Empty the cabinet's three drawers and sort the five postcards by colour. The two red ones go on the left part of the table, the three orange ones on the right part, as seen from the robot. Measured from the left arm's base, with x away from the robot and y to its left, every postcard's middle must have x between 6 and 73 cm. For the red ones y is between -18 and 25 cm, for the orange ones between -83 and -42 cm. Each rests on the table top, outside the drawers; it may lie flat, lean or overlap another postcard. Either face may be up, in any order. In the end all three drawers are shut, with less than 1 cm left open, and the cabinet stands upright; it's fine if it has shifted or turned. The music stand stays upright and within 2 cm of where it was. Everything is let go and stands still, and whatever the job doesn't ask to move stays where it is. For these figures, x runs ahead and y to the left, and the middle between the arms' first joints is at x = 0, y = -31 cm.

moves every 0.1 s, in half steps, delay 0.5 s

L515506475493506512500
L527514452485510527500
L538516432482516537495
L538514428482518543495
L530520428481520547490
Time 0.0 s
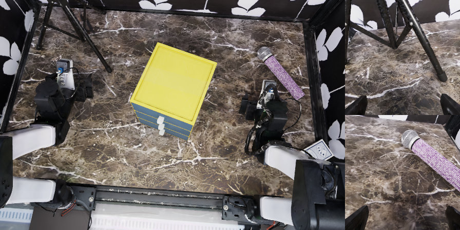C573 R580693329518550585598487486095 L420686344501540591599513493095

L526526428481520547492
L524526431481522549490
L524526433483524549493
L522524435485526547491
L521522437487528547494
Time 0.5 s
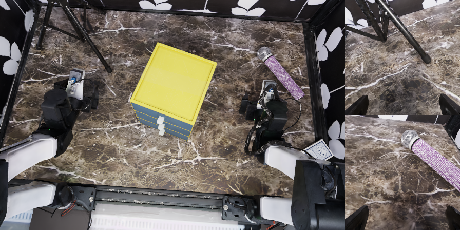C573 R580693329518550585598487486095 L427688334504547588595527481091

L523520441490530545492
L525518445492532544494
L525518449494532544492
L525514453496534542494
L530510458498534542492
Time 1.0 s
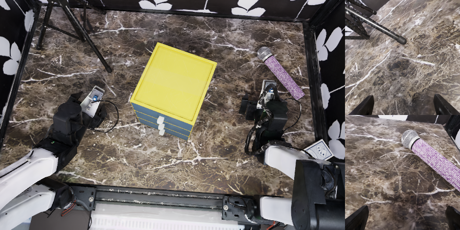C573 R580693329518550585598487486095 L435691321506556583579548462077

L530508460500534540494
L536506462502536538492
L538502466506536536494
L544498468510538534492
L546496467512538531494
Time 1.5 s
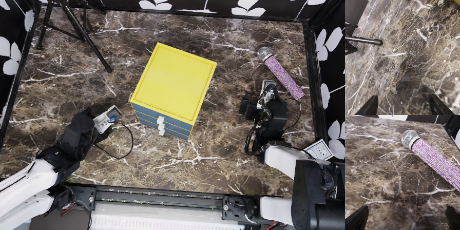C573 R580693329518550585598487486095 L444693310512561578550564442066

L550496467514538529491
L552498469516538529494
L556498469519538525492
L563492473523540519494
L569486474527540511494
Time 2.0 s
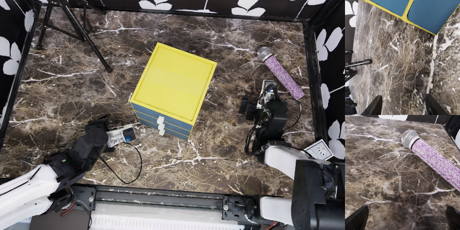C573 R580693329518550585598487486095 L454694302521562575518573434055

L571482476528540506500
L551480487522526501500
L549476489522524497500
L548474491522522493500
L549480485522524495500
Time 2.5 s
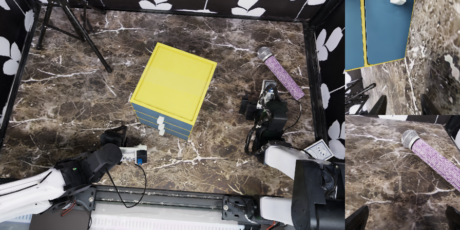C573 R580693329518550585598487486095 L466696294533561572486579440045

L538480492516518493500
L536476494516516491500
L534474494513514489500
L532482490512516491500
L530484490510514493500
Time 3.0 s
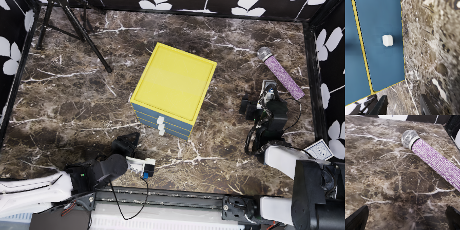C573 R580693329518550585598487486095 L475696290545555571472584453044

L530484490510514491500
L529484488510514491500
L527484488510514491500
L524484491508512492500
L520484495506508492500
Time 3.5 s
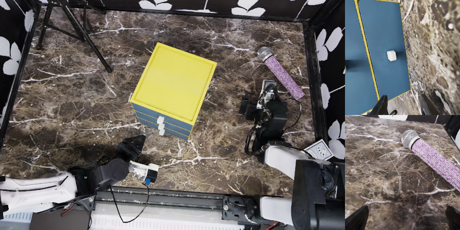C573 R580693329518550585598487486095 L479695289551549570470587461044

L514486497504506492500
L512488497502504494500
L510490495502504494500
L510490497
L510490497
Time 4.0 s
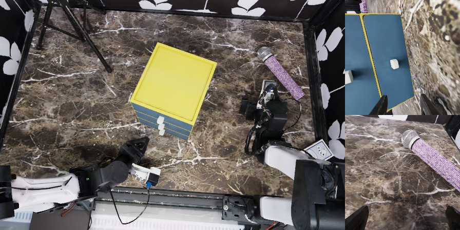C573 R580693329518550585598487486095 L482694287556546569468589467044

L508492498
L508492498
L508492498
L508492498
L508492498
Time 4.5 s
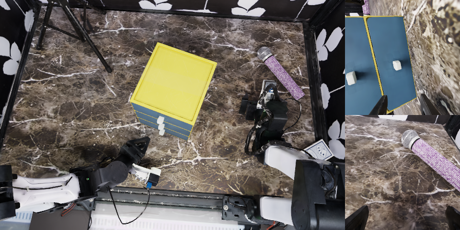C573 R580693329518550585598487486095 L482694287557545569469589468044

L508492498
L508492498
L508494498
L506496498
L504498498
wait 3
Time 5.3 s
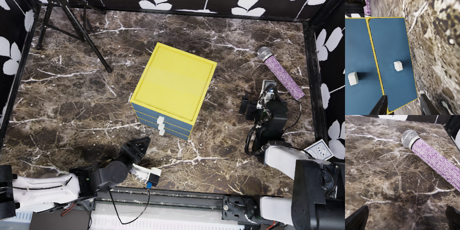C573 R580693329518550585598487486095 L483693287558544569469590468044

L517506513
L534512528
R479486483492490496500 L548514539498498500500
R460472466484482493500 L559498549502498494500
R458468466485480491500 L550484537503498490500
R452468459481476491491 L538488532503500490500
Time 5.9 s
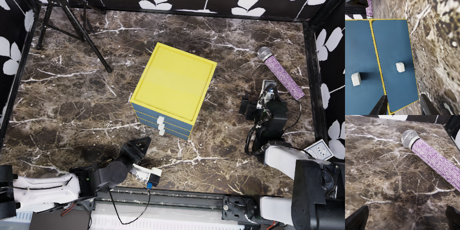C573 R580693329518550585598487486095 L483693287559544568470590468044

R449482449473474489491 L530494528502500494500
R451484453475476489494 L526496529
R447472451479472491489 L528496529
R447474443477470491489 L525496527502500494500
R447474439478470493494 L522500527
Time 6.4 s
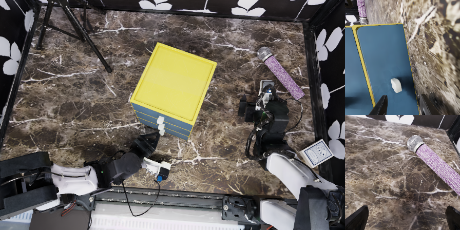C573 R575687325514552584598483494092 L491698292557546568468589467044

R444468435478468493488 L517496521
R444470431478468493488 L513490517504498496500
R444472425476466495494 L511484517504496494500
R444474421476466495490 L509484518504496494460
R445474419476464497490 L509484518504496494460
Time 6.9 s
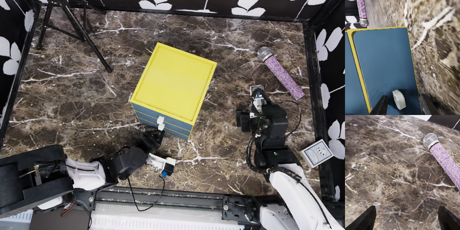C573 R567681317506559581597478510077 L494700295558546567468589467044

R448478421478466497494 L505494514502496498478
R445482419478464497491 L499504510498498504486
R441482417478460497491 L499504510498498504486
R452486429480466499495 L499504510498498504486
R458488434480468499492 L489506483
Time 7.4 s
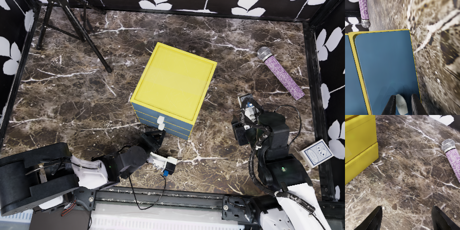C573 R556672304491566574592476533056 L496698297560543568471590468015

R459492438480468497492 L479506453
R457492440482468497500 L469506440
R457492442482466497493 L468504426498492504490
R459496442482466497493 L474504423498490504490
R461498448482468497500 L478504429500488504490
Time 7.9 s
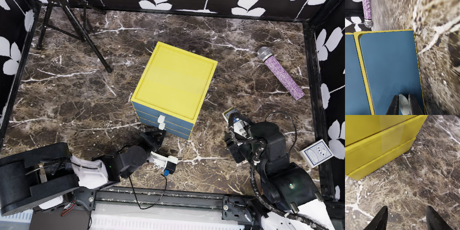C573 R546669292477574564582479553044 L496698297560543568471590468015

R455500444480466495493 L484504427500486504490
R453500442478464493493 L492502424500484504490
R461498452482470495500 L493500442500484504490
R459502452480468493494 L501500446500482504490
R455504448479464491494 L505498442500480504490
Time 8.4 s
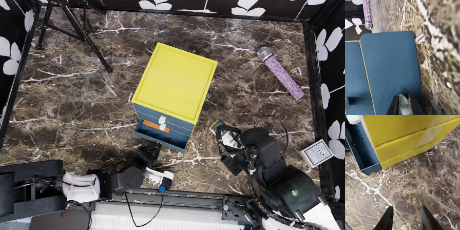C573 R538668283467580550569483571034 L492698281558543569472590468015

R441506443477456487494 L510498435500478506490
R437508443477454487500 L513500437500478506490
R437508449479456487500 L511502447502478506490
R442508457483462487500 L504506456502480508490
R450504465487468491500 L498506468502482508490
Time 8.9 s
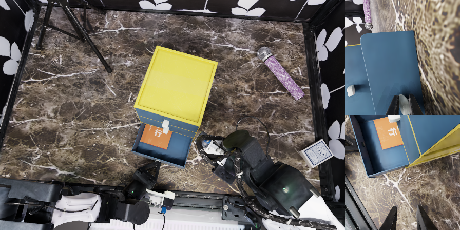C573 R529670275464587534552489585022 L493698267554542573474591466015

R458500470490474493500 L493504480503484510490
R467500476492478494500 L489504489503486510490
R471498478492480496500 L488504495503486510490
R475498479494484496500 L486504501503488510490
R477496481494486498500 L484504503503488510490
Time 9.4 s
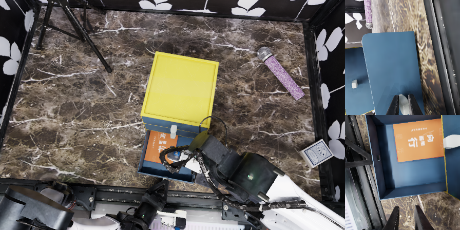C573 R518674268468593514529495596020 L499698255548542577479591464015

R477496483494486498500 L484504503502490508490
R479496483494488498500 L486504503502490508490
R479494483494486498500 L488504503502492508490
R481494483494488498500 L488502503503492510490
R487492487494490500500 L486502505503494510490
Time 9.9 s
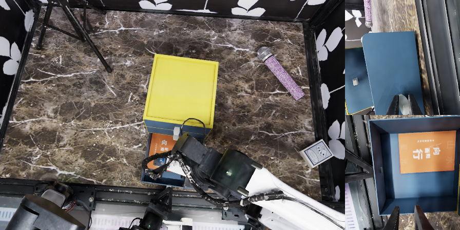C573 R512675265471595508518497598020 L502697250544542579481591462015

R493492486496494500500 L486502507502494508490
R495492486496494500500 L484502509503494510490
R495492488496496500500 L484502509503494510490
R495492488496496500500 L484502509503494510490
R497492490496496500500 L485504511503496510490
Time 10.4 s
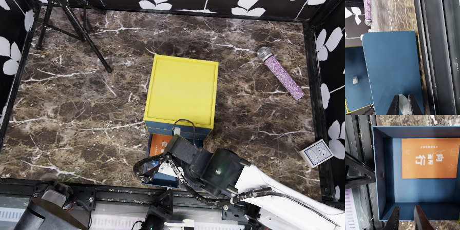C573 R509676264473596505512498599020 L503698248542542580482591462015

R497492490 L485504511503496510490
R497492490 L485504511503496510490
R497492490 L484504509503496510490
R497492490 L484504509503496510490
R497494490 L484504509503496510490
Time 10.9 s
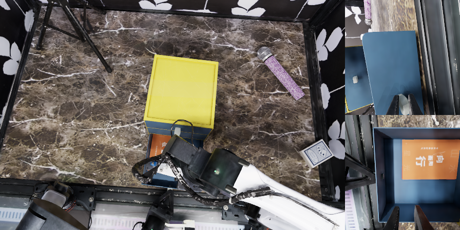C573 R509676264473596505511498599020 L503697248542542581482591462015

R499498490 L484504509503496510490
R502500492 L485504511503496510490
R502502494 L484504509503496510490
R502500496 L484504509502498508490
L484504509503498510490
L484504507503498510490
L484504509502498508490
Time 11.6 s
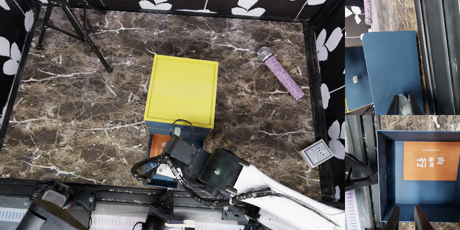C573 R508675263472596504510499599020 L503697248541542581483591462015

L486504509502498508490
L486504509503498510490
L486504507503498510490
L486504507503498510490
L486504507502498508490
L486504509502498508490
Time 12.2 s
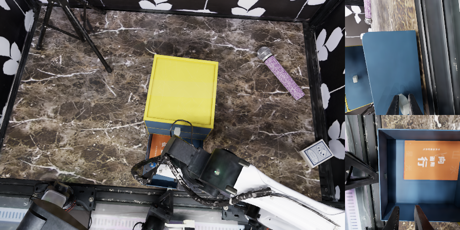C573 R508675263472596503510499599020 L502697248541542581483591461015

L486504509503498510490
R478520497506496496500 L488504505502498508490
R456542494512492491500 L490502501502498508490
R444552499517492489500 L490502499502498508490
R442560509522498491500 L492500496503498510490
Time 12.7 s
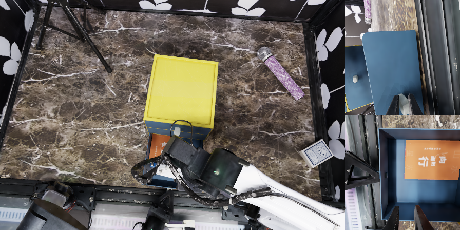C573 R508675263472596503510500600020 L502697248541542581483591461015

R443560517526500491500 L492500494503498510490
R451552521524502495500 L492500494502500508490
R465560522522506491500 L494500492502500508490
R475564523520510491500 L493498490502500508490
R485568521516510491500 L496498492502500508490
R495568516514510493500 L494498496503500510490
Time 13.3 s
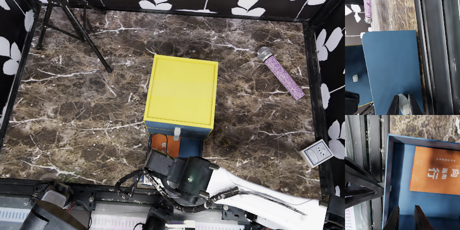C573 R501684259481598504500496600020 L503697248540542581483591461015

R501564516510510497500 L494500498503500510490
R507564512508508498500 L494500500502500508490
R505546512508506500500 L492500500502502508490
R506530508506506500500 L492498502502502508490
R513518519508504498500 L494498502502502508490
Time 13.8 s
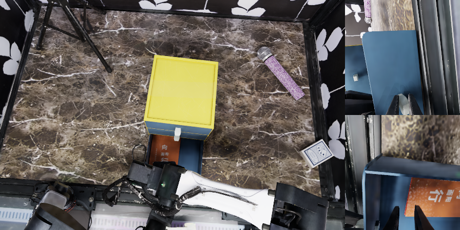C573 R494698260489599512498488599020 L503697246540542582483591461015

R518516535512504497500 L494498500502502508490
R519514549516504497500 L494498498502502508490
R519512557520504497500 L494500496500502508490
R521512553520506497500 L496498496500502508490
R522512539516504495500 L496500494500504508490
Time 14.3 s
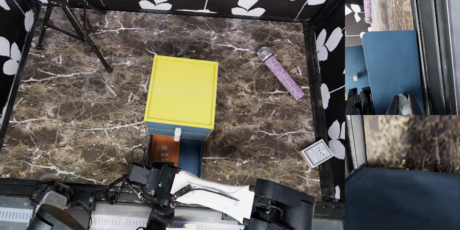C573 R494704261489598515499484599019 L503698245540542582483591461015

R522492535512508497500 L496498494500504508490
R522470531508510502500 L496498494500504508490
R522450531506512506500 L496500494500504508490
R522430533509514510500 L496500494500504508490
R522422539515512513500 L496498494500504508490
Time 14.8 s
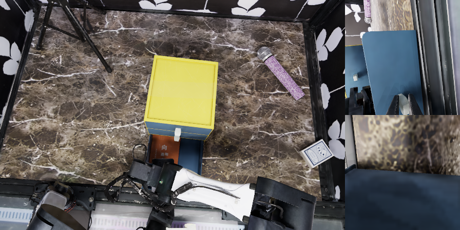C573 R493704264488598517498482598019 L503698245540542582483591461015

R526424541519512515500 L496498494500504508490
R529430547527510519500 L496498494500504508490
R533436548535508520500 L496498494500502508490
R535450550545506516500 L496498494500504508490
R529456551551504513500 L496498496500502508490
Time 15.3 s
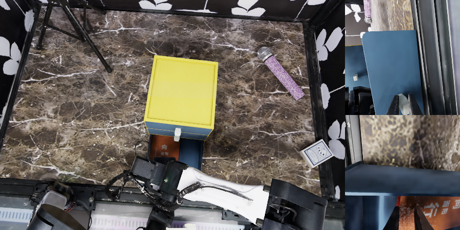C573 R494698264483597516500484599019 L503698245540542582483591461015

R521462553555502511506 L496500496500502508490
R515462551557500511506 L496498496500502508490
R509462546561498511506 L496498498500502508490
R506462544561498509500 L496498498500502508490
R504464542562500507500 L496498500500502508490
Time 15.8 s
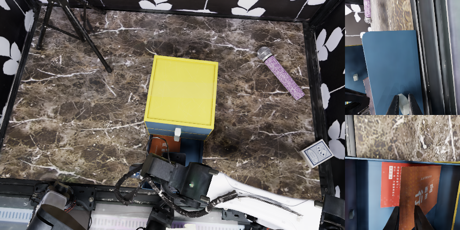C573 R497685269471591530505470595019 L503698245540542582483591461015

R502464540562502505500 L496498500502502508490
R502464538562502505500 L496498500502502508490
R502464536564502504500 L494498502502502508490
R504462532564504504500 L494498502502502508490
R502460528564504506500 L494498502502502508490
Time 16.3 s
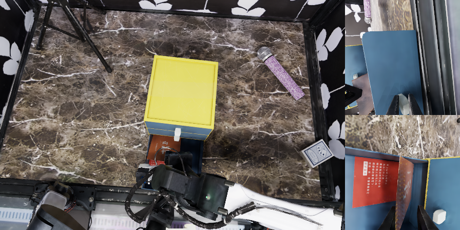C573 R500680275465575556501440580027 L503698245540542582483591461015

R501458526562506507500 L494498504502502508490
R503462524562506507500 L494498504502502508490
R505466522546508507500 L494498504502502508490
R505466520533510510500 L494498504502500508490
R505464518519512513500 L494498504502500508490
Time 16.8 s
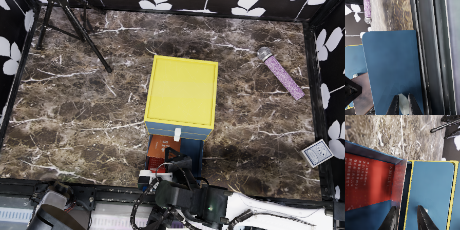C573 R499679277463557574494419559027 L503698245540542582483591461015

R509474514513510513500 L494498504502500508490
R509490510495510512500 L494498504502502508490
R509500510481510515500 L494498504502502508490
R507506510467510518493 L494498504502500508490
R503506510461510522493 L494498504502500508490
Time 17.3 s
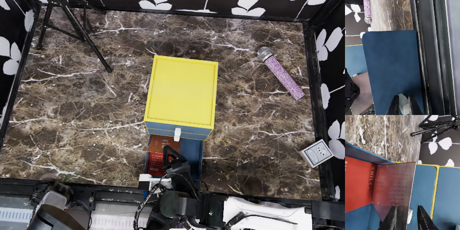C573 R498677279461536585491407536027 L503698245540542582483591461015

R502508508457510522490 L494498504502500508490
R502514502455510520494 L494498504502502508490
R504514500453510517491 L494498504502502508490
R506512498451510515494 L494498504502502508490
R506510496451512513488 L494498504502502508490
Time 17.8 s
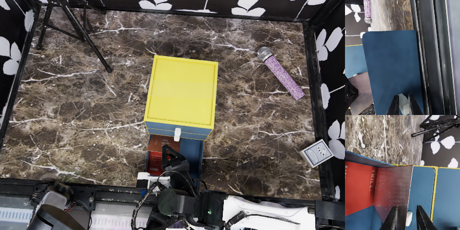C573 R497677280461543581496411545021 L503698245540542582483591461015

R510512493451512511490 L494498504502502508490
R512508497468510506495 L494498504502502508490
R515496513488512503500 L494498502502502508490
R514486503496512502500 L494498502502502508490
R512472493496510502500 L494498502502502508490
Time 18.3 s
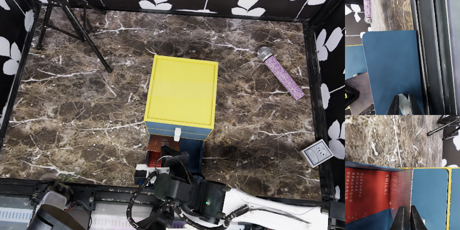C573 R496679280460560569503426567008 L503698245539542582483591461015

R506462470498510502499 L494498502502502508490
R501454448502510504499 L494498502502502508490
R500446436510510505499 L494498502502502506490
R509444449516514503499 L494498502502502506490
R514446467518518503499 L496498502
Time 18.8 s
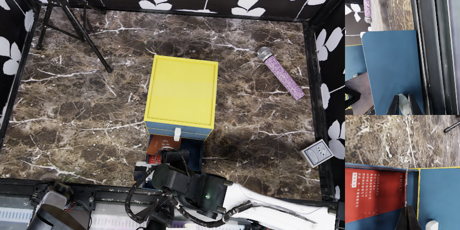C573 R496680277460572557505439579001 L503698245539542582483591461015

R515444487520520505499
R516448501520520505499
R516456507518518503499
R515462511518516503499
R513468511516514503499
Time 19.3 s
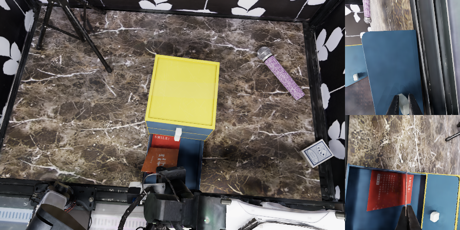C573 R493672263458571557500438578001 L502697246539543582481591462015

R511472511514512503499
R509472510514512503499
R506472508512510503499
R504472508512510505499
R507476510512510505499
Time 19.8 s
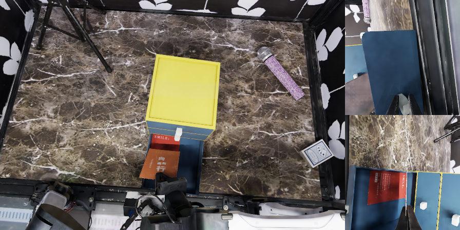C573 R494664260460566563503432573001 L502697246539543582480590462015

R505482512510510505499
R505486514508510506499
R505488514508510506499
R503486514508510506499
R503486514508510508499
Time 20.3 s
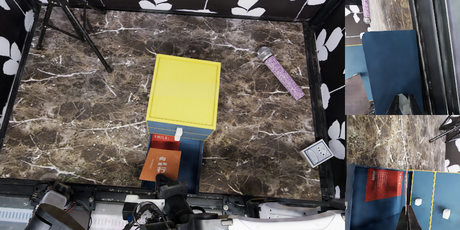C573 R494661259461564566503429571001 L502697246539543582479590462015

R501486514508508508499
R503486512506508508499
R503488512506508508499
R503488512506508508499
R503488512506508508499
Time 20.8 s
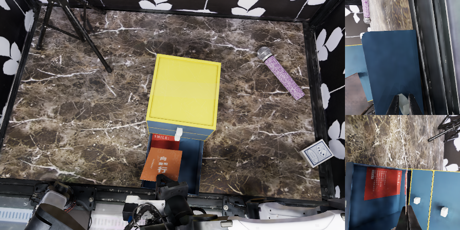C573 R495661259462564567503429570001 L502697246539543582479590462015

R503488512506508508499
R503488512506508508499
R503488512506508508499
R500490508504506506499
R500494506502504504499
R498496504
R498496502
R498496502
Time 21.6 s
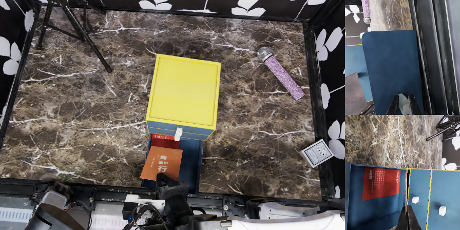C573 R495660260463562569505427569001 L502697246539543582479590462015

R498496502
R498496502
R498496502
R498496502
R498496502
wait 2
R522482501484494505499
R544466502470490506499
R570460502460488506499
R584464501458486500499
R580486492460482492499
R582506492463484486499
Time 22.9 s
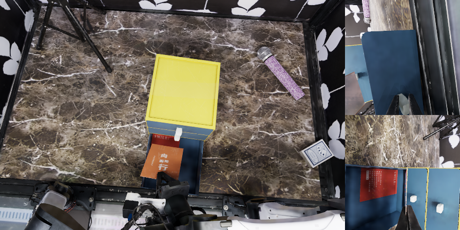C573 R495660260463562569507427568001 L502697246539543582480590462015

R584516491467488484499
R590516495469492484499
R568514490475490485499
R566516492477496485499
R568524498477500483499
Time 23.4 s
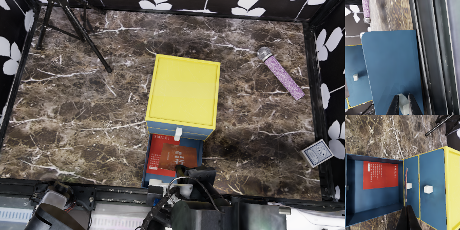C573 R509649264457571555513444582001 L502697246539543582480590462015

R581526508477508483499
R560520501483504487499
R554522501483504487499
R555526509483508487499
R559526517485516487499
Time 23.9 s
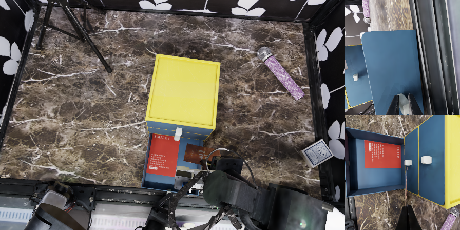C573 R525650268465580548515454588001 L502697246539543582480590462015

R554526527487516489499
R548530535489516491499
R544532542490518493499
R535532552492514498499
R525532559496512504499
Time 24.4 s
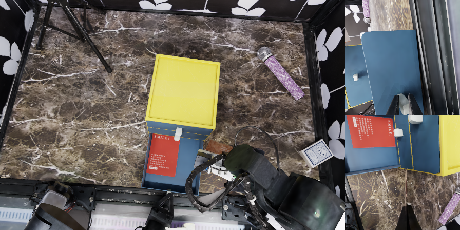C573 R538652274478585548526457587001 L502697246539543582480590462015

R524532569498512506499
R509526552500504508499
R503524558503498510499
R504524566505494512499
R512526577507496514499
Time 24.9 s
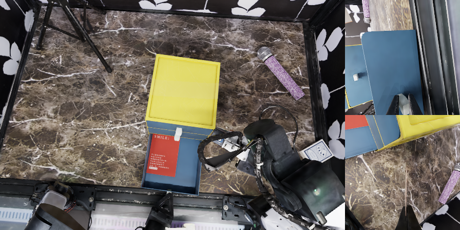C573 R551655285494587549544458580001 L502697246539543582480590462015

R503522560507492512499
R497524562509484512499
R498524568513478511499
R504530582513478513499
R500526564511478511499
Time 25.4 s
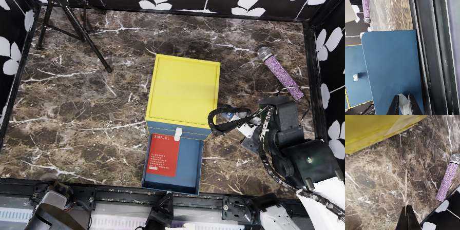C573 R557658297497586551552458575001 L502697246539543582480590462015

R494524566517470509499
R494524570520464507499
R500532580520462505499
R501540584524456501499
R497538584530452498499
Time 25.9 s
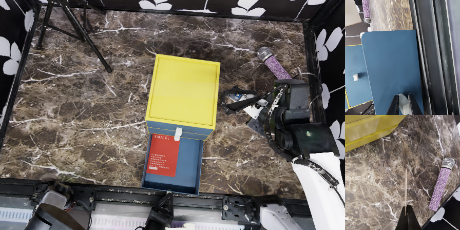C573 R562663312493583555553456573001 L502697246539543582480590462015

R492528565528456498499
R489530563530454496499
R490534565534450494499
R489534549526458497499
R488548537522464497499
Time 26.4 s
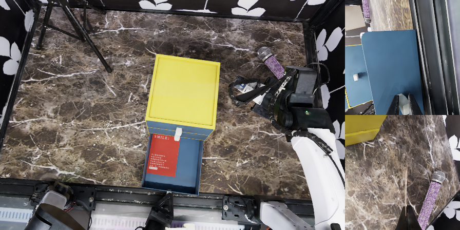C573 R565668325486578561543449575001 L502697246539543582480590462015

R486552529522466497499
R485562519516474499514
R486568507510480501506
R486556497506484504519
R486548493504486506513
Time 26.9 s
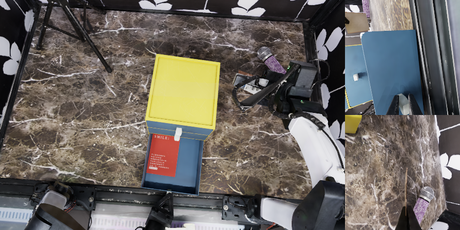C573 R567676337476570567525437574001 L502697246539543582480590462015

R483552481498488508517
R482562469492490508507
R480568459487490511510
R478570455483490511507
R475554445471492516500
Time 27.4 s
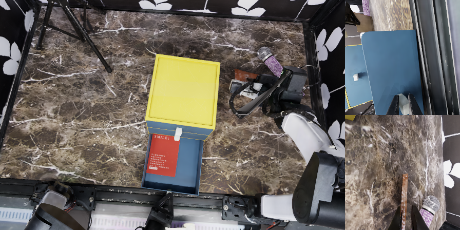C573 R567687341472567569517433572022 L502697246539543582480590462015

R475540437461492518500
R472520429449492521500
R470498430445494523500
R470458432445496525500
R470428424443496525500
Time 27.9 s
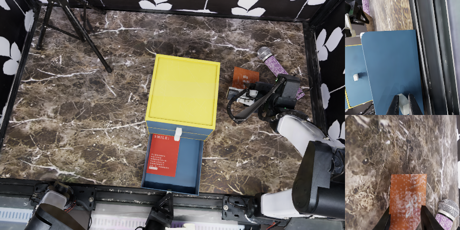C573 R566697336471571564517438577035 L502697246539543582480590462015

R459404404446504529500
R448392385448512531500
R432404357448518531500
R424414348448520531500
R435448381457514526500
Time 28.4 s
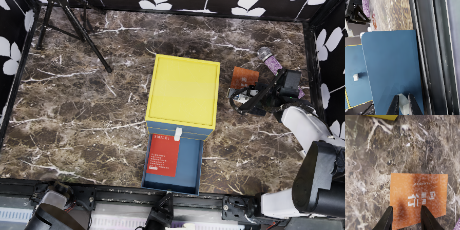C573 R565693330467584544520461590035 L502697246539543582480590462015

R442466397465510520500
R447476407469508514500
R439470401473504512500
R451476417478504509500
R455484414478502505500
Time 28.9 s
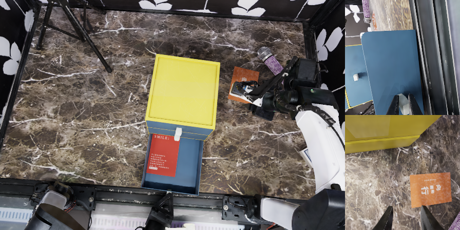C573 R558672314463587531532481593035 L502697246539543582480590462015

R455494410478498499500
R446496401476496497500
R459500414478498499500
R461508414478496497500
R459516410478492495500
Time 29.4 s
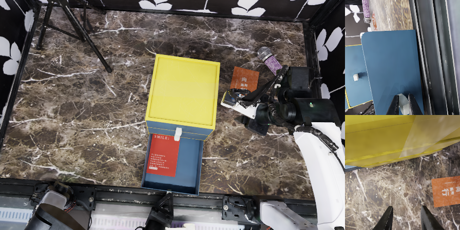C573 R550666303461589526535489593035 L502697246539543582480590462015

R448518399478488493500
R465514418482492495500
R464520424482492495500
R456526426482490493500
R441530417482484493500
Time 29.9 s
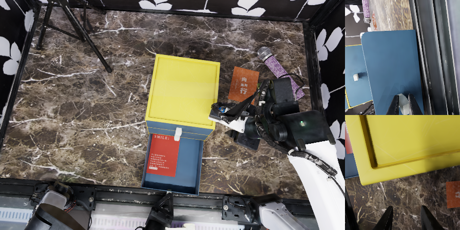C573 R540663290464591519530492595035 L502697246539543582480590462015

R458526434484490495500
R459530446486496495500
R449534451488498495500
R437540445488494495500
R450538457488498495500
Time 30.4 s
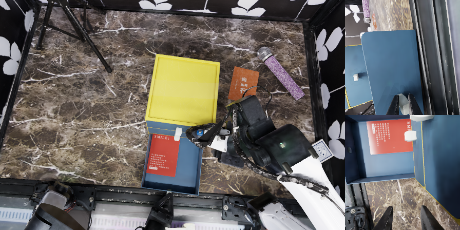C573 R529664277467594511518495598035 L502697246539543582480590462015

R460536466490504497500
R464532472492506496500
R466532470492504496500
R471530474494504496500
R479528475494504498500
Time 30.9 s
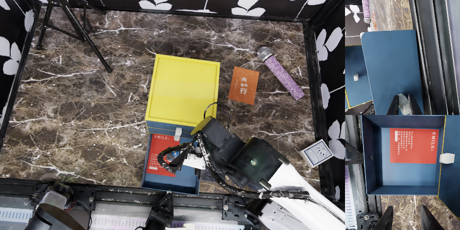C573 R518668268470595506510498599035 L502697246539543582480590462015

R485526477494502498500
R489526479492502496500
R489526481492500496500
R489526479492500496500
R489524479492498496500
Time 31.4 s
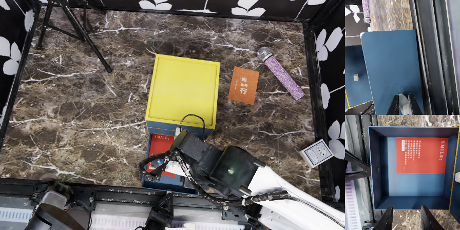C573 R511670265471595507512497599035 L502697246539543582480590462015

R493522480492498496500
R499520484492498496500
R503518484494498496500
R503516484494498496500
R505516484492496496500
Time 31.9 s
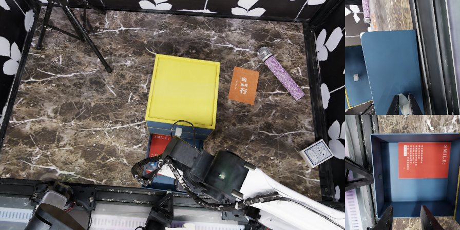C573 R508672263470595507514497599035 L502697246539543582480590462015

R505516484492496496500
R505516486492496496500
R505516486492496496500
R505516484492496496500
R505516486492496496500
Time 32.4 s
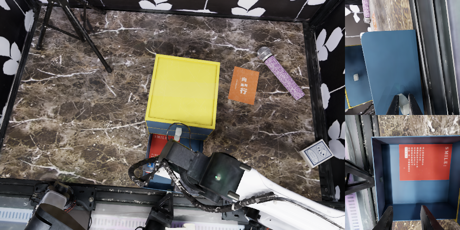C573 R506672263471595508515496599035 L502697246539543582480590462015

R505516486492496496500
R505516484492496496500
R505516486492496496500
R505516486492496496500
R505516486492496496500
R505516486492496496500
R505516484492496496500
R505516486492496496500
R505512486494496498500
R503510488494498498500
R503508488494498498500
R501506488494498500500
R501506488494498500500
R501506488494498500500
R501506490494498500500
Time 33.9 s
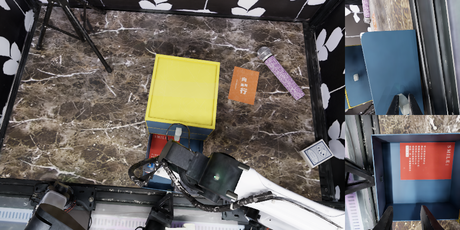C573 R507674262472596507514497599035 L502697246539543582480590462015

R501506490494498500500
R501504490
R502504492
R502504492
R484526495500492494500
R464550496501486490500
R454562497503482488500
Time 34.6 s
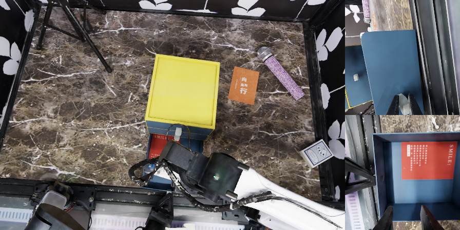C573 R507674262472596506514498599035 L502697246539543582480590462015

R452568503507482488500
R454568507511484487500
R462558508511486489500
R472564508511490487500
R482566509511494485500
R490568507509496487500
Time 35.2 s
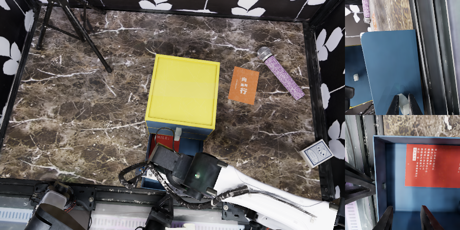C573 R502682261478597503509499600035 L502697246539543582480590462015

R498568506507498488500
R502562506506500494500
R498558504
R500540502
R500522500
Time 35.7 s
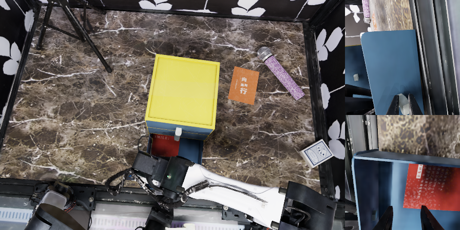C573 R496697261488599506501494600035 L502697246539543582480590462015

R503518510504498498500
R505516522508498498500
R506514534512500497500 L500498500
R506514542514498499500 L502498498
R509512552518500499500 L502498496
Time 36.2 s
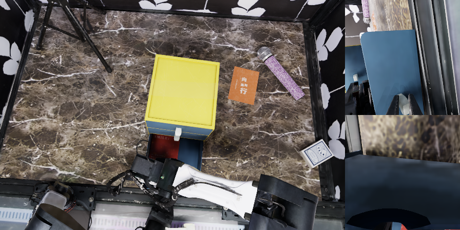C573 R496704262490599509501491600035 L502698246539543582480590462015

R513512555520500497500 L502498494500500498490
R516512543516500493500 L504498494
R518512533514500491500 L504498492498502498490
R518490529514502495500 L504498492
R515470525512506497500 L504498492
R518450527514508503500 L504498492
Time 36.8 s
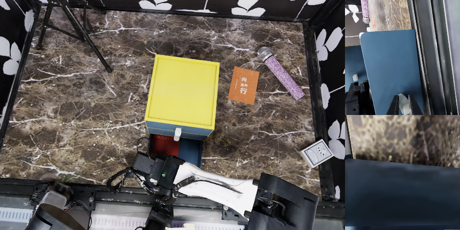C573 R495704265487598512501488599035 L502698246538543582480590462015

R518430527514508507500 L504498492
R518418533519508513500 L504498492
R522420537521508515500 L504498494
R524424543529508518500 L504498494
R526430545535506518500 L504498494
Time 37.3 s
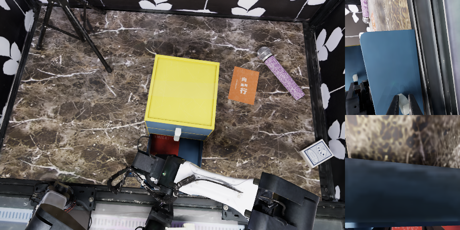C573 R495704266487598513500487599035 L502698246538543582479590462015

R527442547543504516500 L504498494
R523448549549500513500 L504496494
R521456549555498509500 L504496494
R521460551562498505500 L504496496
R521464553566500500500 L504496496
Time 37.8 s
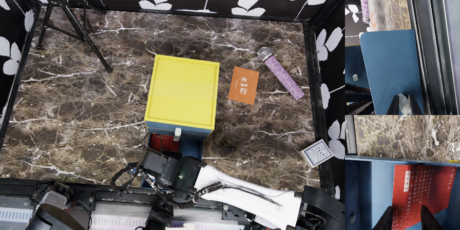C573 R497688269474594523505478597035 L502698246538543582479590462015

R521466553568502498500 L504496496
R519468553568504494500 L504496498500500498490
R523468553570506492500 L502496498
R521470555572508490500 L502496498
R523470557572512490500 L502496498
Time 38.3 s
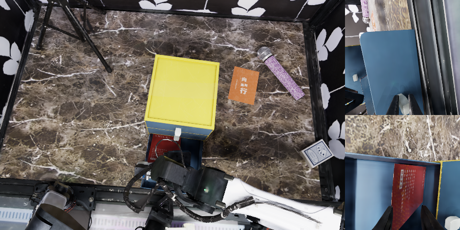C573 R498681272461581543504455589035 L502698246538543582480590462015

R525470555574514490500 L502496498
R527470553574516490500 L504496496
R527474549571518488500 L506496494500502496490
R529476547569518488500 L506496492
R528486539551518487500 L506496492
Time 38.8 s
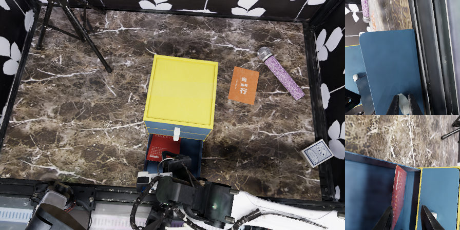C573 R497678273456566561498432573035 L502698246538543582480590462015

R528494529531516486500 L506498492
R517484519518512495500 L506496494
R505470516512508505500 L506496494
R501482512497508510495 L504498496
R501494512481508513495 L504496496
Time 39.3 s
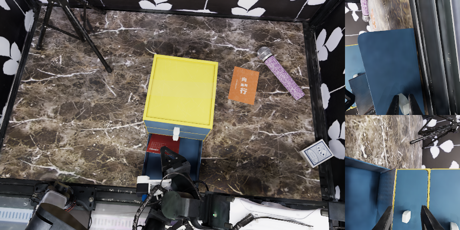C573 R498676278458537583496408539035 L501698247537543582479590462015

R497500510467508516492 L504498496
R492502506459506520494 L504498496
R492506502455504520490 L504498496
R494512498453502517493 L504496496
R494514494453504515487 L504496496
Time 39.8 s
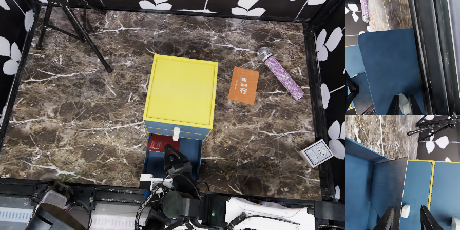C573 R500676279462536585493407536032 L501698247537543582479590462015

R493510490453504513490 L504498496
R493508486451506511484 L504498496
R497508486450506509489 L504496496
R500502492466506504495 L504496498
R504492508486508501500 L504496496
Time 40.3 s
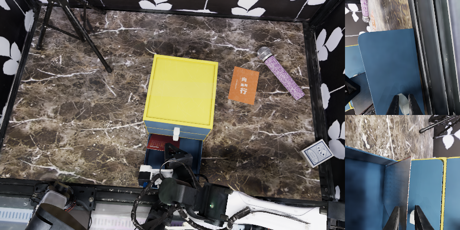C573 R499679281461554575502420560015 L501698246537543582479590462015

R504482496492504500500 L504496498
R501470486494504500500 L504496498
R496458460 L504496498
R491452440500504502499 L504496498
R492442428508504502499 L504496498
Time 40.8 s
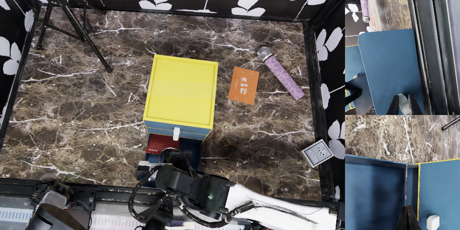C573 R498681278460570559507438578001 L502698246538543582479590462015

R501440440514508501499 L502496498
R506440458518512501499
R509438479518514503499
R510440493518514503499
R510448501518512501499
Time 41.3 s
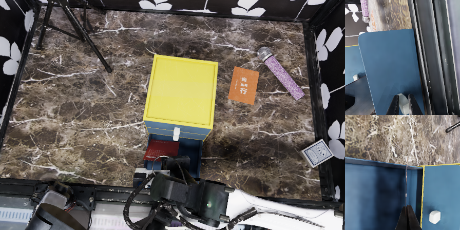C573 R495677269460572556504440580001 L502698246538543582479590462015

R508456504516510499499
R508462504514508499499
R506466504514508499499
R504468502512506499499
R502468502512506501499
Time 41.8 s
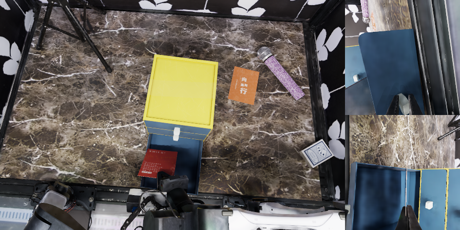C573 R495668261460567562505434575001 L502698246538543582479590462015

R502466502512506501499
R502470504510504501499
R502474506508504502499
R502480508508504502499
R502482506506504502499
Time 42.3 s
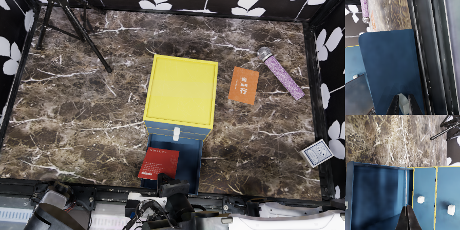C573 R495664259462565566505430571001 L502698246538543581479590462015

R500482506506504504499
R500482506506504504499
R498480506506504504499
R498482506506504504499
R498482506506504504499
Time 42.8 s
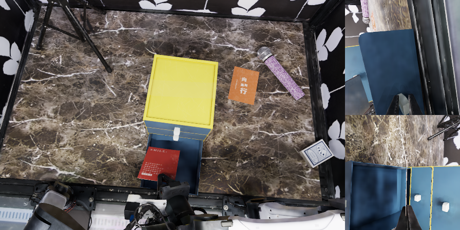C573 R495662259462564567505429570001 L502698246538543581479590462015

R498482506506504504499
R498482504506504504499
R498482504506502504499
R498484504
R500488504
R500488504
R500488504
R500488504
R500488504
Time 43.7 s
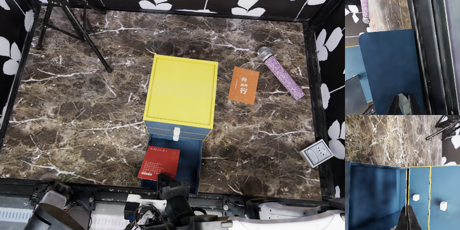C573 R495661259462562568506428569001 L502698246538543581479590462015

R500488504
R500490502
R498492502
R498492500
R498492500
R498494500
R500494500
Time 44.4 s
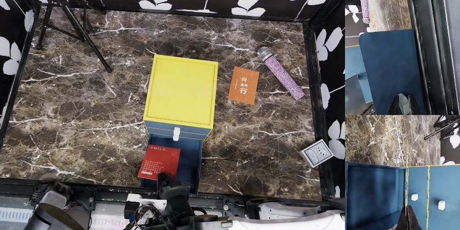C573 R496661260463561570506427568001 L502698246539543581479590462015

R500496500
R470490508496500508499
R443484517493498514499
R415478523489498523499
R425486518489496519499
R421492520489492519499
R417498525489488517499
R406500535491488519499
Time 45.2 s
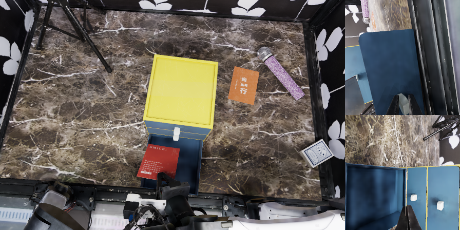C573 R493659260461560570508427568001 L502698246539543581479590462015

R419498524493488516499
R419502528495486514499
R420506536497484512499
R415514551499484510499
R428512540500484508499
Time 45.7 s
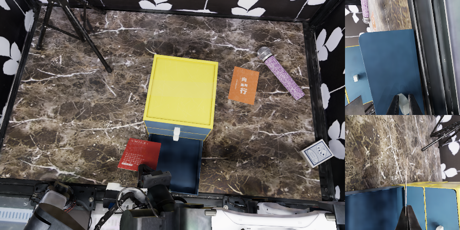C573 R481658266457560567514431571001 L502698246539543581479590462015

R432514540504482504499
R432516546508480502499
R429522560512480499499
R443520549510484499499
R444522547512482499499
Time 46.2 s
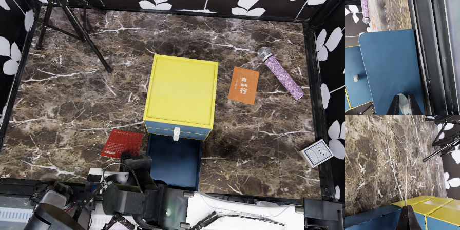C573 R468663275452560564513433573001 L502698246539543581479590462015

R443524551514480499499
R437532562518478497499
R449528555514482497499
R453532549516482497499
R450532547516482501499
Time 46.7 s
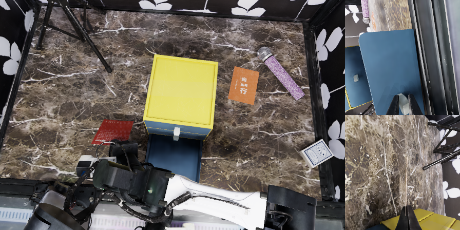C573 R460669284451559564505428570001 L502698246539543581479590462015

R449544555518482501499
R458536544514484501499
R468538532510486503499
R471536518506488508499
R475542513505490510514
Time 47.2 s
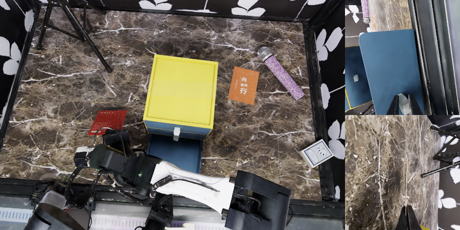C573 R453677293450557565495423564001 L502698246539543581479590462015

R485556511502492506514
R494564500492494502526
R499570490484496501516
R503564476472496502514
R506562464460496500507
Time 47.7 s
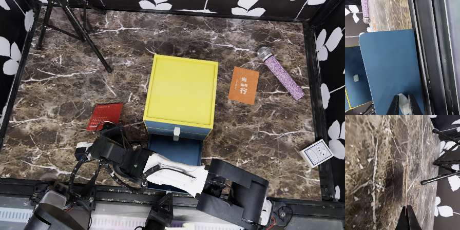C573 R448687299447553566491419558003 L502698246539543581479590462015

R509550451450496497500
R511540443442498495500
R507494446440498495500
R505452450440498497500
R506446462456498500500
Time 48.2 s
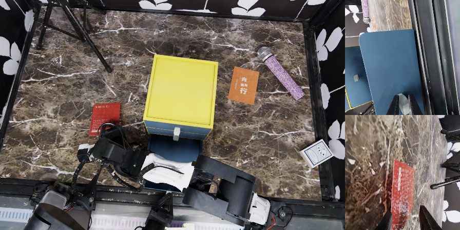C573 R447695298447558562490423563035 L502697246539543581479590462015

R520432467462500500500
R538438466466500496500
R544434464466500492500
R556428461470498494494
R566430458474498493494
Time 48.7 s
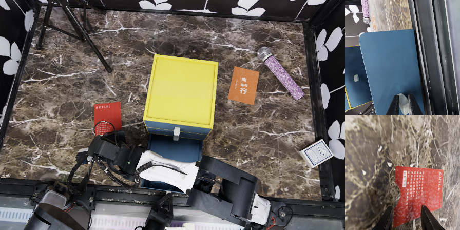C573 R447695290449575542487445583035 L502697246539543581480590462015

R580440456477498491500
R566462464481498491500
R572476464481500489492
R582484463479500489492
R594480461479500489500
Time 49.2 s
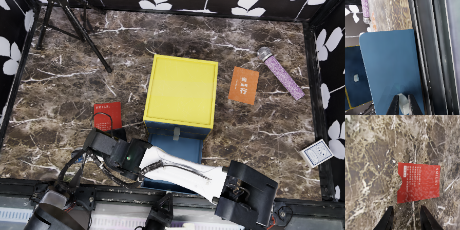C573 R454682284452582532486457589030 L502697246539543581480590462015

R576478468482500493500
R574476470482502495493
R578482468480502495493
R592484465480504493500
R576484468482502497500
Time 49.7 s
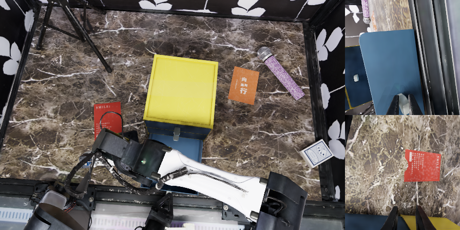C573 R467673279457586527485463592023 L502697246539543581480590462015

R574482468482504499493 L503502520
R578486466480504499493 L506500540
R590486463478506499500 L507500556
R574488468480504499500 L509500548
R572486466480506501500 L513502549
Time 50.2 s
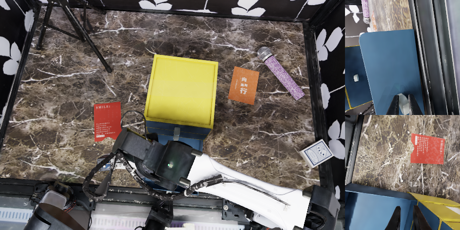C573 R479666276458588525486467594016 L502697246539543581480590462015

R576490464478506501500 L513506553
R588490459478508501500 L513506563
R572492464480506503500 L511506549498504504490
R570490460482508505490 L513506551498504504490
R574494460480510505490 L513508555496506504490
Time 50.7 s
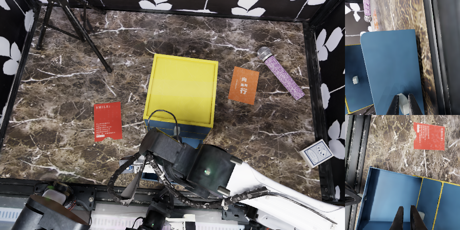C573 R492659273458588522491471595010 L502697253539542582481591462014

R584492457480512507500 L516508565496506504490
R568492462482510505500 L515508551496506504490
R566494460484510507500 L515508553496506504490
R568498458484512507500 L515510557496506504490
R580494458487514511500 L518510565496508504490
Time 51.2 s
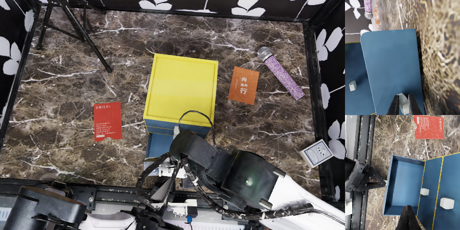C573 R507653269456587521499476597000 L504697264538542582482591463014

R564496460486510509500 L515510551498508504490
R534506468486504505500 L515512551498508504490
R509516475486498501500 L515514555498508504490
R497520482486498499500 L517514557498508504490
R495518486486498501500 L517514551500508504490
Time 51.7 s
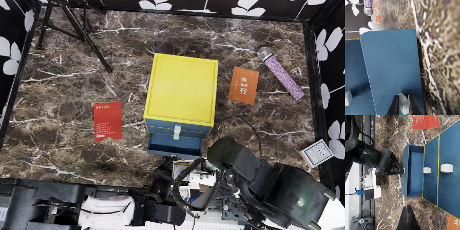C573 R520648265453585525509477597000 L506696275537542582482591462014

R497518486488498501500 L514516531500508504490
R495518488488498501500 L513514515500508504490
R495516486488496501500 L510514503498508504528
R495516486488496501500 L510516497498508504529
R495516486488496501500 L499504474498508502523
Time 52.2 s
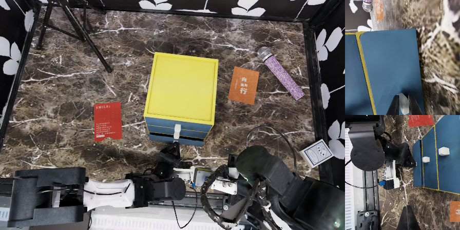C573 R527646262451583527515477596000 L507696288537543582482590461014

R495514488490496501500 L487488453
R495514488490496501500 L477466445506510492500
R495514488490496501500 L477454447509514487500
R495514488490496501500 L482468469507510490500
R495514488490496501500 L493468484511514487500
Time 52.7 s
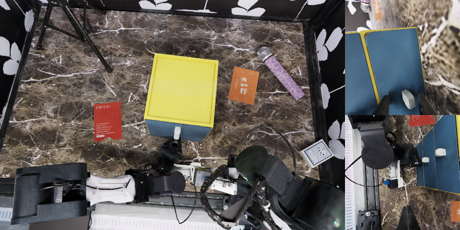C573 R527646262451583527515478596000 L507696289537544582478590462040

R495514490490498501500 L501464490513518485500
R496510494494498500500 L501462490515520483500
R498504496 L511464489511518483500
L517464489509518483500
L517468489507518484500
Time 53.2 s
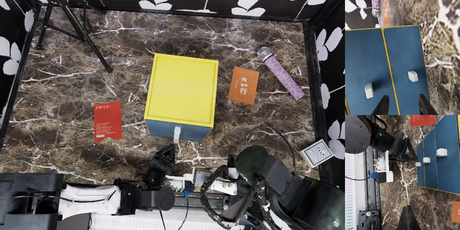C573 R527647261450583525514479597000 L502689281543537582479593469040

L513472487507518486500
L513474487505520486500
L515474487505520486500
L515474487505520486500
L517476487505520486500
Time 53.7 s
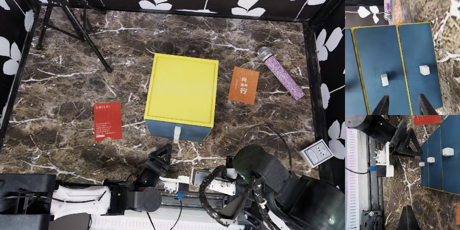C573 R527648261450584523513482597000 L500683281549528582481596479040

L517482487503518488500
L517486487499516490500
L517490487497514490500
L515494489498512492500
L515498489498512494500
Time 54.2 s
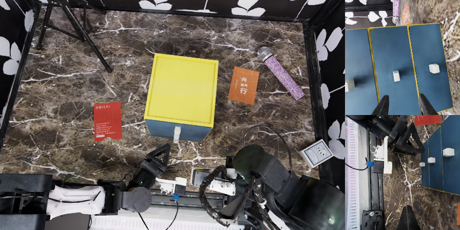C573 R527648260450584522513482598000 L499680280554522581483597485040

L515500489498512494500
L513500489498512494500
L514500491498512492500
L514500491498512492500
L513500489496512494500
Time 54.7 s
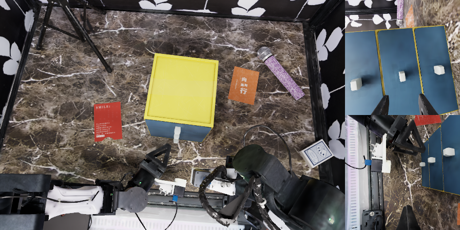C573 R527648260450584522513482598000 L500678280556520580484598487040

L515502489496512494500
L515504489496512494500
L513504489496510494500
L513504489496512494500
L513504489496510494500
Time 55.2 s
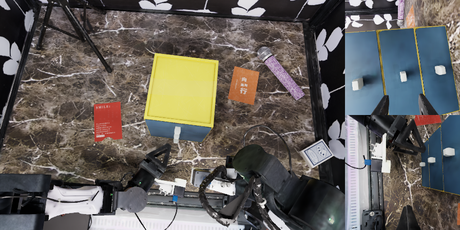C573 R527648260450584522513482598000 L500678280557519580485598488040

L514504491496510494500
L514504491496510494500
L514504491496510494500
L514504491496510494500
L514504491496510494500
L514504491496510494500
L513504489496510494500
L513504489496510494500
L512504491496510496500
L512504493498508496500
L512504493498508496500
L512502493498508494500
L510504493498508496500
L510504493498508496500
L510506491498508498500
L510506491498508498500
L519510515496508496500
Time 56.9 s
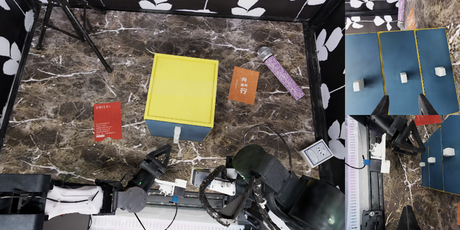C573 R527648260450584522513482598000 L500677280558519579485598488040

L530514538496508494500
L539516550496508494500
L547510546498510492500
L552500531499514490500
L551498525499514490500
L541498512500512492500
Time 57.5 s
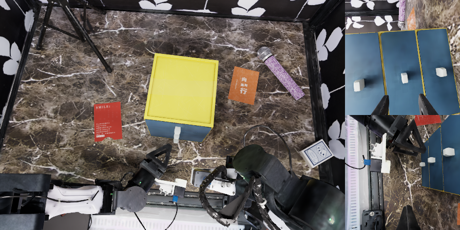C573 R527648260450584522513482598000 L501678281558519579486598487040

L530496502500510492500
L520496501500508494460
L516496501500508494460
L516498501500506494481
L512508499500508500490
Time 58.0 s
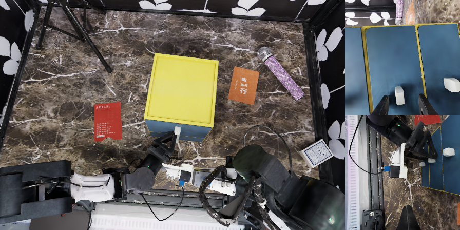C573 R527648260450584522513482598000 L506681290558520579486598485040

L510508469500508500490
L507508440500508500490
L502510428498506500490
L497508414498506500490
L497508410498506502490
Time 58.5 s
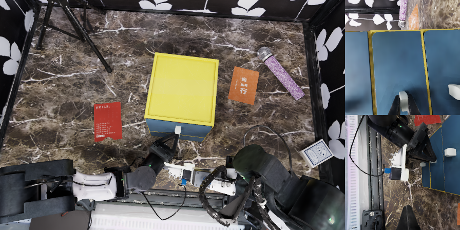C573 R527648260450584522513482598000 L507680291558518579489598486011

L497506416498506502490
L495506416498506502490
L495508414496506502490
L498506420496506502490
R472510504490498493514 L498508420496506502490
R448520507481498485510 L500508422496504504490
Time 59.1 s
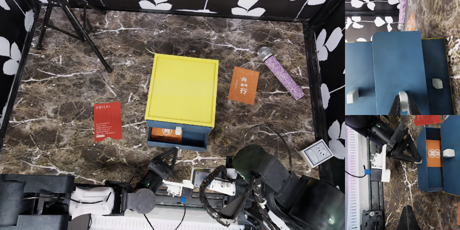C573 R527648260450584522513482598000 L505680276558517580489598486011

R434524510475498483507 L502508428496504504490
R434518508479500487507 L503508442496504504490
R444506505488504495508 L504508456496504504490
R454494501492502498506 L504510464496506504490
R458492502494502498500 L504510470496506504490
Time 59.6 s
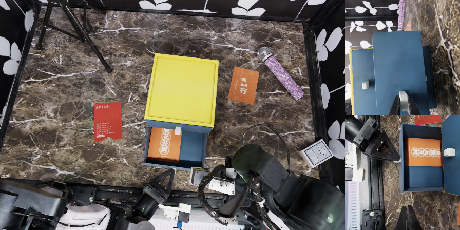C573 R525650261453587518512486598011 L503680260558517580489599487011

R464496504496504498500 L505510474496506504490
R470498502496502498500 L505510476496506504490
R474496501496502498500 L505510478496506504490
R474494503 L505510480496506504490
R474496501498500498500 L507510480496506504490
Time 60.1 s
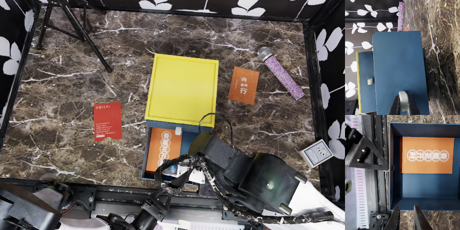C573 R515655262463592507510496599018 L503680253558517580489599487011

R474496499498500498500 L507510480496506504490
R480494501 L507510484496506504490
R486492501 L507512486496506504490
R490490501 L507512488496506504490
R490490501 L507510490496506504490
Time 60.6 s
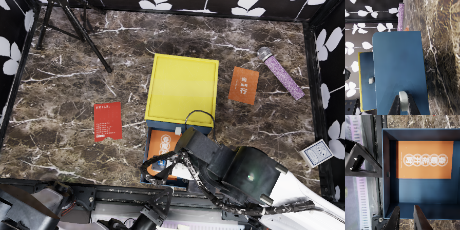C573 R511657262466594504511499599018 L502680250558517580489599487011

R490488501 L507510490496506504490
R490488501 L507510490496506504490
R490490501 L507510490496506504490
R492492498 L509510489496506504490
R492492498 L507512490496506504490
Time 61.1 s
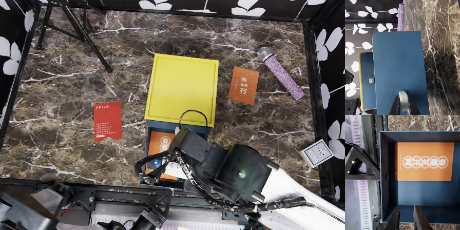C573 R509658262467594503511500599018 L502680249558517580489599487011

R492492498 L507510490496506504490
R492492498 L508510492496506504490
R492492500 L508510492496506504490
R492492500 L508510492496506504490
R494492500 L510510491496506504490
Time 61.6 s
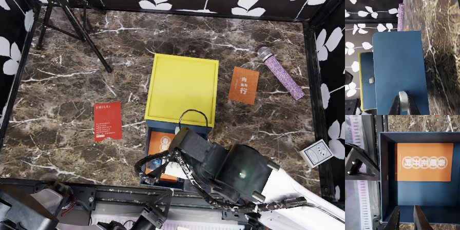C573 R509657263466594503511500599018 L502680249558517580489599487011

R494494500 L510510491496506504490
R494494500 L508510492496506504490
R494494500 L508510492496506504490
R496494500 L510510491496506504490
R496496500 L510510491496506504490
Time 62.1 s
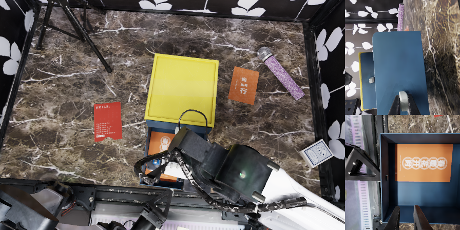C573 R509657263466594503511500599018 L502680249558517580489599487011

R496496500 L508510492496506504490
R496496500 L508510492496506504490
R496496500 L510510491496506504490
R496496500 L510510491496506504490
R496496500 L508510492496506504490
L508510492496506504490
L508510492496506504490
L508510492496506504490
L508510492496506504490
R479518489492502494490 L508508492496504504490
R457534478481502491490 L506506492496504504490
R444544473477502489494 L504506492496504504490
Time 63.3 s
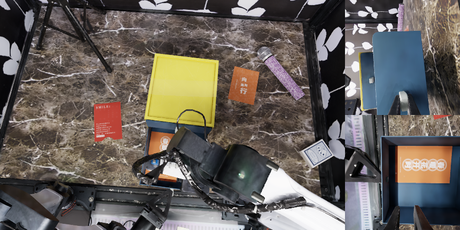C573 R508656262465594504511500599018 L502680249558517580489599487011

R442552473475504487492 L500506492498504504490
R442554471475504489492 L500504494498504504490
R448548473477504491500 L500504494498504504490
R462558472479502489500 L498502496498504504490
R473566473481500487500 L498500496
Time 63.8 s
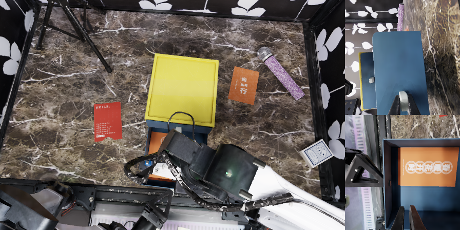C573 R505660261470595499510504599008 L502680249558517580489598486011

R483558477485500489500 L498500496
R491566478489498487500 L498502496
R499572478493498486500 L498502496
R503576484493498488500 L500504496
R507578490495500490500 L500504498
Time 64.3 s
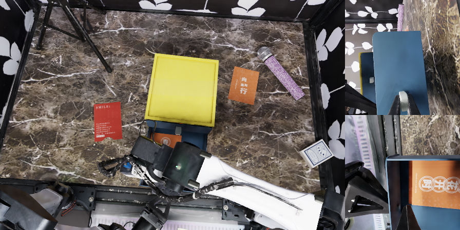C573 R495673256482597487513516598000 L502680248558518580489598486011

R508554494496500494500
R508534492
R510518505502500496500
R515516521508500494500
R518516537514500493500
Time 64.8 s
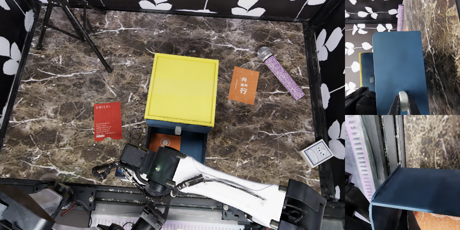C573 R492685254488598485513517598000 L502679247558518579489598486011

R519514551520500493500
R519514563528498492500
R522512573532498490500
R522504539526498491500
R522494503518498493500
R521474489524492495500
R519456489532488498500
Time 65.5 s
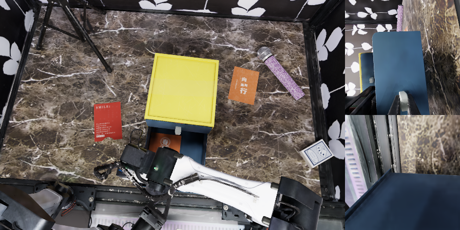C573 R493687257489599489513512598000 L502680247559518579489598486011

R520460505534484500519
R523474525532482498519
R524504529524488495514
R523528519514490493500
R521544511508494494500
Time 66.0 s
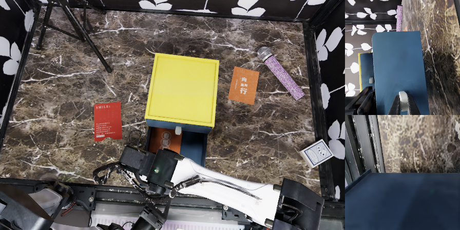C573 R493685260491600503510498599000 L502679248559519579488598485011

R513552509506494498500
R509540510
R506526508
R511518517504496498500 L502500498
R514516531510496497500 L502500496498502498490
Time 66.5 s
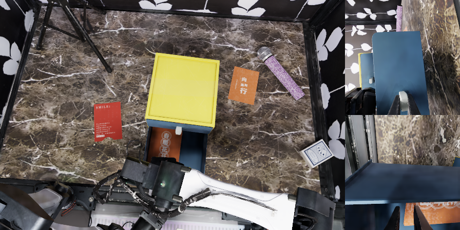C573 R495683262490598516503485599018 L502680248559519579487598486011

R516514541514496497500 L504500494
R517514551516498497500 L504500492
R519514549516500495500 L505500490
R520514537512500495500 L505500488498504500490
R520492533508504498500 L505500488
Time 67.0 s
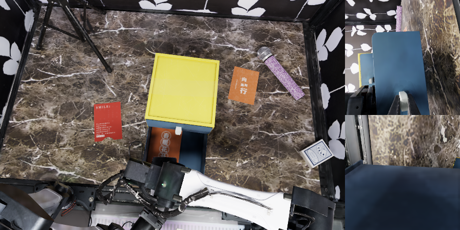C573 R495686263489598519502482598018 L502680248559519578487598485011

R520472529502506500500 L505500490
R520450529502508504500 L505500490
R520432527502508508500 L505500490
R524422533511508513500 L505498490
R524422537517508517500 L505500490
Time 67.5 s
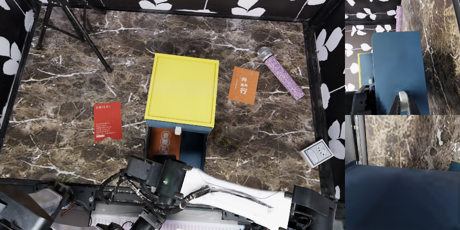C573 R494686265488597520499480598018 L502680248559519578488598485011

R526428545527506521500 L505500490
R529432549535504520500 L505498490
R529442551545500518500 L505498490
R527454549549498513500 L505500490
R521466547553496509507 L505500490
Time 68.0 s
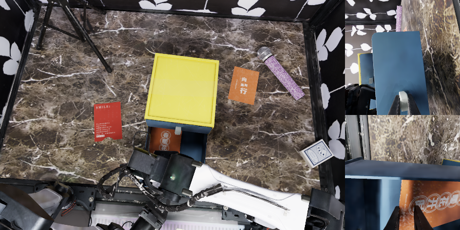C573 R495676267480596518504482598018 L502680248559519578488598485011

R514468545554496507507 L506500492
R508468540556494505506 L506498492
R504468538558494505500 L504500492
R504470536558494503500 L504500492
R504470534560494501500 L504498494
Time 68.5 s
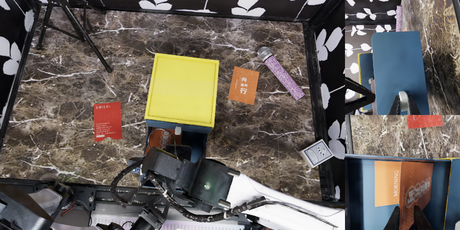C573 R499665273469588537508463593020 L502680248559519578488598485011

R502470530560496499500 L504498494498502500490
R500470528560496499500 L504500494
R499470524560498499500 L502500496
R501470524562500499500 L502498496
R501468520562500501500 L502498496500500500490
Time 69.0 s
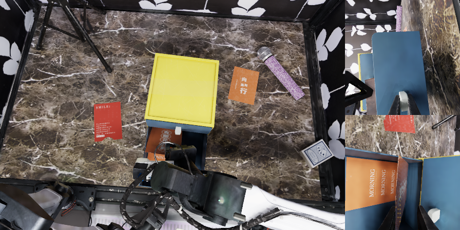C573 R500662277465572560503437577027 L502680248559519578488598485011

R501466518562502501500 L502498498
R503464516546504505500
R503462514531504508500
R503472514505506514500
R503488512485506515500
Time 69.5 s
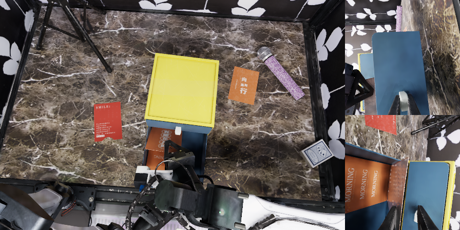C573 R500661279463548580494413550027 L502680248559519578488598485011

R503500510469506516493
R500504508461504518493
R502514502455504516490
R502526498453502513494
R502526494451502511491
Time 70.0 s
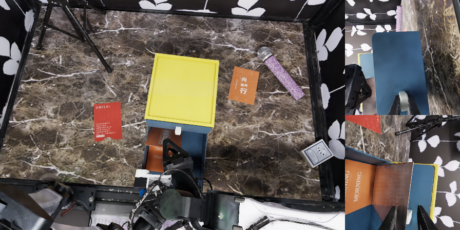C573 R499659280462536585494407536027 L502680248559519578488598485011

R502526492450504509494
R501526490450504505488
R503526488448504503491
R508522492464504500495
R512514503482506499500
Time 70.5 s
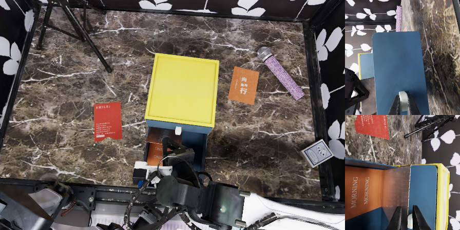C573 R498659282460551577504417556014 L502680248559519578487598485011

R512498499492506496500
R512482493496506496500
R508472468498506496500
R503468448502506498499
R502462434508506498499
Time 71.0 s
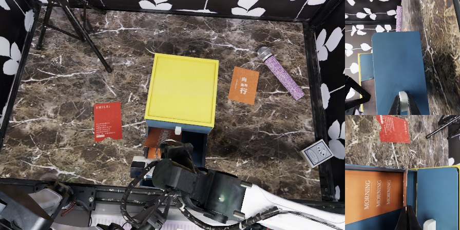C573 R496661279458569559507438578001 L502680248559519579488598485011

R507458444512510497499
R512460461516512497499
R515460479518514497499
R516462493518514497499
R516464503516512497499
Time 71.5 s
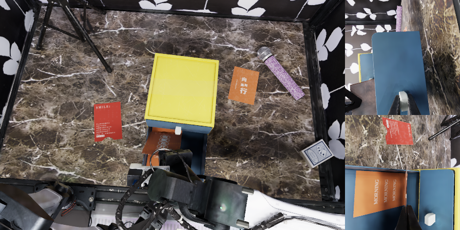C573 R495657272458571557506439579001 L502680248559519579488598485011

R514468505514510497499
R512474505514508497499
R510478503512506497499
R508480504512506497499
R508478504510506499499
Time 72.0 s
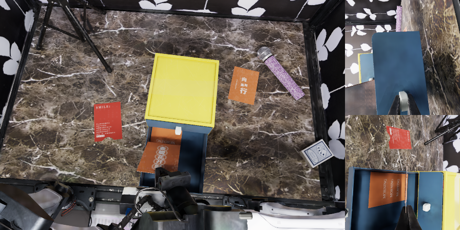C573 R494649262459567562505434575001 L502680248559519578487598485011

R506476504510506499499
R508482506510506499499
R508488508508506500499
R509494510506504500499
R507494510506504500499
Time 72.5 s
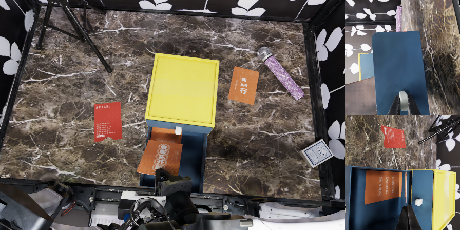C573 R495644261461564566506430571001 L502680248559519578487598485011

R504494508506504500499
R504494508506504500499
R504494508506504500499
R504494508504504502499
R504494508504504502499
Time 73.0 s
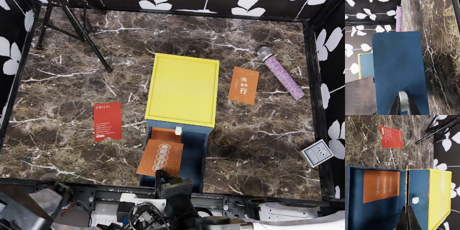C573 R495642260461562568506428569001 L502680248559519578487598486011

R504494508504504502499
R504494508504504502499
R504494508504504502499
R504494508
R504494508
R502496506
R502496504
R502498504
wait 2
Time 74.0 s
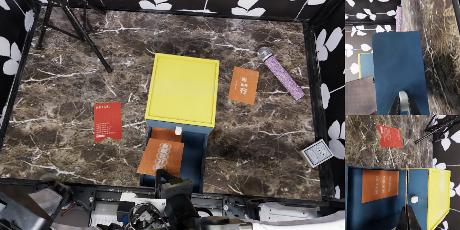C573 R495642261462562569506428569001 L502680247559519578487598485011

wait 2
R521456509512490505499
R541414514525480509499
R564394537536482506499
R577396558546490501499
R572440568542506494499
R564476571531516488499
R556494567524522491499
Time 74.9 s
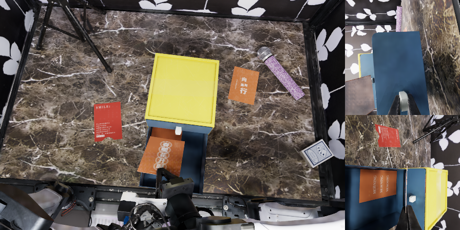C573 R497640261461559570506426567001 L502680247559519578487598485011

R534498544516514495499
R536502542512518501499
R543508548508524506499
R545512550506528506499
R551516551504532508499
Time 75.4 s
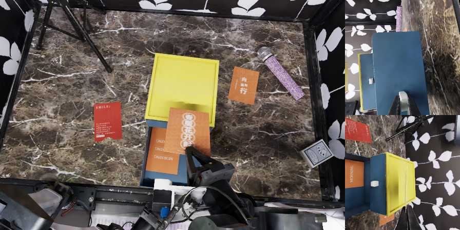C573 R512624272459542581511414549001 L502680247559519578487598485011

R551520551505532510499
R547522546505528510499
R547526546503530512499
R547526546503530514499
R542526542503528512499
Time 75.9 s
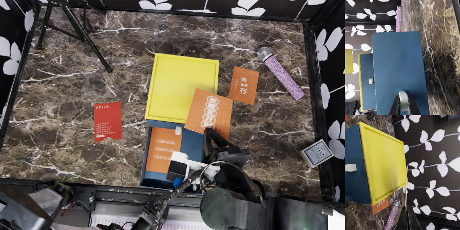C573 R523625283476536590520411541001 L502680247559519578488598485011

R544534540501528512499
R544538540501528516499
R544540540501528516499
R542544538501526516499
R540546538501526518499
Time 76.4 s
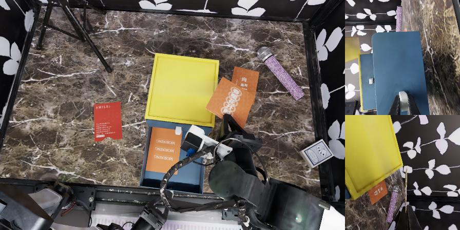C573 R535630292496535594531411534001 L502680247559519578488598485011

R542550540499526518499
R544556540499524518499
R542558538499522518499
R542564538499522516499
R524548531499514514499
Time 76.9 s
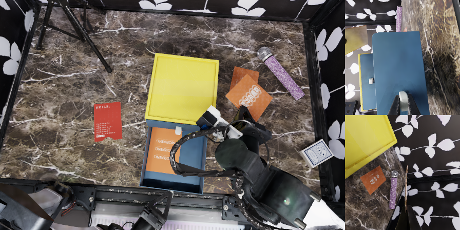C573 R548639300518535592542413525001 L502680247559519578488598485011

R524548529499512514499
R530554530499512512499
R544564532499516512499
R527554527499510510499
R521554525496504506499
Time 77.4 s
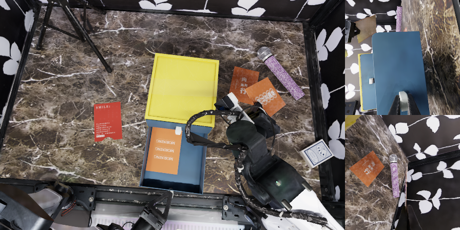C573 R561649306536539585551416517001 L502680247559519578488598485011

R523558527496502504499
R533572526492504502499
R525560523492500500499
R517558523492496500499
R517562523492492498499
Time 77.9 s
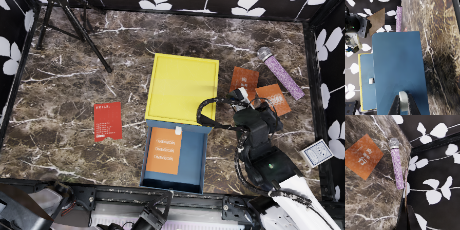C573 R569660310545543578555418514001 L502680247559519578488598485011

R523580521488494495499
R515564517490492497499
R505560518496490498499
R501560518502490500499
R499568514502492502514
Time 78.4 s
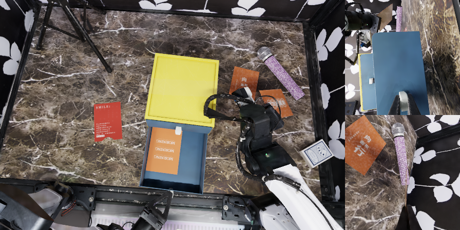C573 R577672313550548572555418517001 L502680247559519578488598485011

R497566510502492502507
R489548513507492510523
R483542511507494514517
R472544506501494524520
R464550498498496532509
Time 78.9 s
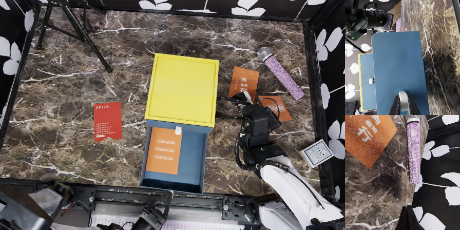C573 R581686313552552567552418524002 L502680247559519578488598485011

R453540489492496542505
R447532481485496551500
R443504479481496555500
R441474483481496557500
R445442477479496555500
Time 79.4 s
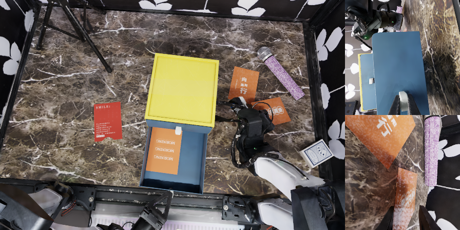C573 R580696314549556567555421526033 L502680247559519578488598485011

R448426463475496553500
R439420439471494554500
R425424418469490554500
R408438397465482550500
R398448387464476546500
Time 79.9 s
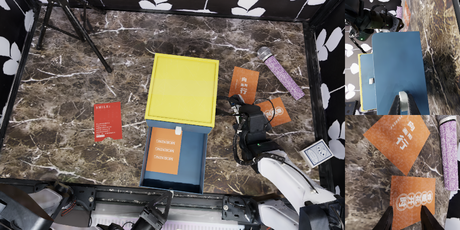C573 R571692314529571564576442529035 L502680247559519578488598485011

R400464393464470534500
R413476403465466524500
R427486416469468518500
R432490420471464512500
R430486420474458509500
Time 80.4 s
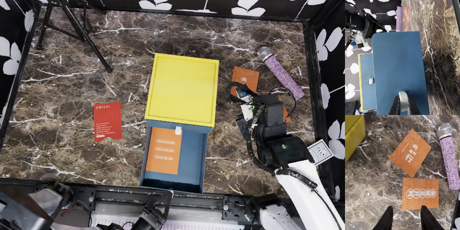C573 R559671305504580560587468537035 L502680247559519578488598485011

R442488437480466507500
R442488437480462507500
R438488433480456505500
R449492447482464505500
R445492445482460503500
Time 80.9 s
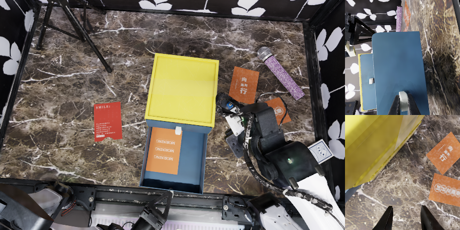C573 R545665291486588546579482558035 L502680247559519578488598485011

R441494439480456501500
R424488430480444501500
R420486428482442501500
R426488430482444501500
R434490433484450501500
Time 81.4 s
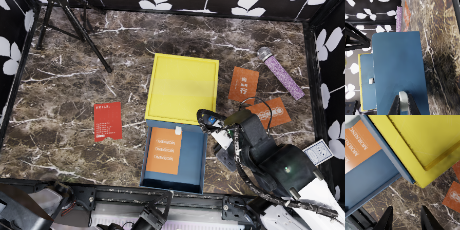C573 R536662283477590536567487573035 L502680247559519578488598485011

R445492443486458501500
R453492450488464503500
R462494458488470503500
R466496462490474503500
R470496466490476503500
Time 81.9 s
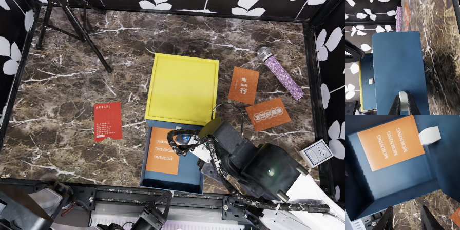C573 R521659272470593520539493592035 L502680247559519578488598485011

R474496467490478503500
R478496471490480503500
R478498471490482503500
R478498469490482503500
R478498471492482502500
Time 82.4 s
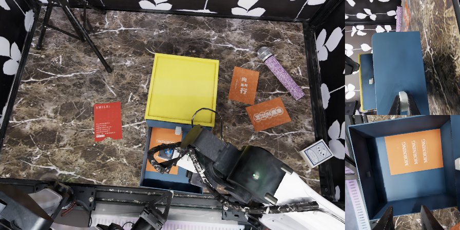C573 R514658267468594513525495597035 L502680247559519578488598485011

R485498475492484502500
R489498481492488502500
R491500482492490502500
R491500482492490502500
R491500482492490502500
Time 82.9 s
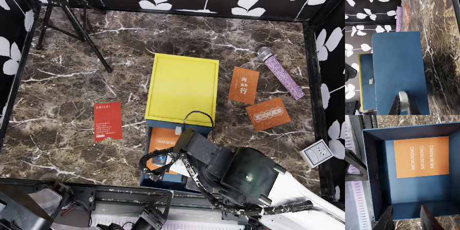C573 R511657265467594510519496598035 L502680247559519578488598485011

R493500482492490502500
R491500482492490502500
R493500482492490502500
R493500482492490502500
R493500482492490502500
R493500482492490502500
R491500482492490502500
R493500484492492500500
R495500488494494500500
R496502492
R498500492
R498500494
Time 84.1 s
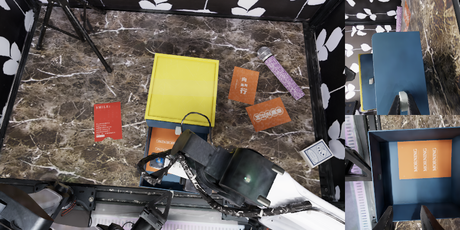C573 R510657263466594508516497599035 L502680247559519578488598485011

R498500494
R498500494
R498500494
R498500494
R498500496
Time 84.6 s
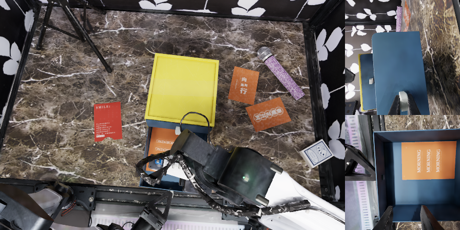C573 R510657262466594506514499599035 L502680247559519578488598485011

R498500496
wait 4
R478520503504494494500
R456540506507488486500
R443552511511486481500
R441560519517488481500
R443558525521490483500
R451548525519492487500
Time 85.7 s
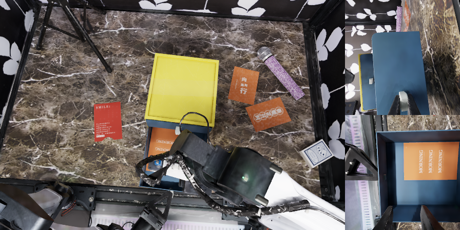C573 R510657262466594504513500599035 L502680247559519578488598485011

R463558526519498485500
R477566523519500485500
R489570519515504487500
R499574516511506489500
R505572514510506491500
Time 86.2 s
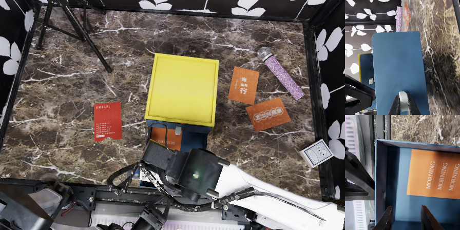C573 R500669261480598503501497600035 L502680247559519578488598485011

R503568514508506496500
R503548512506506498500
R503530510504506500500
R509520518506504498500
R514518527508504496500
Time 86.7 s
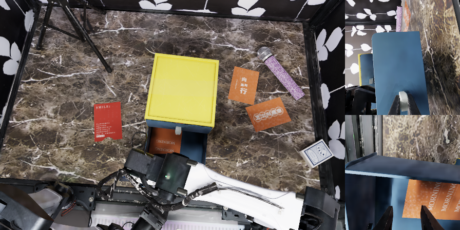C573 R496682262489599509498491600035 L502680247559519578488598485011

R516516537512504495500
R518514543514504495500 L502500498
R521512549514504495500 L502500498498502498490
R521512551516504493500 L504500496
R518512539512504493500 L504500494
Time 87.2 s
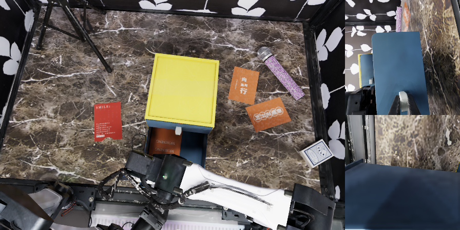C573 R494686263488599512498488599035 L502680247559519578487598485011

R518512537514504493500 L504500492
R518490535512508497500 L504500492
R518470531512512499500 L504500494
R520448531514512503500 L504500494
R520430533515514509500 L504500494
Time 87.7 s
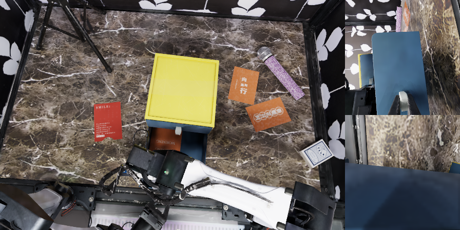C573 R494686267487598514497486599035 L502680247559519578487598485011

R524420537519514515500 L504500494
R524420543523514517500 L504500494
R527426547529514520500 L504500494
R529432551535512520500 L504500494
R527440553545508520500 L504500494
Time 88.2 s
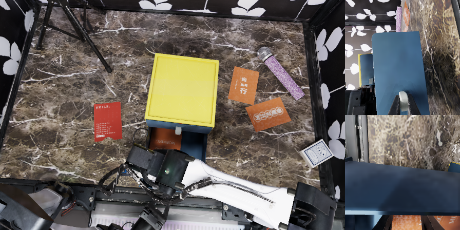C573 R495683267486598514497486599035 L502680247559519578487598485011

R527450551549506517500 L504500494
R521462547553502511500 L504500494
R515464547557502511500 L504500496
R506466542559498509500 L504500496
R506466540560498507500 L502500496
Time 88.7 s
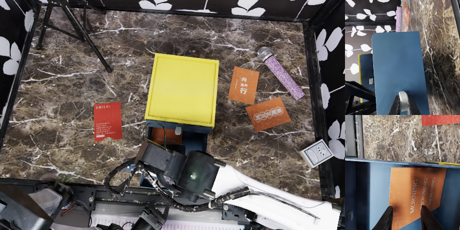C573 R497668271472593526503474597035 L502680247559519578487598485011

R504466540562500505500 L502500498
R502466538562502505500
R502466534562502503500
R502466534562504503500 L502500500
R504464530564504502500
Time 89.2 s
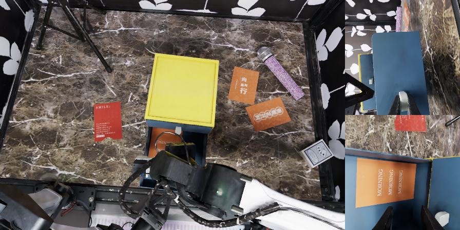C573 R500662276465578551502446584035 L502680247559519578487598485011

R504464528564506504500 L500500500500500500490
R503462526562506505500 L500500502
R503458524562506507500
R505458522547508509500
R507460518533510512500 L498500504
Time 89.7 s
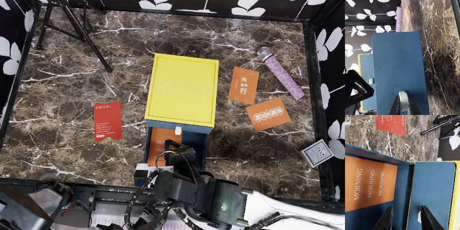C573 R500661278463561570495424564035 L502680247559519578488598485011

R507460516519512515500
R511470511513510513500
R511488511497510514495
R511496509481510517495
R509502510469510520492
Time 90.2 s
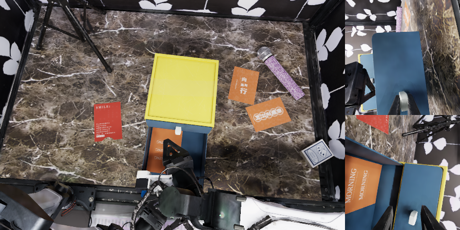C573 R499660280461539583489408538035 L502680247559519578488598485011

R505504510461510522494
R504510508457510520490
R504520504453508519493
R504522500451508515487
R504524496451510513491
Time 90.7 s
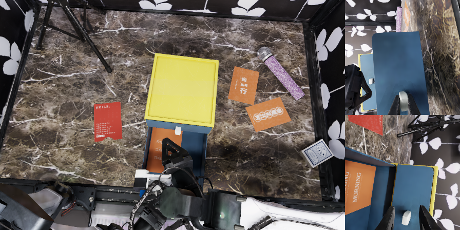C573 R498658280461538584492408539030 L502680247560519578488598485011

R504524492450510509485
R505522490450512507489
R508518494464510504500
R508512496478508503500
R507498490488508503500
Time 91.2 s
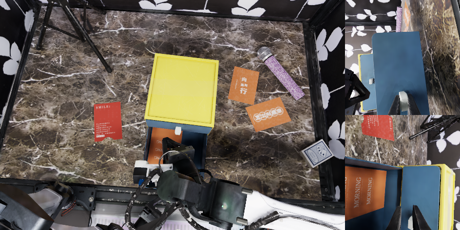C573 R498660281459558571502423564011 L502680247560519578488598485011

R505478486492508504500
R498464466496508506500
R495460446500508506500
R498456436508510502500
R507454448514514501500
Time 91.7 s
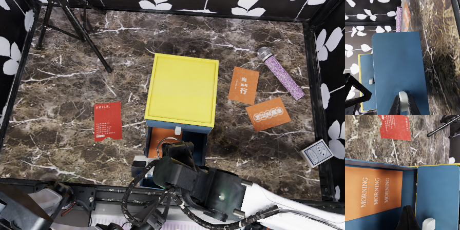C573 R498662279460571558504438578000 L502680247560519578488598485011

R512454465518518501500
R517458487518520499500
R518460501518520499500
R517460509518518501500
R517464509518516501500
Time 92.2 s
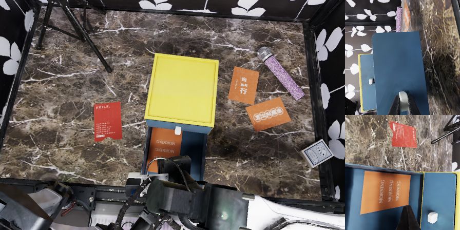C573 R495655268457571555501439579000 L502680247560519578488598485011

R513470509516514501500
R511472511514512501500
R509474512514512503500
R509474510512512503500
R506472508512510503500
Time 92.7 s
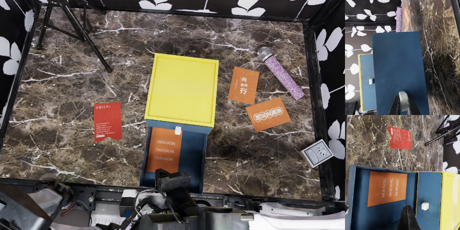C573 R495647261459567562503433574000 L502680247560519578488598485011

R507478510512510503500
R507484512510510505500
R507488514508510506500
R505490514508510506500
R505490514508510506500
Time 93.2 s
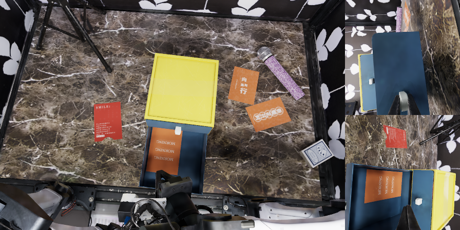C573 R495644260460565565502430571000 L502680247560519578488598485011

R505490514506510506500
R505490514506508504500
R505490512506508504500
R505490512506508506500
R503490512506508506500
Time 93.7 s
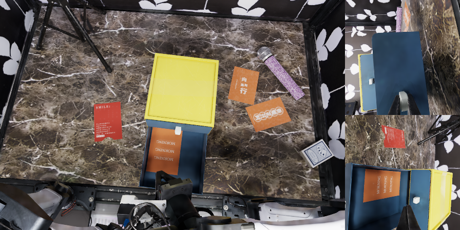C573 R495643260461564566503429570000 L502680247560519578488598485011

R503490512506508506500
R503490512506508506500
R503490512506508506500
R503490512506508506500
R503490512506508506500
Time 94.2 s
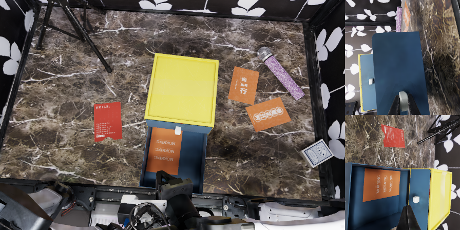C573 R495643260461564567503429570000 L502680247560519578488598485011

R503492512506508506500
R502492508504506504500
R500496506
R500498504
hold
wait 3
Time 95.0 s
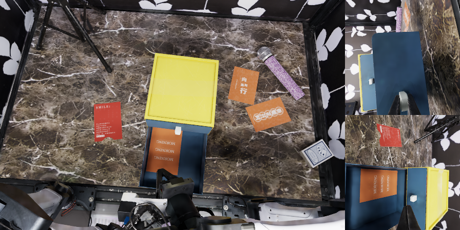C573 R496642261462562569506427568000 L502680247560519578488598485011

R508510504486502501514
R516520503470504502508
R524530501454502501509
R532532496446502501500
R531532488442498501509
R531532482440496503507
R529534478438496501510
R527534477438494501507
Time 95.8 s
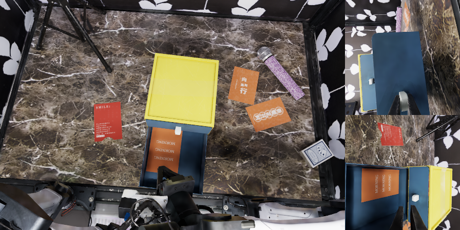C573 R497644262464565566507431572009 L502680247560519578487598485011

R525532473442490501510
R520526471448488503507
R516522467454488503500
R510514467466486504500
R510514471470488504506
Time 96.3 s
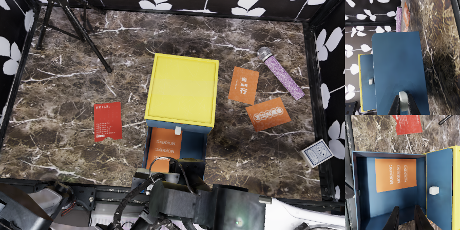C573 R504650265468585542515461591023 L502680247560519578487598485011

R513514475470490502506
R515518479470492502500
R517520477468490500500
R513520475472490500500
R509518475478490499500
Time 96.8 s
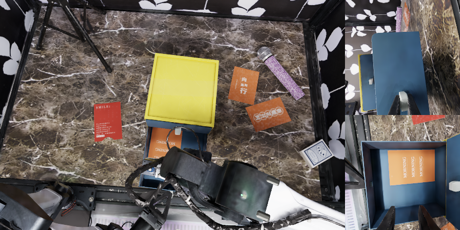C573 R507654265467591524516481597031 L502680247560519578487598485011

R505516476482490499500
R505514478486490499500
R505514480488492499500
R505514482490492499500
R505512482490492499500
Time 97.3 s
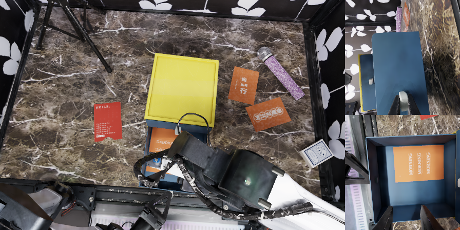C573 R509655265466593512517494598035 L502680247560519578487598485011

R505514482490492499500
R505514482490492499500
R505514484490492499500
R505514484490492499500
R505512484490492499500
R505512484490494499500
R505514484490494499500
R505512484490494499500
R505514484490494499500
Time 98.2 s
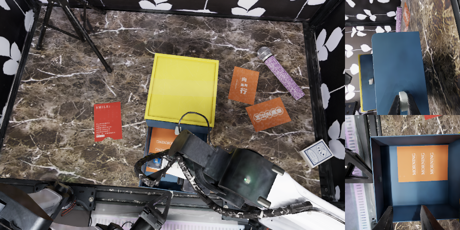C573 R509655264465593510516495599035 L502680247560519578487598485011

R505512484490494499500
R505512484490494499500
R505512484490494499500
R505512484490494499500
R505512484490494499500
R505512486492494498500
R503508490494496498500
R502504494
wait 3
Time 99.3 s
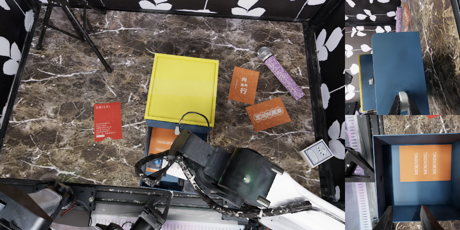C573 R509656263465593507514498599035 L502680247560519578487598485011

R480522501502494492500
R458542504505488484500
R444554509509486479500
R437558511513484481500
R435552518517486485500
R441540519517488489500
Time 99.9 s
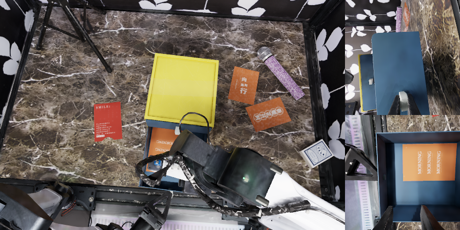C573 R509657262466594505513500599035 L502680247560519578487598485011

R453548519519492489500
R465556518519496489500
R475560515518500491500
R487564511514502491500
R491560511510502495500
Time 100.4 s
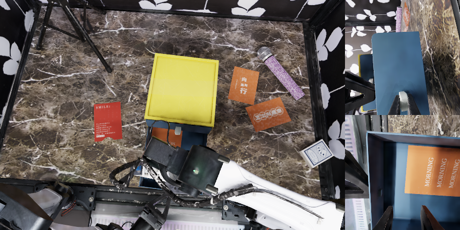C573 R501672262484599502503498600035 L502680247560519578487598485011

R488556509508502500500
R486536507508502502500
R486520507508502504500
R489512519510502503500
R492512529514502503500
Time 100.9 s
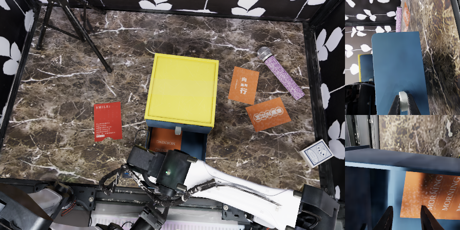C573 R498683263491599507500493600035 L502680247560519578487598485011

R492510540516502503500 L502498498
R493508548520502503500 L504498496
R495508558522502503500 L504498496
R497508562524502501500 L504498494498500498490
R501508552522502499500 L504498494
R500508542520502497500 L506498492
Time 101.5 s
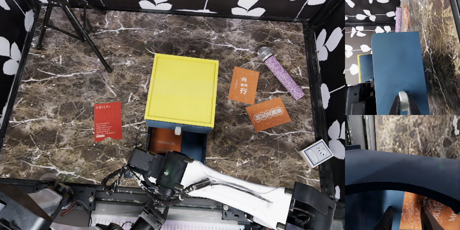C573 R498687263491599508499492600035 L502680247560520578487598485012

R500488538520504501500 L506498492
R502466534518508503500 L506498492
R502446536520510507500 L506498492
R504426536521510511500 L504498492
R504410542525510519500 L504500492
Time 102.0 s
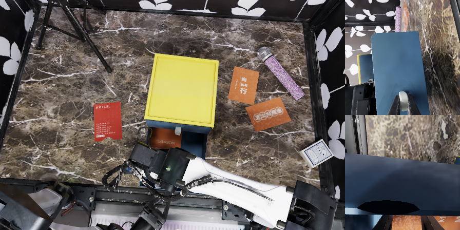C573 R497687267489599511499489599035 L502680247560520578486598485012

R507406548529512522500 L504500494
R509410554537510526500 L504500494
R511414559543510526500 L504500494
R513422561551508523500 L504500494
R513436561557504519500 L504500494
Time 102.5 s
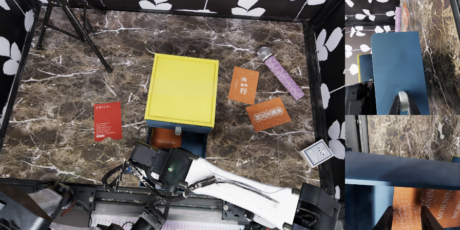C573 R497683267487598512499488599035 L502680247559520578486598485012

R511458553547506511500 L504500494
R511464551552504505500 L502500494
R511466553556506503500 L502500494
R511470551552506501500 L502500494
R513464557556510501500 L502500496
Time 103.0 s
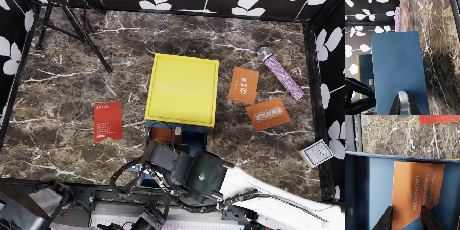C573 R498667271468591528505472596035 L502680247559520578486598485012

R513462559560510501500 L502500496
R513468559556512499500 L502500496
R513466561562514499500
R513464563566516496500 L502500498
R515466563574516496500 L500498498
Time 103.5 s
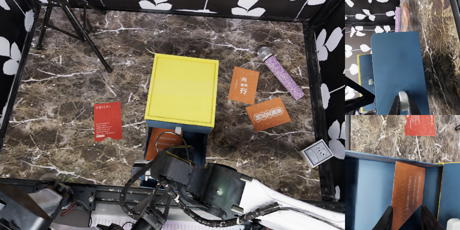C573 R499664272462583540501457590035 L502680247559520578486598485012

R516464565576518496500 L500498498500500496490
R516464565578520496500 L500498496
R515464563578522494500 L500498494
R517466559576524494500 L501498490
R519470549574524494500 L501498488
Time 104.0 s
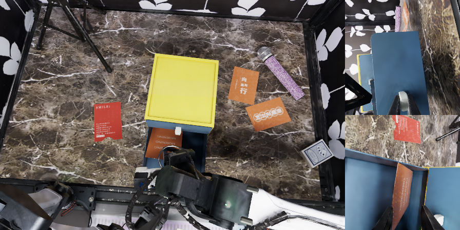C573 R498662273456570557495435576035 L502680248559520578486598485012

R522482539554522493500 L503498486498504494490
R522492529534518492500 L503498486498504496490
R507466520520512507500 L502500494
R499454514515510517500
R500464508511508515500
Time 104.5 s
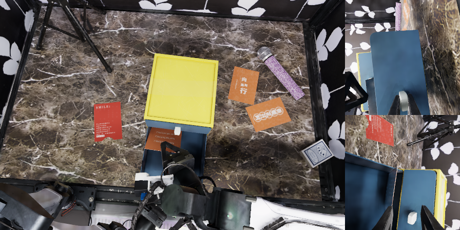C573 R497656278455541579497411545035 L501680249557520580486598486012

R502470506509508514500
R502472506507508512500
R504474506507508512500
R504476506507508512500
R504476506507508512500
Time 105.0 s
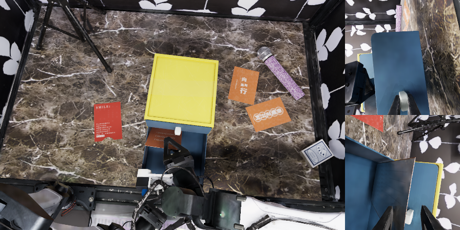C573 R499660281462536585490407535035 L502680248558520579487598486012

R502476506505508512500
R502476506505508512500
R502476506505506512500
R502476506505506512500
R502476506505506512500
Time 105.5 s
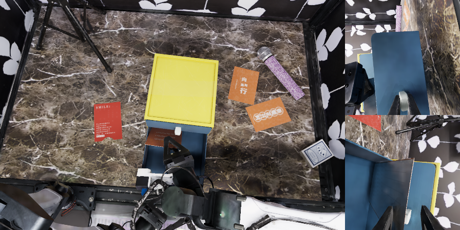C573 R500659281462535586490406534035 L502680248559520579487598485011

R502476504505506512500
R500476504505506512500
R502478504505506510500
R502478504505506510500
R502478504505506510500
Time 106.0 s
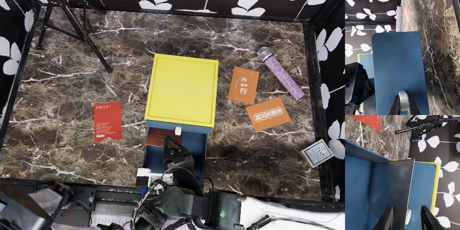C573 R500659281463535586491406534035 L502680248559519578487598485011

R502478504505506510500
R502478504505506510500
R500478504505506510500
R500478504505506510500
R500480504505506510500
R500484504489506517494
R500490506473506522494
R498492502459506528490
R498490502454508531493
R498498494449506529486
R497504490445506525490
R495510486443506521481
R493510482443506515486
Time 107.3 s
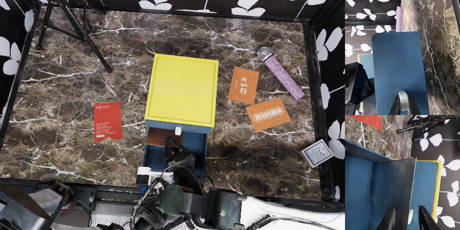C573 R500659282463540584495409541027 L502680247559519578487598485011

R493510484458506510492
R498502496478508505495
R500482498490508505500
R502464498494510502500
R499452474496510504500
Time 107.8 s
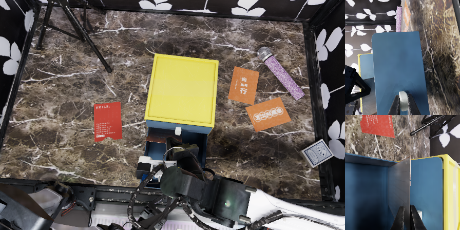C573 R500661281459561568508428569005 L502680248559519578487598485011

R493448450500508504500
R492442428508508502499
R496436424516510501499
R499414440524512501499
R504394458530516502499
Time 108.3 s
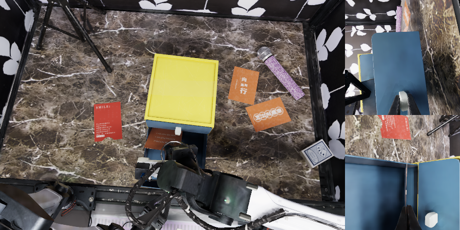C573 R499660278459569559509438578001 L502680248559519578487598485011

R507414486526516505499
R512446503518516505499
R519478515512514501499
R513486511508510502499
R506486508506508504499
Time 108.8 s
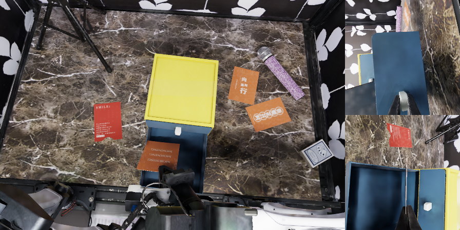C573 R496650262458566562504433574001 L502680248559519578487598485011

R502484508506508504499
R502486506506506504499
R500484506506506504499
R500484506504506506499
R500484504504506506499
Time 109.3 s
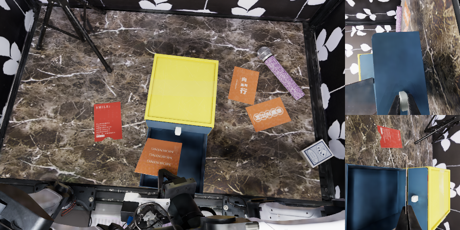C573 R497643261460561568507428569001 L502680248559519578487598485011

R500484504504506506499
R500484504504506504499
R498484504504504504499
R498484504504504506499
R498482504504504506499
R498482504504504506499
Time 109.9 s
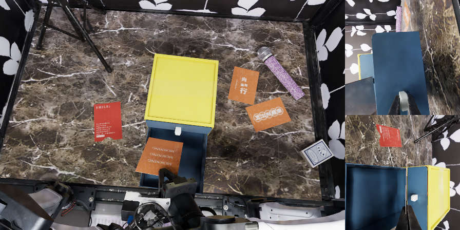C573 R497643261461561569508428569001 L502680248559519578487598485011

R498482504504504506499
R498482504504504506499
R498482504504504506499
R498484504504504506499
R498488502504504504499
R500494500
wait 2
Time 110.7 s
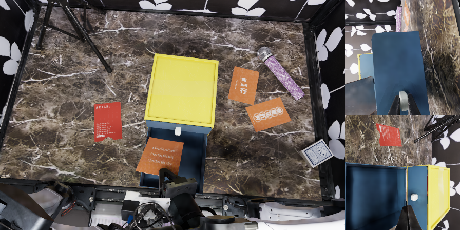C573 R497642261461561569508427568001 L502680248559519578487598485011

hold
R512472499504494506499
R524446503509488512499
R538420504513484515499
R534426504511486515499
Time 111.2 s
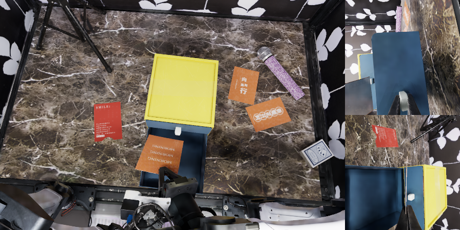C573 R497641262462559571511426567001 L502680248559519578487598485011

R539434514515490511499
R543446524518494505499
R556446533520496505499
R546456530516498505499
R552474539514508505499
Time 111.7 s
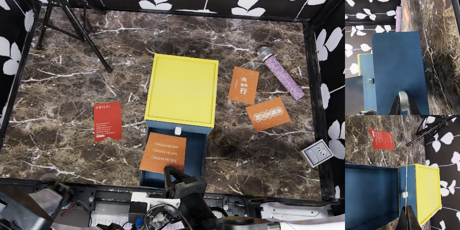C573 R501634262455555571512425565001 L502680248559519578487598485011

R554492543510514505499
R565502553508522506499
R550500539506516506499
R550504537504520508499 L503500520
R552514541503524510499 L506500542
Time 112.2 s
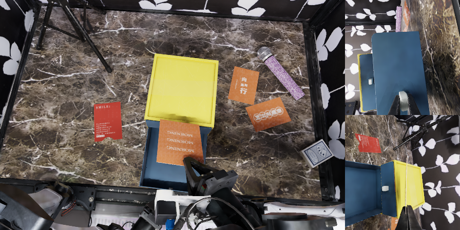C573 R511622266450545574516421559001 L502680248559519578487598485011

R557524545502528508499 L509498552
R560532543500530508499 L510498566
R558534539498530508499 L510498574
R552536535498528506499 L508498570
R548544531496528506499 L508498576
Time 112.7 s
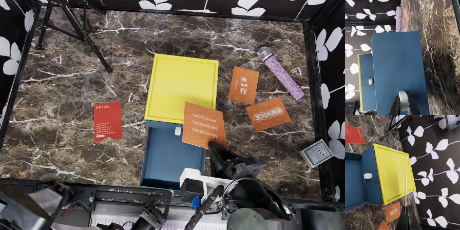C573 R523621274458539582528420553001 L502680248559519578487598485011

R546552528494528506499 L508500580
R546558528492528504499 L511502584
R547564525490528505499 L510502582
R547566521488526505499 L510504580
R543568520488526507499 L510506576
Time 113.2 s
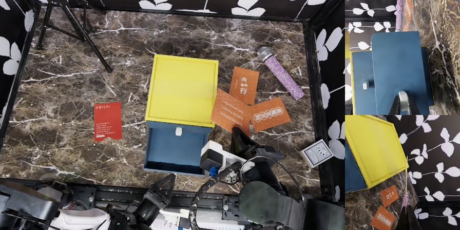C573 R539628284482539590542420543001 L504680262558520579487598485011

R541570518486524507499 L509506564
R541576516486524507499 L509506552
R543578516486526507499 L511506545
R523554511490514509499 L510506530
R521554509492514508499 L509506524
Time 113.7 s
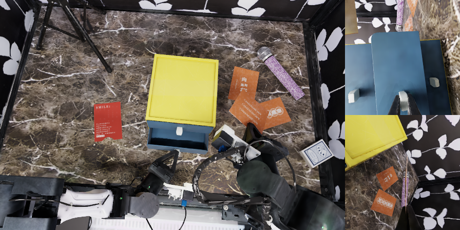C573 R550638288502544590548421537001 L506679279557521579487598484011

R525562509490516509499 L509506520
R539580510488522507499 L509506524
R529564508490518507499 L509506518
R523564509492516508499 L507506512
R523568509493516510499 L504506506
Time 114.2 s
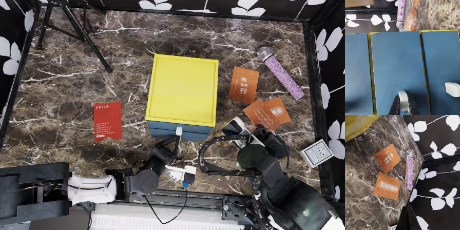C573 R560651291520551583554423534001 L507680289557521579487598484011

R532586506488520509499 L502506504
R524570505490516509499 L502506504
R514572507495510510499 L502506502498502500531
R510576507499508510499 L502506498498502500531
R510574505499508510499 L500502498500500498524
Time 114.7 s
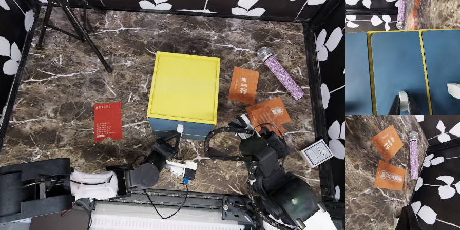C573 R569664291533558575560426531001 L508680292559521578487598484011

R502566508500502508514 L481482479502496492500
R495554512505500510505 L464472456501494490500
R493542510504498508500 L460470458501494490500
R490540509502498508514 L458438470505498484500
R490540509503498510520 L459416486509500479500
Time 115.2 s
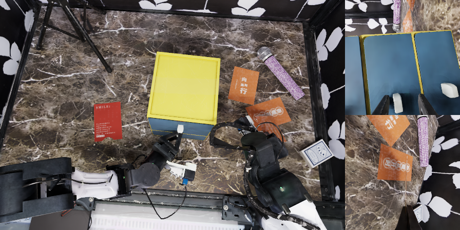C573 R575677291540563567563428529001 L509682291560524576483597483040

R492542504503498510511 L460418492509500479500
R484546499501498512507 L470412496511506481500
R476546497501498516507 L476412495513512485500
R474546495499498516500 L478420497511514487500
R468556492499498518507 L482444499509508489500
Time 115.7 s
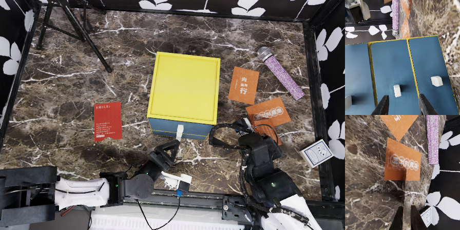C573 R575686292541563566565429529022 L504678283564523573481597486040

R463560490497498520507 L486476501504502494500
R455554484492500534505 L490498501
R447538483489500547500 L488496505
R443514481487502555500 L488490507502496492500
R439498479483500559500 L488488507501496490500
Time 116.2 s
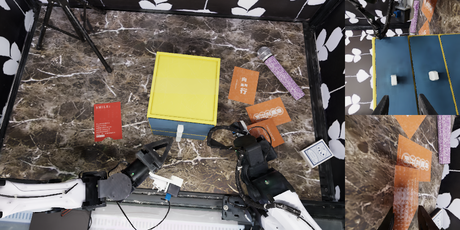C573 R574692291539566564567432529029 L501662282571513569489599493040

R449478483483500549500 L486486507501494490500
R463476482484498539500 L486486507501494490500
R477482479483496527500 L486484509501494488500
R485488479485496521500 L486484509501492488500
R487490483487496515500 L486484509499492488500
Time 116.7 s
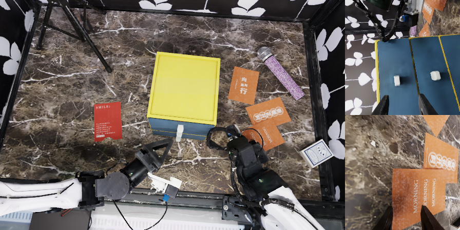C573 R565699288523577560580451533035 L501663281573514567486599494040

R487488487491496513500 L488482509499492488500
R487488489493496512500 L488482509499492488500
R489486491495498512500 L486482509499492488500
R490484493495498512500 L488480509501492486500
R490488493497498512500 L488480509501492486500
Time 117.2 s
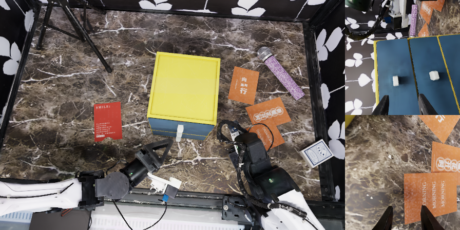C573 R561693287511583555587465535035 L501663281573515567485599494040

R492494494497498510500 L488478509501492486500
R492500494496498508500 L488478509501492486500
R492500496498498506500 L488478509501492486500
R492498498500498508500 L488478509501492486500
R492498498500498508500 L488478509501492486500
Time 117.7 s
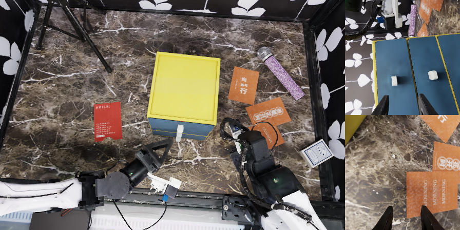C573 R560690286507585553588470536035 L501664281573515567485599494040

R492500498498498508500 L488480507501494486500
R492500498498498506500 L490480507499494488500
R492500498500498506500 L494482504499496490500
R492498500500498506500 L496484504499496490500
R492498500500498506500 L496486504500496492500
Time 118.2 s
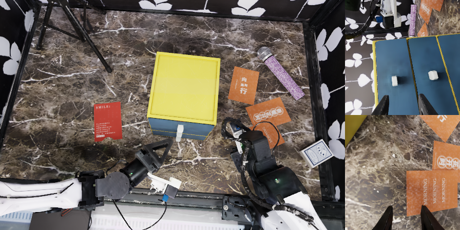C573 R561690286507585552589471536035 L501663281573515567485599494040

R492498500500498506500 L496486504500498492500
R492496500500498508500 L496488502500498492500
R492496500500498508500 L496488502500498492500
R492498500500498508500 L496490502500498494500
R492498500500498506500 L498490502498498494500
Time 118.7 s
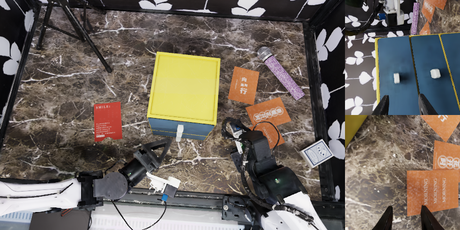C573 R560690286507585552589471536035 L500662282572513568488599495040

R492498500500498506500 L498490502498498494500
R492498500500498506500 L498490502498498494500
R492496500500498508500 L498490502500498494500
R492496500500498508500 L496490502498498494500
R492496500500496506500 L498490502500498494500
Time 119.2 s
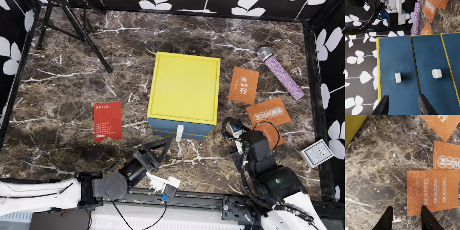C573 R561690286507585552589471536035 L500662282572512568488599495040

R492498500500498506500 L498490502500498494500
R492498500500498506500 L498494502
R492498500500496506500 L498494502
R492498500500496506500 L498494502
R492498500500496506500 L498494502
R492498500500496506500 L498496502
R492498500500496506500 L498496502
R492498500500498506500 L498496502
R492498500500498506500
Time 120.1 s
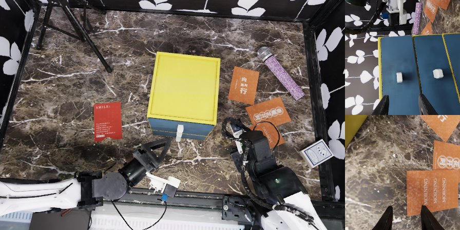C573 R560690286507585552589471536035 L500662282572511568489599495040

R492496500500498506500
R484470495501496512500 L507496516498496496500
R475440489499494518500 L518496527498492496500
R467418486497492524500 L526496539498490496500
R473438483495494520500 L528488529500494494500
R473450473491488517500 L527480525499496490500
R470452464487482513500 L527480523499498490500
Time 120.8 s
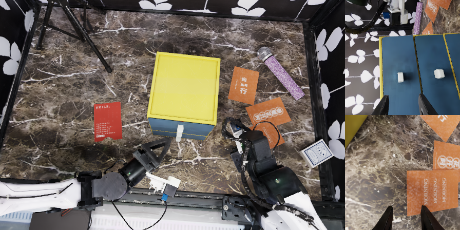C573 R561689286507585552589471536035 L500661282572511568490599495040

R464436462489476511500 L531484526500498492500
R466446470491478511500 L527484521500498494500
R466454466488472507500 L529486516500502494500
R464456462486464503500 L531488516500504494500
R460450462488460503500 L531492518500504494500
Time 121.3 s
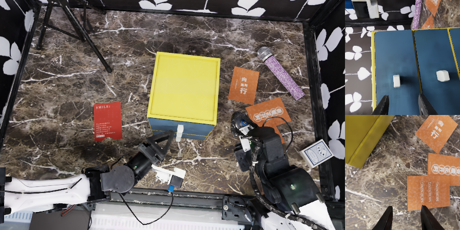C573 R557675285498584554590478537035 L503663287568512572489599494040

R454444460490454503500 L525490511500504496500
R450446457490450501500 L518488505500504494500
R458462462490456501500 L512486505
R454462460490454501500 L512486505500500496460
R450460459490450501500 L512488505500500496460
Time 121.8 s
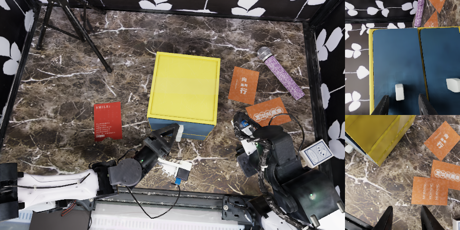C573 R551659281487585551584482551035 L507663292566512574490599493040

R456468464490458503500 L510488505500500496481
R450470465490456503500 L508502504500502502491
R444474459486452503500 L508502504500502502491
R432472458484446503500 L507502474500502502491
R430476460484448505500 L503502442
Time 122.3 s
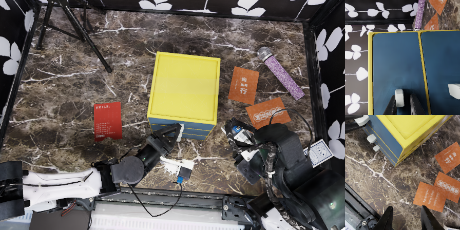C573 R544649277476586546571483569035 L508662293567510573492599493015

R444486461484456505500 L500504432
R442488459484456505500 L496502418
R438486459482454505500 L493502414
R440486461484458505500 L494500420
R436488459482458505500 L494500418
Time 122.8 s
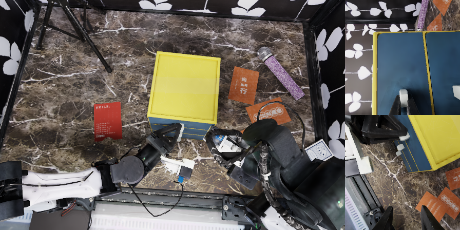C573 R534641273466588534550486586035 L508661292567509574493600493010

R433490456482456503500 L495498416
R436492457482458505500 L494500422
R458496466486470505500 L494498426
R482498473490480505500 L496498432
R493496476492486504500 L497498438
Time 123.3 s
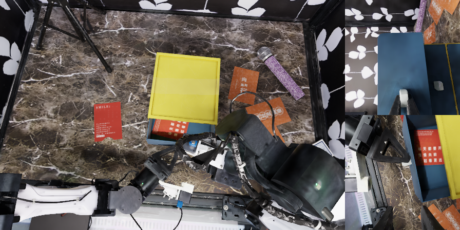C573 R521638269461590517526493596035 L507661275567509574493600494010

R495496478492488504500 L499496450
R493498480492490504500 L502496460
R493500482492490504500 L504496466
R493500482492490506500 L506496468
R493500482492490504500 L508498469
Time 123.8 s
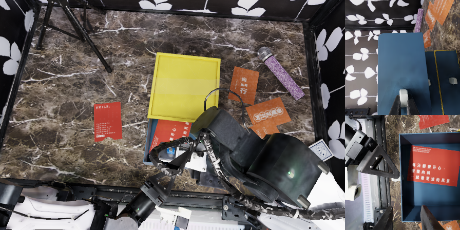C573 R514638266460591507513498599035 L505661261567508573494600494010

R493500482492492504500 L508498471
R493500484492492504500 L508496471
R493500484492492504500 L508496471
R493500484492492504500 L509496475
R493500484492492504500 L509496481
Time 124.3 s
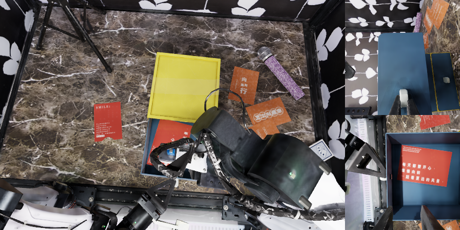C573 R514637266460591507512498599035 L504661255568508573494600494010

R493500484492492504500 L509496485
R495500486494492504500 L509496487
R497500490496494502500 L509496487
R500502494 L509496487
R500502496 L507498490
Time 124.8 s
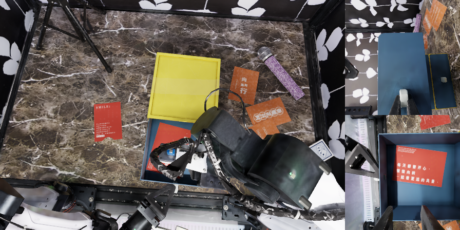C573 R514637266459591507512498599035 L504661252567508573494600494010

L506498492
L504498494
L504498496
L504500496
L504500496
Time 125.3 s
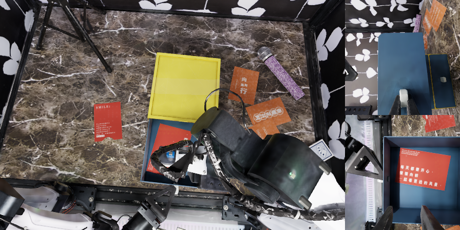C573 R513637264458590503509501600035 L504661251567509574494600494010

L504500496
L504500496
L504498496
L504498496
L504498496
L504498498
L502498498
hold
L502498498
L502500498
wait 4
R481520487490502497476 L502500496
R463540476481504491476 L502498496
R455548474477506491487 L502498494
R453558481477508487488 L502500494
R455562482479510485488 L500498494
R461554484481508487500 L500498496
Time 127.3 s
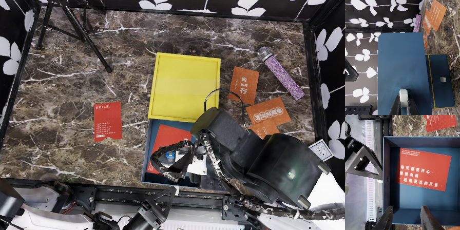C573 R513638263458591502508502600025 L504661251567509574494600494010

R467562486485506483500 L500498494
R475568489487504477500 L500498494
R481556491491504480500 L500498496
R488558497497502478500
R492558498501502476500
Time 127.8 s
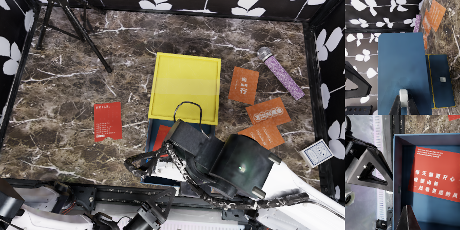C573 R506650257470595487507516598000 L504661250567509574493600494010

R494562502503502480500
R498566504503502484500
R502544504502504492500
R500522502502504494500
R511516517507504490500 L502496502
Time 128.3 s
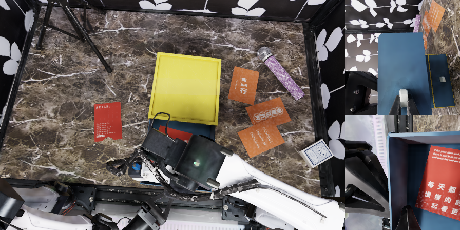C573 R502662254483597481509521597000 L504661249567509573493600495010

R518512533513504487500 L502496502
R519512549519504487500
R519510561525504487500
R520510569529504486500
R520508581533506486500 L502496500
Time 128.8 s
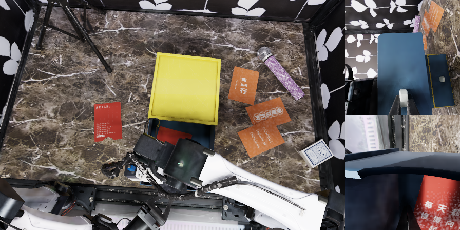C573 R500668255486597482508519598000 L504661249568509573493600495010

R517490555529506488500
R511474525523506489500 L502496498
R513444513516504503514
R515420515513506519510
R517424515511506523507
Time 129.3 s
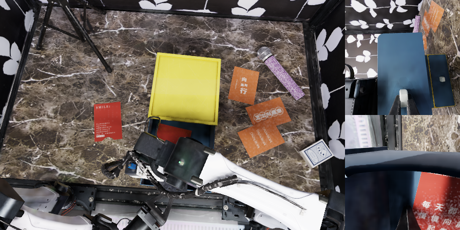C573 R501669259487599490508511599000 L504661249567509573492600495010

R527414515510506530511
R529412514508504530512
R529412514506502530507
R519434509505500522500
R518446503503500518514
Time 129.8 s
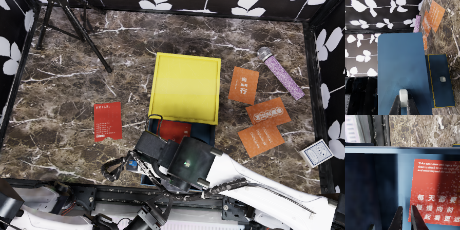C573 R503663262486599499509502600011 L504661249567509573493600495010

R520454501503500514514
R522452503503500514508
R522450503505500514500
R520456503505500514500
R516464503503502510500
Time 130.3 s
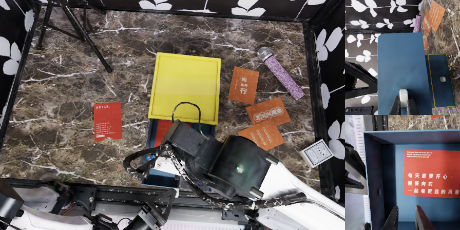C573 R508649263469595502510501599028 L504661249567509573492600495010

R514466503503502510500
R512466503503502510500
R512466503505502510500
R512466503505502510500
R508470504504502508500
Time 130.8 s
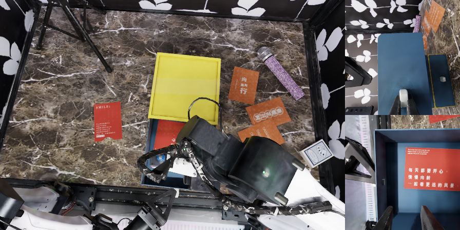C573 R512644263464593502510501599035 L504661249567509573492600495010

R506476506504502508500
R504482506504502506500
R504482506504502506500
R504484506504502506500
R502484506504502506500
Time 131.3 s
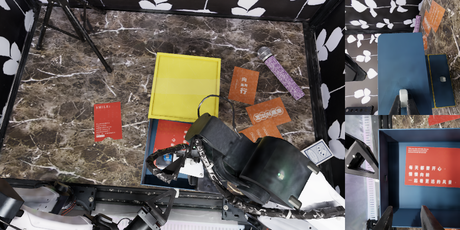C573 R514641263461592502510502600035 L504661249567509573492600495010

R502484506504504506500
R502484508504504506500
R502484508504504504500
R502484508504504504500
R502484508502504504500
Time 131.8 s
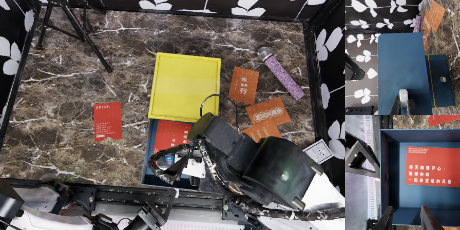C573 R514640262461592502509502600035 L504661249567509573493600495010

R502484508504504506500
R502484508504504506500
R500484508504504506500
R500484508504504506500
R500484508504504506500
R500484508504504506500
R500484508504504506500
R500484508504504506500
R500488506
R500494504
R498498504
R498500504
R498500502
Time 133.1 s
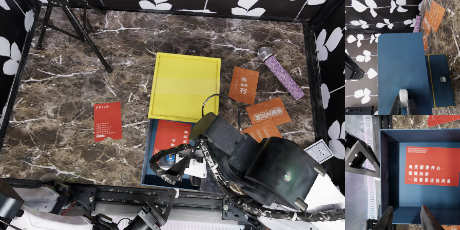C573 R514639263460592503510501600035 L504661249567509573493600495010

R496500502
R474520505503494490500
R453538511505490480500
R441550515507488476500
R437564519510490471500
R441566521514492471500
R449560519515494475500
R461570518515498475500
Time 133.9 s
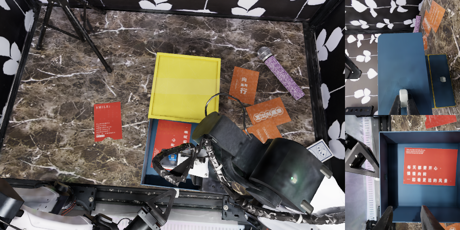C573 R514639263460592504509500600035 L504661249567509573493600495010

R475578517515502475500
R489566513513504479500
R497572510509504481500
R498570508507504486500
R500576506505502488500
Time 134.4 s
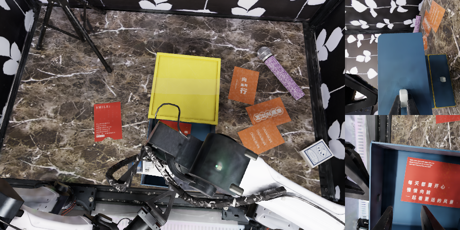C573 R501651264478597504499495600035 L504661249567509573493600495010

R498578504503502490500
R496558504504502494500
R494538502504502496500
R497520514508500496500
R503518526512500493500
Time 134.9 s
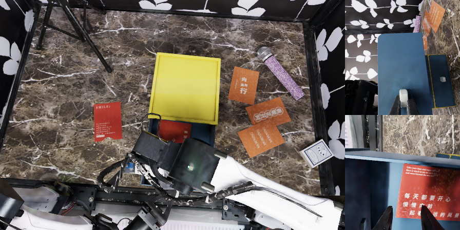C573 R500661265485599508499492600035 L504661249567509573493600495010

R508518534514500491500 L500500498
R510516540516500491500 L502500498498502500491
R512516545516500491500 L502500496
R513516551518500491500 L504502494
R512516545518500491500 L504502492498504500491
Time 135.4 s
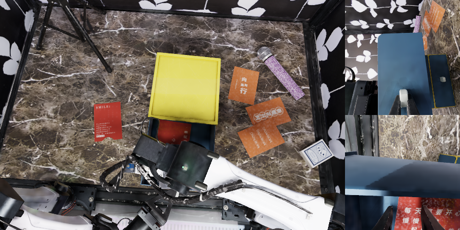C573 R499667267485598510500490599035 L504661249567509573493600495010

R510518528512498491500 L505500490
R508498508506500494500 L505500490
R508478500502502496500 L505500490
R510458497502504500500 L506500492
R510442499504504504500 L506500492
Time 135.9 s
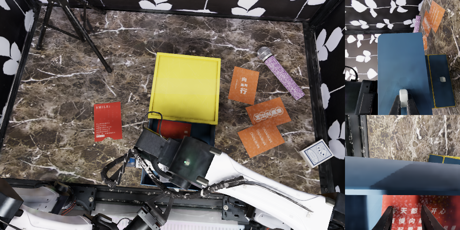C573 R500666273485597518501482598036 L504661249568509573493600495010

R516440505508506508500 L506500494
R521440509511506509500 L506500494
R523440519519506515500 L506500494
R521440525525504517500 L506500494
R518446529537502516500 L506500494
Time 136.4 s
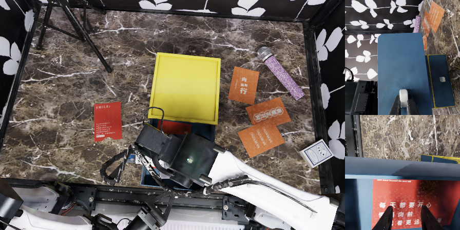C573 R499662274483597519501480598036 L504661249568509573493600495010

R512452535545498514500 L504500496
R510468536550498507500 L504500496
R506474538552496503500 L504500496
R498478534556494501500 L504500498
R496476534558496501500 L504500498
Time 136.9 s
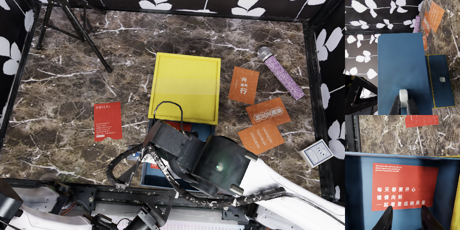C573 R502647276470591530506471595036 L504661249568509573493600495010

R496476530560496499500 L504500498
R494476530560498499500 L504500500
R494476530562498497500
R494476528562500497500 L502500500500500500491
R493476524562500497500 L502500502
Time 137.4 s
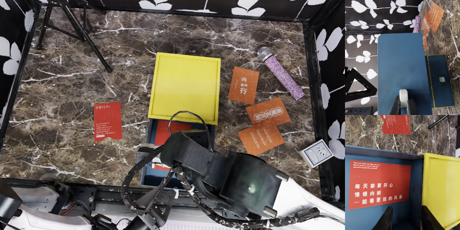C573 R505642279465579550505448585036 L504661249568509573493600495010

R493472522562502497500
R493472518562502499500
R493470516562504499500 L502500504
R497472514546506501500 L500500504
R497470512532508504500 L500500506500498500491
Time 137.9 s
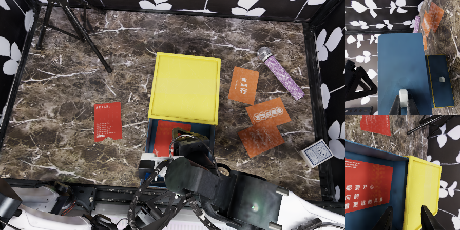C573 R504641282462560570498423564036 L504661249568509573493600495010

R499472510518508507500 L500500506
R500484506512506505500 L500500506
R502498504494506506495 L500500504
R500508504480506509495 L500500504
R500514504469506512491 L500500504
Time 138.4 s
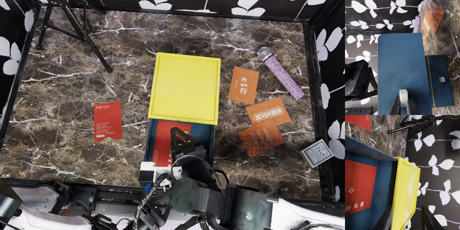C573 R503639283461537585493407537036 L504661249568509573493600495010

R496518502461506514494 L500500504
R496528498457504512490 L500500506
R496532496453504513493
R496534492450504509487
R493530490450504507491
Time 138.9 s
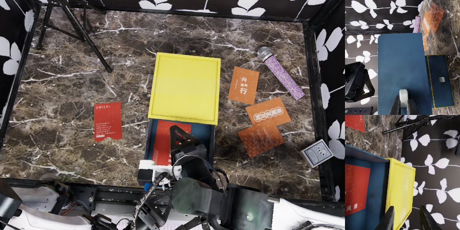C573 R503638284461537584496408539030 L504661249568509573493600494010

R493530484450504505485
R495532482450506503489
R499528484464506500500
R499524488476504497500
R499504478486502497500
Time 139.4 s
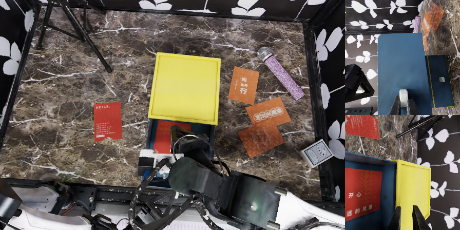C573 R503640285459557572505423564011 L504661249568509573493600494010

R496482470490504499500
R491466450496504500500
R490468432502504498500
R497480438506508496500
R506470456512512493500
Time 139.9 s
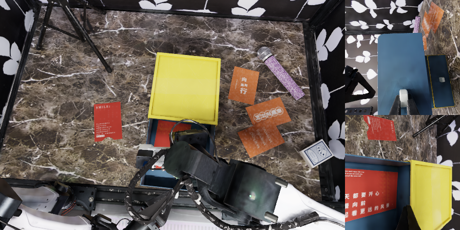C573 R503642282460570559506438578000 L504661249568509573493600494010

R508454468518516493500
R507438474522514495500
R509454485518514495500
R514462499516514493500
R514468507516514491500
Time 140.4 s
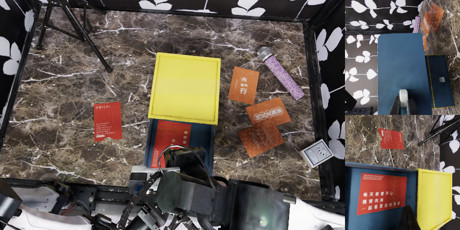C573 R500634269456570557504438579000 L504661249568509573493600494010

R506464504516510493500
R504468504514508493500
R504474504512508493500
R504480504512508493500
R502484504512506493500
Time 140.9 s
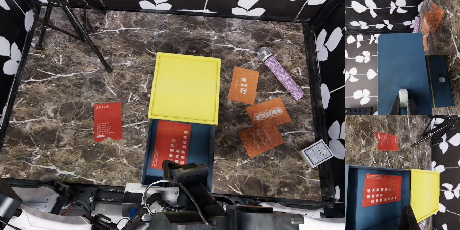C573 R499624264457566562506433574000 L504661249568509573493600494010

R502486502510506493500
R500486504510506495500
R498484502510506497500
R498490504510506495500
R496496504510506495500
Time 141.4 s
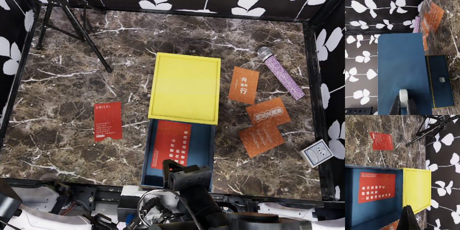C573 R500617263459564565506430571000 L504661249568509573493600494010

R496500504508504496500
R496502504508504498500
R496502504508504498500
R496502504508504498500
R496500504508504498500
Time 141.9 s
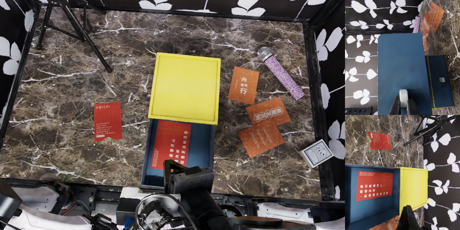C573 R500614263460563567506429570000 L504661249568509573493600494010

R496502504508504498500
R496502504508504498500
R496500504508504498500
R494502504508504498500
R496500504508504498500
R496500504508504498500
R494500504508504498500
R494500504508504498500
R494500504508504500500
R494500504508504500500
R494500504508504498500
R494500504508504498500
R494500504508504500500
R494500504508504500500
R494500504508504498500
R494500504508504498500
R494500504508504500500
R494500504508504500500
R494500504508504498500
R504518506492504498514
R514534505476506499508
R522550505462504500509
R528558502454504501500
R528562496452502501509
R520564491450500501507
R515566489448496501510
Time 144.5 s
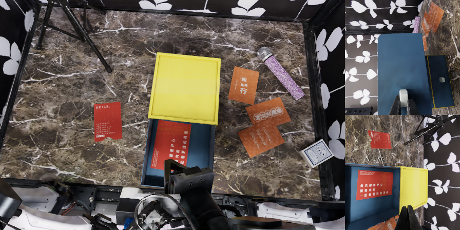C573 R501615263461566564506432573010 L504661249568509573493600494010

R513566489448496501507
R503546486464494502500
R501540484466492504507
R501536486468492504507
R508540492468494502500
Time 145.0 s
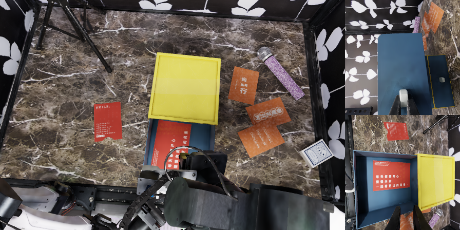C573 R509625266464582544512457590020 L504661249568509573493600494010

R502530492478494501500
R499528488480492501506
R501524490482494501506
R506526496482496499500
R506528494482496499500
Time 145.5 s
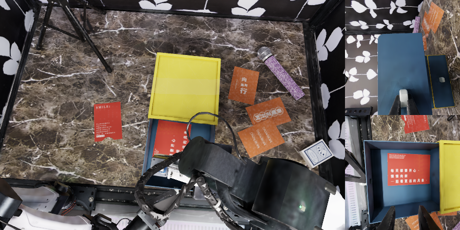C573 R513633266463590525515479597029 L504661249568509573493600494010

R508530494482496497500
R510530491482496497500
R506524492486496497500
R503520490490494497500
R501518490494494496500
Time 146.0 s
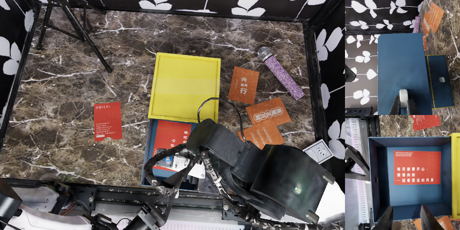C573 R513635266461591515514490598035 L504661249568509573493600494010

R504518494494496494500
R504516496496498494500
R504516496496498494500
R504516496496498494500
R504516496496498494500
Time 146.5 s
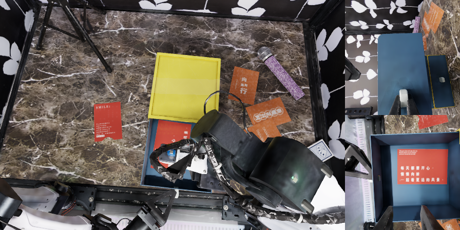C573 R514637265460591509514497599035 L504661249568509573493600494010

R504516496496498494500
R504516496496498494500
R504516496496498494500
R504514496498498494500
R502510498
R500506500
R500504500
R500504500
R500504500
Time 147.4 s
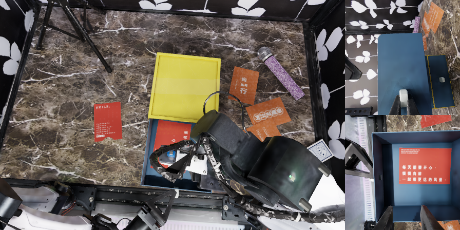C573 R514638265461592507513498599035 L504661249568509573493600494010

R500504500
R500504500
R500504502
R500504502
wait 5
R476520503502494492500
R454538505503488484500
R440548505505486480500
R436554509509488477500
R439554511513490479500
R449546511513492483500
R463552512513498485500
R477554513513502487500
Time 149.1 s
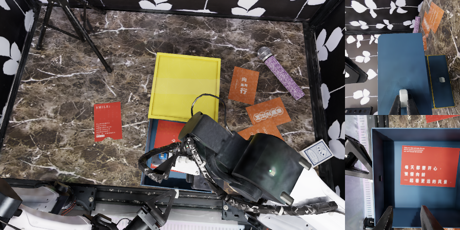C573 R510645264470595503506499600035 L504661249568509573493600494010

R486550509511504489500
R486544509510504493500
R486536509508504498500
R488532507506504500500
R488522505504504502500
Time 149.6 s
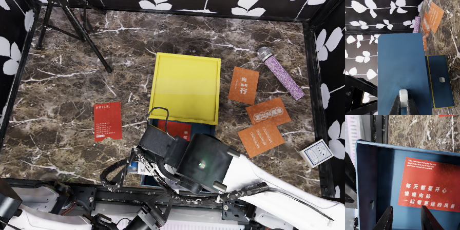C573 R502655264483598505498495600035 L504661249568509573493600494010

R488518505504504502500
R488516503
R490518503
R492520500
R492518500
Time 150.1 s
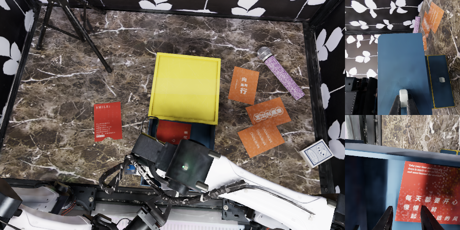C573 R502665265490599508498492600035 L504661249568509573493600494010

R492518500
R492516500
R492514500
R492514500
R492514500
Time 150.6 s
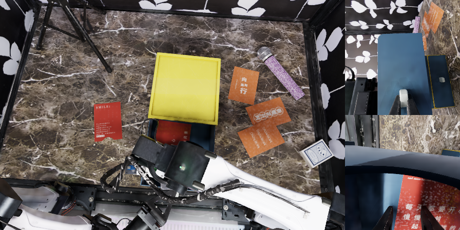C573 R502668265490599509498491600035 L504661249568509573492600494010

R492514500
R492514500
R492514500
R492514500
R492514500
R489504519510504505500
R486494537521504509500
R487492549527504509500 L500496498
R489490561528504506500 L502496496
R493492546522502505500 L504496492500504498491
R494492544522504505500 L505496490498506498491
R494472540520506507500 L505496490
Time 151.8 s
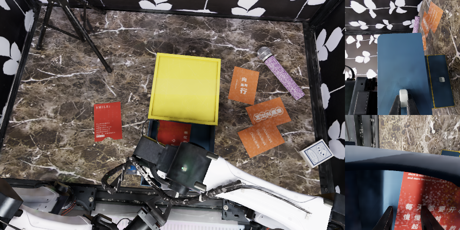C573 R501668266488599510498490599035 L504661249568510573492600494010

R494450536521510509500 L506496492
R496430536521510513500 L506496492
R494412536521512519500 L504496492
R496404540523512525500 L504496492
R500402544528512529500 L504496492
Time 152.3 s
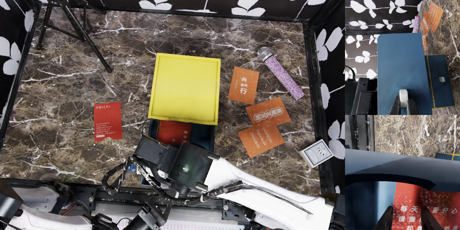C573 R501668267487598513497487599035 L504661249568510573492600494010

R505404550534512530500 L504496492
R505406554540510532500 L504496492
R505414554548506529500 L504496492
R505420554553504525500 L504498492
R503442546543504518500 L504498494
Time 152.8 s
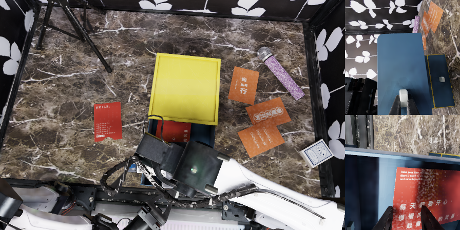C573 R501658269481597517500482598035 L504661249568510573492600494010

R504454542547504511500 L504498494
R504462540548504507500 L504498494
R504466538544504506500 L504498494
R504462542546506505500 L504498494500502498491
R504462542548506505500 L504498496
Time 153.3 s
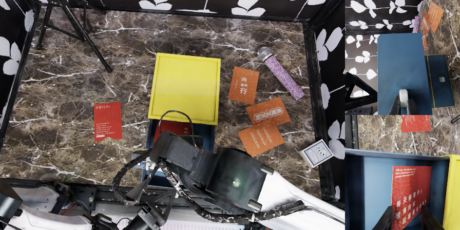C573 R503645274466587536506463593035 L504661249568509573492600494010

R506466540546506505500 L502498496
R506466542552508503500 L502498496
R506464542556508501500
R506466542562510499500 L502498498500500500491
R506468542564510497500 L502498500
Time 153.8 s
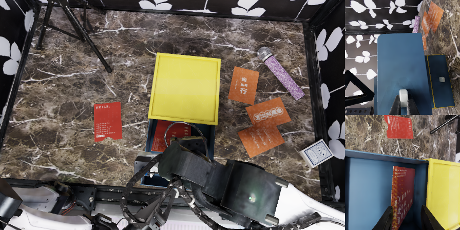C573 R503642276461577550503446584035 L504661249568509573492600494010

R506470540564512497500 L500498500
R506474536564514495500
R508480532562514495500 L500498500500498498491
R507484526560512493500 L498498502
R509488522544512494500
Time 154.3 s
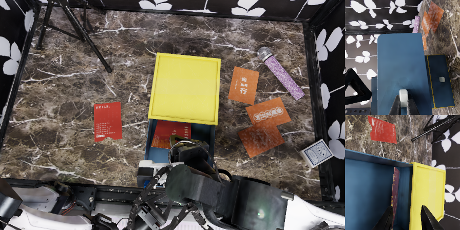C573 R503639277457560567500425567035 L504661249568509573492600494010

R503478516528510498500
R497450510517508515500
R496456506511506517500
R496462504509504516500
R496466502507504514500
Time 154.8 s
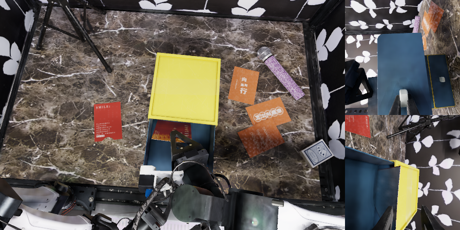C573 R504640280460539583496409540035 L504661249568509573492600494010

R498470502505504514500
R498472500505504514500
R498472500505504514500
R498472500505502514500
R498472500505502514500
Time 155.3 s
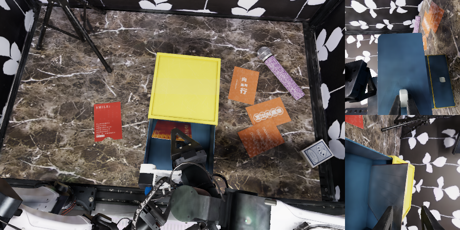C573 R504639282463533587494406533035 L504661249568509573492600495010

R498472500505502514500
R498474500505504514500
R498474500505504514500
R498474500503504514500
R498474502503504512500
R498474502503502512500
R498474500503502512500
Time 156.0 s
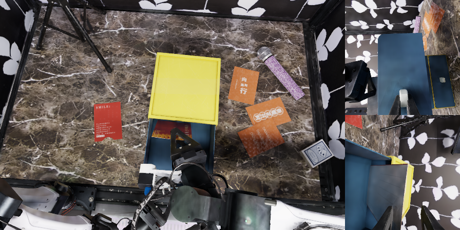C573 R504639282463533587494406533035 L505661249568509573493600495010

R498474500503502512500
R498474500503502512500
R498474500503502512500
R498474500503502514500
R498474502503502512500
R500476502503502512500
R500478500503502512500
R500478500503502510500
R500478500503502510500
R500478500503502510500
R500486502489502513495
R500492504475502517495
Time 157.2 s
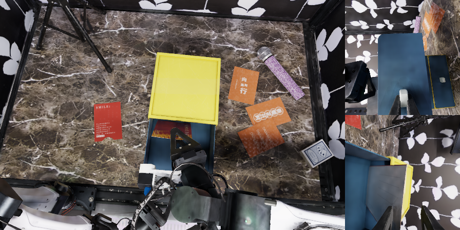C573 R504638282463532587495406532035 L505660249568509573493600494010

R500496504463502520491
R500506504457502518494
R498520500453500515490
R498526496449500513493
R498526492449500511487
R497522488447500511491
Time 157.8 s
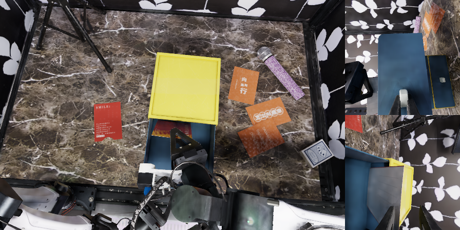C573 R503637282461535585499407537030 L505660249568509573493600494010

R497522484446500509485
R497522482446502507489
R497520482460502504495
R499516490474504501500
R501498480486504501500
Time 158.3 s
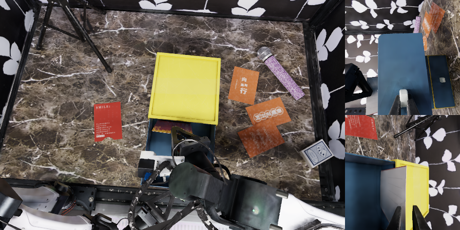C573 R503639284460555573507422562010 L505660249568509573493600494010

R501476474494504500500
R499462454500506500498
R499452440506508502499
R503460444508510502499
R509442447514512497499
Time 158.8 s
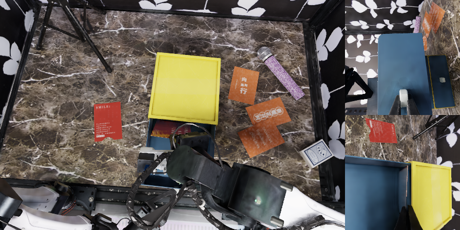C573 R503641280458569559508438578002 L505660249568509573493600494010

R513418451520514497499
R512382463524514499499
R521368483524516497499
R528412504518518495499
R533462512514516491499
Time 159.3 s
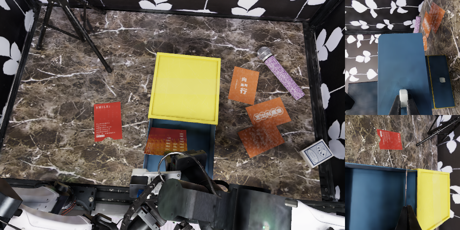C573 R500633268456568559505436577001 L505660249568509573493600494010

R533506512509512487499
R521508509506508492499
R510504505504506496499
R506504506504504496499
R506502504504504496499
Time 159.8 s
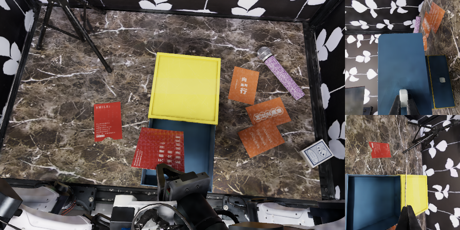C573 R499611261456559567509429569001 L505660249568509573493600494010

R504502504
R504502504
R504502504
R504500504
R504500504
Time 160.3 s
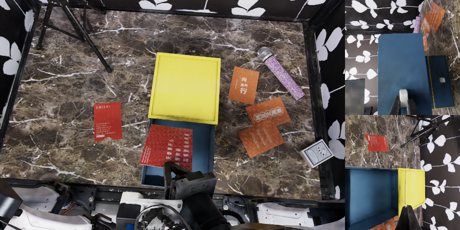C573 R500612262459560569508427568001 L505660249568509573493600494010

R504500504
R504500504
R504500504
hold
hold
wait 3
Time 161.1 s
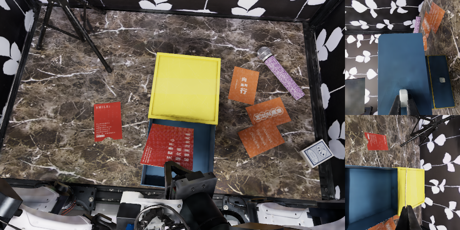C573 R501612262460560569508427568001 L505661249568509573493600494010

hold
L504500530
L507500560
L511498584
L510494568
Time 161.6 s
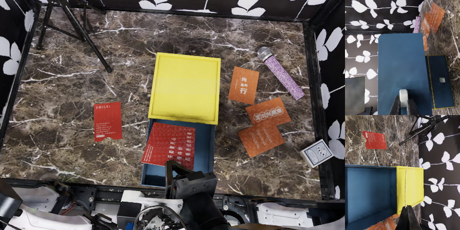C573 R501612262461559570508426567001 L505661249568509573493600494010

L508494566
L508496572
L511496586
L507496564
L507496564
L508498570
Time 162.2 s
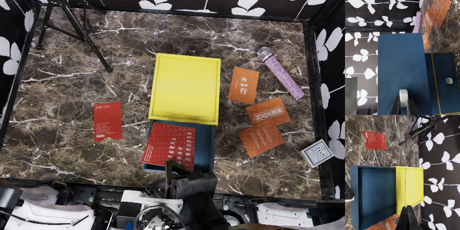C573 R501612262461559570508426567001 L506661260567509573493600494010

L511498584
L509498562
L513498561
L516498569
L518498571
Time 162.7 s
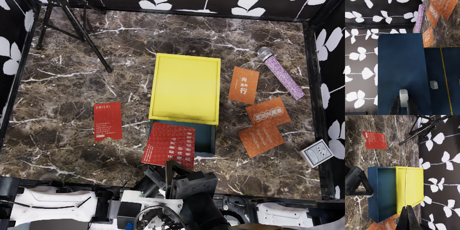C573 R501612262461559570508426567001 L507661276567510573493600493010

L515498561
L512498535
L511498519
L508498508498502502533
L506500506498500502533
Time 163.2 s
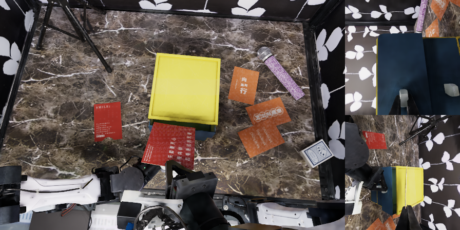C573 R501612262461559570508426567001 L508661290567510573493600493010

L487494483500500500524
L466484462
L462484464
L444482473504496502500
L429486490504492506500
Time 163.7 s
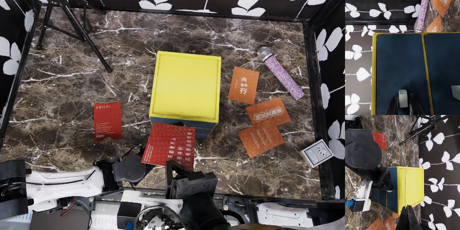C573 R501612262461559570508426567001 L509662293568511572492599492040

L417496492505490510500
L416496507507488512500
L419500522507486516500
L416506535509484520500
L440508529507488518500
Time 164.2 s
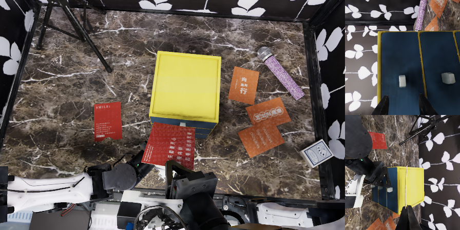C573 R501612262461559570508426567001 L503661288568510573493599493040

L444508531505488520500
L444508537505488522500
L429504548505484522500
L450506533503492518500
L456510530501496522500
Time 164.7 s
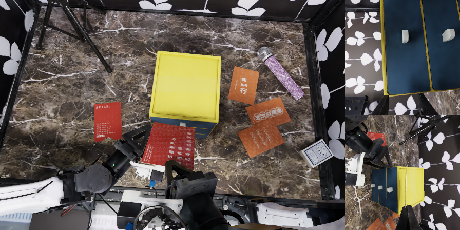C573 R501612262461559570508426567001 L484658291560509580491599495040

L454512535499498524500
L438506545499494526500
L459502528499498520500
L463498522497502518500
L457492526495502516500
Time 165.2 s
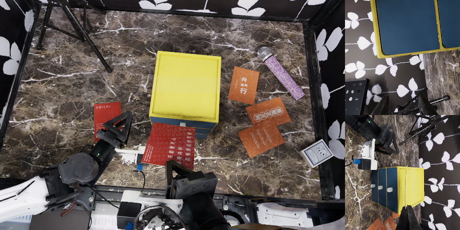C573 R501612262461559570508426567001 L472658299549512586486599495040

L438480537497498516500
L461476524499502512500
L465480516497506510500
L457484514492506508500
L433480522490500509500
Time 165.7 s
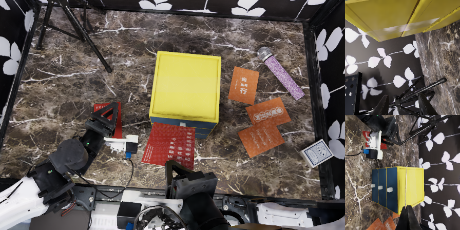C573 R501612262461559570508426567001 L459661308538520590476596489040

L459476512494504506500
R474516503496500500499 L466480502492508504500
R450532507494500498499 L460482498490506503500
R429548512490502497499 L434480502488498501500
R439542511492502496499 L456478500492502500500
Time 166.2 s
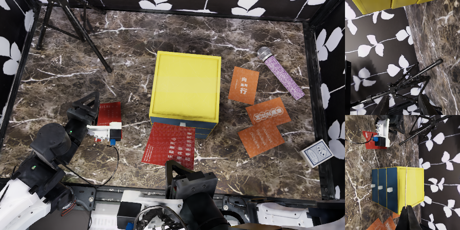C573 R501612262461559570508426567001 L446660314530526592473595482040

R439542511490500499499 L462478492492504498500
R439542513490498503499 L455478488490502495500
R429548518488500503499 L437474487490496493500
R441540513490500501499 L457476488494500494500
R437542515490498503499 L465480484492502494500
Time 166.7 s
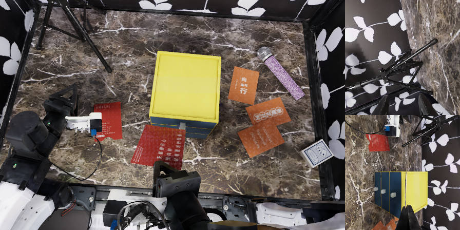C573 R494617263462562569507428569001 L431659317521533592476593472040

R435540518492496504499 L459484480490498493500
R429544524492496504499 L439478479489492491500
R441538519492496502499 L457478482494496492500
R439544523494494498499 L463482480496500492500
R439544527498494498499 L461482474496498492500
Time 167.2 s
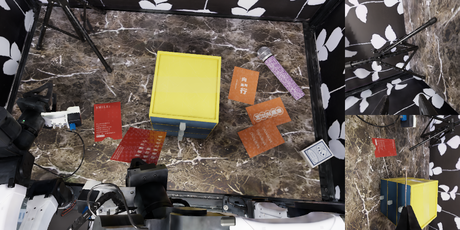C573 R481627265464567565504432573001 L417656316513538592485592464040

R432550536500492498499 L442476471496492492500
R446540529500494500499 L463474478
R448540533502490496499 L469476478500502498500
R448542539506488494499 L462478472500502500500
R440552547508488492499 L446474465500496502500
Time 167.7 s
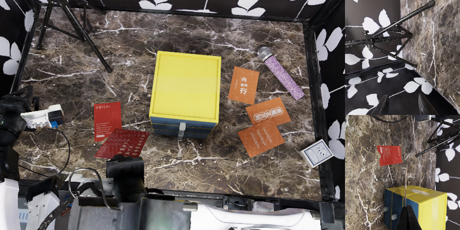C573 R471634268463569562503434576001 L404655313504542590495591458040

R452544541506490492499 L465474474
R452544543508488492499 L497478488504510504500
R450540547510486491499 L518482497504514504500
R443546555514484491499 L520482499504514504500
R454538547510486493499 L518484501504512504500
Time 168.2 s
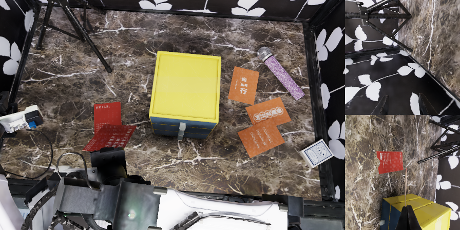C573 R461643274463570561496433574001 L389653308494545589505589455040

R452534547512484493499 L518484501504512502500
R451532551514484495499 L516482501504510502500
R443542559516482493499 L516482499504510502500
R453536551512486493499 L516482499504510504500
R453532553512486497499 L516482499504510504500
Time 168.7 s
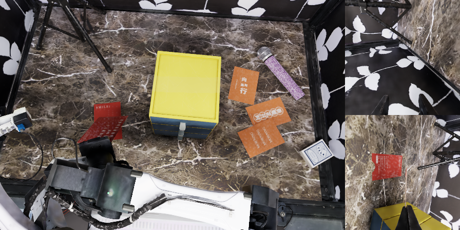C573 R452656282465570562483430570001 L385652305492546589506589455040

R447524555512484501499 L516484501504510504500
R439526563514484503499 L514484501502510502500
R451522555512488503499 L514484501502508502500
R451526557510490507499 L514482499504508504500
R449524559509490512499 L514482499504508504500
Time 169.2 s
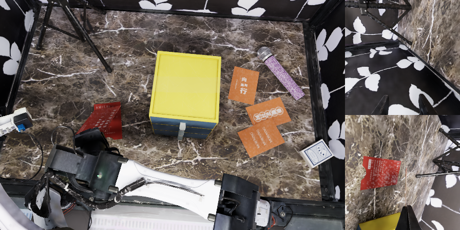C573 R445666290465569563471428563001 L385652305492546589505589455040

R440526569509492518499 L512482499504508504500
R451520561507494516499 L512484499502508502500
R451520561503498526499 L512484499502508502500
R447518563500500534499 L514482499504508502500
R443514565498502540499 L514480499504508504500
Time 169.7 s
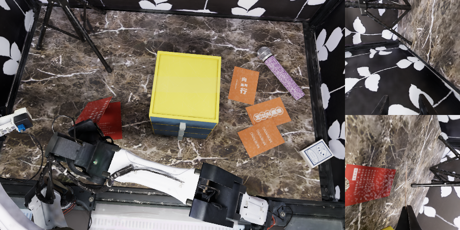C573 R436674298461565565466424556001 L385652305492546589505589455040

R449530563496506540499 L512480501504508504500
R455540555492508542499 L512482501504508504500
R464544538494506536514 L512482499504508504500
R473546523495504526505 L512482499504508504500
R487554513493502516521 L512482501504508504500
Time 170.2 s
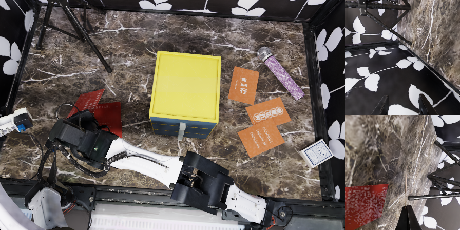C573 R429682309454560565473420554001 L385652305492546589506589454040

R496556508491502511516 L512482501504508504500
R502560496480502507523 L512482501504508504500
R503564488474502505511 L512482499504508504500
R507554474462502502507 L512482499504508504500
R510548461450502497500 L512482499504508504500
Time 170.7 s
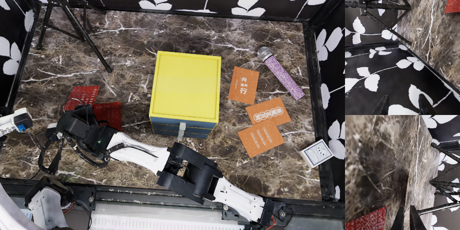C573 R424690314448554566487418556010 L385652305492546589506589454040

R512526455444502495500 L512482501504508504500
R509500453440502495500 L512484501504508504500
R510486461450502495500 L510484501504508502500
R515482473460504494500 L510486501502508502500
R517484485468504494500 L510484501502508502500
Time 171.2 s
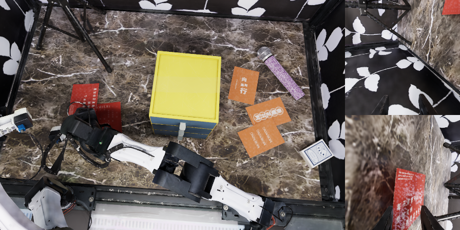C573 R423699311447560560488425565035 L385652305492546589506589454040

R520488491474504493500 L510484499504506502500
R516490497480504495500 L510484499504506502500
R514494499482504497500 L510486499502506502500
R512494499484502497500 L510488499502506502500
R510492501486502499500 L510488499502506502500
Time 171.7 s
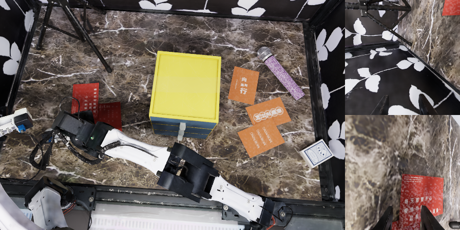C573 R423695304448575541487446583035 L385652305493545589505589455040

R508490504486502499500 L510486499502506502500
R508498504488504499500 L510488501502506502500
R508502506490504499500 L510488501502506502500
R508512506490504499500 L508486500504506502500
R508514506492502498500 L506486500504504502500
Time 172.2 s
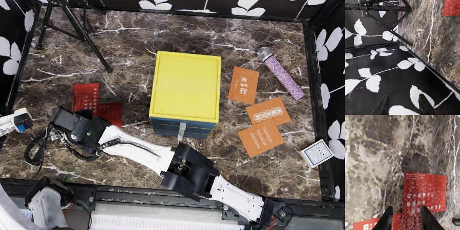C573 R424691302450579536486452587035 L386652305493545589505589455040

R504512508492502500500 L508486500504506502500
R505510510494502500500 L508488500502506502500
R505510510494502500500 L508488502502506502500
R505510510494502500500 L508486500502504504500
R505510510494502500500 L508486500504504504500
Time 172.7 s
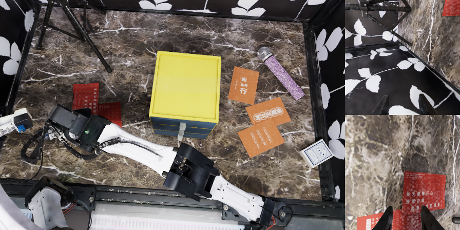C573 R424689302450580534486454588035 L386652305493545589505589455040

R505510510494504500500 L506486500502504504500
R505510510494504500500 L506490500
R505510510 L506490500
R502508506 L506488500
R502506504 L504490500
R502506504 L504490500
R502506504 L504488500
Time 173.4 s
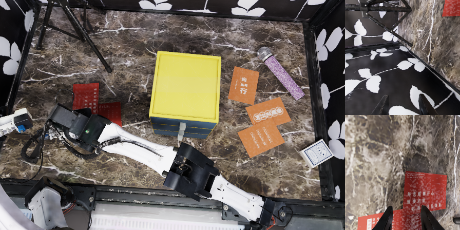C573 R425689302450580533486455588035 L386652305494545589505589455040

R502506504 L506488500
R502506504 L506488500
R502506504 L506488500
R500506504 L504488500
R500506502 L504488500
R500504502 L506488500
L506488500
L506488500
L504488500
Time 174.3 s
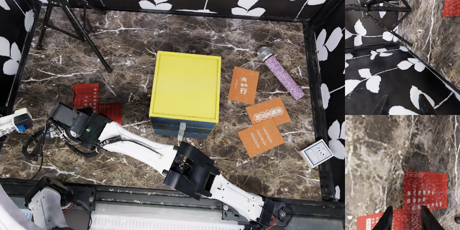C573 R425690303451580533488456589035 L386652305494545589505589455040

L504488500
L504488500
L506488500
L506488500
L504490500
L504492500
L504492500
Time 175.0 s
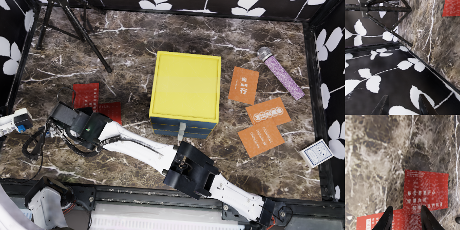C573 R425690303451581532488457589035 L386652305494545589505589455040

L506490500
R526490507498500494500 L506490500
R555480515493502490500 L504492500
R579470522491504486500 L504496500
R567464516493502490500 L504496500
R575422510496500494500 L504494500
R584394501498498496500 L506494500
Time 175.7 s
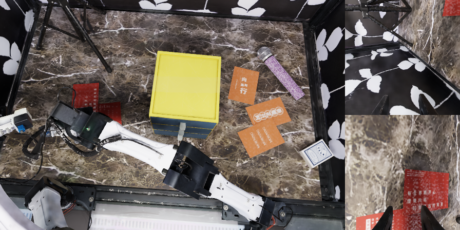C573 R425691303451581532488457590035 L386651305494545589504589455040

R600372497 L506496500
R602358492500494500500 L504496500
R602358492502494504500 L504496500
R603370486502492504500 L504496500
R603380480504490504500 L504496500
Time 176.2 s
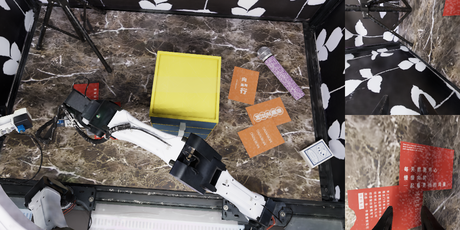C573 R439690308460587528489465593035 L386651305494545589504589455040

R603384478506488504500 L504496500
R607390480510486505500 L504496500
R613394480512486505500 L506496500
R607412480512486503500 L506494500
R597428481512486501500 L506496500
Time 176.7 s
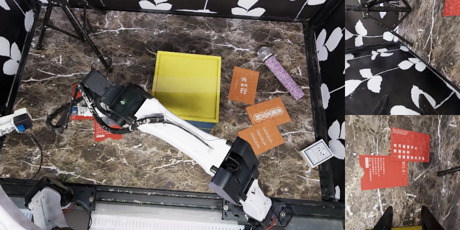C573 R455666310458586529491464593035 L386651305494545589504589455040

R589444479512486499500 L504496500
R561468479508488498500 L504496500
R563472479508490496500 L504496500
R571470478510492495500 L506496500
R591468479510494495500 L504496500
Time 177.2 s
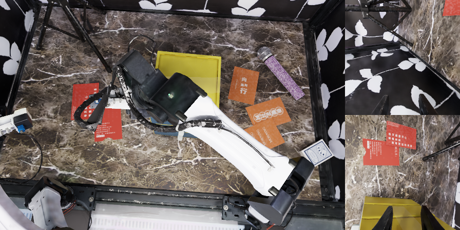C573 R477645310453582533490457590035 L386651305494545589503589455040

R571468480510494497500 L506496500
R571468478510494499500 L504496500
R573478476510494497500 L506496500
R589482475510496493500 L504496500
R569480480508496496500 L506496502
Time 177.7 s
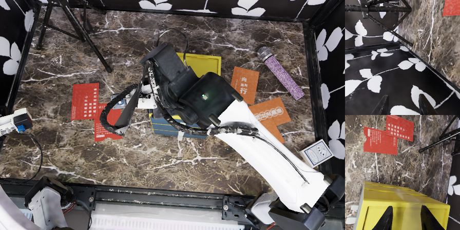C573 R490640309454581536488454588035 L386651305494545589503589455040

R569478476510498497500 L504496500
R573486474510498495500 L504496500
R591488473510502493500 L504496500
R567484476510500495500 L506496500
R565484474512500495500 L506496500
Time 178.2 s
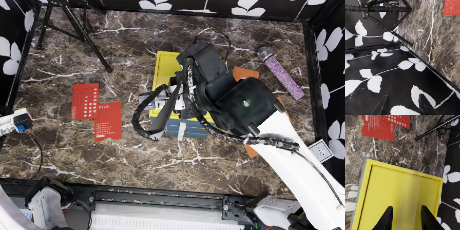C573 R503635309455580540489450586035 L386651305494545589503589455040

R571492474512502495500 L504496500
R587494473512506493500 L504496500
R567490476510504495500 L504496500
R561488473512504493500 L506496502
R567494472512506491500 L506494502
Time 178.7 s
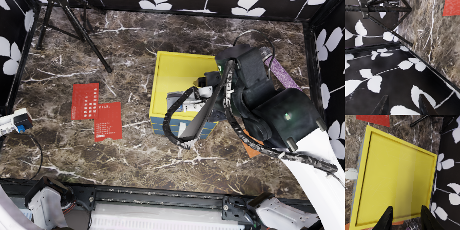C573 R517631307458578547492445583035 L386651305494545589503589455040

R579498472514510491500 L506496500
R567496476512508491500 L504496500
R553496477512506491500 L504496500
R545500482510506491500 L504496500
R545504482509506489500 L504496500
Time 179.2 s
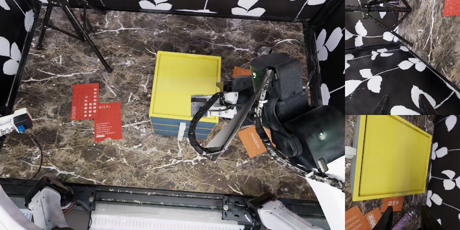C573 R532629305464575555497440580035 L386651305494545589503589455040

R541502482509506489500 L504496500
R535500482510504491500 L504496502
R531502484508504492500 L504496502
R527504486506504492500 L504496500
R525502487506504492500 L502496500
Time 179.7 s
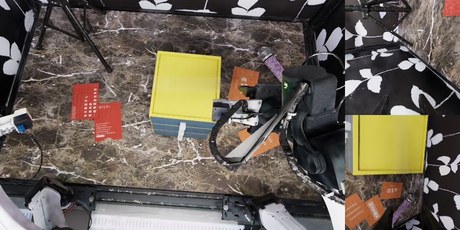C573 R542627303470573562502436576035 L386651305494545589503589455040

R525504487506504492500 L502496500
R527504484506504494500 L504496502
R519506485506502494500 L504498502
R513506487504500494500
R505506490504498494500
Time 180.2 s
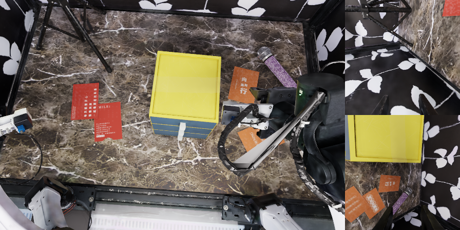C573 R548626302474571566503433574035 L386651305494545589503589455040

R506506492
R506506492
R506506492
R506506492
R506506492
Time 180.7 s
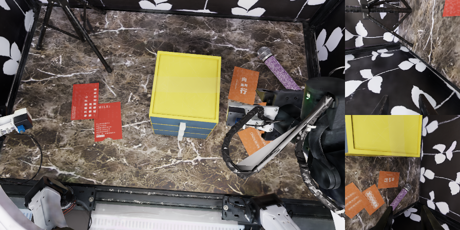C573 R550626301477570568504431573035 L386651305494545589503589455040

R504502494
R504500494
R504500494
R504500494
R504500494
R504500494
R504500496
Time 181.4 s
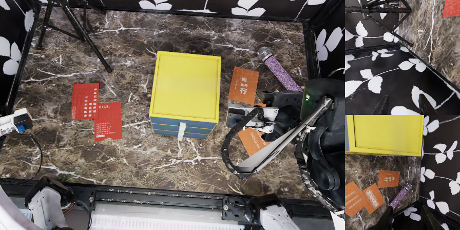C573 R551627301478570568503431572035 L386651305495545589503589455040

R502500494
R502500494
R502500494
R504500496
R504500496
R504500496
R504500494
R504500494
R502500496
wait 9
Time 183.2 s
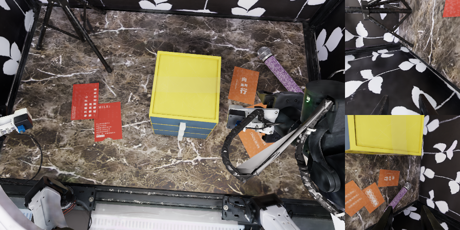C573 R551627300478570568503431572035 L386651305495545589503589455040

hold
hold
hold
hold
hold
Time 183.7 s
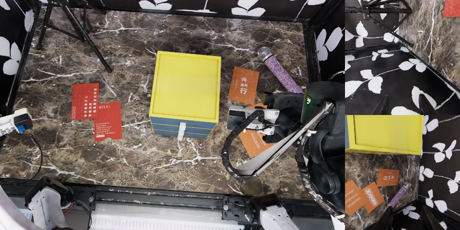C573 R552627300479569569503430571035 L386651305495545589503589455040

done
